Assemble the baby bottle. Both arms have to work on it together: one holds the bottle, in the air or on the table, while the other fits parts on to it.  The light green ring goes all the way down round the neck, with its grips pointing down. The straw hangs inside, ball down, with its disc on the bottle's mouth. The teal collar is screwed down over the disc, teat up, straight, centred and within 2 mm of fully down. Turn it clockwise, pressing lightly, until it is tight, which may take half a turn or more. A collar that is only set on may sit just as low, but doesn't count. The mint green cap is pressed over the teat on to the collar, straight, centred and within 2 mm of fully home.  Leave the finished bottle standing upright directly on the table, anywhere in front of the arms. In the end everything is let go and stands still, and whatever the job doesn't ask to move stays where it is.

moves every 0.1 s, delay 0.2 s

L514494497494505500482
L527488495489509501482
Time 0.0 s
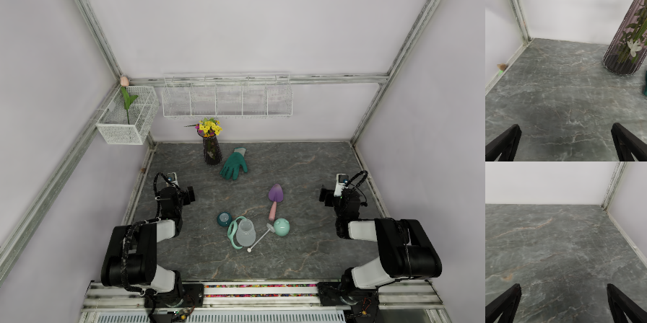C551 R598703375515539591599494486093 L426700378483542589598500519094

L527485497490509501490
L529478494490510501500
L528484485486511502500
L527488482485511502500
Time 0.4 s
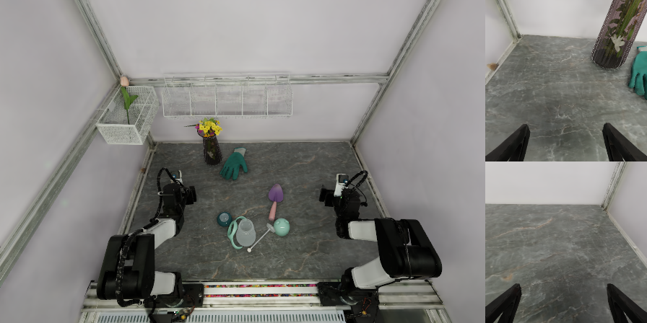C551 R598703375515539591599494486093 L433696376489549587599501512075

L529485478485512502500
L531485475484512502500
L530487474485512502500
L531484473485512503500
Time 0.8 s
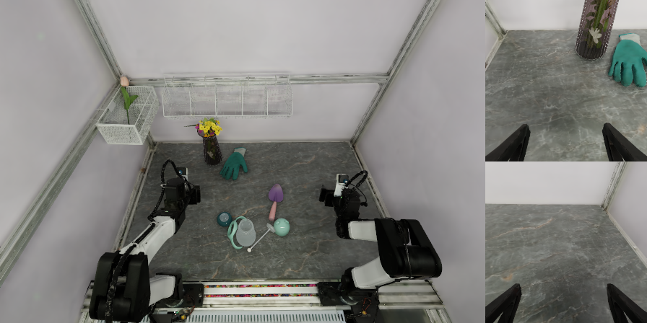C551 R598703375515539591599494486093 L442691371497560580600504500075

L530485471484512503500
L528485471485512504500
L528483470485511504500
L529483468485512504500
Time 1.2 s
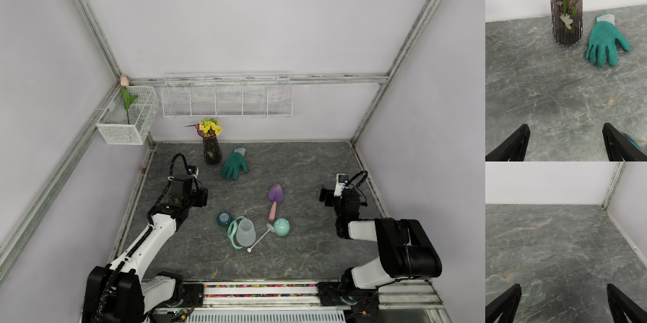C551 R598703375515539591599494486093 L452686364506570571599505487075

L527484471486511504500
L526485469486511505500
L527487468484511506500
L524490471485510505500
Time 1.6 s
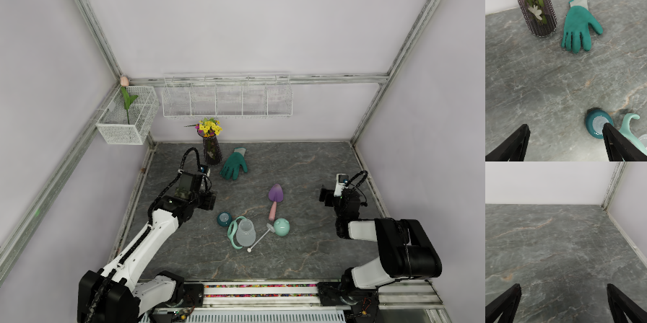C551 R598703375515539591599494486093 L462680356512578561596507472075

L523491470485510506500
L523491468484511507500
L521492472486510506500
L523492472486511506500
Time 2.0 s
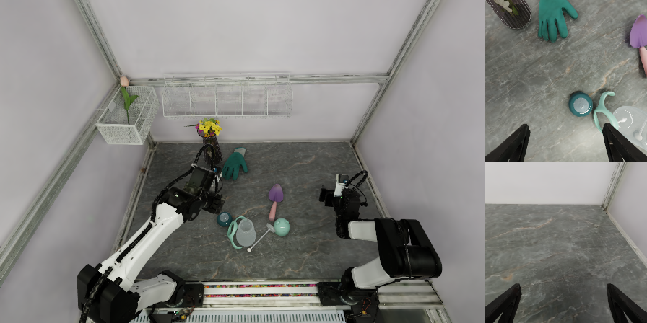C551 R598703375515539591599494486093 L472677348515586548591507458075

L525495469485512507500
L522496474487510506500
L524497473487511506500
L524499472486512507500
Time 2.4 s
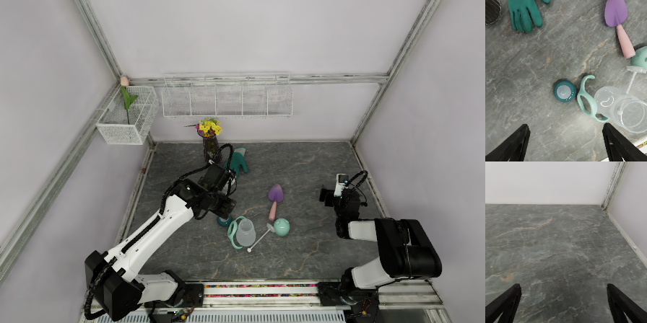C551 R598703375515539591599494486093 L482674341516592536583507445075

L520498477488510506500
L520501478488511506500
L518504478488511506500
L520504479489512506500
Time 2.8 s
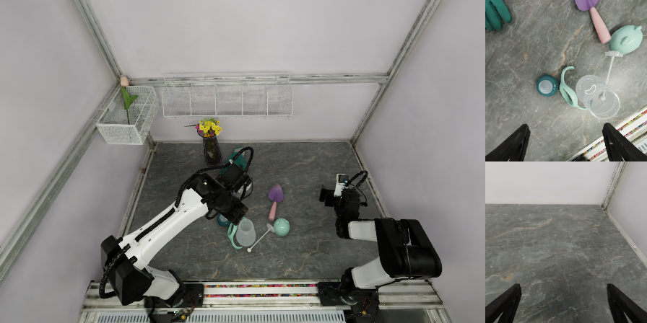C551 R598703375515539591599494486093 L489674335514596524576506436075

L514502483492509504500
L510501485493507504500
L508500487494506504500
L511500487494507504500
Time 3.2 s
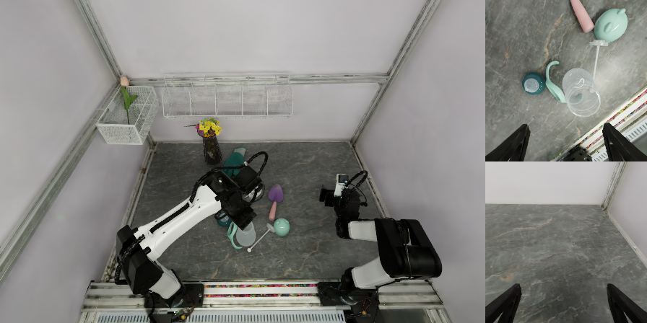C551 R598703375515539591599494486093 L494676330511598515570503429075

L510502488494507504500
L505501490495505503500
L504499491495504502500
L504499491495504502500
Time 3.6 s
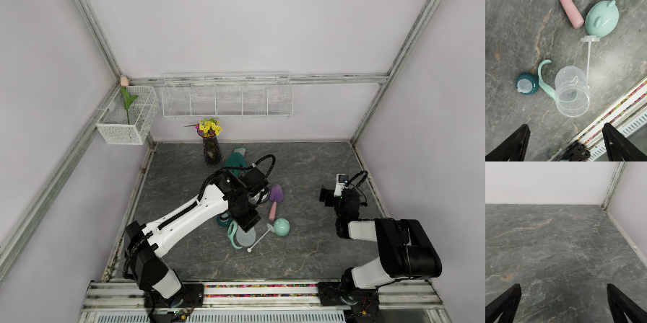C551 R598703375515539591599494486093 L498677328509599511566503425075

L507499491495505503500
L505500491496505503500
L504500491496504503500
L502500491496503502500
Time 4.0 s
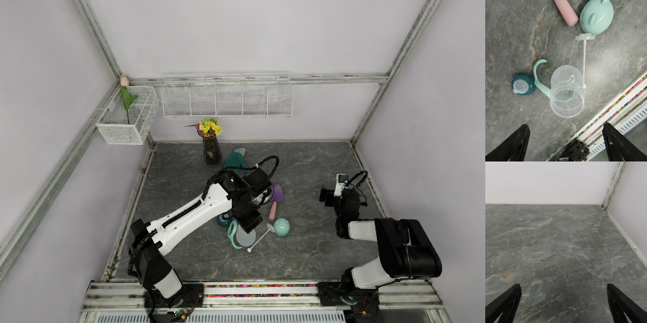C551 R598703375515539591599494486093 L500678327508599509564502423075

L502499493497503502500
L501499494497502502500
L500498495498502501500
L500498495498502501500
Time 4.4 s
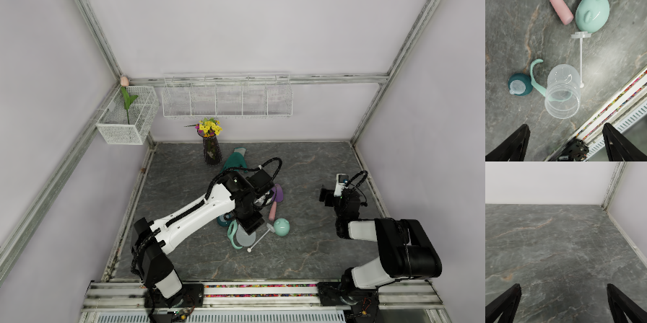C551 R598703375515539591599494486093 L501678326507599507562501422075

L500498495498502501500
L500498495498502501500
L500498496
L500499497
hold
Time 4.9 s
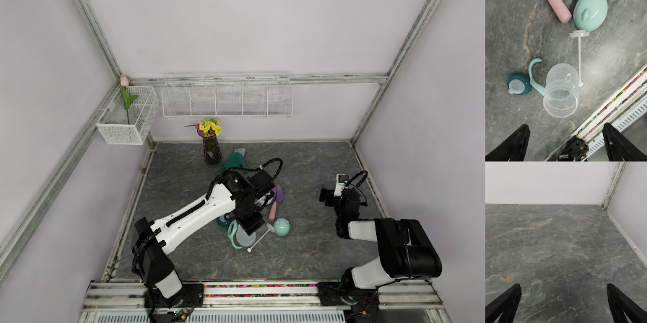C551 R598703375515539591599494486093 L501678325507600506561501421075

hold
hold
hold
hold
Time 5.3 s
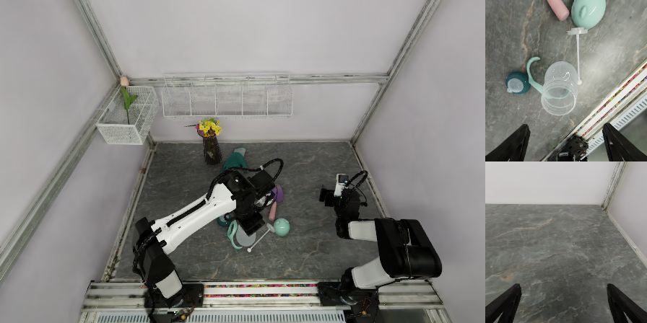C551 R598703375515539591599494486093 L500678325506600505561500421075

L499510504
L497520507
L497521507
L497523506499499501500
L498520508
L498521508
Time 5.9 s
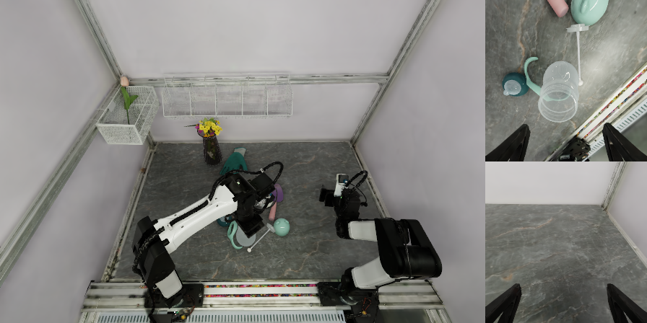C551 R598703375515539591599494486093 L500682325505600504560500420075

L497519506
L498516506
L499515505
L498516504
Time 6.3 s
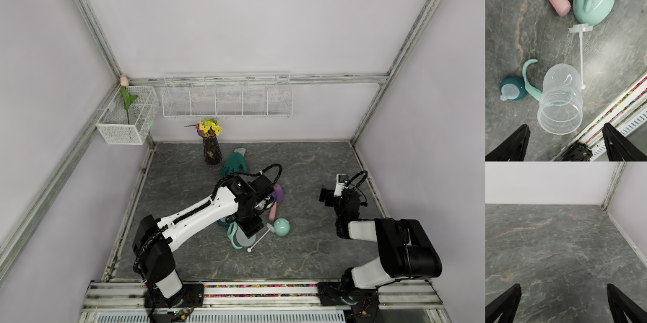C551 R598703375515539591599494486093 L500686326505600504560500420075

L497515504
L497514504
L497514504
L497513503
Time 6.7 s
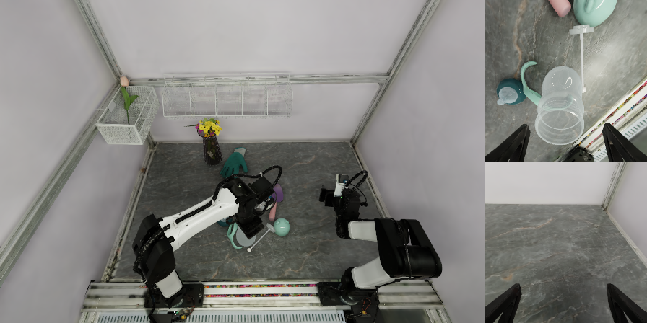C551 R598703375515539591599494486093 L501689326506600505560500420075

L496512503
L496510503
L496508503
L495508502
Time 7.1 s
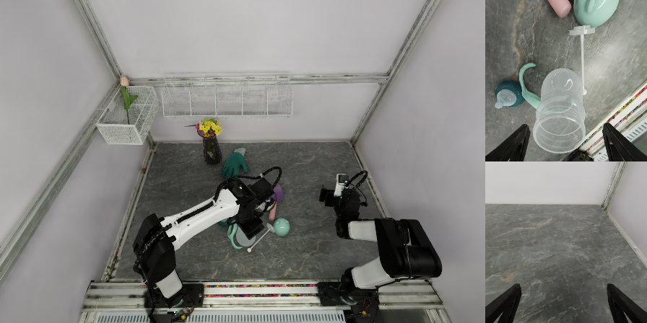C551 R598703375515539591599494486093 L501690326506600505560500420075

L495508502
L495508502
L496506502
L498503501
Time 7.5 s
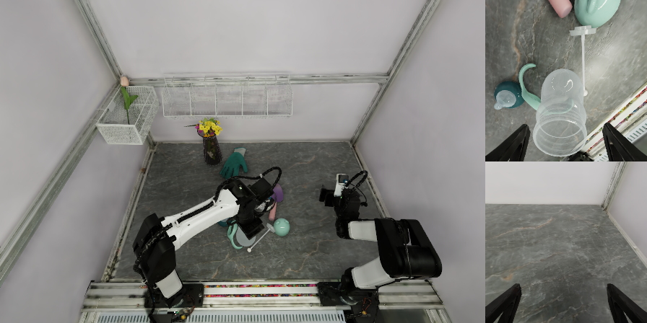C551 R598703375515539591599494486093 L500692327505600504561500420075

hold
hold
hold
hold
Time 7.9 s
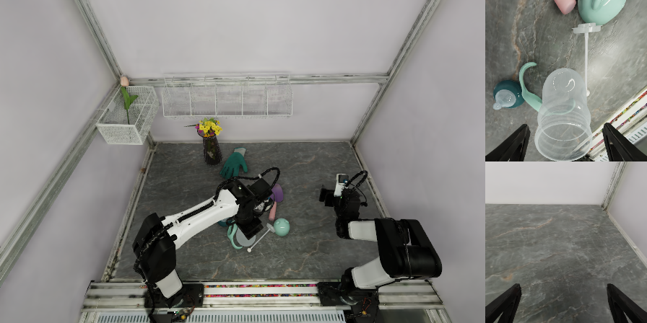C551 R598703375515539591599494486093 L500693327505600504561500421075

L500500500500500500460
L500499500500500500460
L499499500500500500460
L499499500500500500460
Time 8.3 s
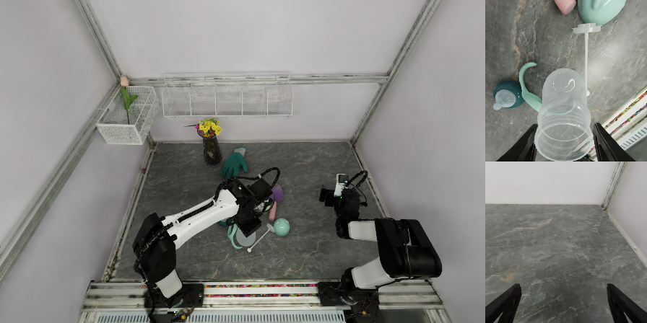C551 R598703375515539591599494486093 L500693327505600504561500421048

L500499500500500500460
L500499500500500500460
R490499504500492500500
R480499509499484500500
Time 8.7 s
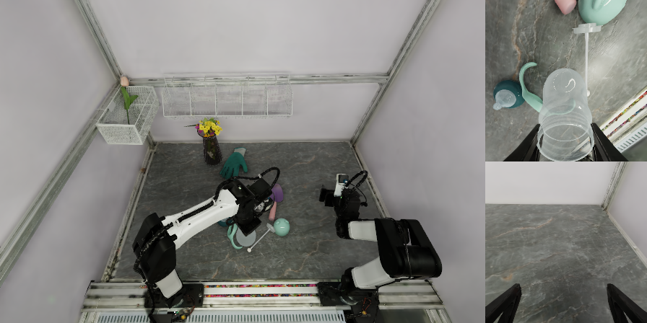C551 R598703375515539591599494486093 L500693327505600504561500421048

R472497511499477500500 L502489506501502499490
R468496513500473499500 L504478513502504497490
R467495511501472499500 L508473527503507494490
R466497509500472499500 L511473536505510492490
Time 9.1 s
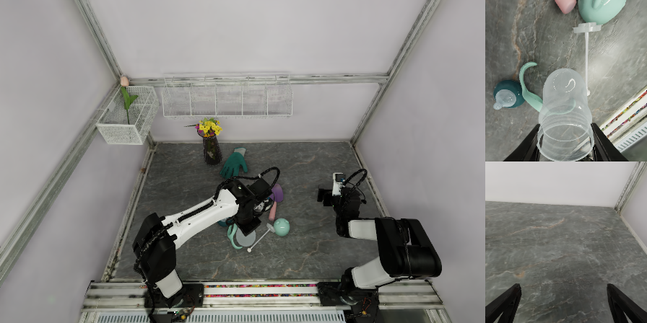C551 R593702378500539592600495502093 L500691328506600504560500420048

R472498506500478500500 L509483529504510494490
R475497505501480500500 L509490529504512495490
R477498504500481499500 L511492533505513493490
R477498505500480499500 L514490542507514491490
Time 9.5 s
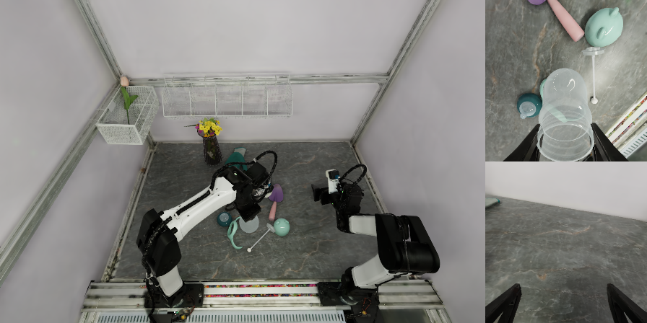C551 R584701380480538590597495524093 L502685338513599508554500416048

R483498505501485499500 L512490533506511492490
R482499504501485500500 L515489535507512491490
R481501503500484500500 L517489537508514490490
R479498505501482500500 L518489546509515488490
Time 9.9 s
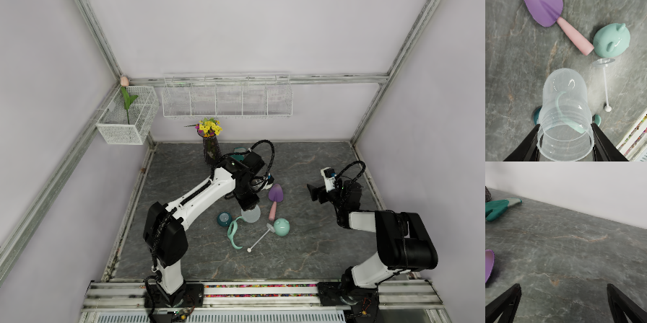C551 R579700381467538586592494538093 L504685348519598509546499411048

R484498504501485500500 L515491536508512490490
R483499502501485500500 L515490536509513490490
R481500501500483500500 L517488538510514489490
R479499502500481500500 L519487546511515487490
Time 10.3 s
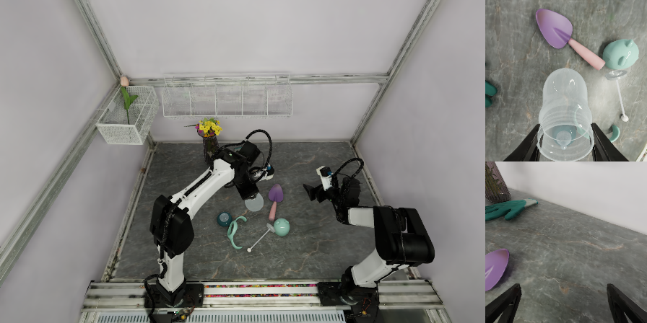C551 R574699383455537582586494550093 L505684360526596511537501407048

R474498503501477500500 L517488549512515487490
R470499502501474501500 L516489546512515488490
R466501500501472501500 L516489537510514489490
R465501498501471502500 L515488529509512490490
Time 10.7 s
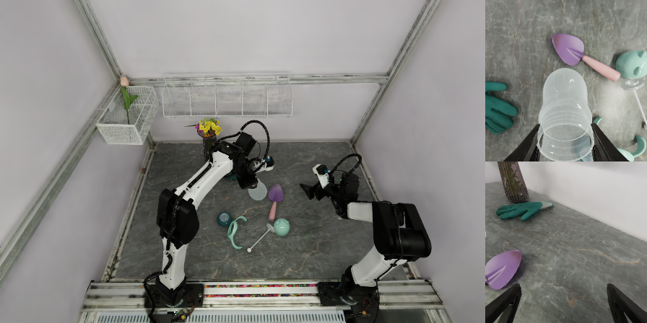C551 R568698385441535573576493565093 L508684373537592515526505404048

R463501496502470502500 L513489520508510491490
R461501495502469503500 L512490514506507493490
R461501494502469503500 L511490510505505494490
R462501493502469504500 L511491509504504495490
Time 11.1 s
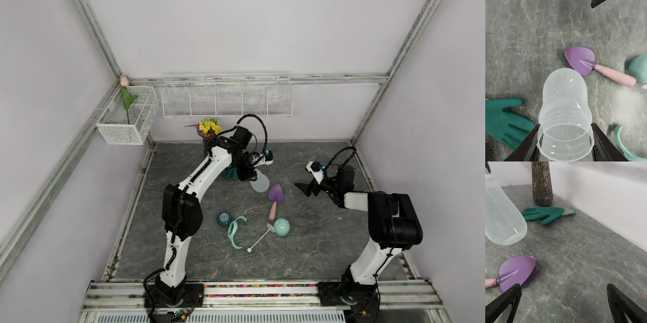C551 R560697388424533557557491582093 L509683380543589516519509402048

R463502491502469505500 L509492507504503495490
R463503490502469506500 L508492507503502496490
R464504489501471506500 L507492506503502496490
R467503488501474507500 L507492506503501496490
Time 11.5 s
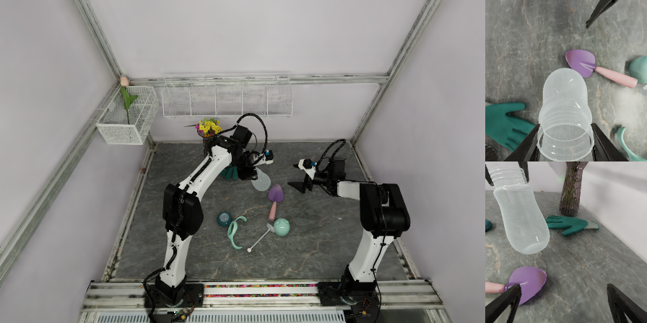C551 R549696390411528535533486594093 L510683380544588516517509402048

R472502487500478507500 L506494505503501496490
R482503486498484506500 L505496504502501497490
R486502488497487505500 L503497503
R487502489497489505500 L501498501
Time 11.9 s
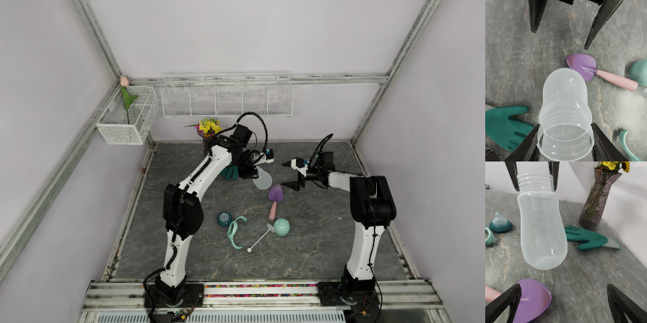C551 R540697390404524517513483598093 L512681381547587517516511402048

R486501492498489506500
R486502491497490506500
R487502491497490506500
R488501492497491506500
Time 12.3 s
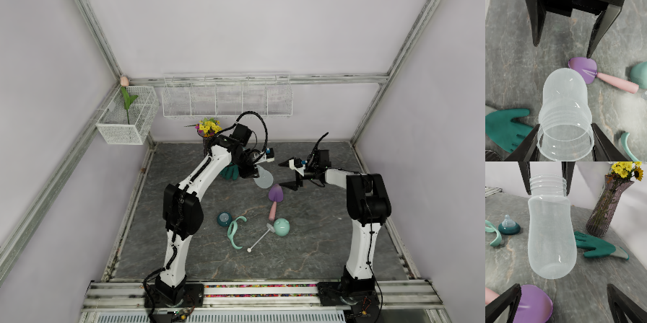C551 R537696389403521510506482598093 L512681382548586518516511402048

R490500493497492505500
R492501493497493504500
R493501493497494504500
R495502493496495504500
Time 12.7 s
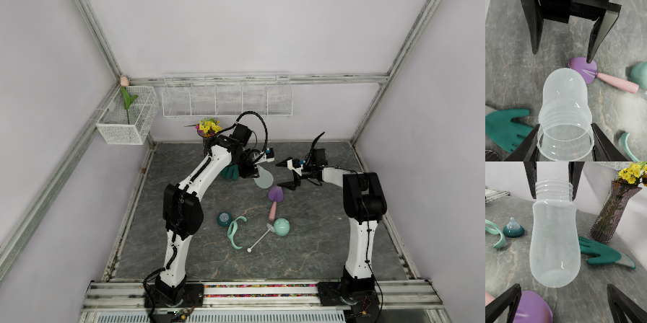C551 R535696389402519505501480598093 L512681382548586518516511402048

R495503493496495504500
R496504493495496503500
R496503494495496503500
R496502494496496503500
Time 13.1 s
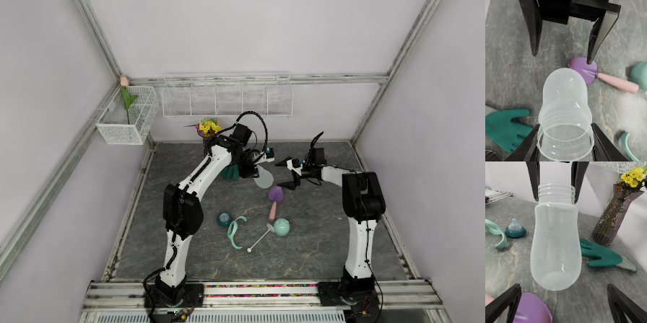C551 R534696388402518503500480598093 L512681382548586518516511402048

R496502495496497503500
R497502495496497502500
R498502496497498501500
R500501498
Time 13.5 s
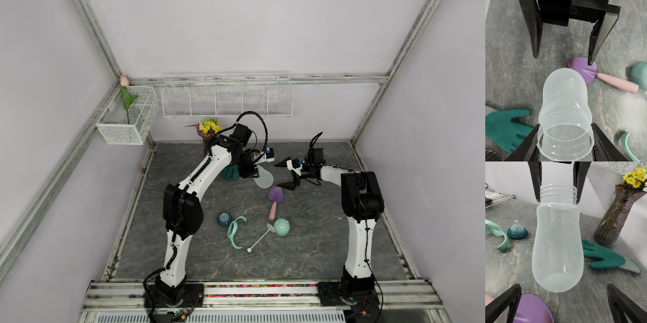C551 R533696387401516500497482598093 L512681382548586518516511402048

hold
hold
hold
hold
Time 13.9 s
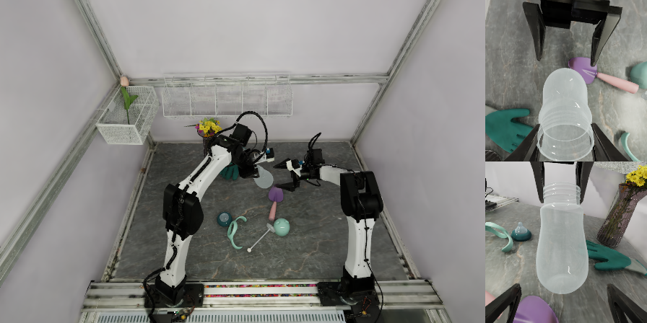C551 R533697387401516499497484599093 L512681382548586518516511402048

hold
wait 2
R489503498501500500500
R478504496502500500500
R479505495
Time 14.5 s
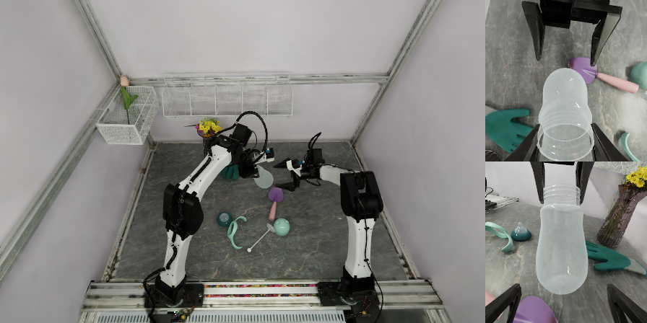C551 R533696387401516499497483598093 L512681382548586518516511402048

R477502496
R482498502503502499500
R484499503503503499500
R488499503502503499500
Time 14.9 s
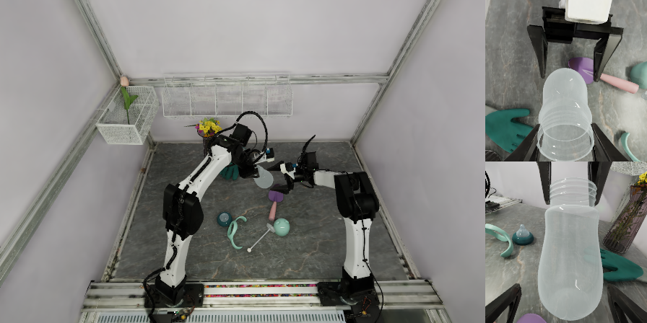C551 R525698384401515496493483598093 L512681382548586518516511402048

R489501503501503499500
R491503503500504498500
R491505502500504498500
R492507501499504498500
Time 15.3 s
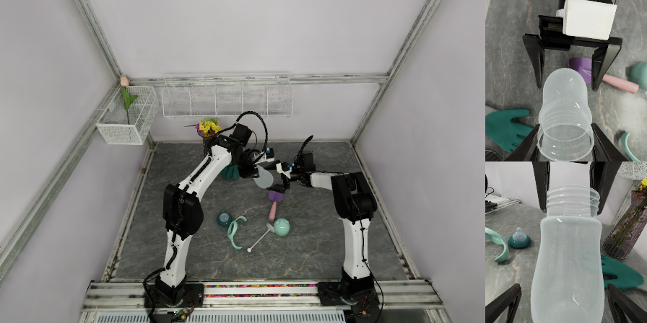C551 R521696385401514496493480598093 L512681382548586518516511402048

R492507501499504498500
R492507502499504499500
R494507502499504499500
R495507502499503498500
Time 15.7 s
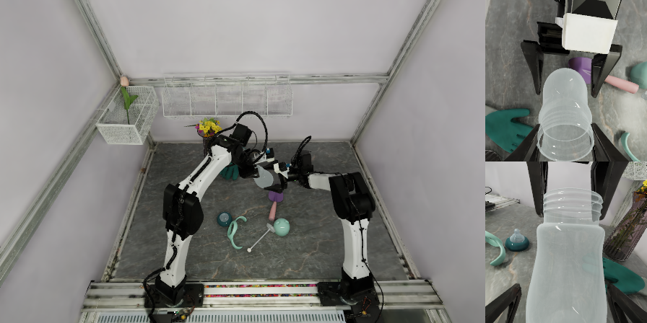C551 R519697384401514496494480598093 L512681382548586518516511402048

R498506502499503498500
R499505503499503498500
R499505503499504498500
R499505503500504498500
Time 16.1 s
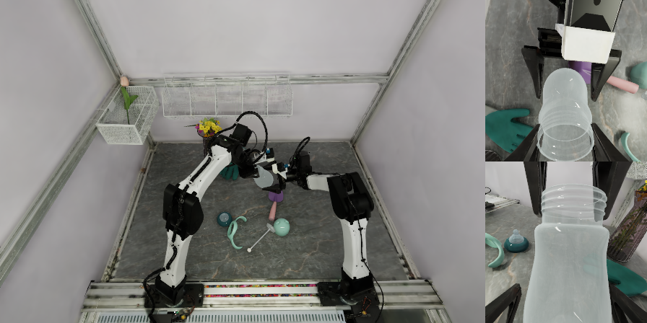C551 R518697384401514496494480598093 L512681382548586518516511402048

R500504502500503499500
R500503501
R500502500
hold
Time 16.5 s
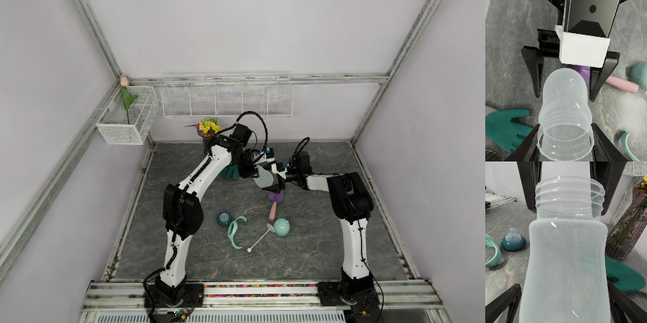C551 R517698385401515499496481598093 L512681382548586518516511402048

hold
hold
hold
hold
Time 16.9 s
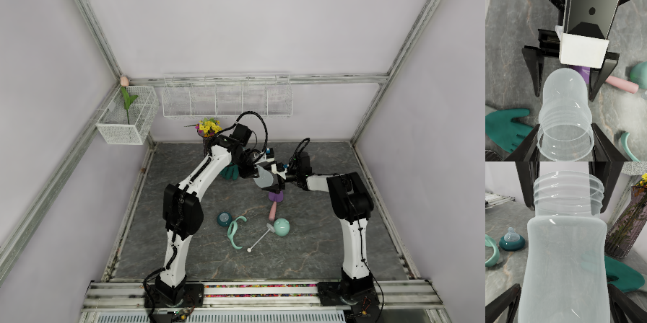C551 R518698385401515500497480598093 L512681382548586517516511402048

R500501499499499500460
R500501499499500500460
R500500499499500500460
R500500499500500500460
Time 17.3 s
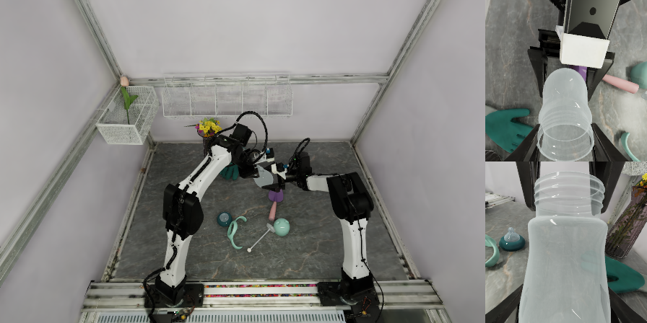C551 R517698385401515500497480598078 L512681382548586518516511402048

R500500500500500500460
hold
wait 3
L500500500500500500522
L500500500500499500522
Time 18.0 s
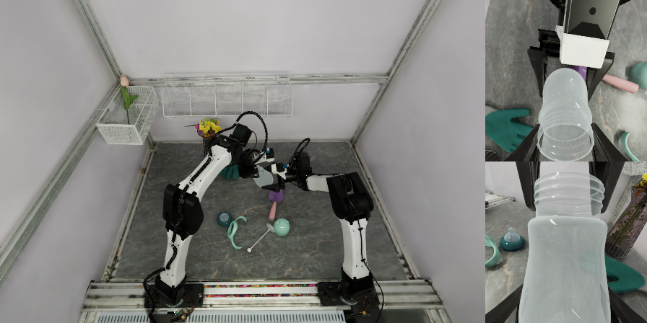C551 R517698385401515500497481598078 L512681382548586517516511402048

L500500500500500500519
hold
hold
hold
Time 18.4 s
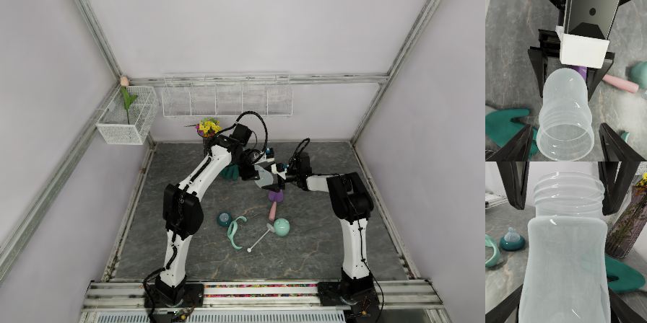C551 R517698385401515500497481598078 L512681382548586517516511402068

L493489497
L486478494
L478472489503502500500
L473467484506505499500
L470472473509509499500
L469479466511512499500
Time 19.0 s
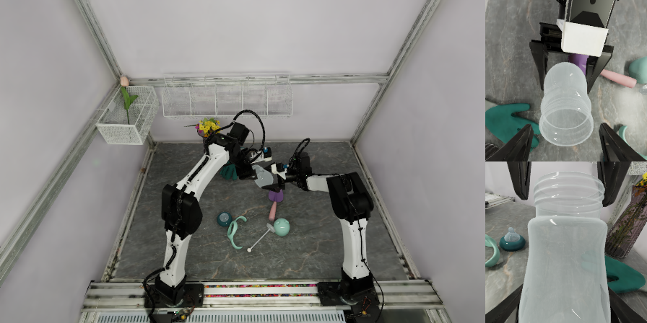C551 R517698385401515500497481598078 L505677380547587518515512402068

L474492463512514499500
L479500467514516498500
L484504472514515498500
L487506474515515498500
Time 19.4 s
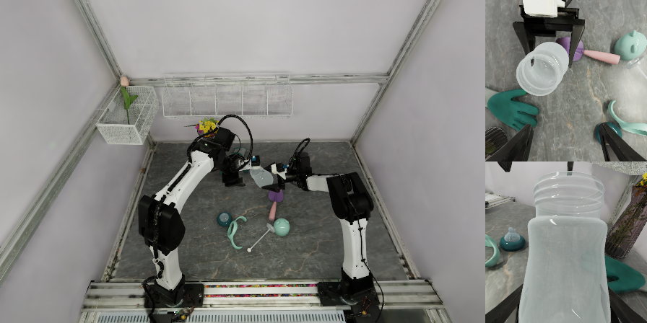C551 R517698385401515500497481598078 L496677368547587518505518402068

L489507474516515497500
L489508471516516497500
L494502482513513497500
L495503482513512497500
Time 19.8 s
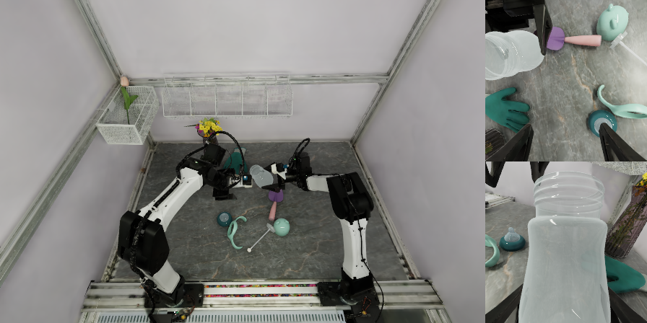C551 R517698385401515500497481598078 L489683357548585520491527404068

L495507479513513497500
L490515469512514498500
L494508477510512498500
L495507479511512497500
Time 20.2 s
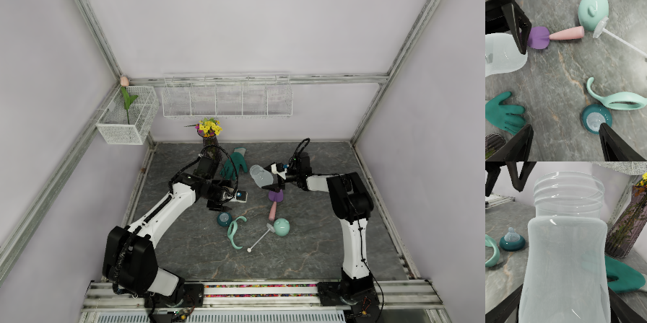C551 R517698385401515500497481598079 L485688349550584521480535408068

L495511477512513497500
L492517470511513498500
L495511476510511498500
L498508482510510498500
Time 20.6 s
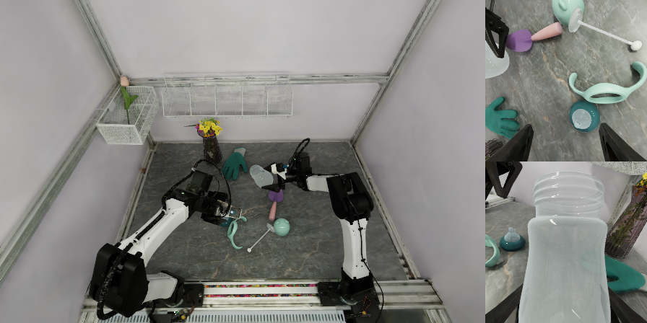C551 R517698385401515500497481598079 L481694340552582522471542414068

L499507486509509497500
L498509485508509498500
L498507486506508498500
L501502491505506497500
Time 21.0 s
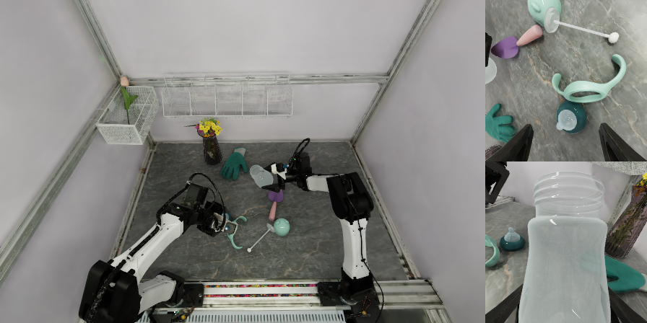C551 R517698385401515500497481598079 L479698335554581524464548420068

L501502492504505497500
L501502492504504497500
L500504490503504498500
L501504490503504498500
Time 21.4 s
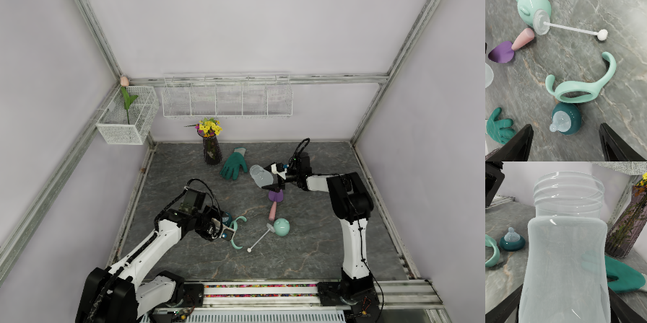C551 R517698385401515500497481598079 L478700332555580525460551424068

L501503492503504498500
L501503492502504497500
L501502493502503497500
L502501494502503497500
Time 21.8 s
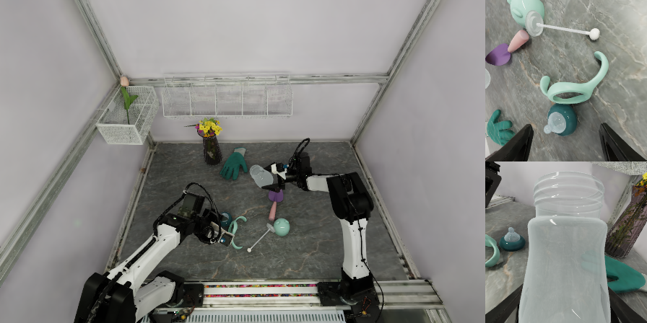C551 R517698385401515500497481598079 L478702330555580525458552426068

L502500495502502497500
L503499496501502497500
L503499496
L503499496
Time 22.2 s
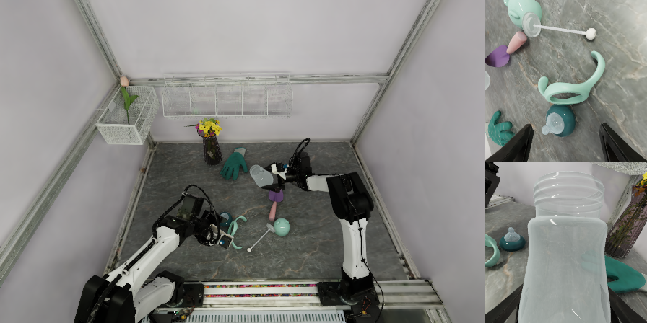C551 R517698385401515500497481598079 L478702330556579525458553427068

L502499496
L502499497
L501499498
hold
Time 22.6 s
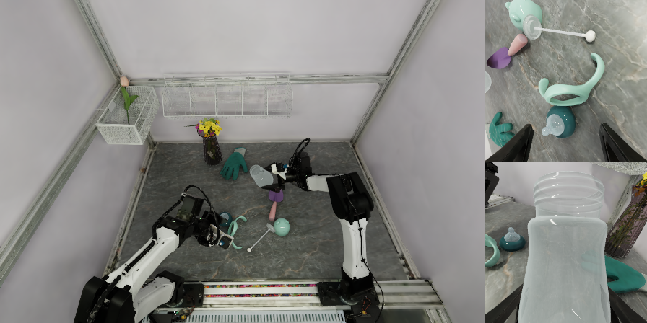C551 R517698385401515500497481598079 L478702329557578525458554427068

hold
hold
hold
hold
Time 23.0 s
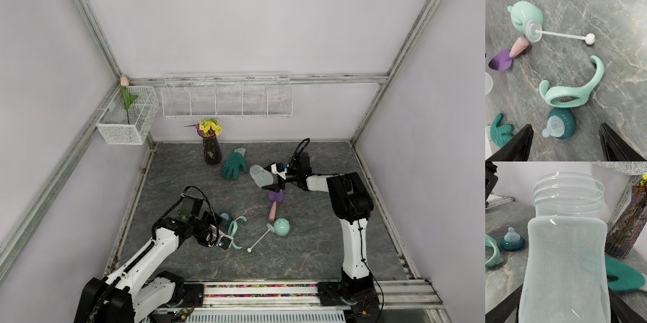C551 R517698385401515500497481598079 L478702329558578525458554427068

L507511505501499501512
L512520510502499502512
L512520510501498502506
L512518512502497502500
L511513515504496501500
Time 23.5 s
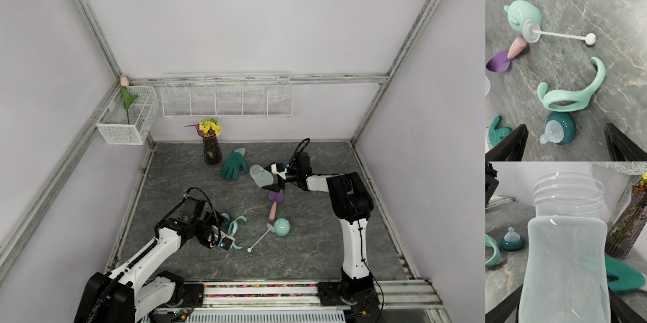C551 R517698385401515500497481598079 L481707329558578523457553427080

L511514514503496502500
L508512511502497502500
L507510510502497502500
L506509509502497501500
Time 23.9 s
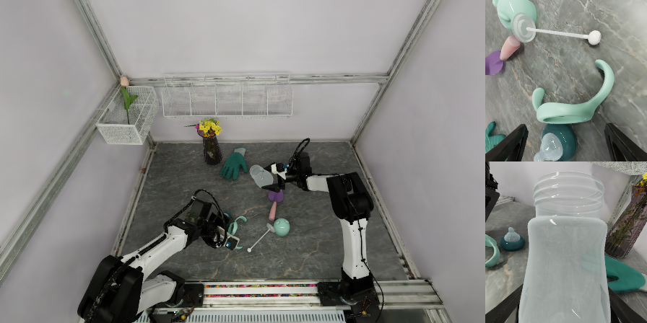C551 R517698385401515500497481598079 L484711331557578525457555428079

L506510507501497501500
L505509506500497502500
L505508506
L505509506
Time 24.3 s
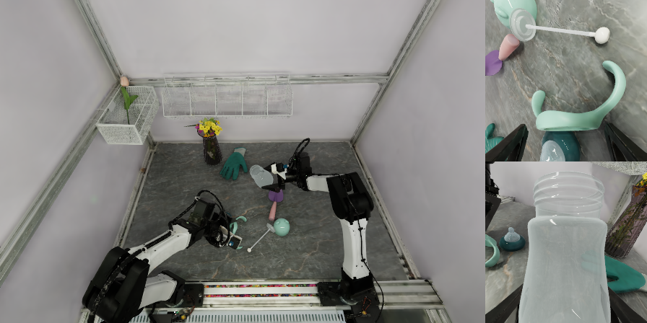C551 R517698385401515500497481598079 L486713333558578526458555428079

L504507505
L503506505
L502505504
L501505503
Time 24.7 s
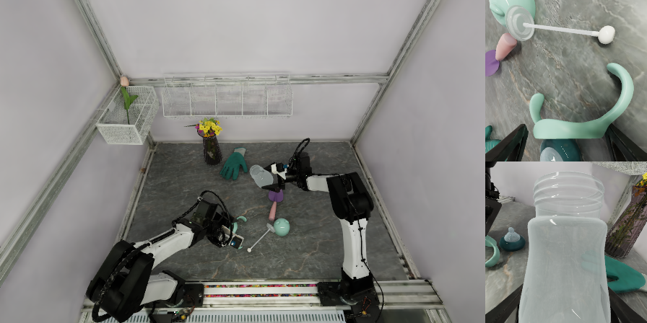C551 R517698385401515500497481598079 L487714334557577526458556428079

L501505502
L500504501
L500504501
L500504501
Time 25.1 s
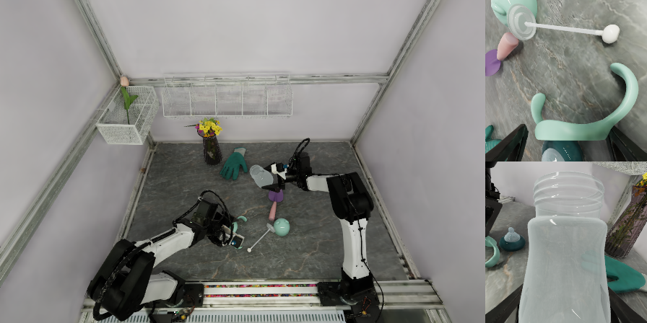C551 R517698385401515500497481598079 L487715334557578527458556428079

L500502501
hold
hold
hold
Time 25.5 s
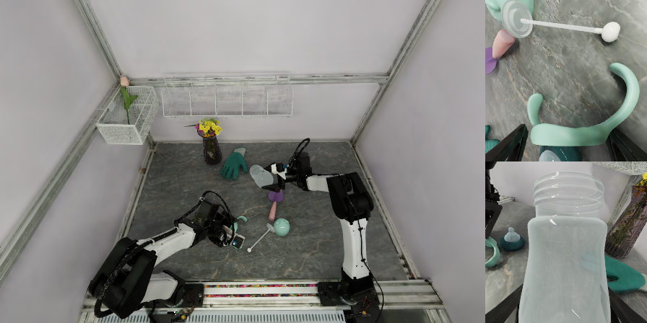C551 R517698385401515500497481598079 L487716334555579527458555427080

L500499500501501499460
L501499500501501499460
L500499500501501499460
L500500500500501500460
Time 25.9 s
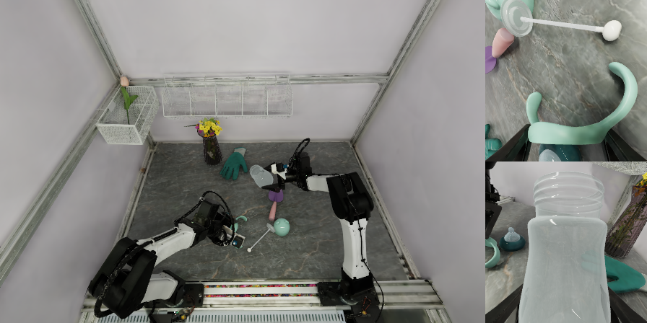C551 R517698385401515500497481598079 L487716335555579528459555427069

L500500499500501500460
hold
hold
L500485505
L500471511499499502490
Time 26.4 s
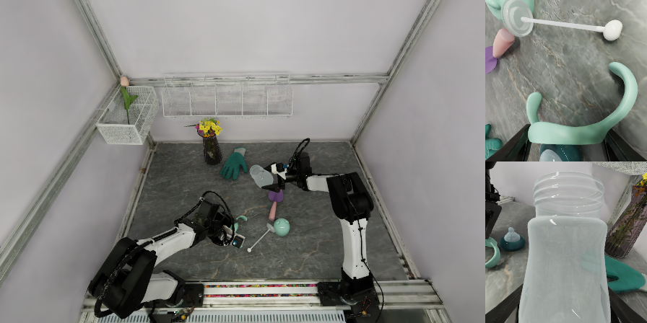C551 R517698385401515500497481598079 L487716335555578528458555428069

L500455521499498504490
L498444530500497505490
L491444536498495509490
L485450536495494513490
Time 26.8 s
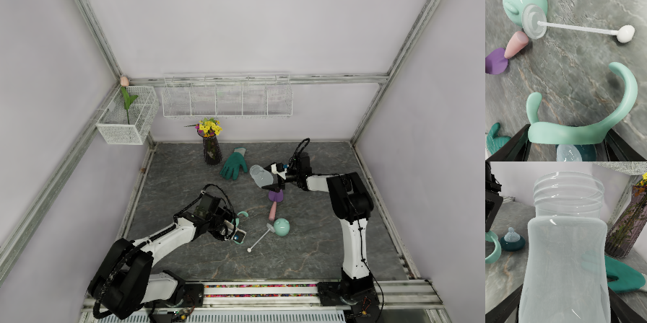C551 R517698385401515500497481598079 L489704341555578529458556429069

L482457537492494517490
L480461535491494520490
L481464535492493521490
L483466535493493523490
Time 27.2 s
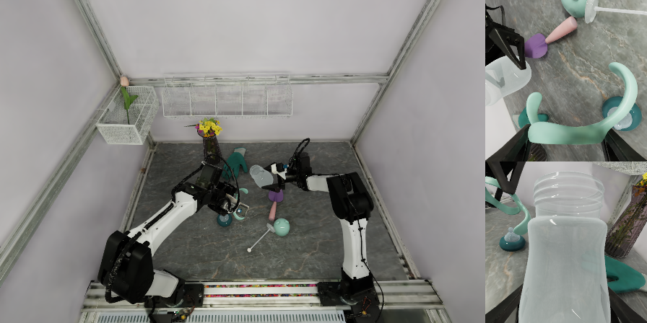C551 R517698385401515500497481598079 L489685357546583532456552427069

L489472533495492524490
L495476530496493525490
L505483521499492526490
L513487515502492526490
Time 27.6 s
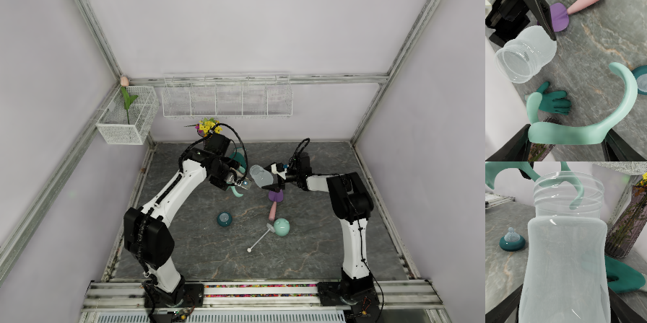C551 R517698385401515500497481598079 L489672374528589535452544424069

L505495504501492521490
L507498502504491519490
L508499502506490519490
L507497505507491515490
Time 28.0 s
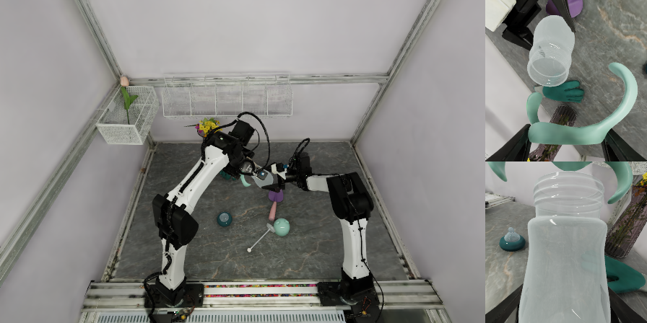C551 R517698385401515500497481598079 L497669378510592539446538425069

L512501503508493513490
L507504501507493511490
L507502504509493510490
L505501505507494507490
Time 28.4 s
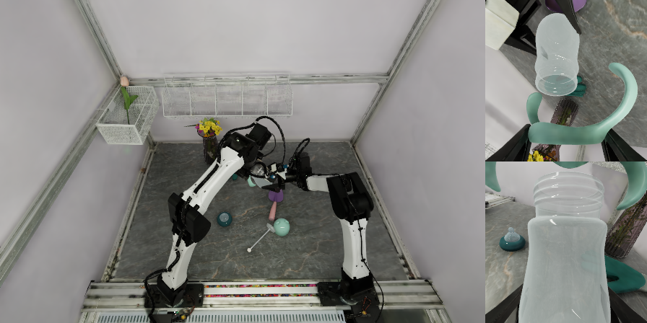C551 R517698385401515500497481598079 L503669379499589545444537426069

L504501505507494505490
L503501507506495504490
L504502507506495503490
L505504506505496503490
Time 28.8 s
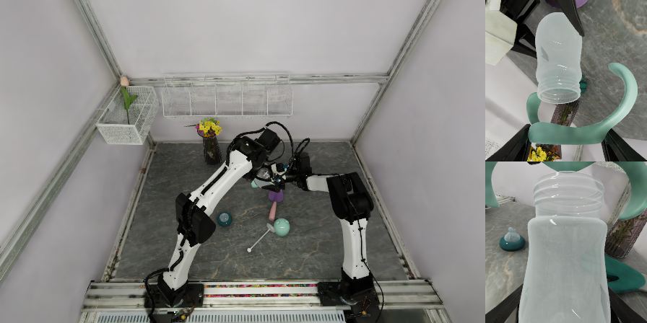C551 R517698385401515500497481598079 L506670379493587549444538426069

L505505506504497502490
L503506506504497502490
L502506505503497502490
L501507504502497502490
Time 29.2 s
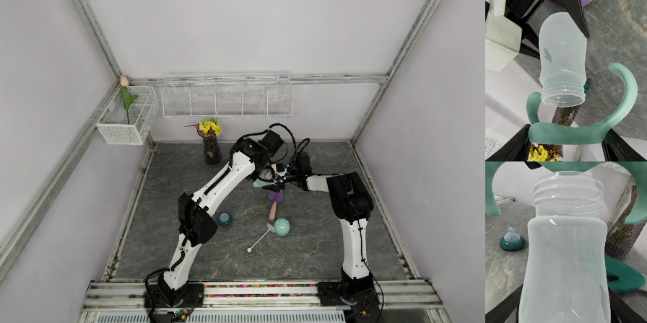C551 R517698385401515500497481598079 L507671380493585552445539427069

L501506503502497502490
L500506503502498502490
L499506503502498503490
L499504502502498503490
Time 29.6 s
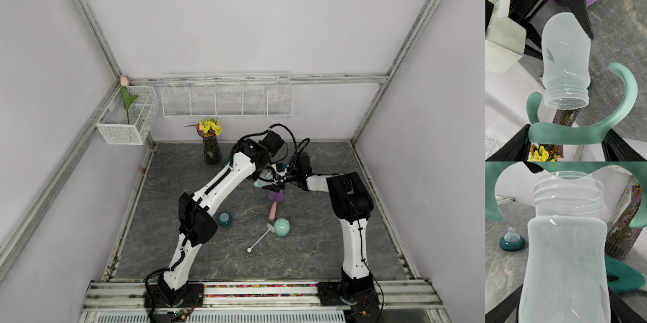C551 R517698385401515500497481598079 L508673380492585552445540426069

L499500502502498502490
L499500502502498502490
L499501502501498502490
hold
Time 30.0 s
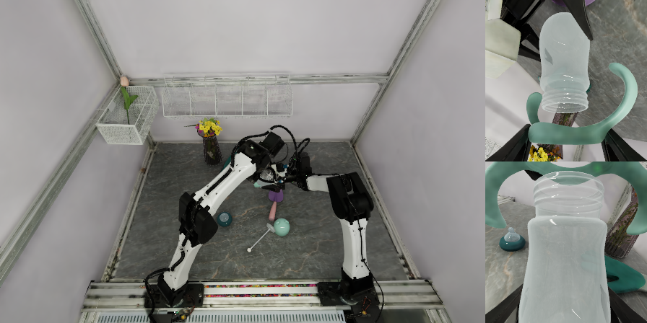C551 R517698385401515500497481598079 L508673381491585552445540427069

hold
hold
L499496499
L500497499
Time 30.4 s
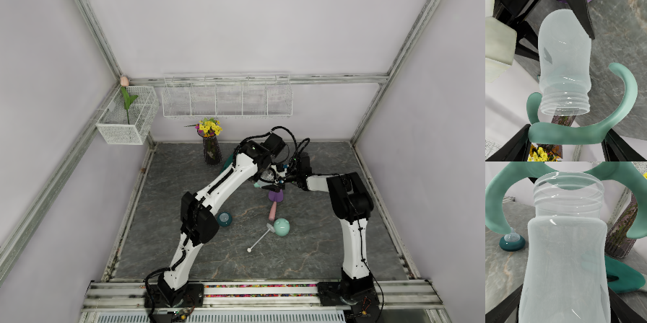C551 R517698385401515500497481598079 L508674381489584553445539426069

hold
hold
L500502499
hold
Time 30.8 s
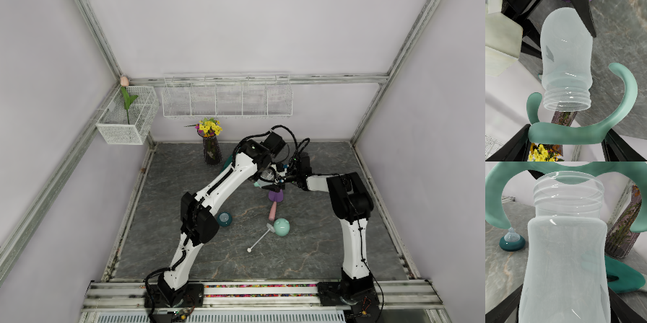C551 R517698385401515500497481598079 L508673381489584553446540426069

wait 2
L502504500500501498490
L504507500500501497490
L506511501500501497490
L507508502501501496490
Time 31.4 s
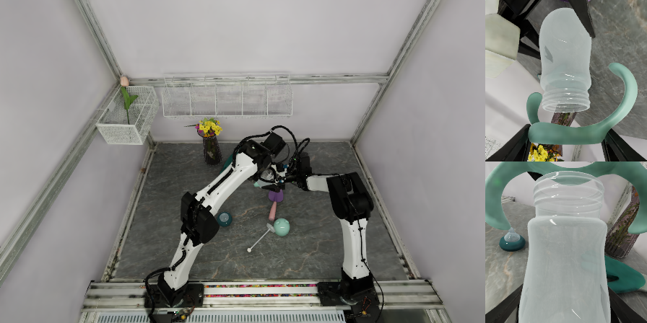C551 R517698385401515500497481598079 L508675381488585552445538426069

L509505504503500495490
L509507503502500496490
L506504501501500497490
L505505501
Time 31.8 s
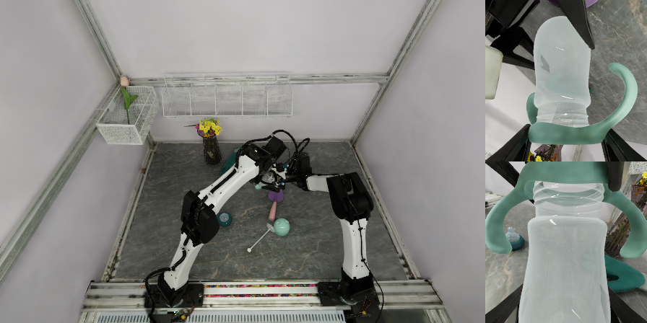C551 R517699385401516500497481598079 L510679382490584553446540426069

L505507502
L506509502
L505510501
L505512502
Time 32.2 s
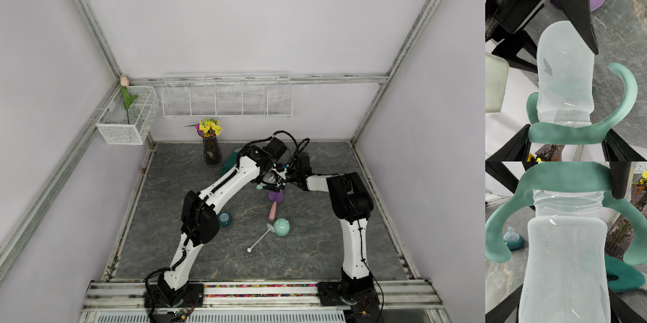C551 R517699385401516500497481598079 L511680382491584553446541426069

L505513502
L506514502
L505511501
L504509501
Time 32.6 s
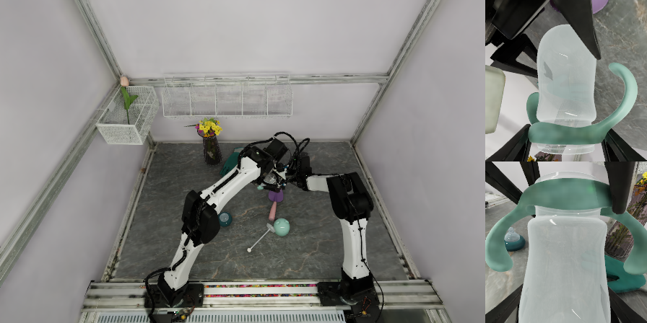C551 R517699385401516500497481598079 L512682383491584553446541426069

L503507501
L502506501
L502506501
L502506501
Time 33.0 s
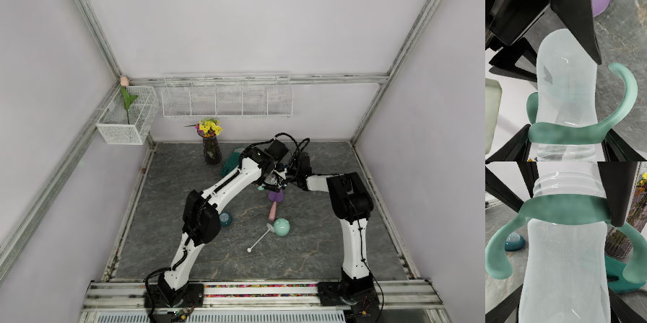C551 R517699385401516500497481598079 L512683383491584553446541426069

L502506501
L501505501
L501504501
R500499499 L500503500
R500498498
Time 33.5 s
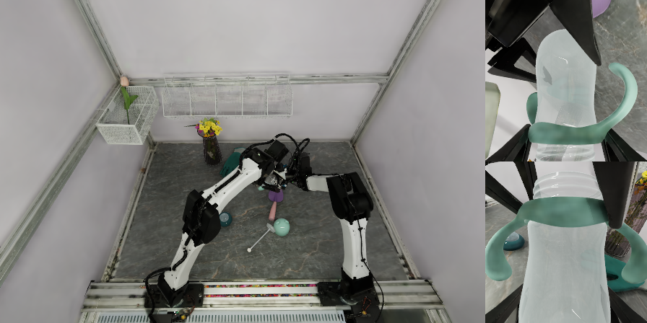C551 R518699385401516500497481598079 L512684383491584554446541426069

R500498498
R499497498
R499497498
R499497498
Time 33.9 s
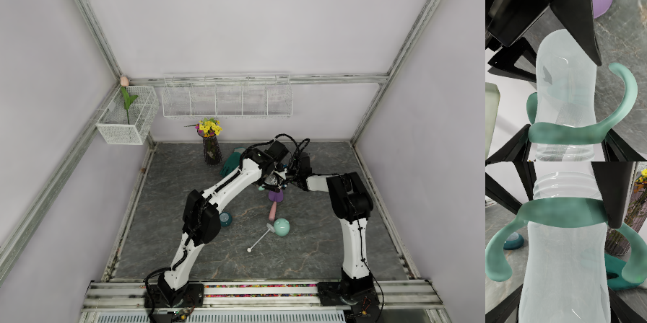C551 R518699386401516501498482598079 L512684383491584554446541426069

R499497498 L500500499499500500516
R499497498 L500500499499501500516
R499497498 L500500499499501500515
hold
R502501503 L499497500
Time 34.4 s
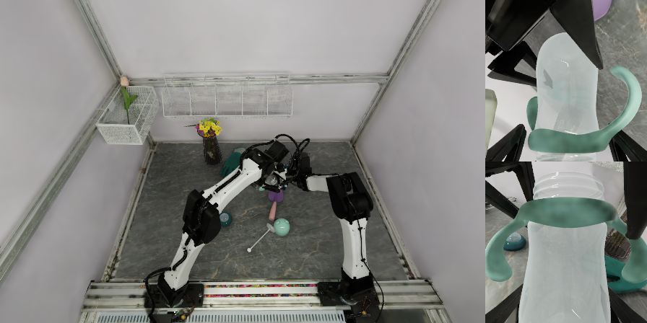C551 R517698384401514498495481598079 L513685383492585552446541426083

R502501504 L499496501
R502501504 L498497501
R502501503 L498497501
R502501503 L499497500
R502501503 L499497500
R501500502 L499497500
L499497500
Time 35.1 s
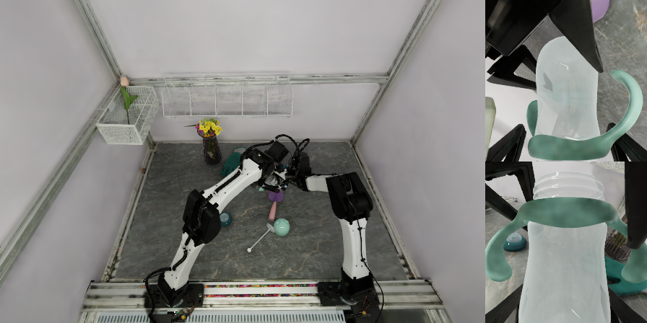C551 R517699385401515499496480598079 L513685383492585552446540426084

L499497500
L499497500
L499497500
L500497501
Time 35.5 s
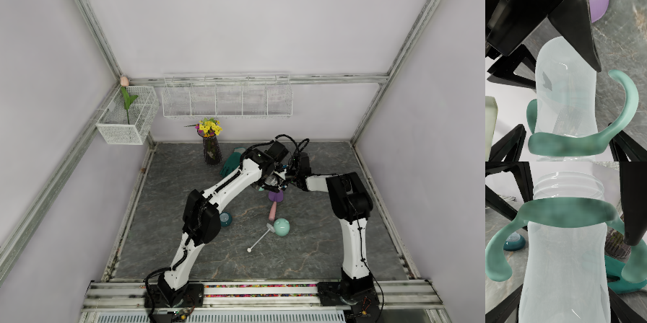C551 R517699385401516499496481598079 L513685383492585552446540426084

L500497501
L500497501
hold
hold
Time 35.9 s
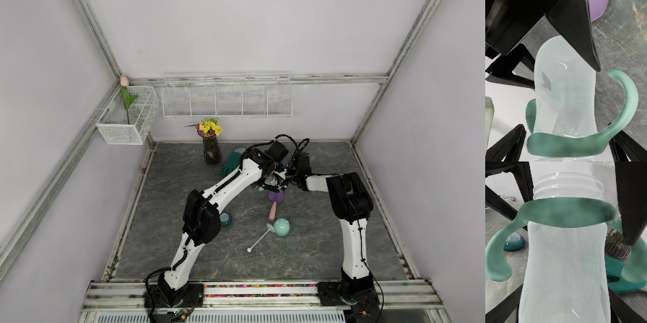C551 R517699385401516499496481598079 L513685383492585553446540426084

hold
L502488493
L503477485
L503473477499497497500
L504475470498495496500
L503482464495490493500
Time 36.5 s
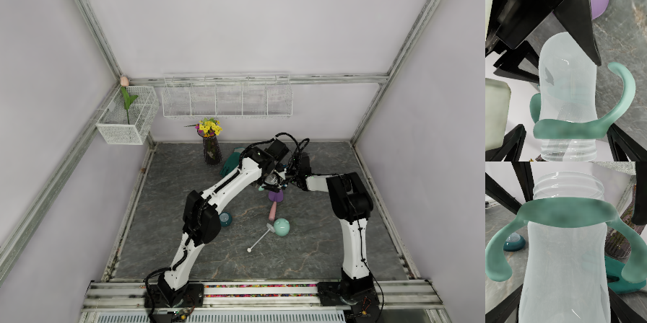C551 R517699385401516499496481598079 L513680381492584553446541427084

L501483462495487490500
L501487461494482486500
L501491460493480484500
L501501459491477484500
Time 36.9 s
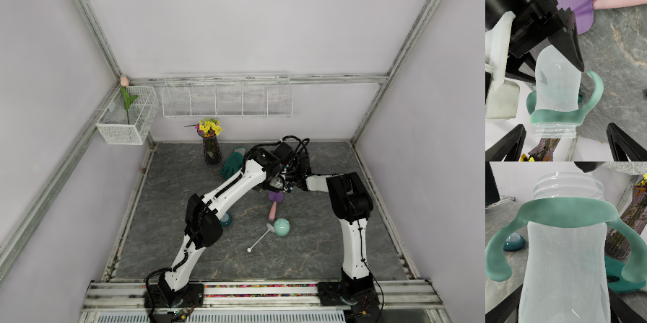C551 R517699385401516499496481598079 L515677371492587549458541419084

L501510460490476485500
L502515462489475485500
L503516464489475486500
L504514467489474486500
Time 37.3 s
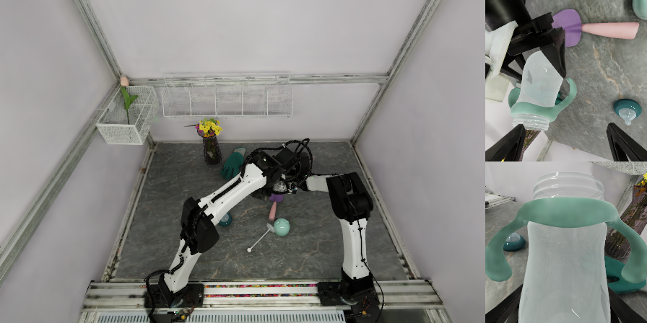C551 R517699385401516499496481598079 L516679362493591541478538410084

L505514468489474486500
L505516468489474487500
L505517468489474488500
L509517470489473488500
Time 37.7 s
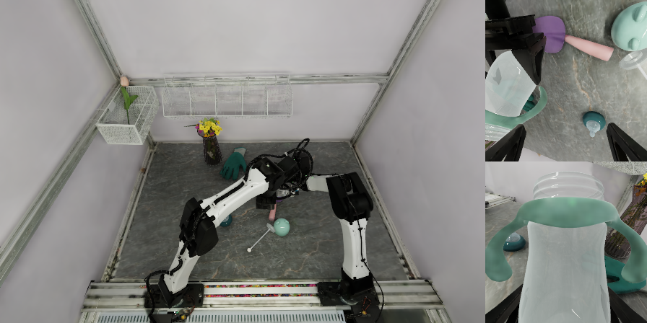C551 R517699385401516499496481598079 L516686354493595530504530405084

L511517472490473488500
L512517474490473489500
L512520474489473490500
L512520476489474492500
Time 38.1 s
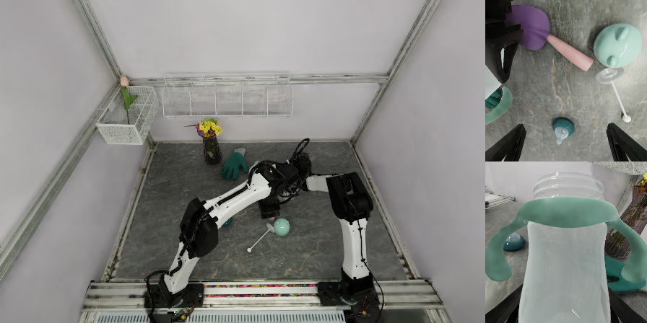C551 R517699385401515499496481598079 L518692347494598519529520406084

L512521478489476493500
L510521480490480495500
L507520484492486498500
L505521485492488499500
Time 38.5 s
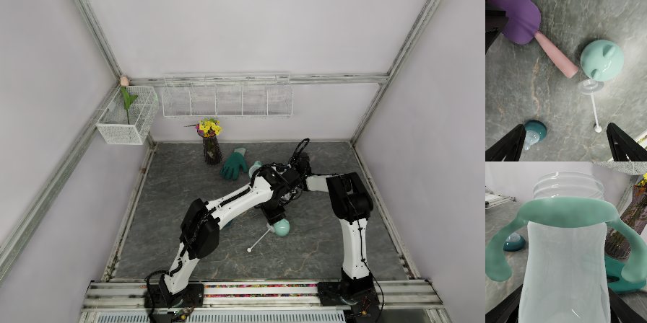C551 R517699385401515499496481598079 L522695341499599511552510415084

L504520487493490500500
L504520487493490500500
L503519487493491500500
L503519487493492501500
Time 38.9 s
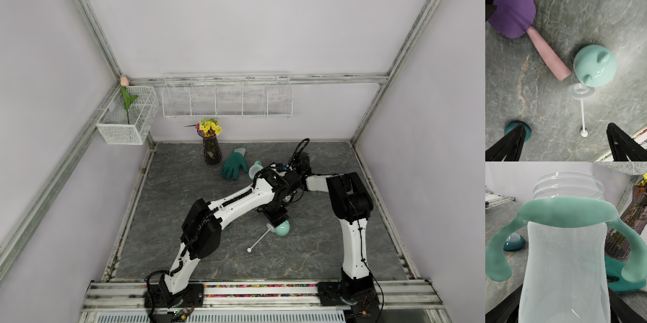C551 R517699385401515499496481598079 L523697340500600508559506420084

L502519487493492501500
L502518488493493501500
L501516488494494501500
L500515489495496501500
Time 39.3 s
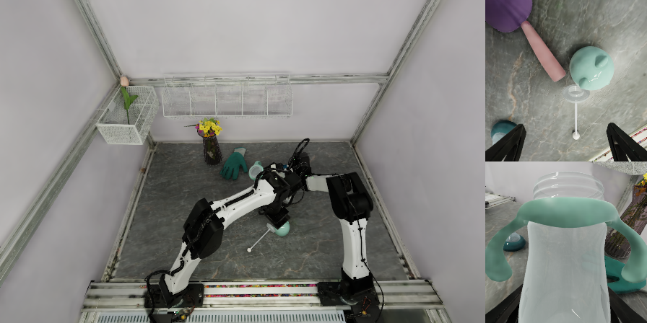C551 R517699385401515499496481598079 L524699338501600505565503424084

L499514490496498502500
L499512491496499502500
L499511492496499502500
L499511493496499502500
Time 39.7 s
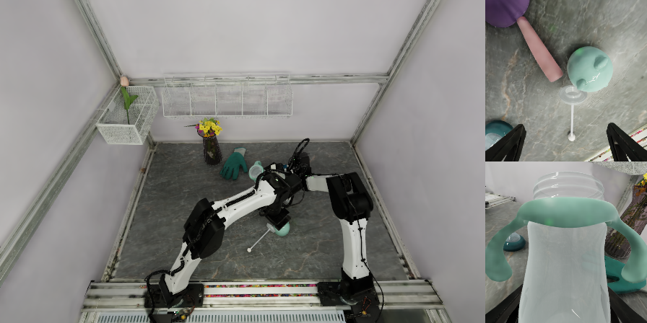C551 R517699385401516499496481598079 L524700338501600504567502426084

L499511493496499502500
L498510493497500502500
L498507494
L499503497
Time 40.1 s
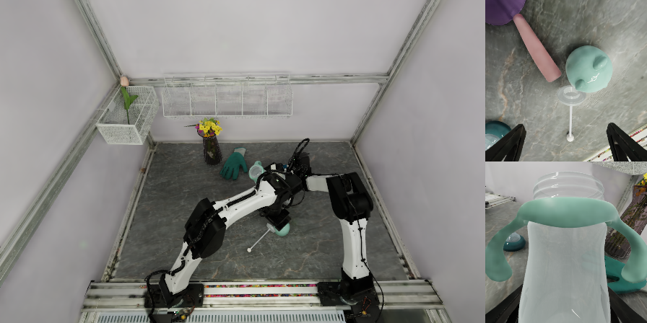C551 R517699385401516499496481598079 L524703336500600501567501426084

hold
hold
hold
L502501499500500500476
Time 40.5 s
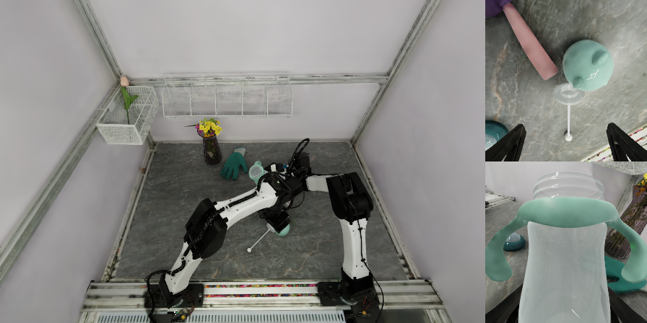C551 R517699385401516499496481598079 L524703335499600500567501426084

L504503498500500500476
L503512498500500500488
L503519498
L501528498
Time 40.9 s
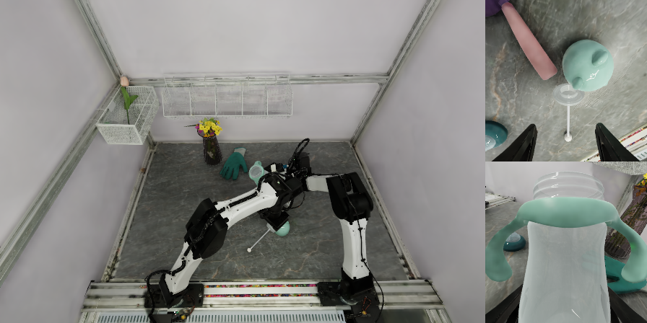C551 R517699385401515499496481598079 L525704335499600500567501426060

L501529499
L502522501
L504518502
L505515503502500498500
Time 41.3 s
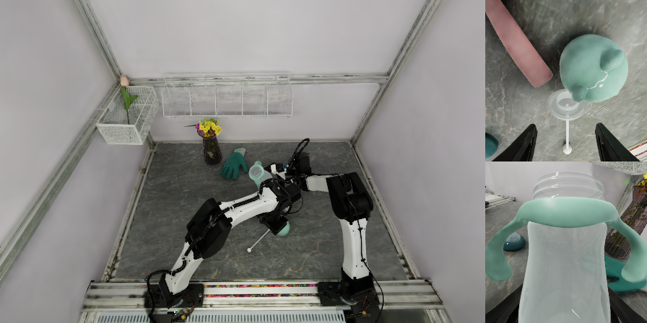C551 R517699385401515499496481598079 L523713334497600499567501426060

L504512502
L503511502
L502509502
L504507503
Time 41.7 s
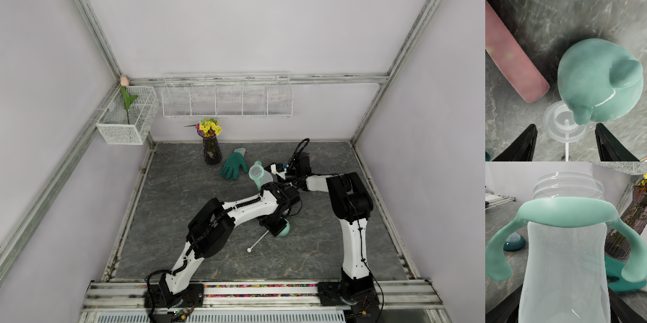C551 R517699385401515499496481598079 L524717334499600500567501426060

L505505504
L504503504
L506499506
L509494508
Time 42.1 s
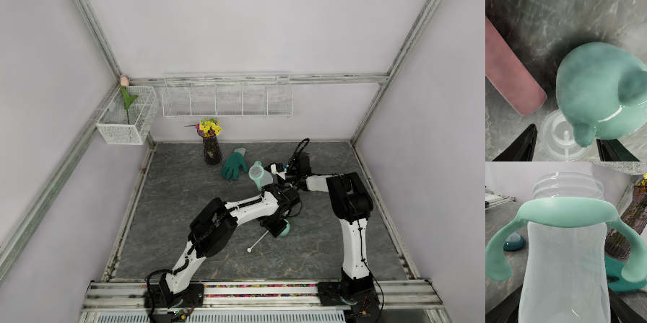C551 R517699385401515499496481598079 L524720335497600499567501426060

L509493508
L507494507
L503495504
L502496503
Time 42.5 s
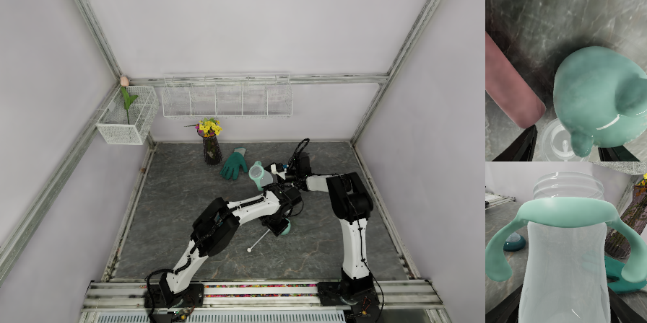C551 R517699385401515499496481598079 L527720336499600500567501426060

L501495503
L501495503
L501496503
L500498502
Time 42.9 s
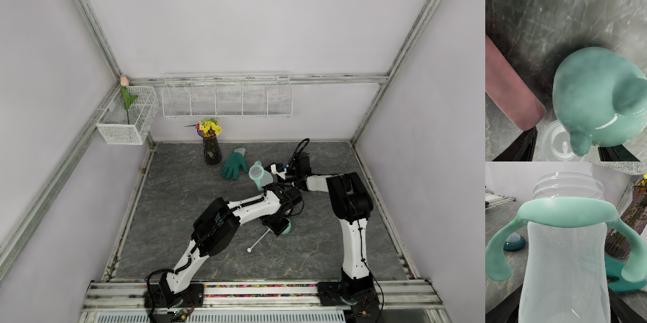C551 R517699385401515499496481598079 L527720337500600501567501426060

hold
hold
hold
L500500501500500500460
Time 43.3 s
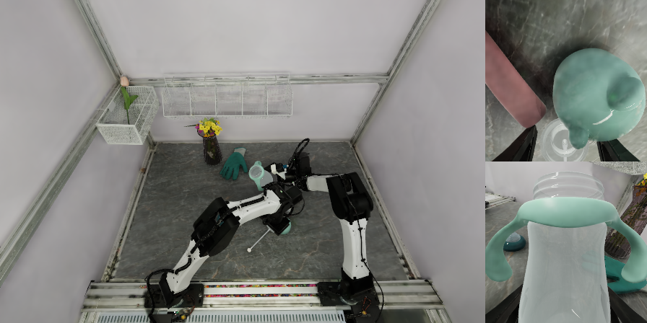C551 R517699385401515499496481598079 L528719337500600501567501426060

L500500500500500500460
L500500500500500499460
L500500500500500499460
L500500500500500500460
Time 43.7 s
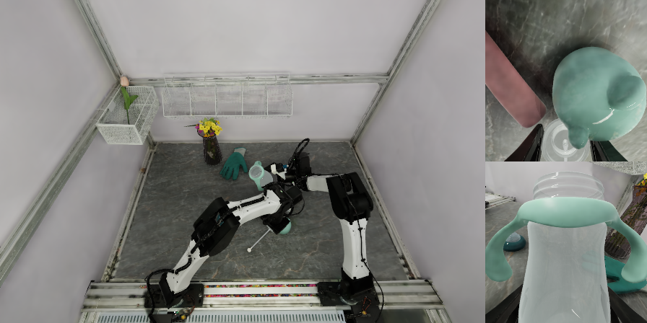C551 R517699385401515499496481598079 L527719337499600501567501426046

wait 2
L499485502502499498490
L498471504504499497490
L494456507508497494490
L491442510512495491490
L485434514517492487490
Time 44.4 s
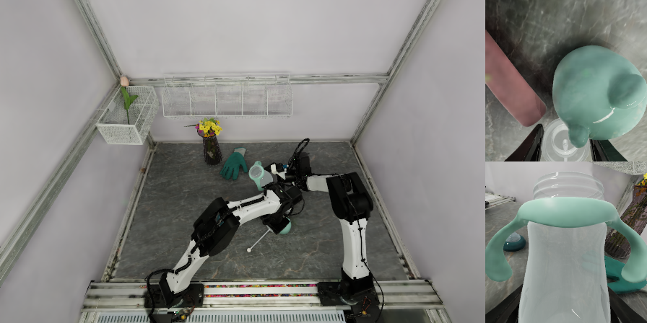C551 R517699385401515499496481598079 L527718337499600501567501426046

L479437516519490486490
L475445518520488485490
L476450520521487484490
L478451520522486483490
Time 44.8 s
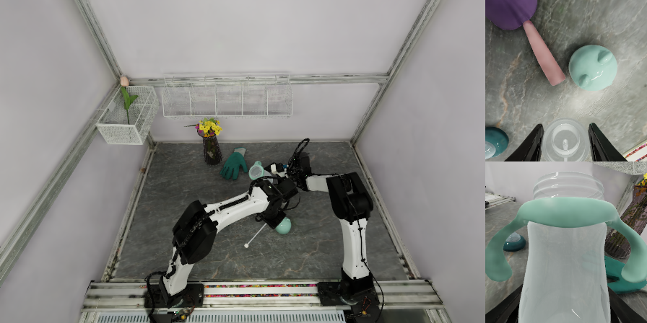C551 R517699385401515499496481598079 L520698339512598518573503431046

L480450521524486482490
L482448523525486481490
L482448524525486480490
L482447525525486480490
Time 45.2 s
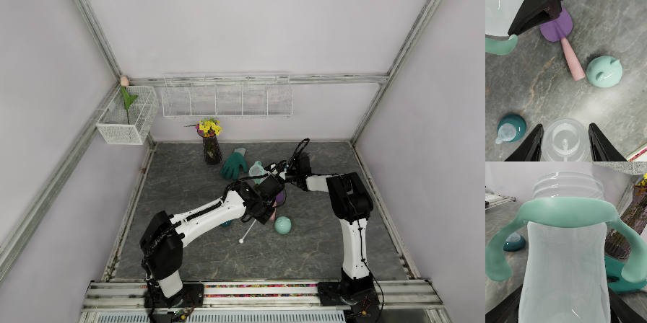C551 R517699385401515499496481598079 L513687342522591535579505439046

L481447524525486480490
L481447523525487480490
L480447522525487480490
L481447522525486479490
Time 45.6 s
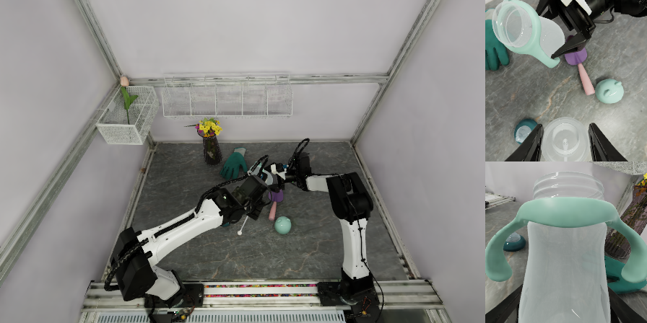C551 R517699385401515499496481598079 L507675346530578555586503449046

L482447522525486479490
L484447523525486479490
L484446524525486478490
L482445523526486478490
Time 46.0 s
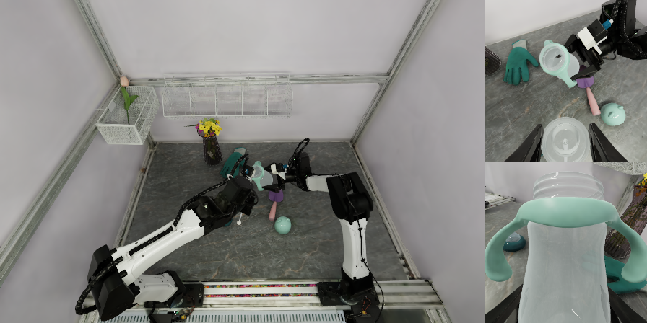C551 R517699385401515499496481598079 L501664351534560572591499458046

L480444521526486477490
L481443521526485477490
L482443521526485477490
L485445523526484477490
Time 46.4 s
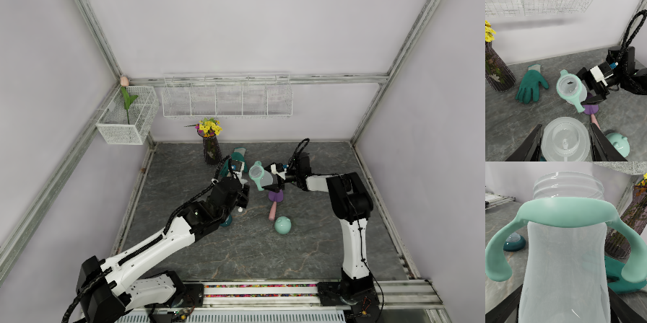C551 R517699385401515499496481598079 L496654356533540586594492467046

L485448525525483477490
L488452528524481477490
L491459531523481477490
L492469528520481478490
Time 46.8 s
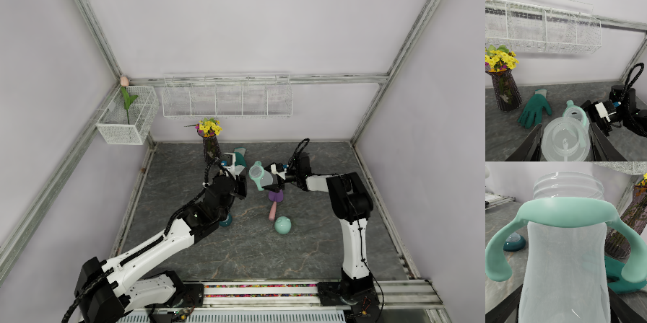C551 R517699385401515499496481598079 L494643364525517595596482478046

L491472525520482478490
L491477519518485480490
L492481513516488481490
L492483507513491484490
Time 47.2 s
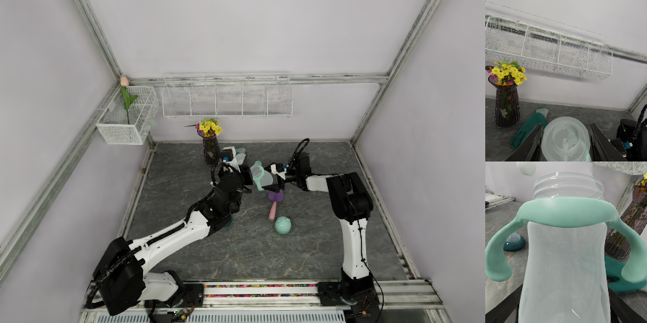C551 R517699385401515499496481598079 L496642373511502599596473490046

L493487503510494487490
L495491500508496490490
L497496499507497492490
L498498499505498494490
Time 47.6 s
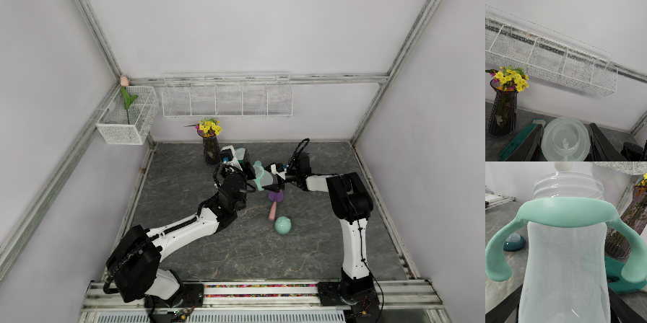C551 R517699385401515499496481598079 L495641376503494600593465495046

L498500500504499495490
L499499499504499495490
L499499498504499495490
L499500498503499496490
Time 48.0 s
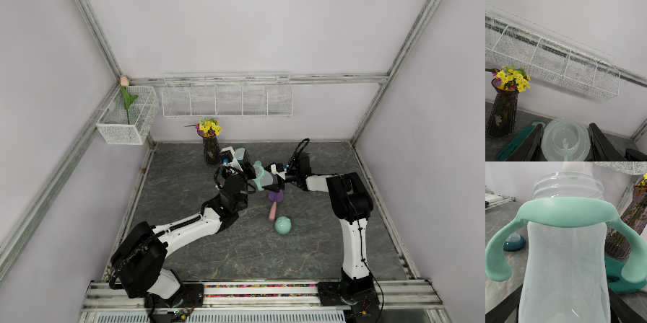C551 R517699385401515499496481598079 L495643377502493600593463496046

L499499497503500496490
L499497497503500496490
L499496497503500496490
L499496497503500496490
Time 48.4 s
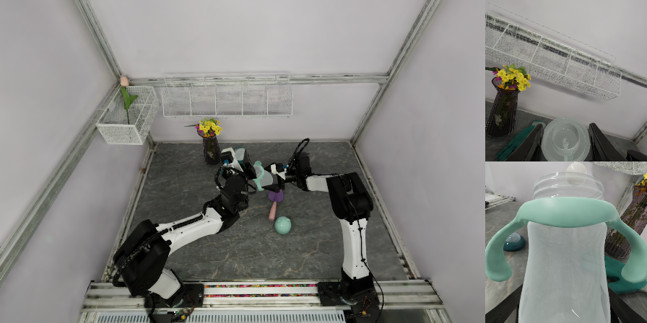C551 R517699385401515499496481598079 L495644377501492600593463497046

L499496497503501496490
L500496497503501496490
L500496497503501497490
L500496498502501498490
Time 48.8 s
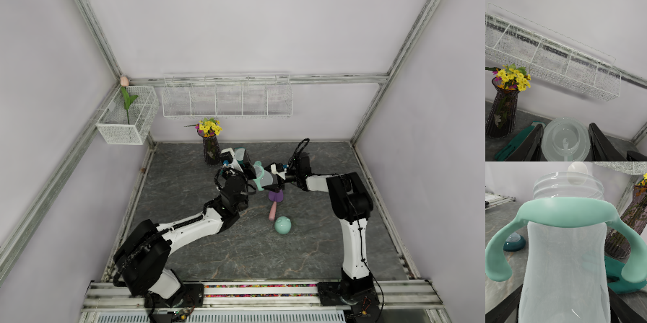C551 R517699385401515499496481598079 L495644377500492600592462496046

L501497498
L501498499
hold
hold
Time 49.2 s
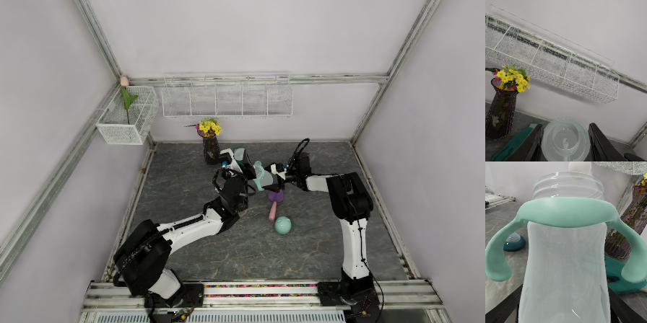C551 R517699385401515499496481598079 L495643377501490599591460495046

hold
L505510502499500499490
L510521504
L516534507
L518544510
L515539509
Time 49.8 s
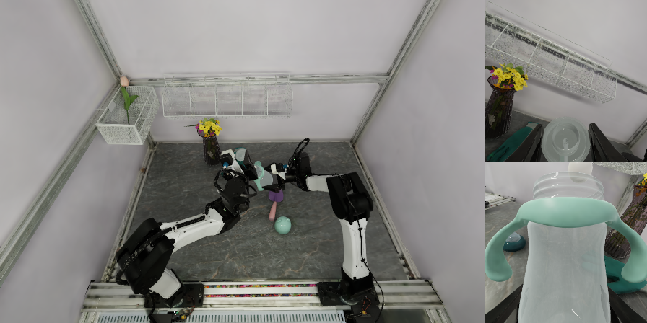C551 R517699385401515499496481598079 L498647377502490599591459494046

L512532508
L510525507502499497490
L509522506502499497490
L506516505502498497490
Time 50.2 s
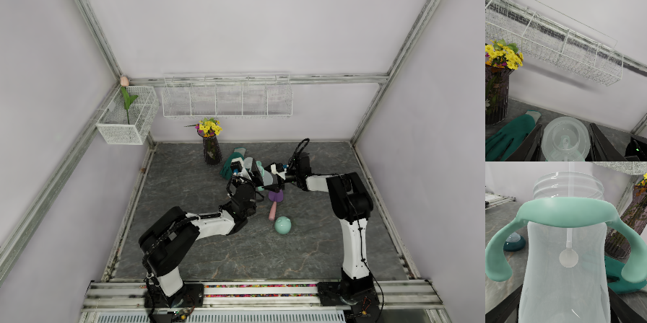C551 R517699385401515499496481598079 L504661380503493600592461495046

L506512504502498497490
L505509504502498497490
L505508505502498498490
L504507505502498498490
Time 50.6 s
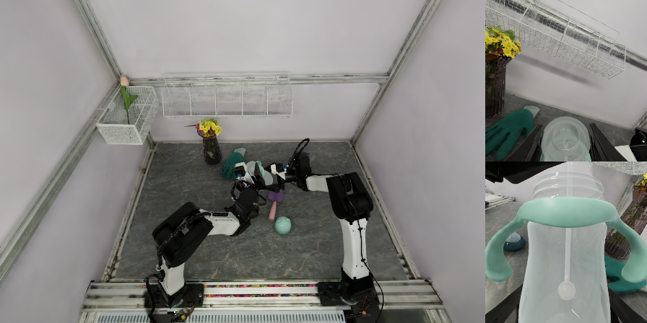C551 R517699385401515499496481598079 L506668381503492600592461494046

L504503505502498498490
L504501505502498498490
L504500505502498498490
L505502505
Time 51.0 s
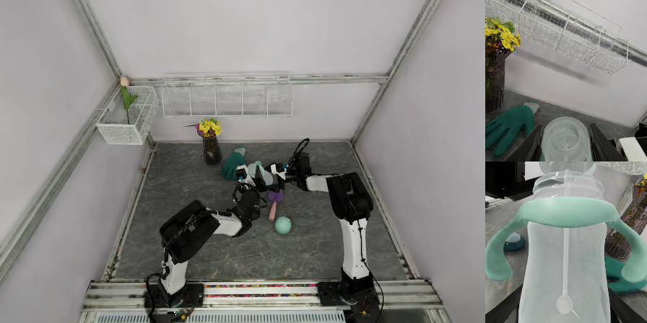C551 R517699385401515499496481598079 L507671381503492600592460494046

L504503505
L503502505
L502499504
L502497504
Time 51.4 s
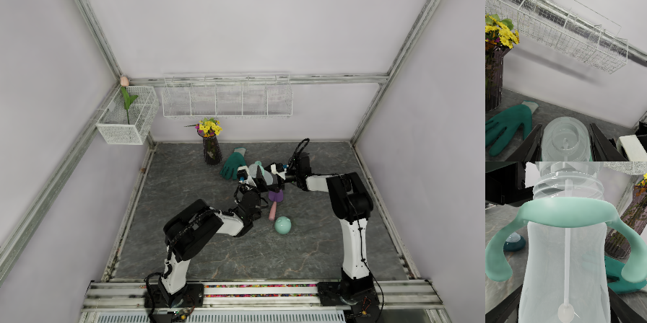C551 R517699385401515499496481598079 L508673382503492600591460494046

L502497504
L501498504
L501498503
L501499503
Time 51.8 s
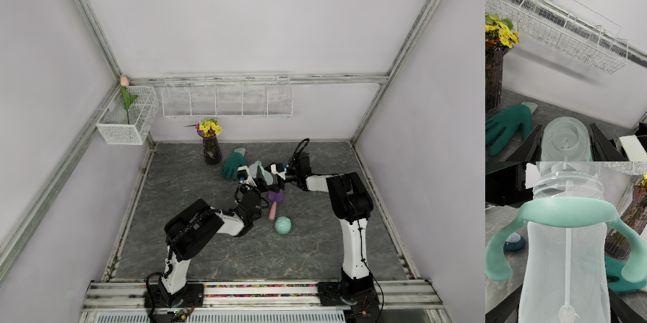C551 R517699385401515499496481598079 L508672382502491600591459494046

hold
hold
hold
hold
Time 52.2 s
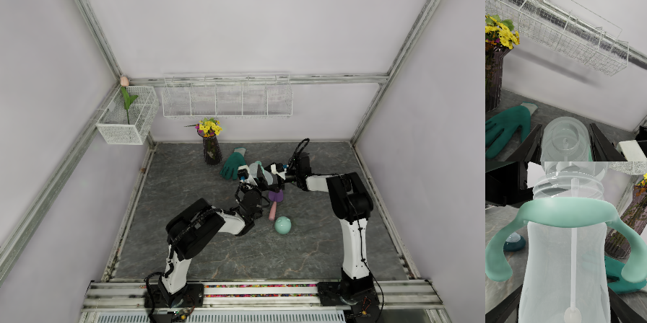C551 R517699385401515499496481598079 L508672383501491600591459495046

hold
L500503498
L500505496
L499505496
L499506497
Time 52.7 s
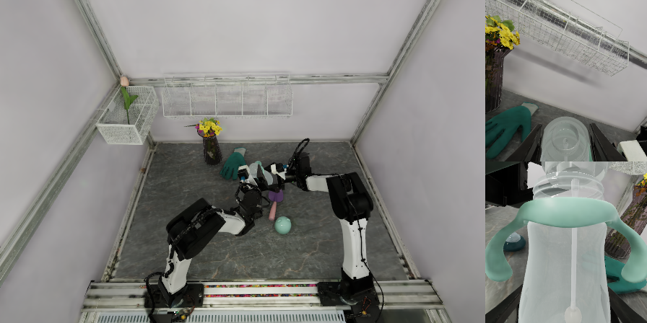C551 R517699385401515499496481598079 L508672383501490600591459495046

L498506498
L499508498
L499508498
L499507499
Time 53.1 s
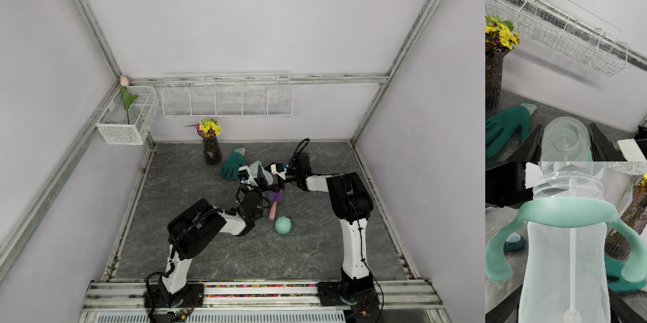C551 R517699385401515499496481598079 L509672382501490599591458495046

L499506499
L499506499
L499506499
L500507499
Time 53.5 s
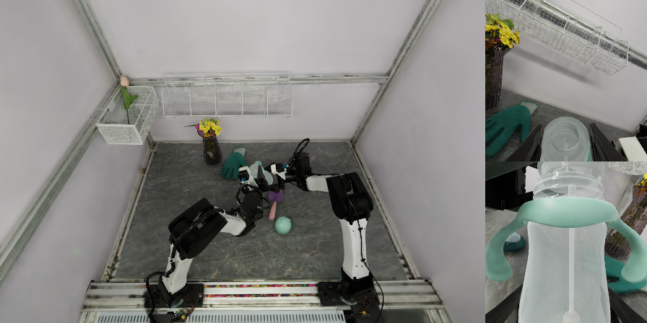C551 R517699385401515499496481598079 L509673382501490599591458495046

L500507499
L500507499
L501507500
L501507500
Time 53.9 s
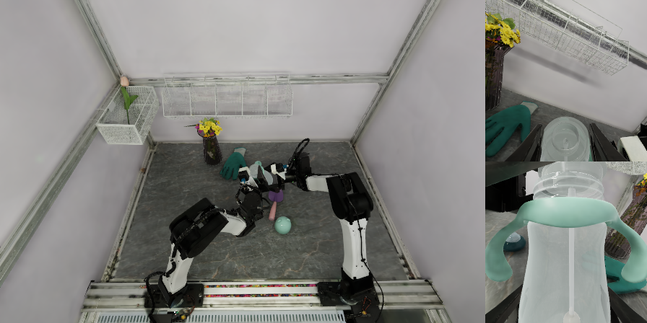C551 R517699385401515499496481598079 L509674382500489599591458495046

L502507500
L502507499
L502507500
L502506499
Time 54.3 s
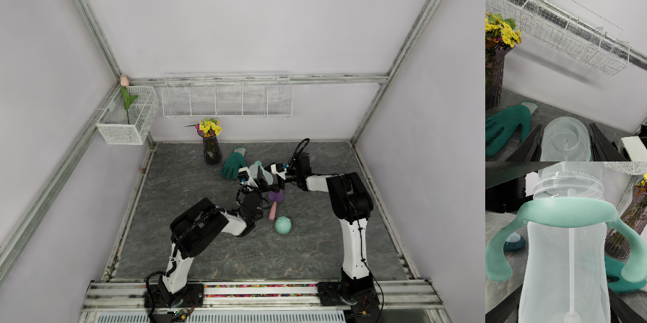C551 R517699385401515499496481598079 L508674382500489599591458495046

L502506499
L502506499
L502506499
L502506500
L502506500
L502506500
L501505499
L501504500
L501504500
L501504500
L501504500
L501504499
L501504499
L502503499499501501490
L503503498
L502503498
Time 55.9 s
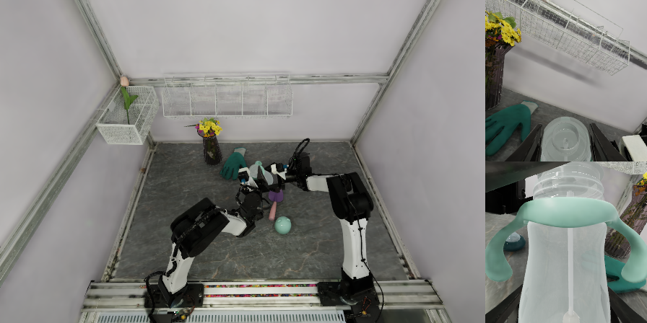C551 R518699385401516500497481598079 L509675382500490599590457495046

L502503499
L502503499
L502503499
L502503498
L502503499
L502503499
L502503499
L502502499
L501502499
L502503499499500500490
L502503499
L502503499
L502502499
L502502499
L501502499
L501502499
L501502499
L501502499
L501502499
L501502499
L501502499
L499496498
L496491498
L495489497
L495488497
L496491498
L498494500
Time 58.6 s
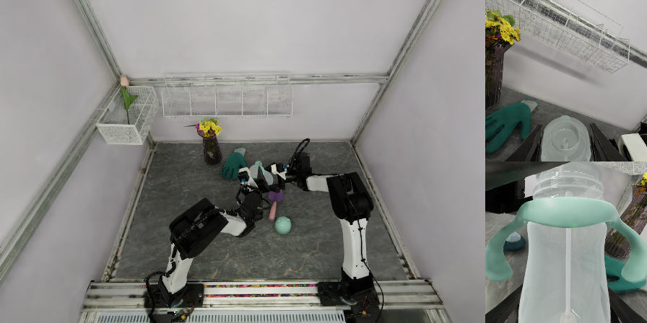C551 R517699385401515499496481598079 L509675382501491600591458495046

L498494500
L498495500
L499496501
L499496501
L499496501
L499496501
L499496501
L499496501
L499496501
L499496501
L499496501
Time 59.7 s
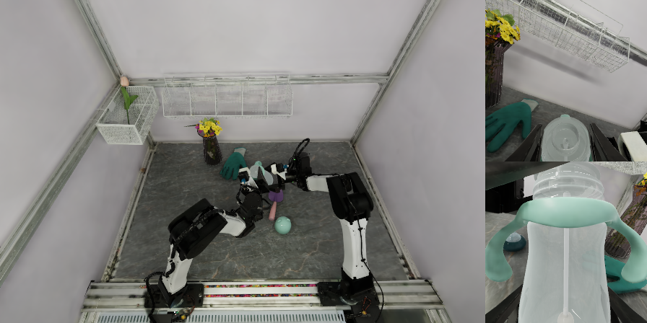C551 R517699385401515499496481598079 L509675382501492600591458495046

L498496501501500500490
L498496500
L499497500
L499498500
L499499501
hold
L500500501
hold
L500501501
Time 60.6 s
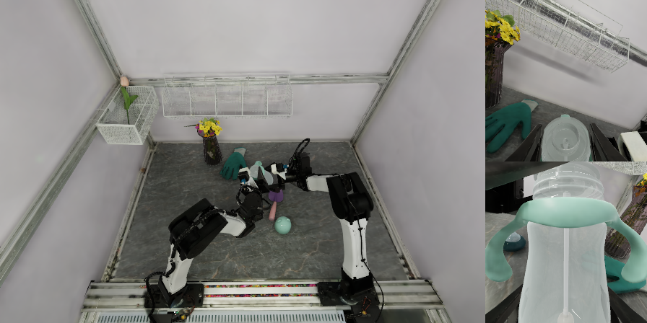C551 R517699385401515499496481598079 L509675382501491600591458495046

hold
L501502501
L501503502
L502504502
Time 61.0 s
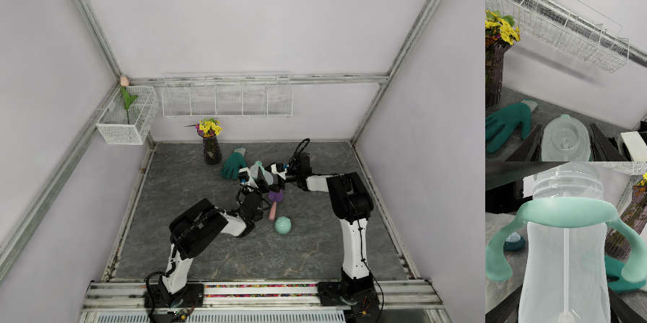C551 R517699385401515499497481598079 L509675382501491600591458495046

L502505501
L501504501
L501504501
L501504501
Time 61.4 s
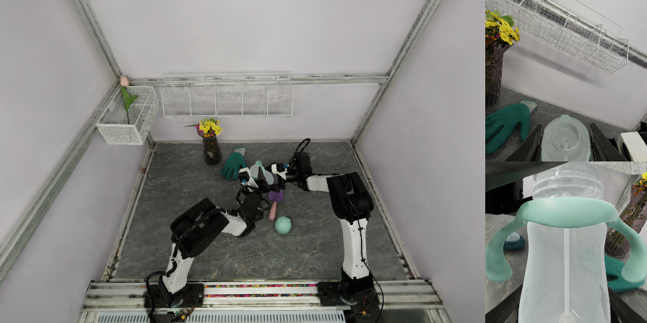C551 R518699385401515500497481598079 L509675382501490599591458495046

L501504501
L501504501
L501504501
L501504500
L501504500
L501503500498501501525
L501503500498501501525
L501503500498501501522
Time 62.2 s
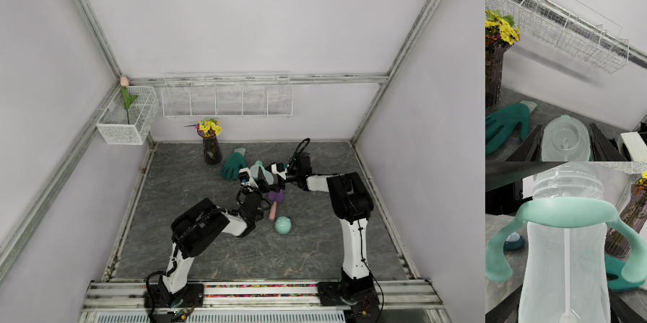C551 R518699385401516500497481598079 L509675382501490599590458495048

R501502498 L495492501502499497500
R502503498 L492484501504498494500
R502503498 L491483501504497494500
R502503498 L493484500504498494500
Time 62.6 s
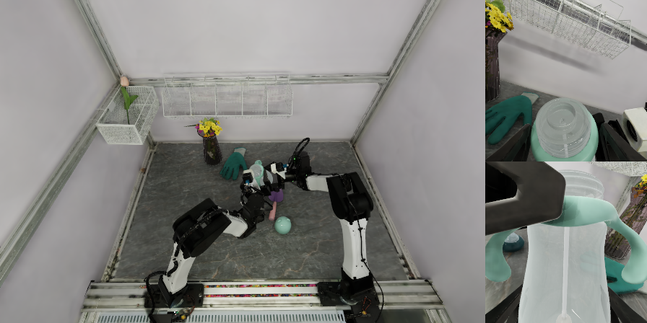C551 R517698385401515500497480598079 L512680382504496600593464494070

R502503498 L494484500504498494500
R502503498 L494486500504498495500
R502503498 L495488500503498497500
R502503498 L495491500502499498500
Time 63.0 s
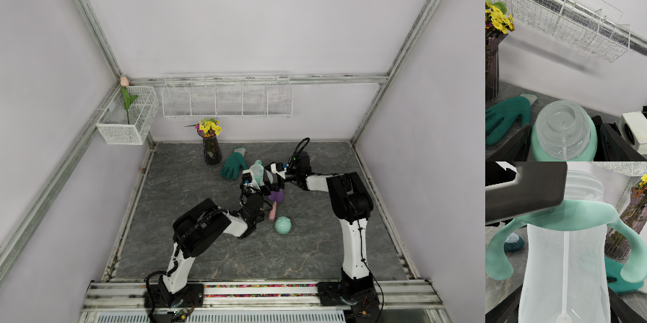C551 R517698385401515500497480598079 L511679382504493600592460494070

R501503498 L496495501
L497499501
L499503501
L500504500
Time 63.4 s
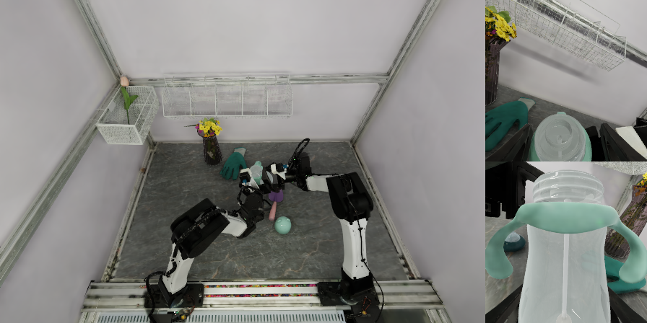C551 R517699385401516500497481598079 L510675382503491600590457494070

L501504500
L501504500
L501504500
L501504500
L501504500
L501504500
L501503500
L501503500
L501502500
L501502500
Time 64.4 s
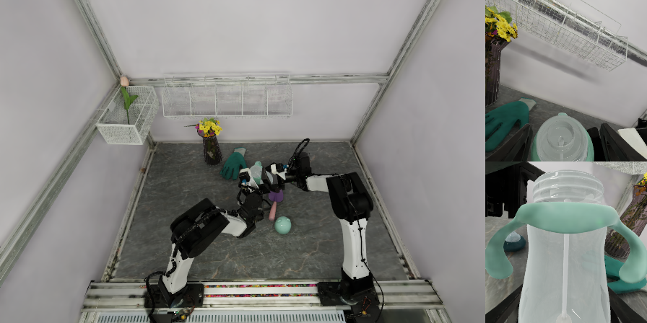C551 R517699385401515499496481598079 L510676382503491600591458494070

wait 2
L497494492
L493486484499500500500
L489481482496501500500
L489474483494502498500
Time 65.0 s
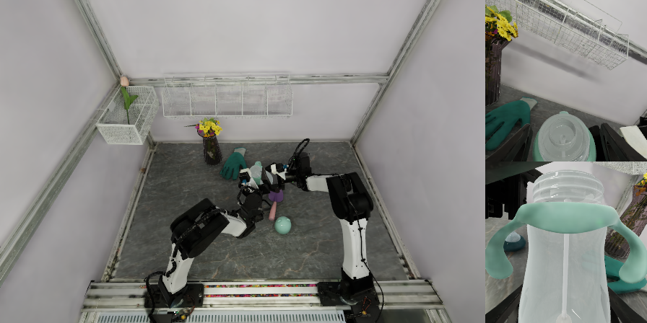C551 R517699385401515499496481598079 L509677380502494600592461495070

L488480486489503497500
L486495488484504498500
L483512488478504499500
L481522488474504500500
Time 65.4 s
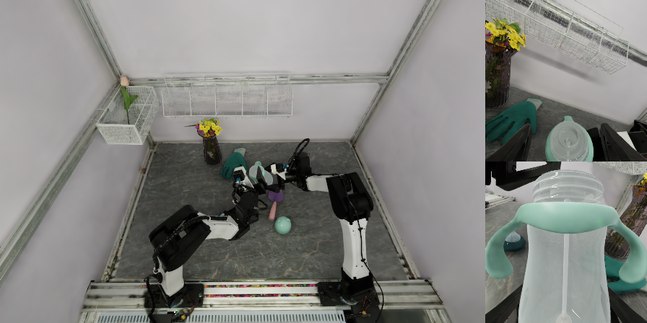C551 R517699385401515499496481598079 L504668376503500600591458497070

L477529488471503499500
L475531487470502498500
L477530485469500497500
L480525485470499495500
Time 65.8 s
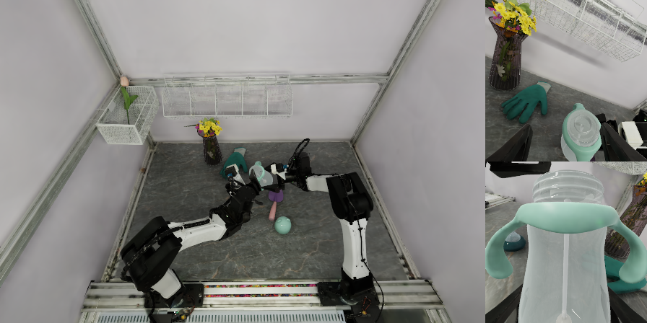C551 R517699385401515499496481598079 L497672372506524597591458504070

L482518484471497493500
L481515482472496491500
L480515480472494491500
L481515479472493491500
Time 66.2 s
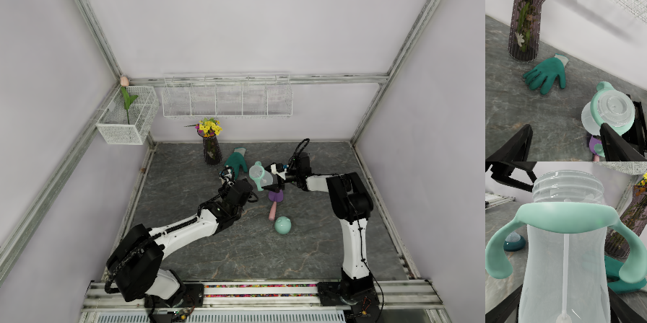C551 R517699385401515499496481598079 L490681368505553584589460521070

L484516480473491491500
L485516480474490490500
L487517481474488490500
L488519481474488491500
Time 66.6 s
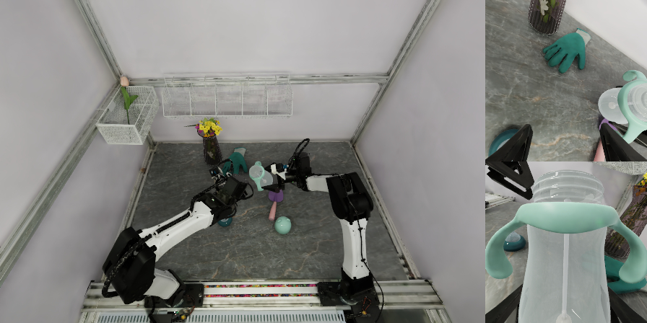C551 R517699385401515499496481598079 L485685363503571571585461536070

L490520481474487492500
L490519480474486493500
L491518481474485493500
L492517482475484494500
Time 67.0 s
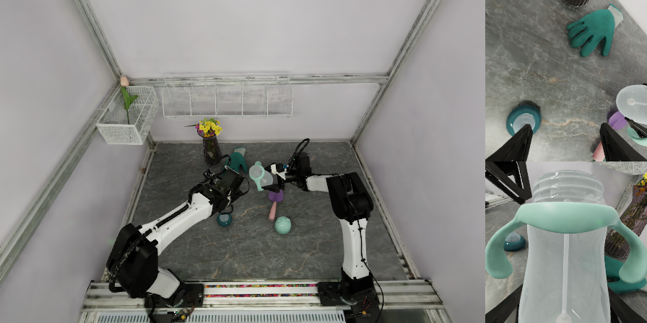C551 R517699385401515499496481598079 L481691359501586551577467554070

L493517481475483494500
L495517481476483495500
L496511485482487496500
L497509486484487497500
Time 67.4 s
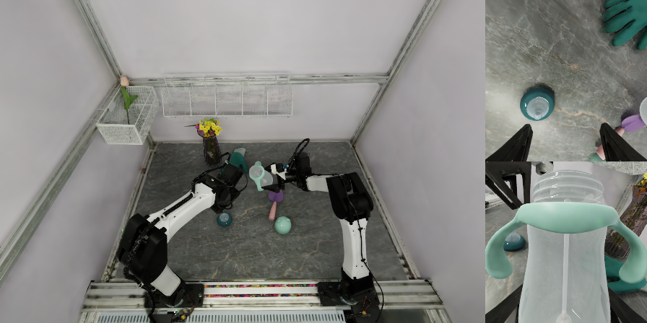C551 R517699385401515499496481598079 L479697355500595530567478571070

L497506487485488498500
L497505490486488498500
L497504492488490498500
L496504491488489499500
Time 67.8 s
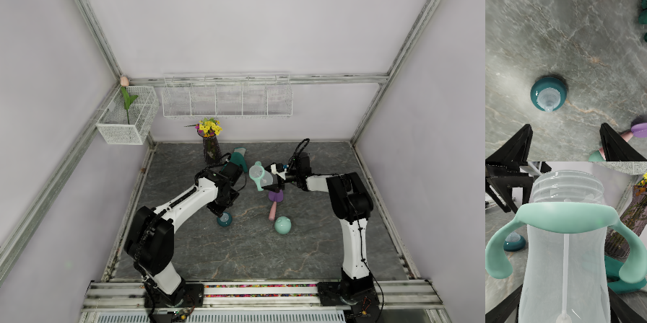C551 R517699385401515499496481598079 L479700352500599517559487579070

L496504490488489499500
L497503491490491500500
L497502492490491500500
L497501493491492500500
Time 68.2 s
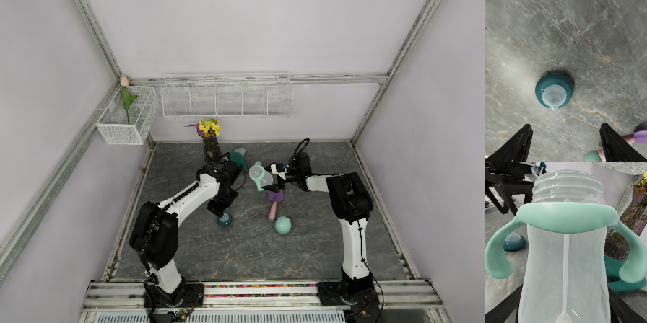C551 R517699385401515499496481598079 L478702350500600507553494584070

L498500494492493500500
L497500494493494500500
L497499495495495500500
L497498496496495501500
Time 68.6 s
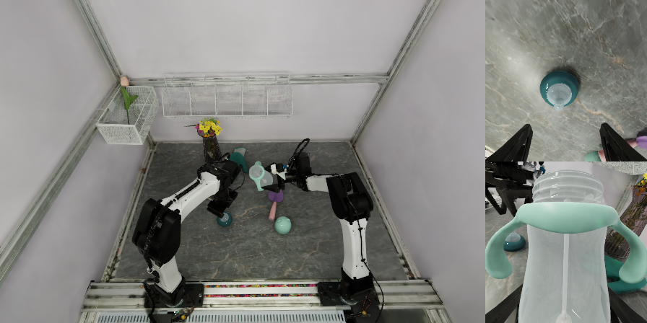C551 R517699385401515499496481598079 L478702349501600502550498587070

L498498497497496501500
L498498497497496501500
L498499498497497501500
L498500498498498501500
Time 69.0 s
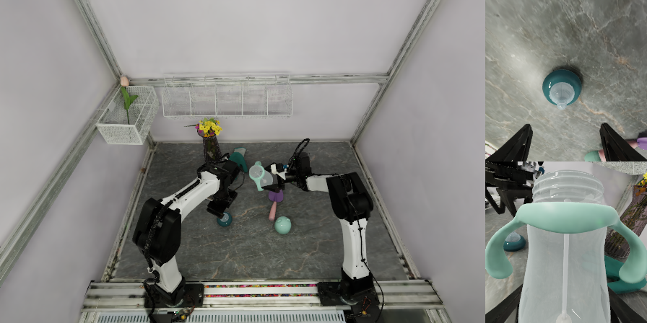C551 R517699385401515499496481598079 L478702348501600500547500588070

L498501498
hold
hold
hold
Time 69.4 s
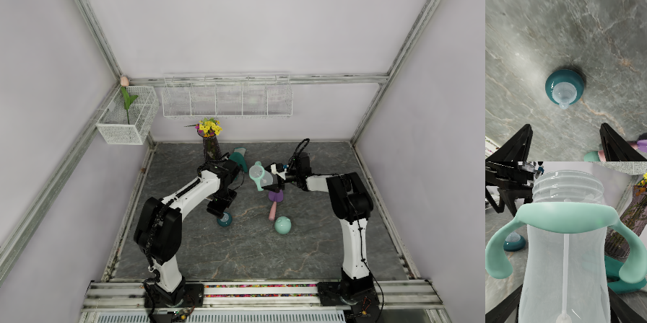C551 R517699385401515499496481598079 L477702348500600499546501589070

hold
L499512500500501500518
L499524500500501499518
L498534500500501499509
L499537501
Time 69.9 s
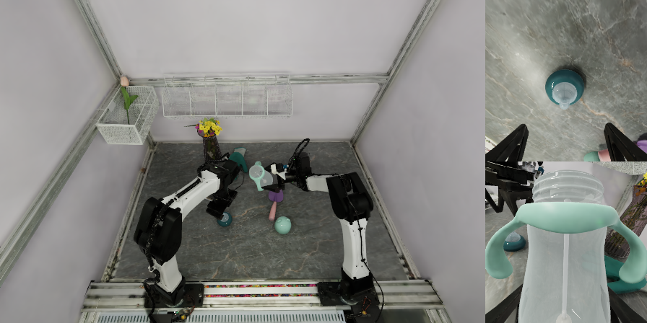C551 R517699385401515499496481598079 L477704348500600498546501589088

L502527504
L503522505503501498500
L503519505503501498500
L502520503
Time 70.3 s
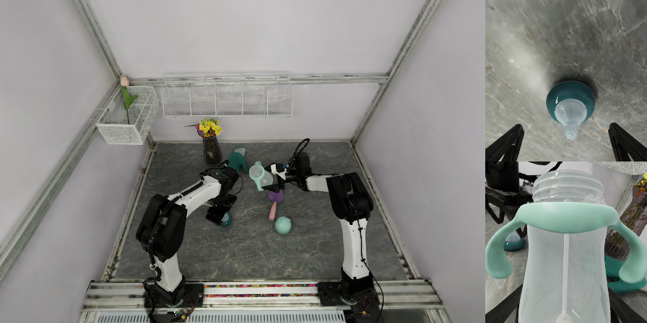C551 R517699385401515499496481598079 L476712347500600497545503589088

L501517502
L501515501
L501514501
L500514500
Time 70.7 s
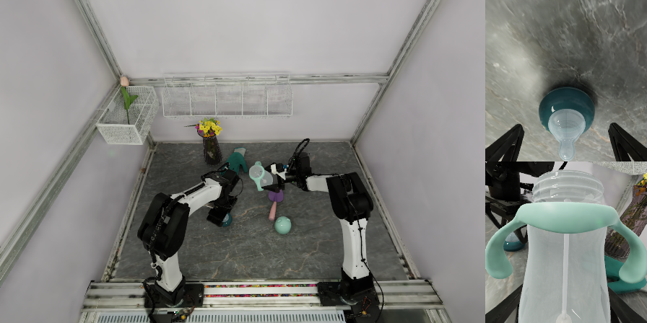C551 R517699385401515499496481598079 L476717347500600498545501589088

L500513500
L500513499
L500512499
L500511499
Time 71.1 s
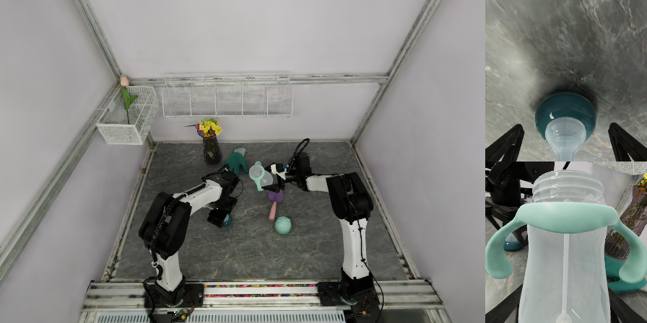C551 R517699385401515499496481598079 L477719348501600499545501589088

L499510499
L499508499
L499507498
L499507497
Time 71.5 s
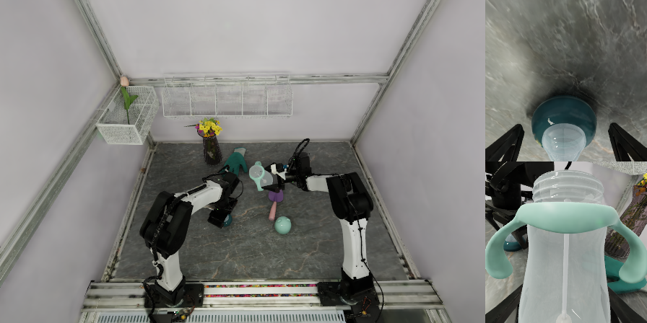C551 R517699385401515499496481598079 L477720348501600499545500589088

L499506497
L499505498
L500503500
hold
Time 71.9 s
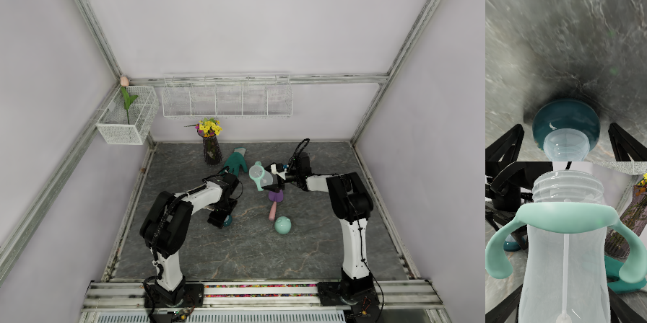C551 R517699385401515499496481598079 L476722347501600499545501589088

hold
hold
hold
L500500499500500500460
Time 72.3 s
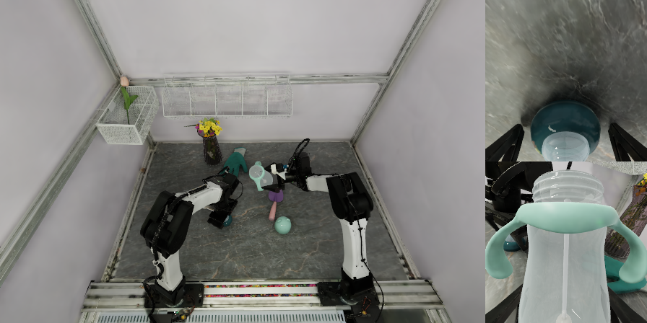C551 R517699385401515499496481598079 L477722348501600499546500589088

L500500499500500500460
L500499499500500500460
L500499499500500500460
L500500499500500500460
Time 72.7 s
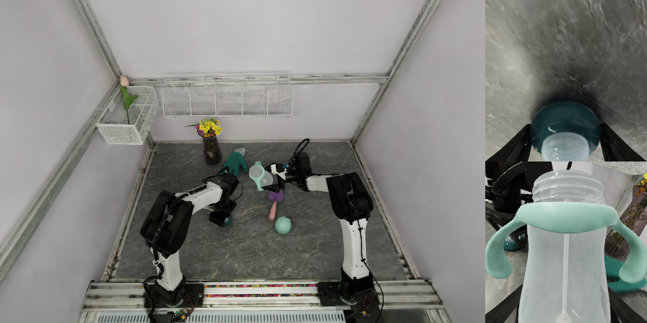C551 R517699385401515499496481598079 L476722348501600499546500589067

L500500499500500500460
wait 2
L502483502500499499490
L504467505501499497490
L507448511503497494490
L512432519507496491490
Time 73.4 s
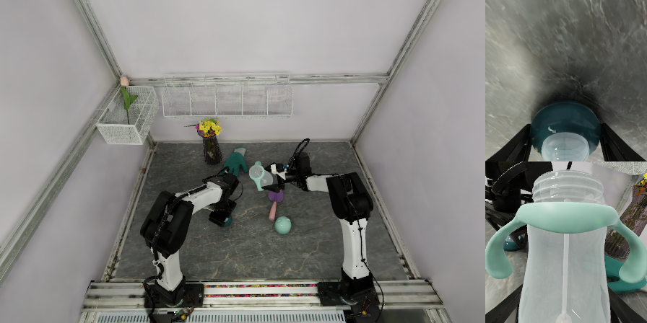C551 R517699385401515499496481598079 L476721347501600497546502589067

L514421524509494488490
L515419522509493486490
L516421521507492485490
L518423521507492484490
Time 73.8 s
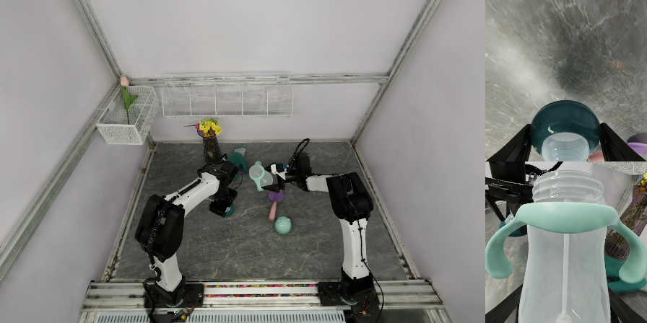C551 R517699385401515499496481598079 L481702355511599506542490590067

L523426524507492484490
L527430526506492484490
L533443529504492485490
L538456533501492486490
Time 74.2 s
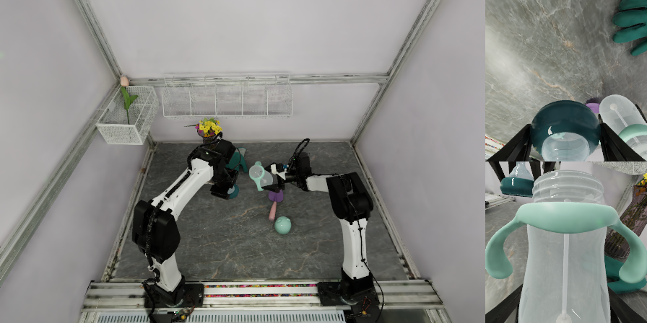C551 R517699385401515499496481598079 L488678364526595516533475591067

L537475527498494489490
L533487520497495491490
L528493511497497493490
L523493506498498495490
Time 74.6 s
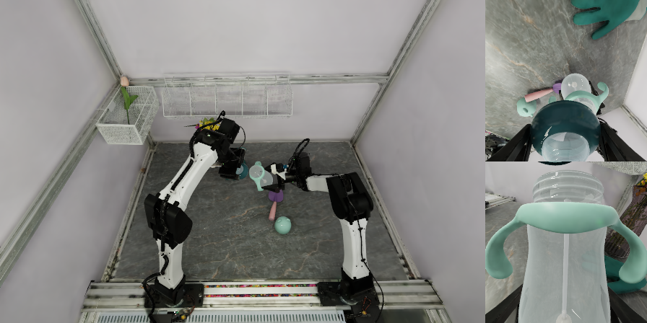C551 R517699385401515499496481598079 L497669376535591520523471593067

L520493507500498496490
L518495505500499496490
L517496505500499496490
L516497505501499497490
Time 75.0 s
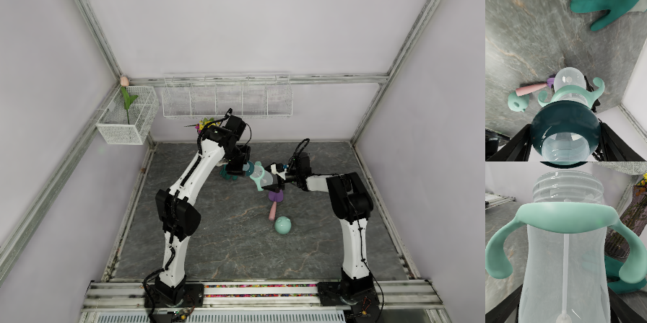C551 R517699385401515499496481598079 L502670378537591518520473594067

L514495505501500497490
L513496504502500497490
L513497504502500497490
L512498503
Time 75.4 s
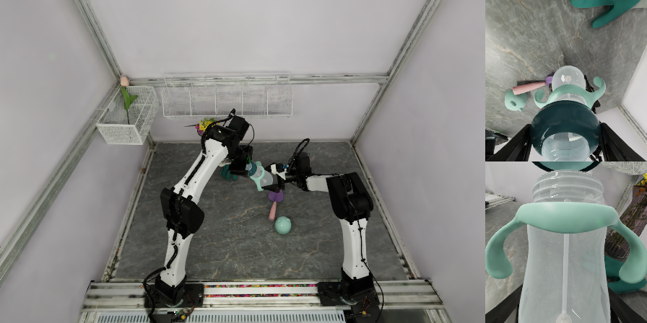C551 R517699385401515499496481598079 L504671379537591517520474595067

L512499503
L511500504
L510500504
L510498503
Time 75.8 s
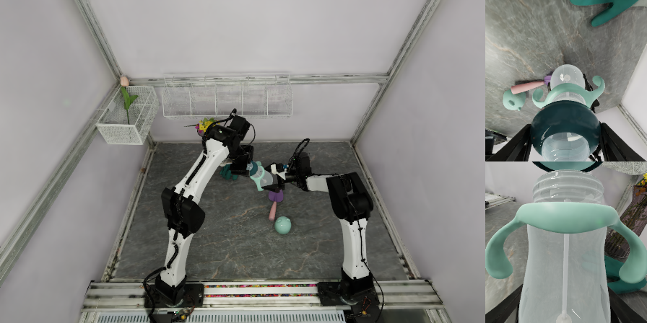C551 R517699385401515499496481598079 L505671379537591517519474595067

L510498503
L510498503
L508499503
L506498502
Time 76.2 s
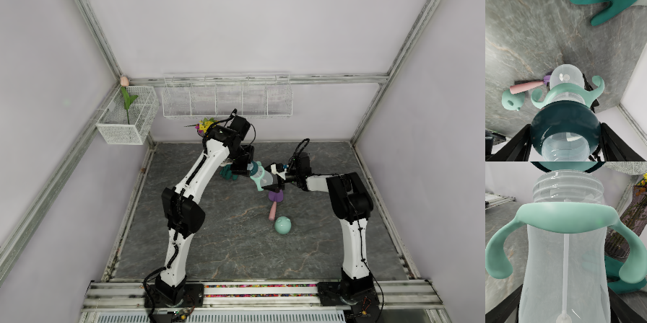C551 R517699385401515499496481598079 L506671379538591518519473594067

L503497502
L501496501
L500496501
L500497500
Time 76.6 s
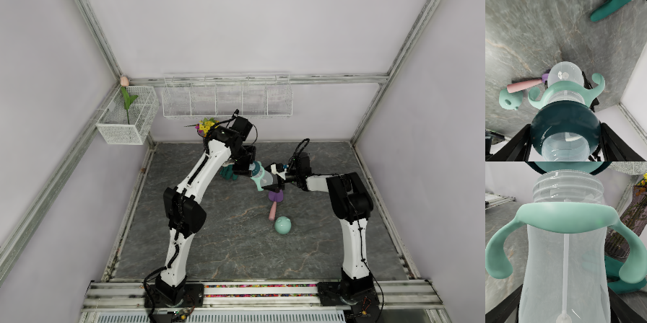C551 R517699385401515499496481598079 L507672380539590518519473594067

L500497500
L500497500
L500497500
L500497500
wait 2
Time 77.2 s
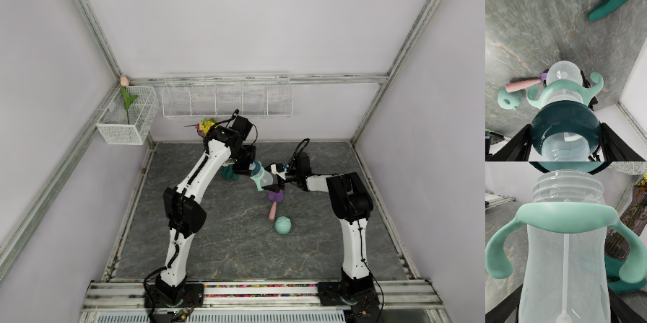C551 R517699385401515499496481598079 L507671380539590519519472594067

hold
L499501499
L499501499
hold
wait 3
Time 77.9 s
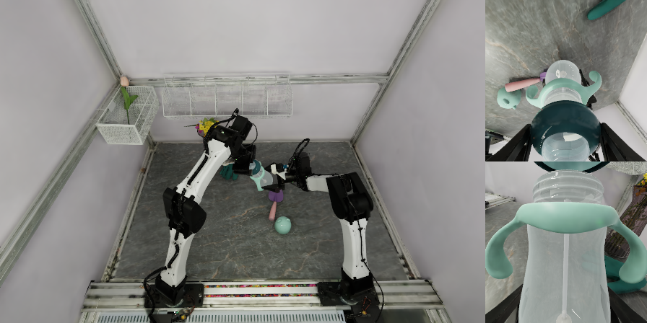C551 R517699385401515499496481598079 L507671380539590519519472594067

hold
L501504500497497499490
L502507500495494497490
L503510501494491495490
L503513501493489494490
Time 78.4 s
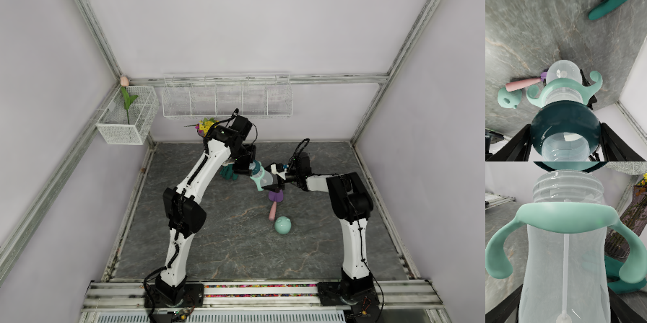C551 R517699385401515499496481598079 L508671379540590518517473595067

L505517503495492495490
L507511505498494496490
L506506505501497496490
L505507502
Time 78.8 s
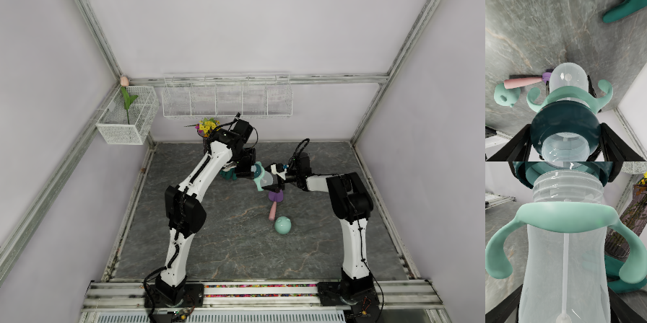C551 R517699385401516499497481598079 L509676380541590516509479597067

L505508502
R499498501 L504507501
R498498500 L503510500
R497497499 L504511499
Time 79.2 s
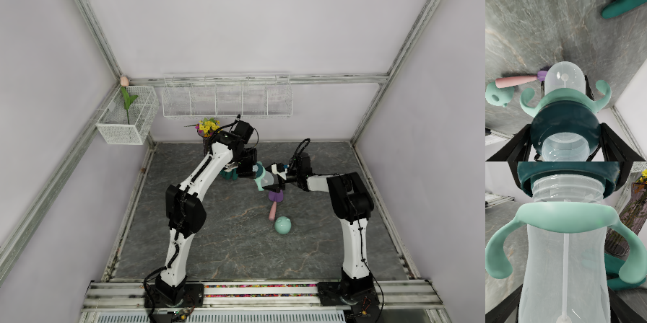C551 R518699385401516501498482598079 L511678381543589517508478597067

R497497499 L504513499
R497497499 L505514499
R497496499 L505514499499500501490
R497496499 L505513499499501501490
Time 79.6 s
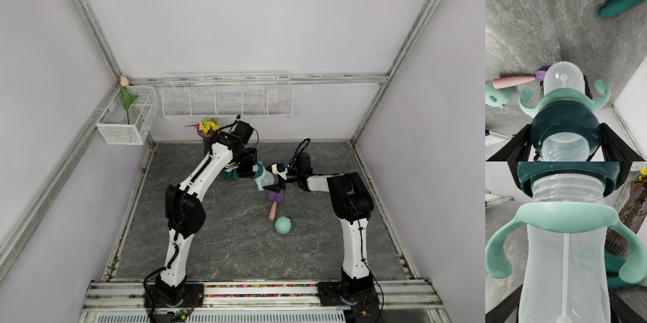C551 R518700385401516501498483598079 L511678382544588518507477597067

R497495499 L505513499501505502490
R497495499 L505513499503509503490
R497496499 L505512499508517505490
R497496499 L505513499511524507490
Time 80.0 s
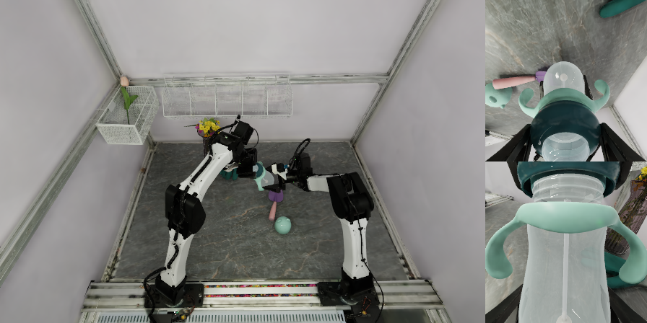C551 R518700385401516501498482598079 L511678382544588518510476597067

R498497499 L504512499517536509490
R498497499 L504512499522545511490
R499498499 L504512499525552513490
R499498499 L504512499527556514490
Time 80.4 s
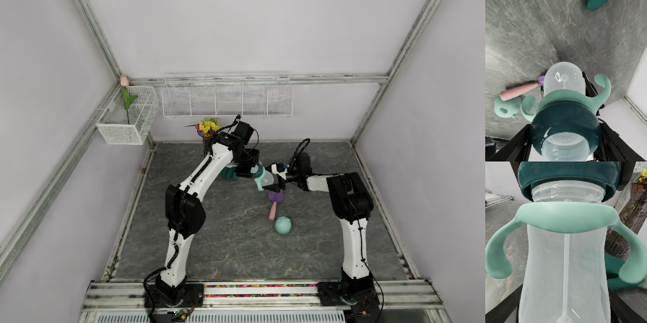C551 R518699385401516501498481598079 L511679381543588518536465586067

R499498499 L504512500528558514490
R499498499 L504512500529559514490
R500498499 L504512500529559514490
L504512500529560514490
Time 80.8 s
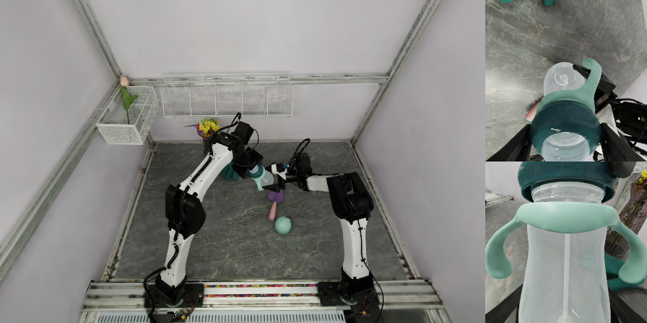C551 R518699385401516501498481598079 L511679381543589518576454546067

L505511500529560515490
L505511500529560515490
L505511500529560514490
R502501500 L505510502529560513490
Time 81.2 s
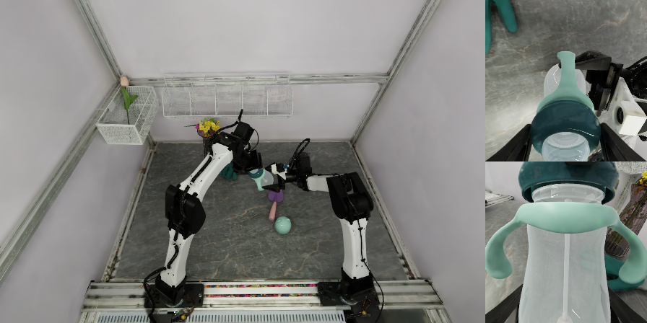C551 R517698385401515499496480598079 L511679381542589517590460486067

R503502501 L505510502530560513490
R503502501 L505510502529560513490
R503502501 L505510502529560513490
R503502501 L505510502529560513490
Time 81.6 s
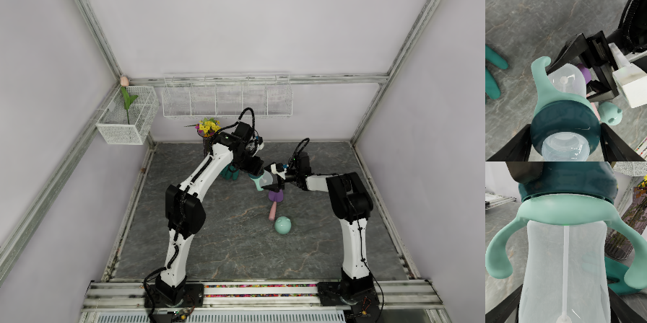C551 R517698385401515499496480598079 L511679381542589518571480432067

R503502501 L506510502529561513490
R503502500 L506510501530561513490
R503502499 L506510500531565514490
R503502497497499500490 L506510499531568514490
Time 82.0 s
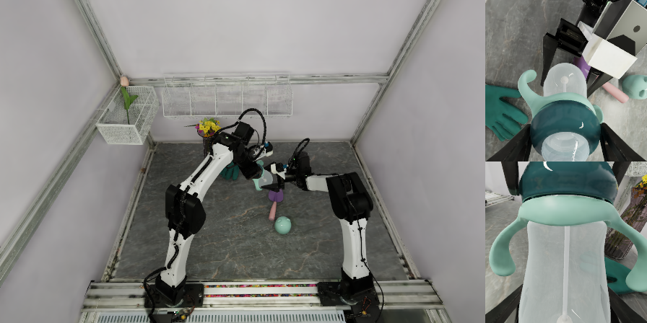C551 R517698386401516501497478598079 L511679382541589519531506405067

R501502494495498500490 L500500500500500500490
R501503492494497500490 L500500500500500500490
R501502494495497500490 L500500501498496499490
L501500505
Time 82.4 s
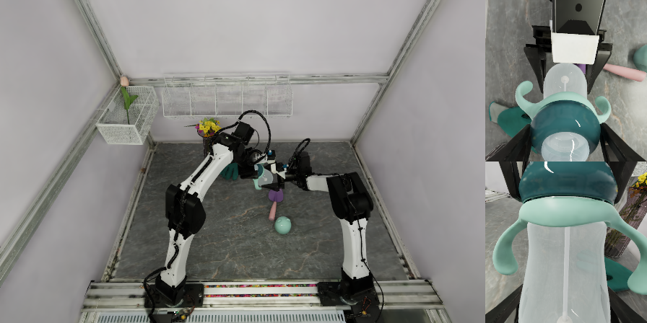C551 R517698385401516500496480598079 L511679381541589519509516402067

R501501502 L501499506
R502500504 L501499508503500499490
R501500504 L501499508504500499490
R501500504 L501499508504501499490
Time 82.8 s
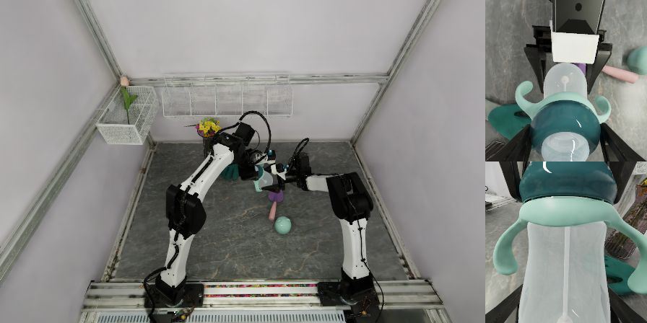C551 R517699384401515497495482598079 L511680380541590517511514402067

R501500504 L501499508506505500490
R501500504 L501499508508509501490
R501500504 L502499507509513502490
R500500503 L502499506510516503490
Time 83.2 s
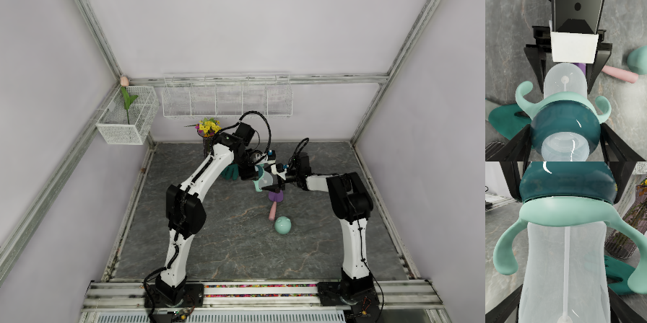C551 R517699384401515498495481598079 L511680381541589518509515402067

L502499505511518504490
L501499504512520504490
L501499503512522505490
R499502499 L500500503512523505490
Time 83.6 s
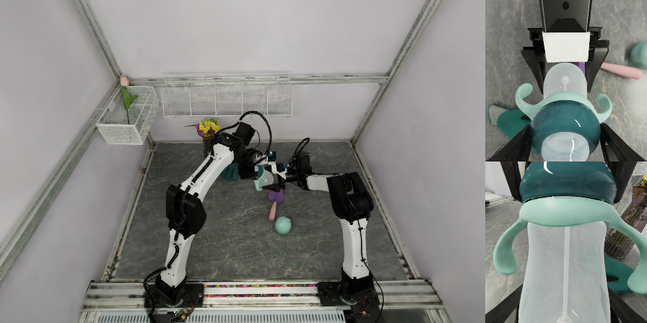C551 R518698385401516499496480598079 L511679381541589519501520402067

R499502498 L500500502513524506490
R499502497 L500500500500500500490
R499502497 L500500500500500500490
R499502496
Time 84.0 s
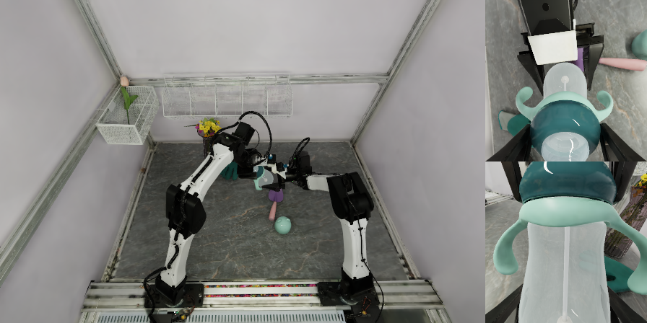C551 R518698386401516500497479598079 L511679382542589519491525404067

R500502497
R500502498
R500502498
R500502498 L500500501501500500516
R500502498 L500500501501500500516
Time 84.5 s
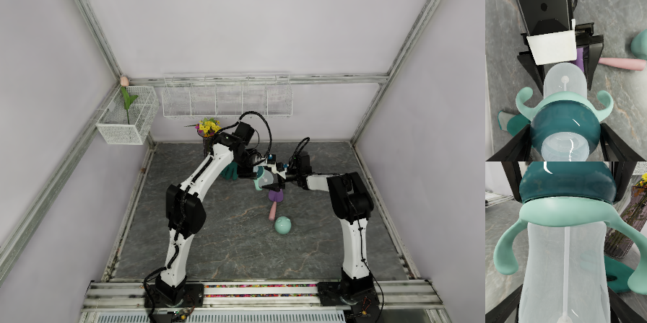C551 R518698386401516500496480598079 L511679382542589519492524403067

R500502498 L500500501501500500514
R500502503503502500490 L499501498
R501503505505503499490 L498501497
R501502505505503499490 L498502497
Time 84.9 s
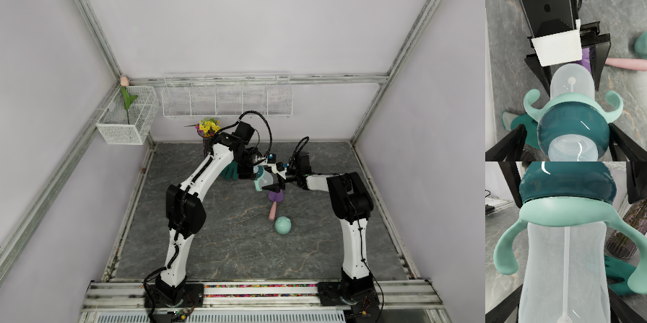C551 R517698384401515496494486599079 L511679383542588521492526404082

R501502505506502499490 L493489494
R501501505505502499490 L488477492
R500501505505502499490 L486464486
R500500505503502500490 L486455481
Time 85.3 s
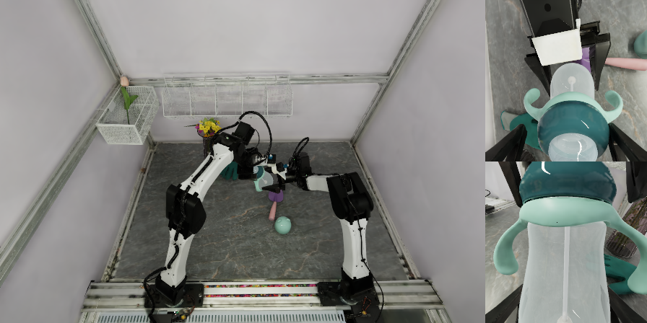C551 R517699384401515497495484599079 L511679382542589519491525404082

R500500504 L489458470498500501500
R501500502 L493460461497500501500
L501468453495500502500
R501502500 L509475448495499503500
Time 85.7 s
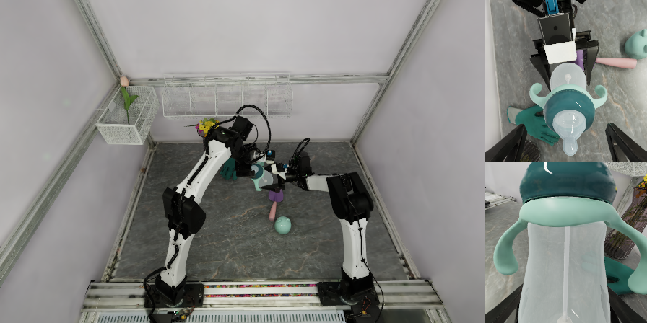C551 R517698385401515499496479598079 L508669378541589519491525404082

R501502500 L510482456495499502500
L511497461493498504500
L510510465491496506500
L509516469491495506500
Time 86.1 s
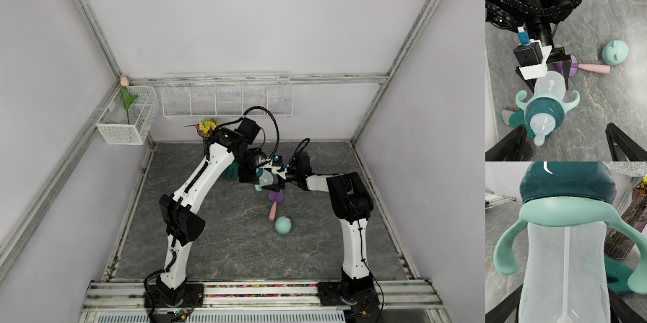C551 R517698385401515499496480598079 L514664365540590516488522403082

L512520470492496507500
L515521473493496507500
L517522476494495506500
L519528479494495507500
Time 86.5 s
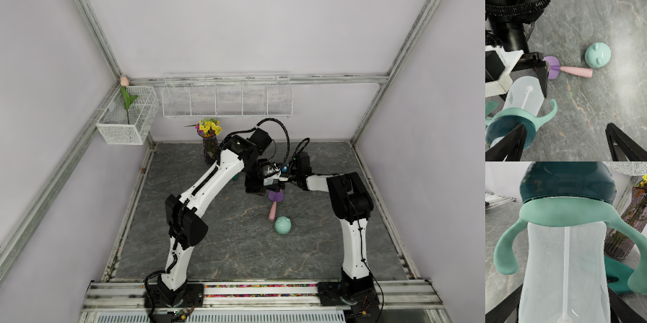C551 R517698385401515499496481598079 L518672357532594508488513402082

L519535482494495508500
L520540484494496508500
L513532490495496507500
L513532489495496507500
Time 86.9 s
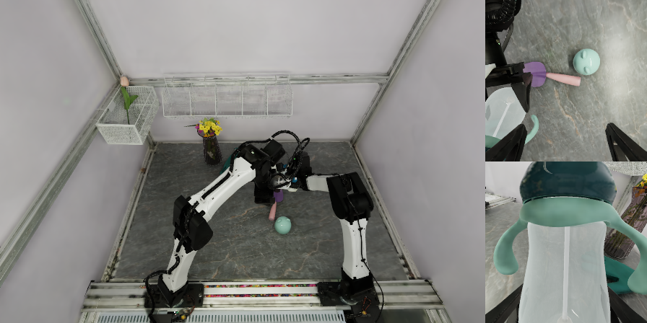C551 R517698385401515499496481598079 L525680350526596505489508401082

L514532488496496507500
L517534485496496507500
L513531486496497507500
L510528487496497506500
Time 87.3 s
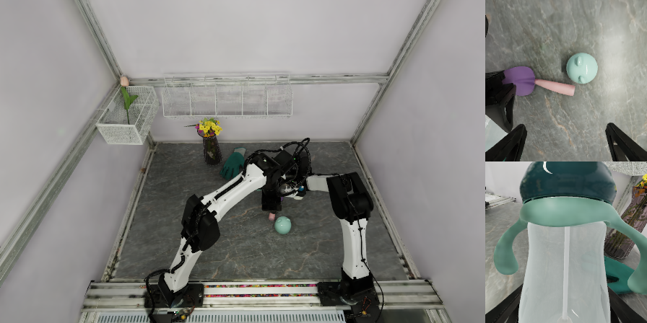C551 R517698385401515499496481598079 L530689347520598502490504401082

L506524490497497506500
L505522490498497506500
L505522490498498506500
L503518491497498505500
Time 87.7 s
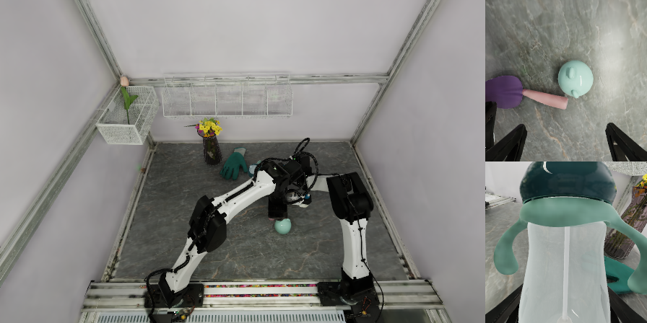C551 R517698385401515499496481598079 L534695344517599501491503400082

L501516492497498504500
L500514493497498504500
L500514492498498504500
L501515491498498505500
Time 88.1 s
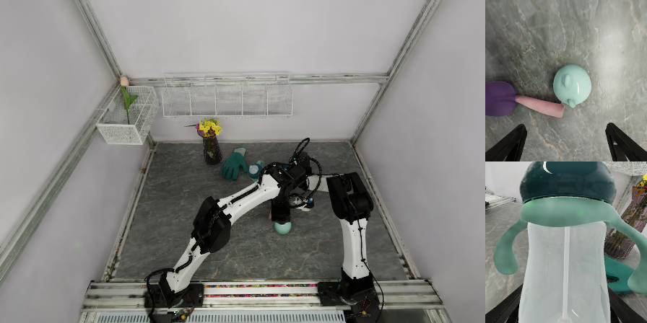C551 R517698385401515499496481598079 L536699343515599501491502400082

L500514491498498505500
L500514492497498505500
L499513493497498504500
L498510495498499504500
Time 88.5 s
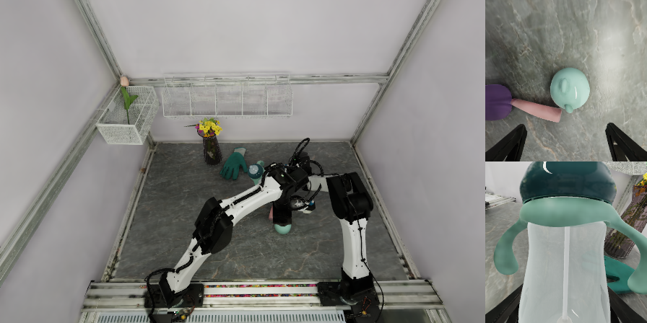C551 R517698385401515499496481598079 L537701341513599500491502400082

L498508495498499503500
L498507495498499503500
L498507495498499503500
L497507495498499503500
L497507495498499503500
L497506495498499503500
L497505496498499503500
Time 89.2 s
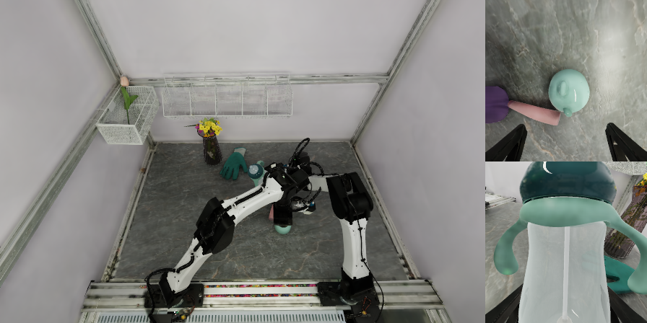C551 R517698385401515499496481598079 L537702341513599500492501400082

L496503497
L497501498
L498498499
L499498500
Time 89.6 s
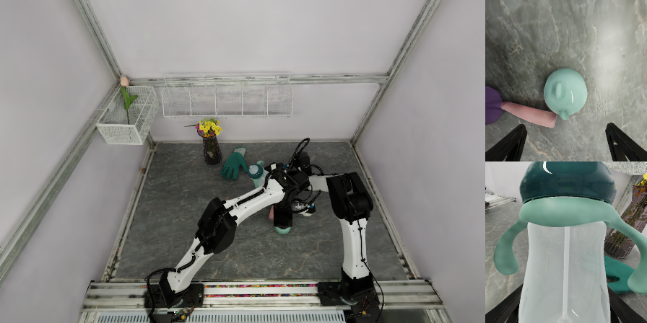C551 R517698385401515499496481598079 L536704340510599498493499400082

L500498500
L500498500
L500498501
L500498501
L500498501
L500498501
L500498501
L501498500
L500498501
L500498500
L501498501
L500498501
L500498500
L505511501501501500506
L508522502501501500506
L508524502
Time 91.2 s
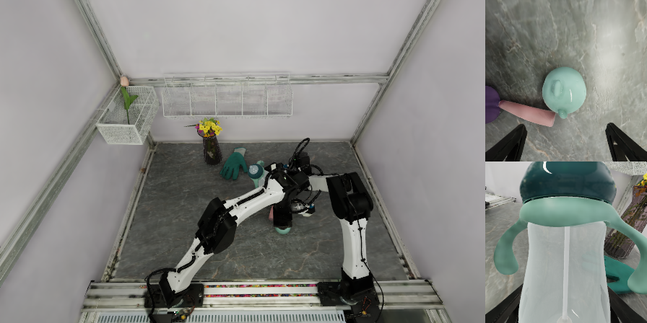C551 R517698385401515499496481598079 L536704340510600498493499400084

L508530500
L508532500
L507533500
L506528500
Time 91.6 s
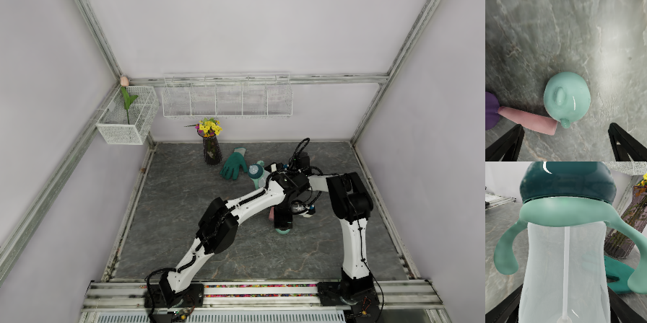C551 R517698385401515499496481598079 L538709340510599499492500400087

L505524500
L505521500
L504521499
L503522498
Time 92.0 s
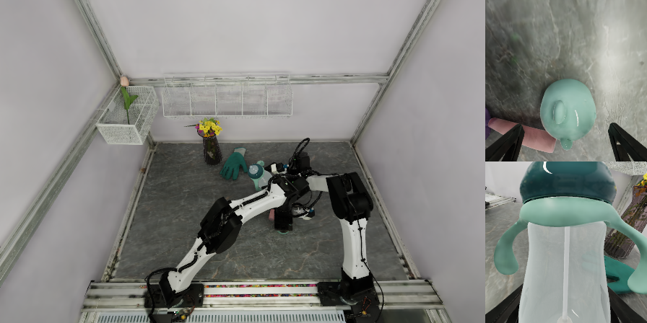C551 R517698385401515499496481598079 L539713341511599500492500400087

L503523497
L503523497
L502520498
L502518498
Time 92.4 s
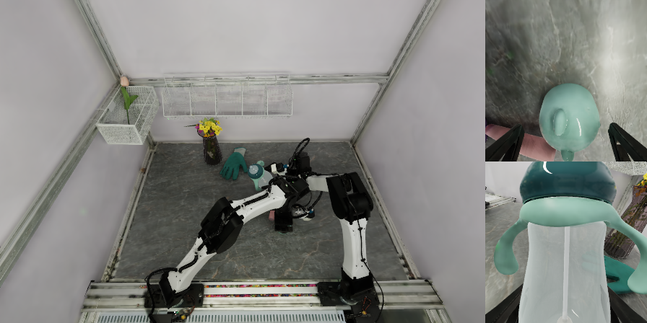C551 R517698385401515499496481598079 L539716341511599500492501400087

L502516498
L501515498
L501515498
L500515497
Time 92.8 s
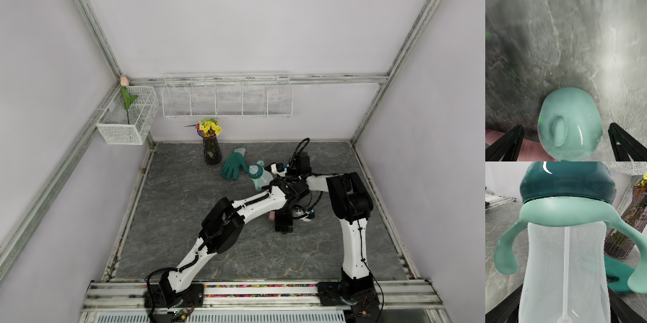C551 R517698385401515499496481598079 L540717341511599500492501400087

L500514497
L500514497
L500512497
L500508498
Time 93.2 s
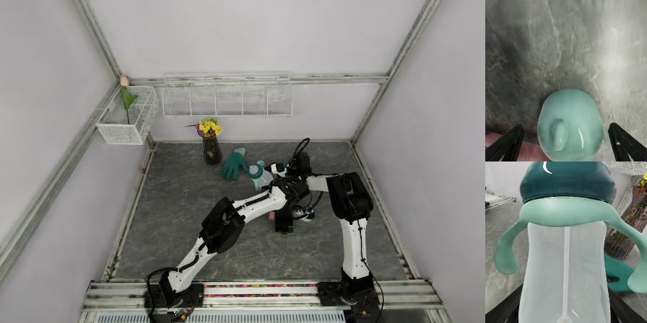C551 R517698385401515499496481598079 L540719341511599500492500400087

L500502500
hold
hold
hold
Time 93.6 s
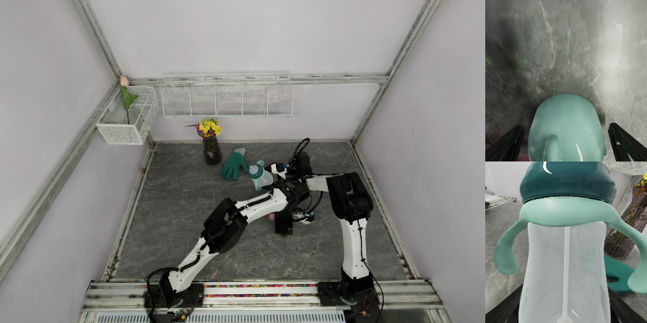C551 R517698385401515499496481598079 L539721340509600499492500400087

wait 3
L500499501501500500460
L500499501501500500460
L500499500501500500460
L500499500500500500460
L500499500500500500460
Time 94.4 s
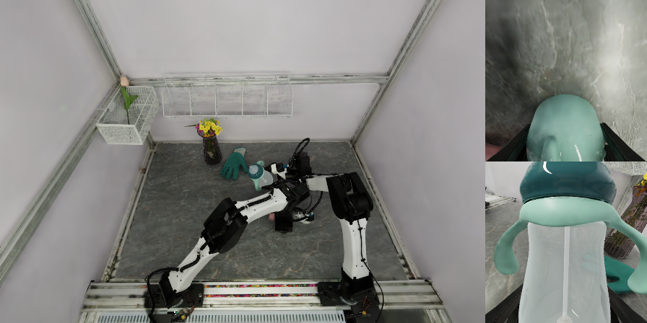C551 R517698385401515499496481598079 L539721340509600499492500400067

L500499499500500500460
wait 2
L497483502500499499490
L494468504500498498490
L487451509500496496490
L483435513501495493490
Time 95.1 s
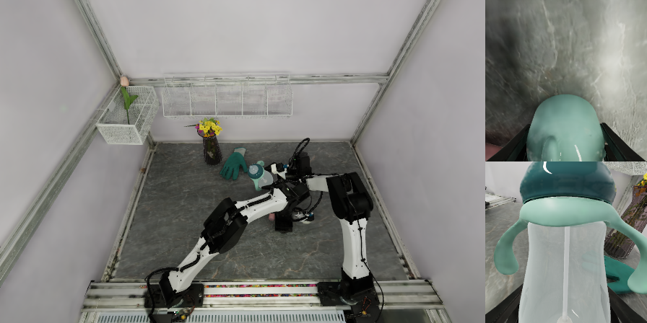C551 R517698385401515499496481598079 L539721340508600499492500400067

L474422519502492489490
L468417521502490486490
L463421519502489486490
L460430514501490487490
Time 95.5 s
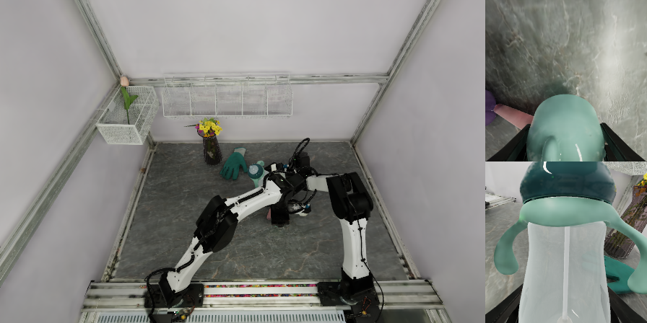C551 R517698385401515499496481598079 L532704345514599501500502400067

L459438511499490488490
L459441510499490488490
L459441511500490486490
L459438513501489485490
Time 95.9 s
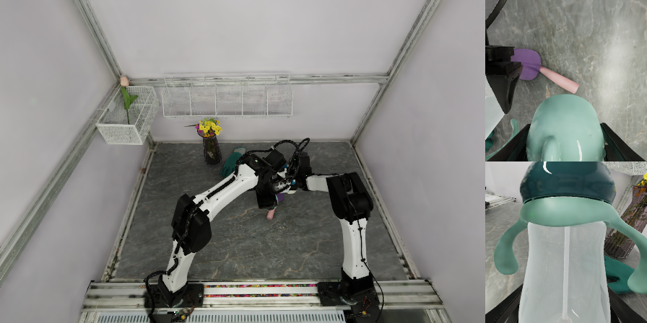C551 R517698385401515499496481598079 L520684352526596507513504401067

L461436515502489483490
L463436517503489483490
L472445522504489482490
L479454525503489482490
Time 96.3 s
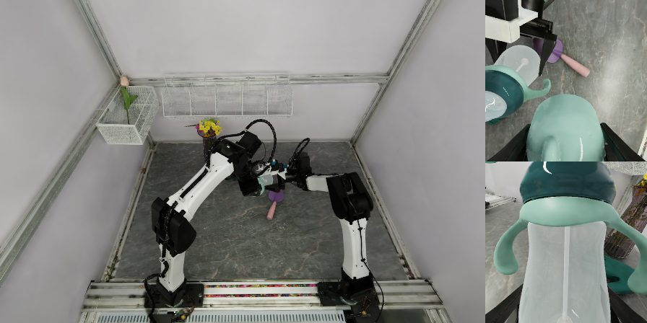C551 R517698385401515499496481598079 L506668360536593513528502404067

L490468516502493486490
L499480519501494487490
L505491525500494487490
L510501529500494488490
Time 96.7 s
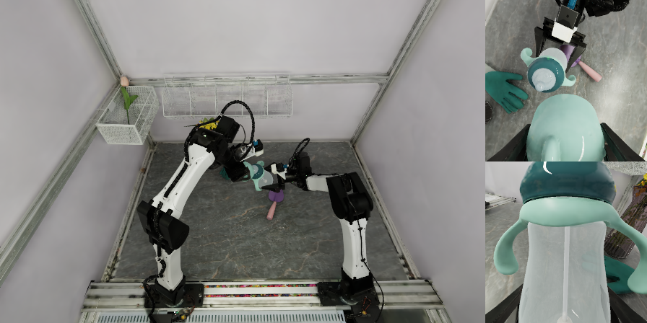C551 R517698385401515499496481598079 L499659367544587519539500408067

L512508531501494490490
L514509526502496491490
L513506519502498492490
L512507515502499494490
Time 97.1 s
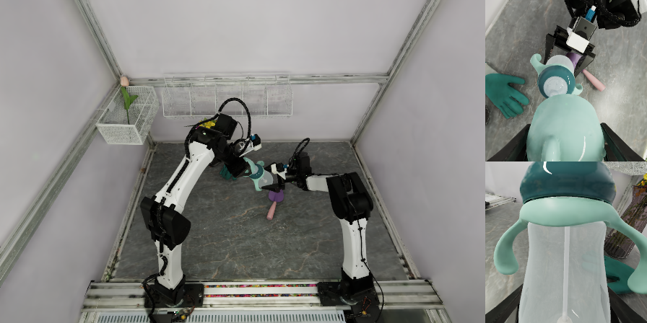C551 R517698385401515499496481598079 L501662374549585521545496411067

L511507513502500495490
L510508511501500496490
L510508510501500496490
L510507508501500496490
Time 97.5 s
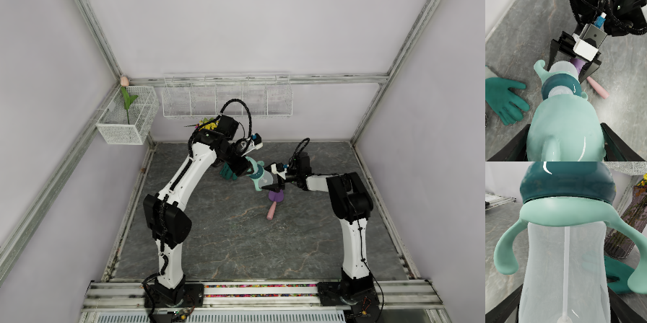C551 R517698385401515499496481598079 L503665376550584522547496412067

L509507507501501496490
L509505506501501496490
L509503506501501496490
L509503505501502497490
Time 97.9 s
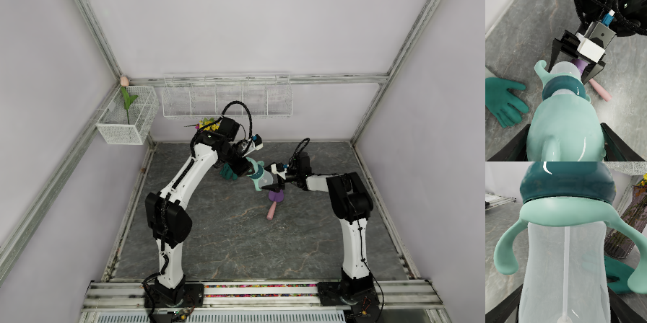C551 R517698385401515499496481598078 L504667378550583523548495412067

L509502504501502497490
L508502503501502497490
L508500503501502497490
L507500502501502497490
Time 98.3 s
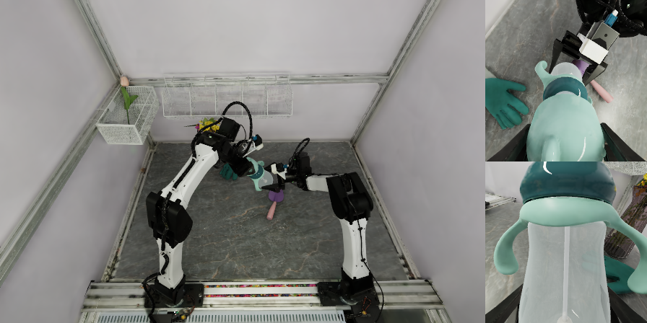C551 R517698385401515499496481598078 L504668378550583523548495412067

L507499502501502497490
L507499502501502497490
L507500502501502497490
L505501501
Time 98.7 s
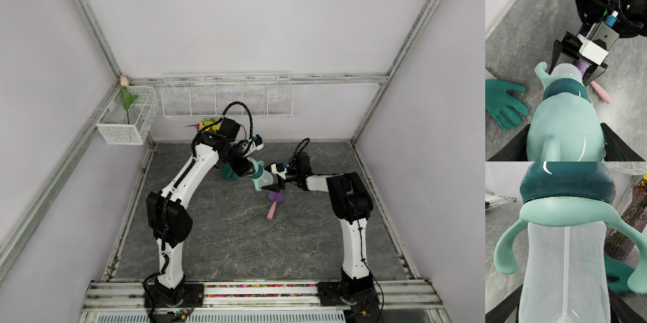C551 R517698385401515499496481598078 L505668379551583523547495412067

L503501501
hold
hold
hold
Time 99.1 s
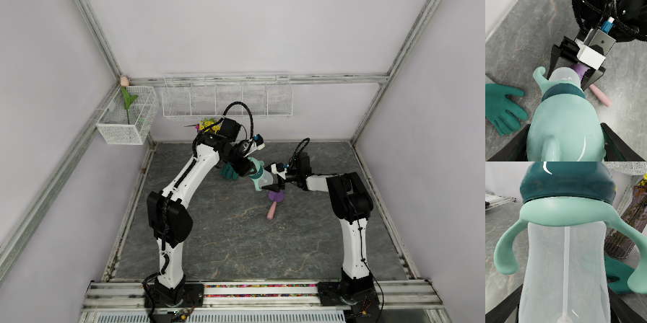C551 R517698385401515499496481598078 L506668379553582522546494411067

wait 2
L501504501500500502490
L502509503499500504490
L505515504500500504490
L506518506500499504490
L508522507502499503490
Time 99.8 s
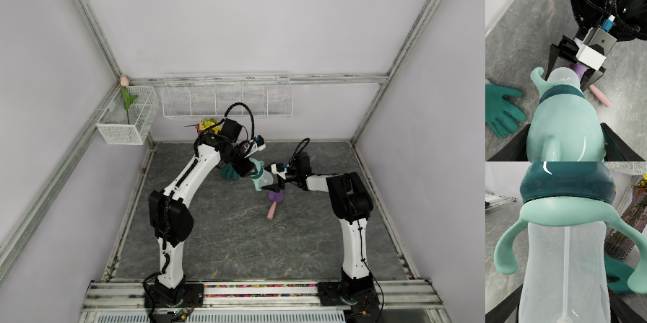C551 R517698385401515499496481598078 L508671379553583520545493411067

L511530510502498502490
L512534510
L514534508
R497495499 L514532506
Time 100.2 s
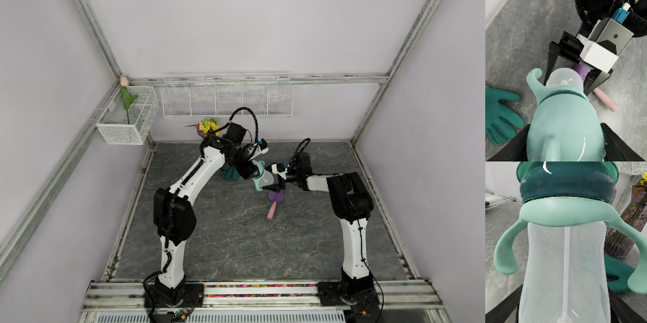C551 R518700385401516500497482598079 L510677381552583523546496411067

R496491498 L514529506
R494489497 L513526505
R493488496 L512526504
R493488495499497501490 L511525503
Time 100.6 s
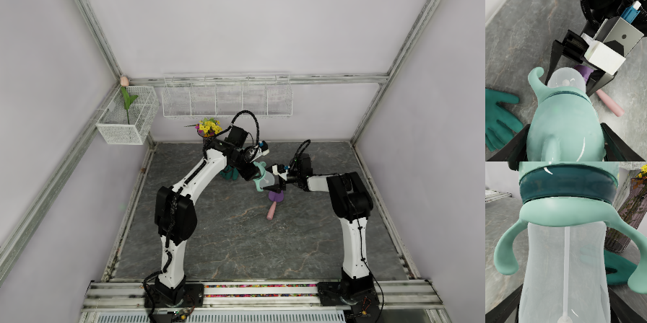C551 R520702386401517502499480598079 L511679382552582523547496412067

R493488495499497501490 L511525503
R492488495499497502490 L507517501
R492487495499497502490 L503507499
R492486495500497502490 L500501497
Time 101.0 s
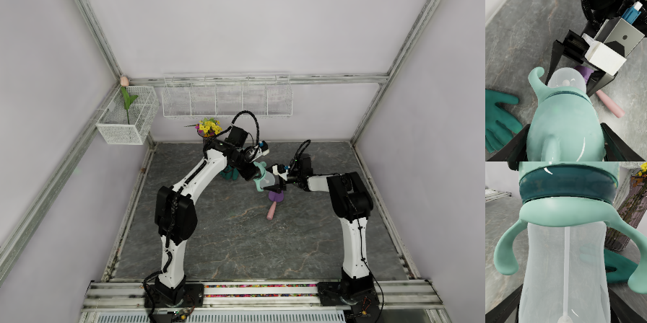C551 R520702386402517502499481598078 L511680382552582523547495412067

R492487495500497502490 L496494496
R492487496500497502490 L497495496
R494488497 L498496497
R497489499 L501498499
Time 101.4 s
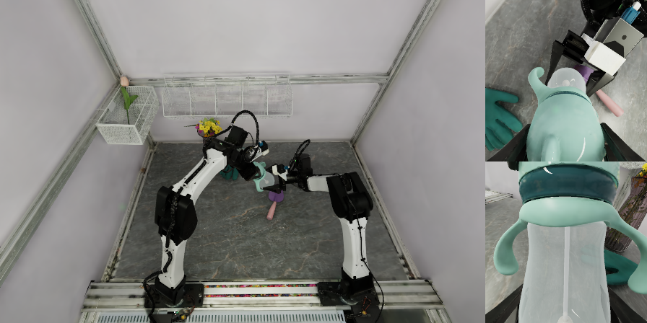C551 R519702385401516500497483598078 L510679381551583522547494412067

R499490500 L502498499
R499490501 L502498500
R499491501 L502499500
R499491501 L502499500
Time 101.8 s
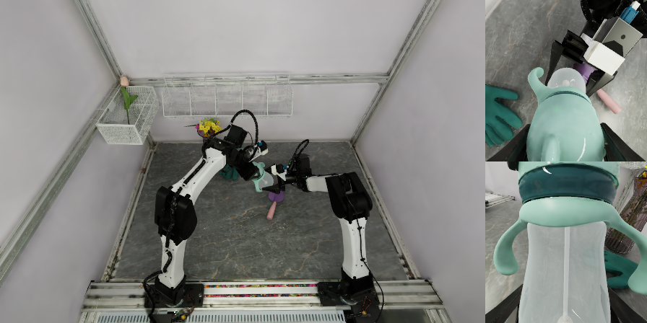C551 R518701385401516500497484599078 L510678381551583522548494412067

R500492501 L503499500
R500492501 L502499500
R500492501 L502500500
R500494501 L502501500
R500495501 L502502500
R500496501 L502503500
R500497500 L502504500
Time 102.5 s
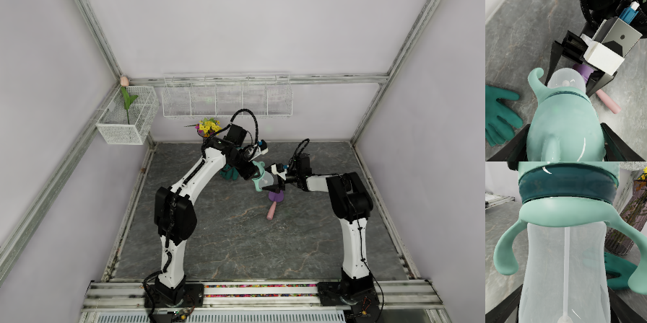C551 R518700385401516500497483598078 L510677381551583522547494412067

R500498500 L503504500
R500498500 L503505499
L502505500
L502505500
R500499500501500500516 L502505499
R500499500501500500516 L503505499
R500499500501500500514 L503506499
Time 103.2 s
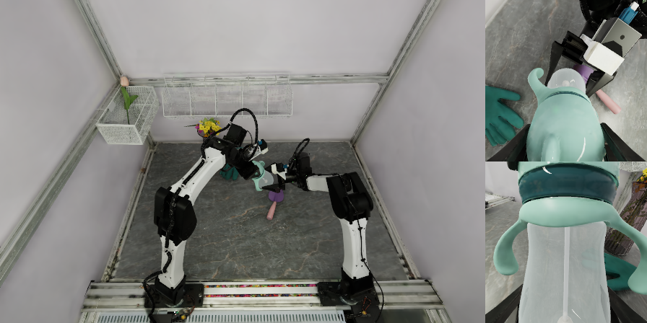C551 R518699385401516500497483598079 L510677381551583523547495412067

R505515504498503498500 L502504500
R510535507493506495500 L501502499
R510537507493506495500 L500502498
R519535506492505495500 L499502498
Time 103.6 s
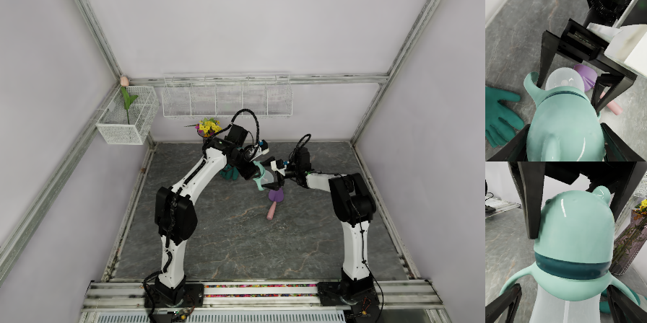C551 R515689383401512495492475596093 L510678382551583523547496412067

R530530506493505495500 L498500500
R537520504494504496500 L492500501
R538511501496502497500 L488500502
R531503497497499499500 L486500499499499502490
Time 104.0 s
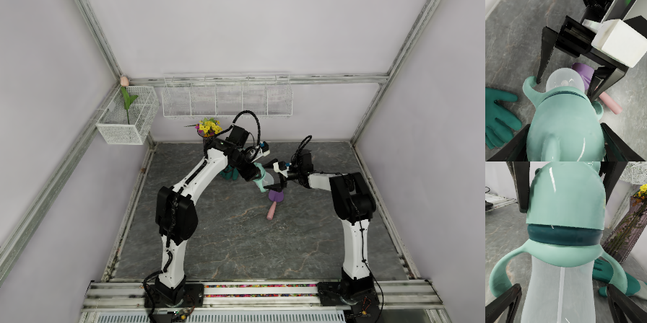C551 R522696386401515499496479598093 L511679381550584522546495411067

R524496494498498500500 L486494497500498503490
R517495491498497501500 L487489493499497508490
R513496490497497502500 L487487487498497513490
R508494491498497502500 L488483481497496519490
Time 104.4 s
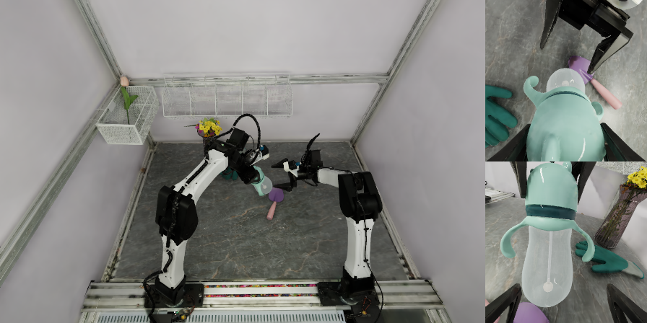C551 R532698387402518501497479598093 L509683378547587518546494411067

R506495493498498502500 L492483475496497522490
R503496493497498502500 L491491473494496523490
R502496495497498502500 L485499474493495522490
R501496496498499502500 L480505482493494519490
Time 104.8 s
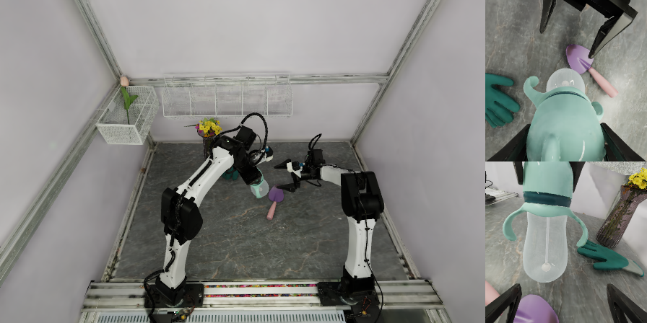C551 R534697386402518500496479598093 L510678372532593516544501410067

R501496497498499502500 L479507489493494515490
R501497497497499502500 L483506496495494511490
R501497496497499502500 L487505498496495508490
R501498497497499502500 L489504499497496506490
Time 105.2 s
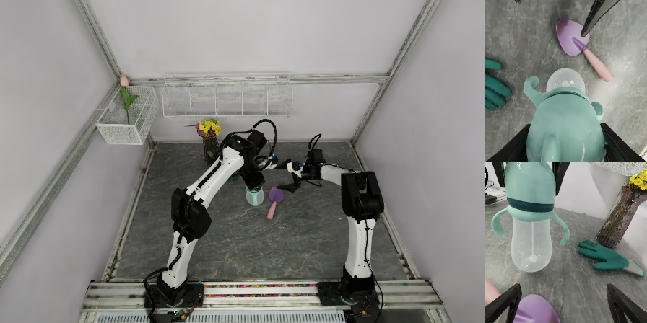C551 R534697385401517499496480598093 L507683368516598509546501411067

R501498499 L491502499498497504490
L492501500500497503490
L493500500500497502490
L493502500500497502490
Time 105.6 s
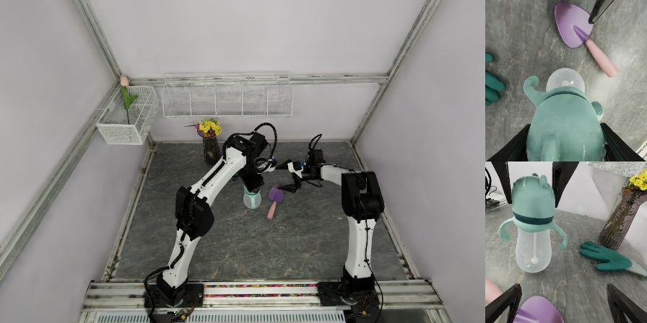C551 R534696385401516498495482598093 L507685367513599506546500411067

L494502501501497502490
L494500501501497501490
L493501501501497501490
R500502500 L494502501501497502490
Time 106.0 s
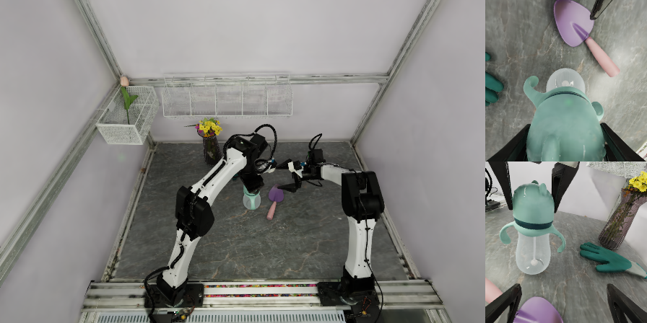C551 R534695385401515498495481598093 L507687367512599506546499411067

R500502500 L494502502501497502490
R500502500 L494503502501497502490
R500502500 L494503502501497502490
L494503502500497502490
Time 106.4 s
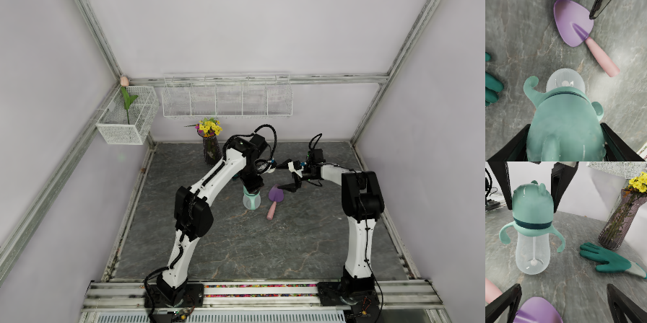C551 R534695385401515498495481598093 L507687367513599506546500411067

L494503502500497502490
L494502502500497502490
L494502502500497502490
L494502502500497502490
L494503502500497502490
L494503502500497502490
L494503502500497502490
L494503502500497502528
L494503502500497502528
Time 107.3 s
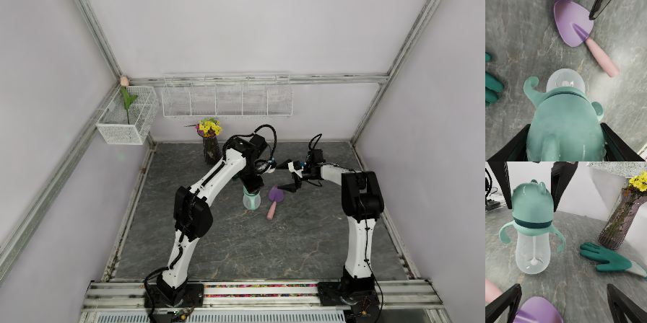C551 R534696385401515498495482598093 L507687367513599507546500411067

L494503502500497502523
L494499501500497502500
L494498501
L496498500
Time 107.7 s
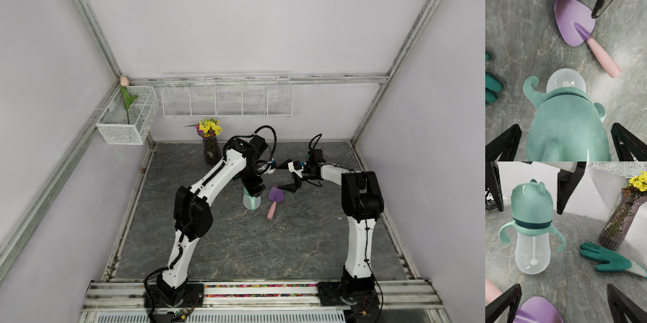C551 R534696385401515498495482598093 L506688367512599507547500412093

L497485499503500498500
L498471497505501496500
L496459496507502494500
L494447494510502492500
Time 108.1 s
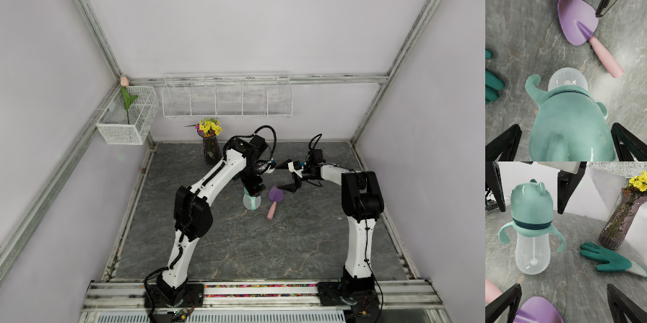C551 R534696385401515498495482598093 L506688367511599507548501412093

L485440492511503491500
L476440491510503491500
L465453487507503493500
L460468484503503496500
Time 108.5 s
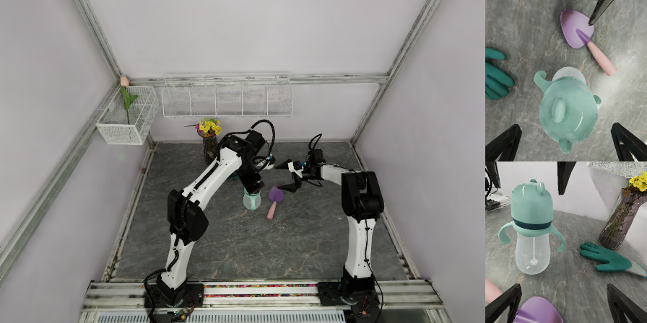C551 R534696385401515498495482598093 L503675366518597516548506412093

L462479482501503497500
L470483483502504497500
L476485483502504497500
L481485486502504496500
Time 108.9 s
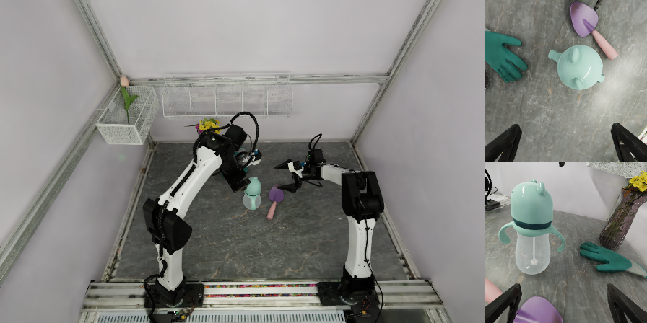C551 R534696385401515498495482598093 L490669362518597517549506413093

L486486489503504496500
L491488492502503496500
L493490492502503496500
L495489493503503496500
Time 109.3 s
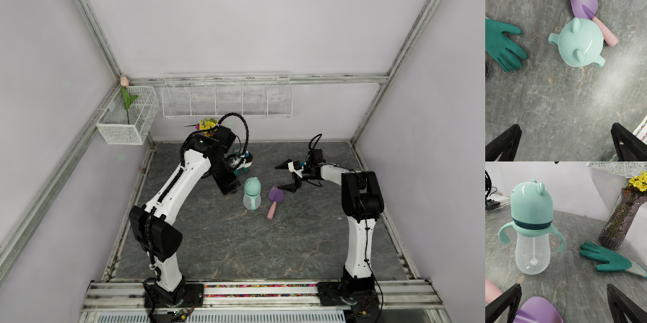C551 R534696385401515498495482598093 L484667359518597517548506413093

L493490492503503496500
L493488493503503496500
L495487495504503496500
L496488495503502496500
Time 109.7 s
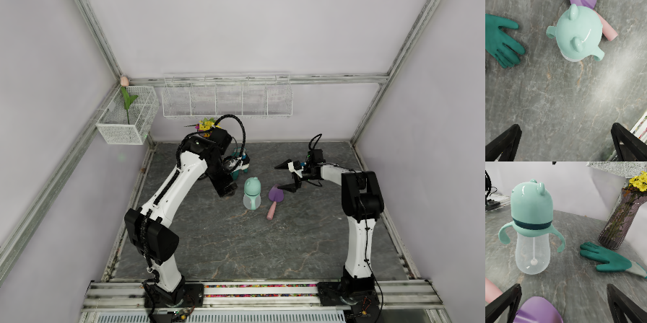C551 R534696385401515498495481598093 L481667357519597516548506412093

L496490494503502496500
L497490495503502496500
L498490496503502496500
L500489498503502496500
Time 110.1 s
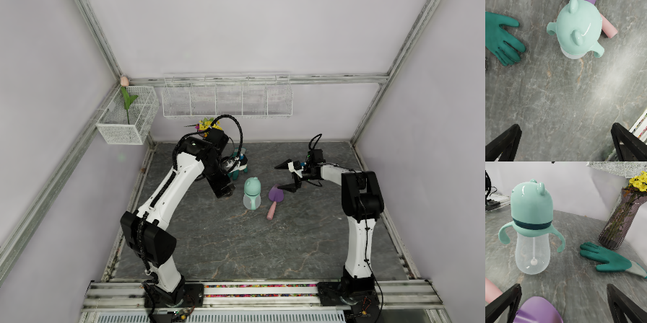C551 R534696385401515498495481598093 L480667356519597516548505412093

L501490498503502496500
L501490498503502496500
L501490498503502496500
L501490498503502497500
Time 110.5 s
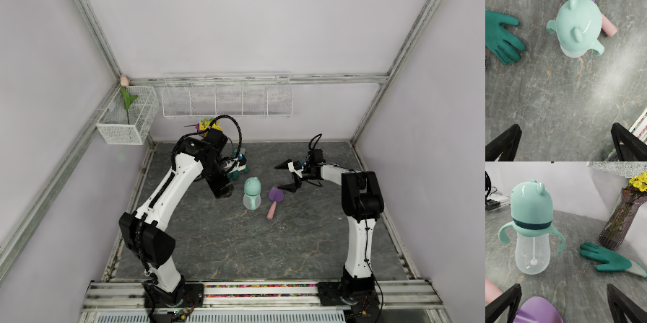C551 R534696385401515498495481598093 L479667356519597516548505412093

L501493499502502498500
L502498500
hold
hold
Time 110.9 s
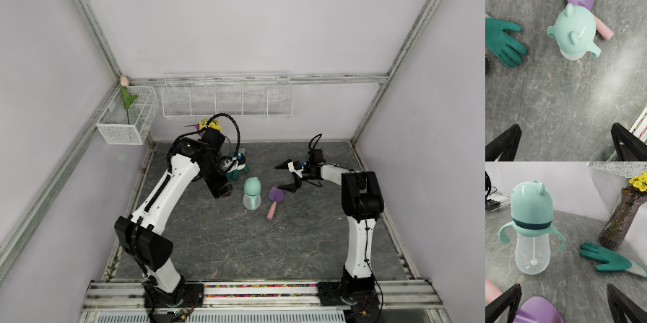C551 R534696385401515498495481598093 L480664356522596518546506411093

hold
hold
hold
hold
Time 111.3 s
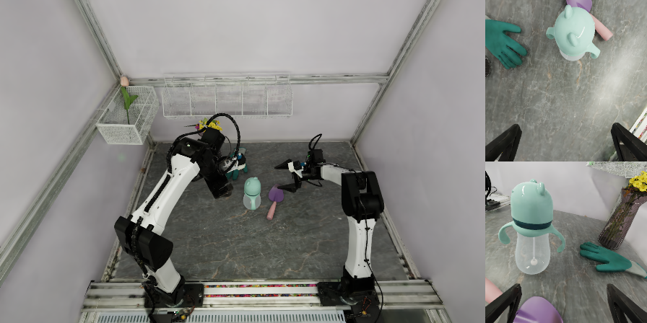C551 R534696385401515498495481598093 L480664356523596518546506411093

hold
hold
hold
hold
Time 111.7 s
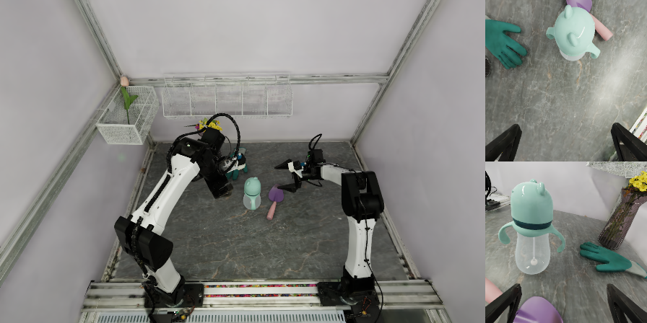C551 R534696385401515498495481598093 L480664356523596518546506411093

hold
hold
hold
hold
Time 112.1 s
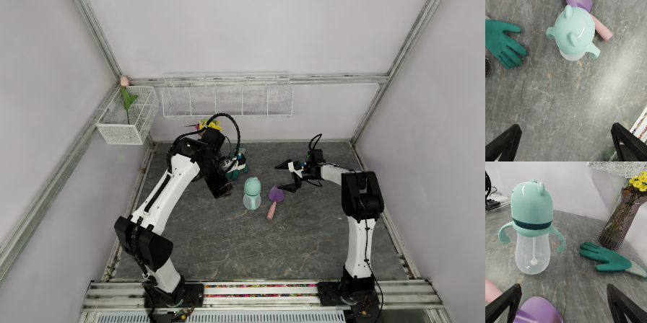C551 R534696385401515498495481598093 L480664356523596518546506411093

done
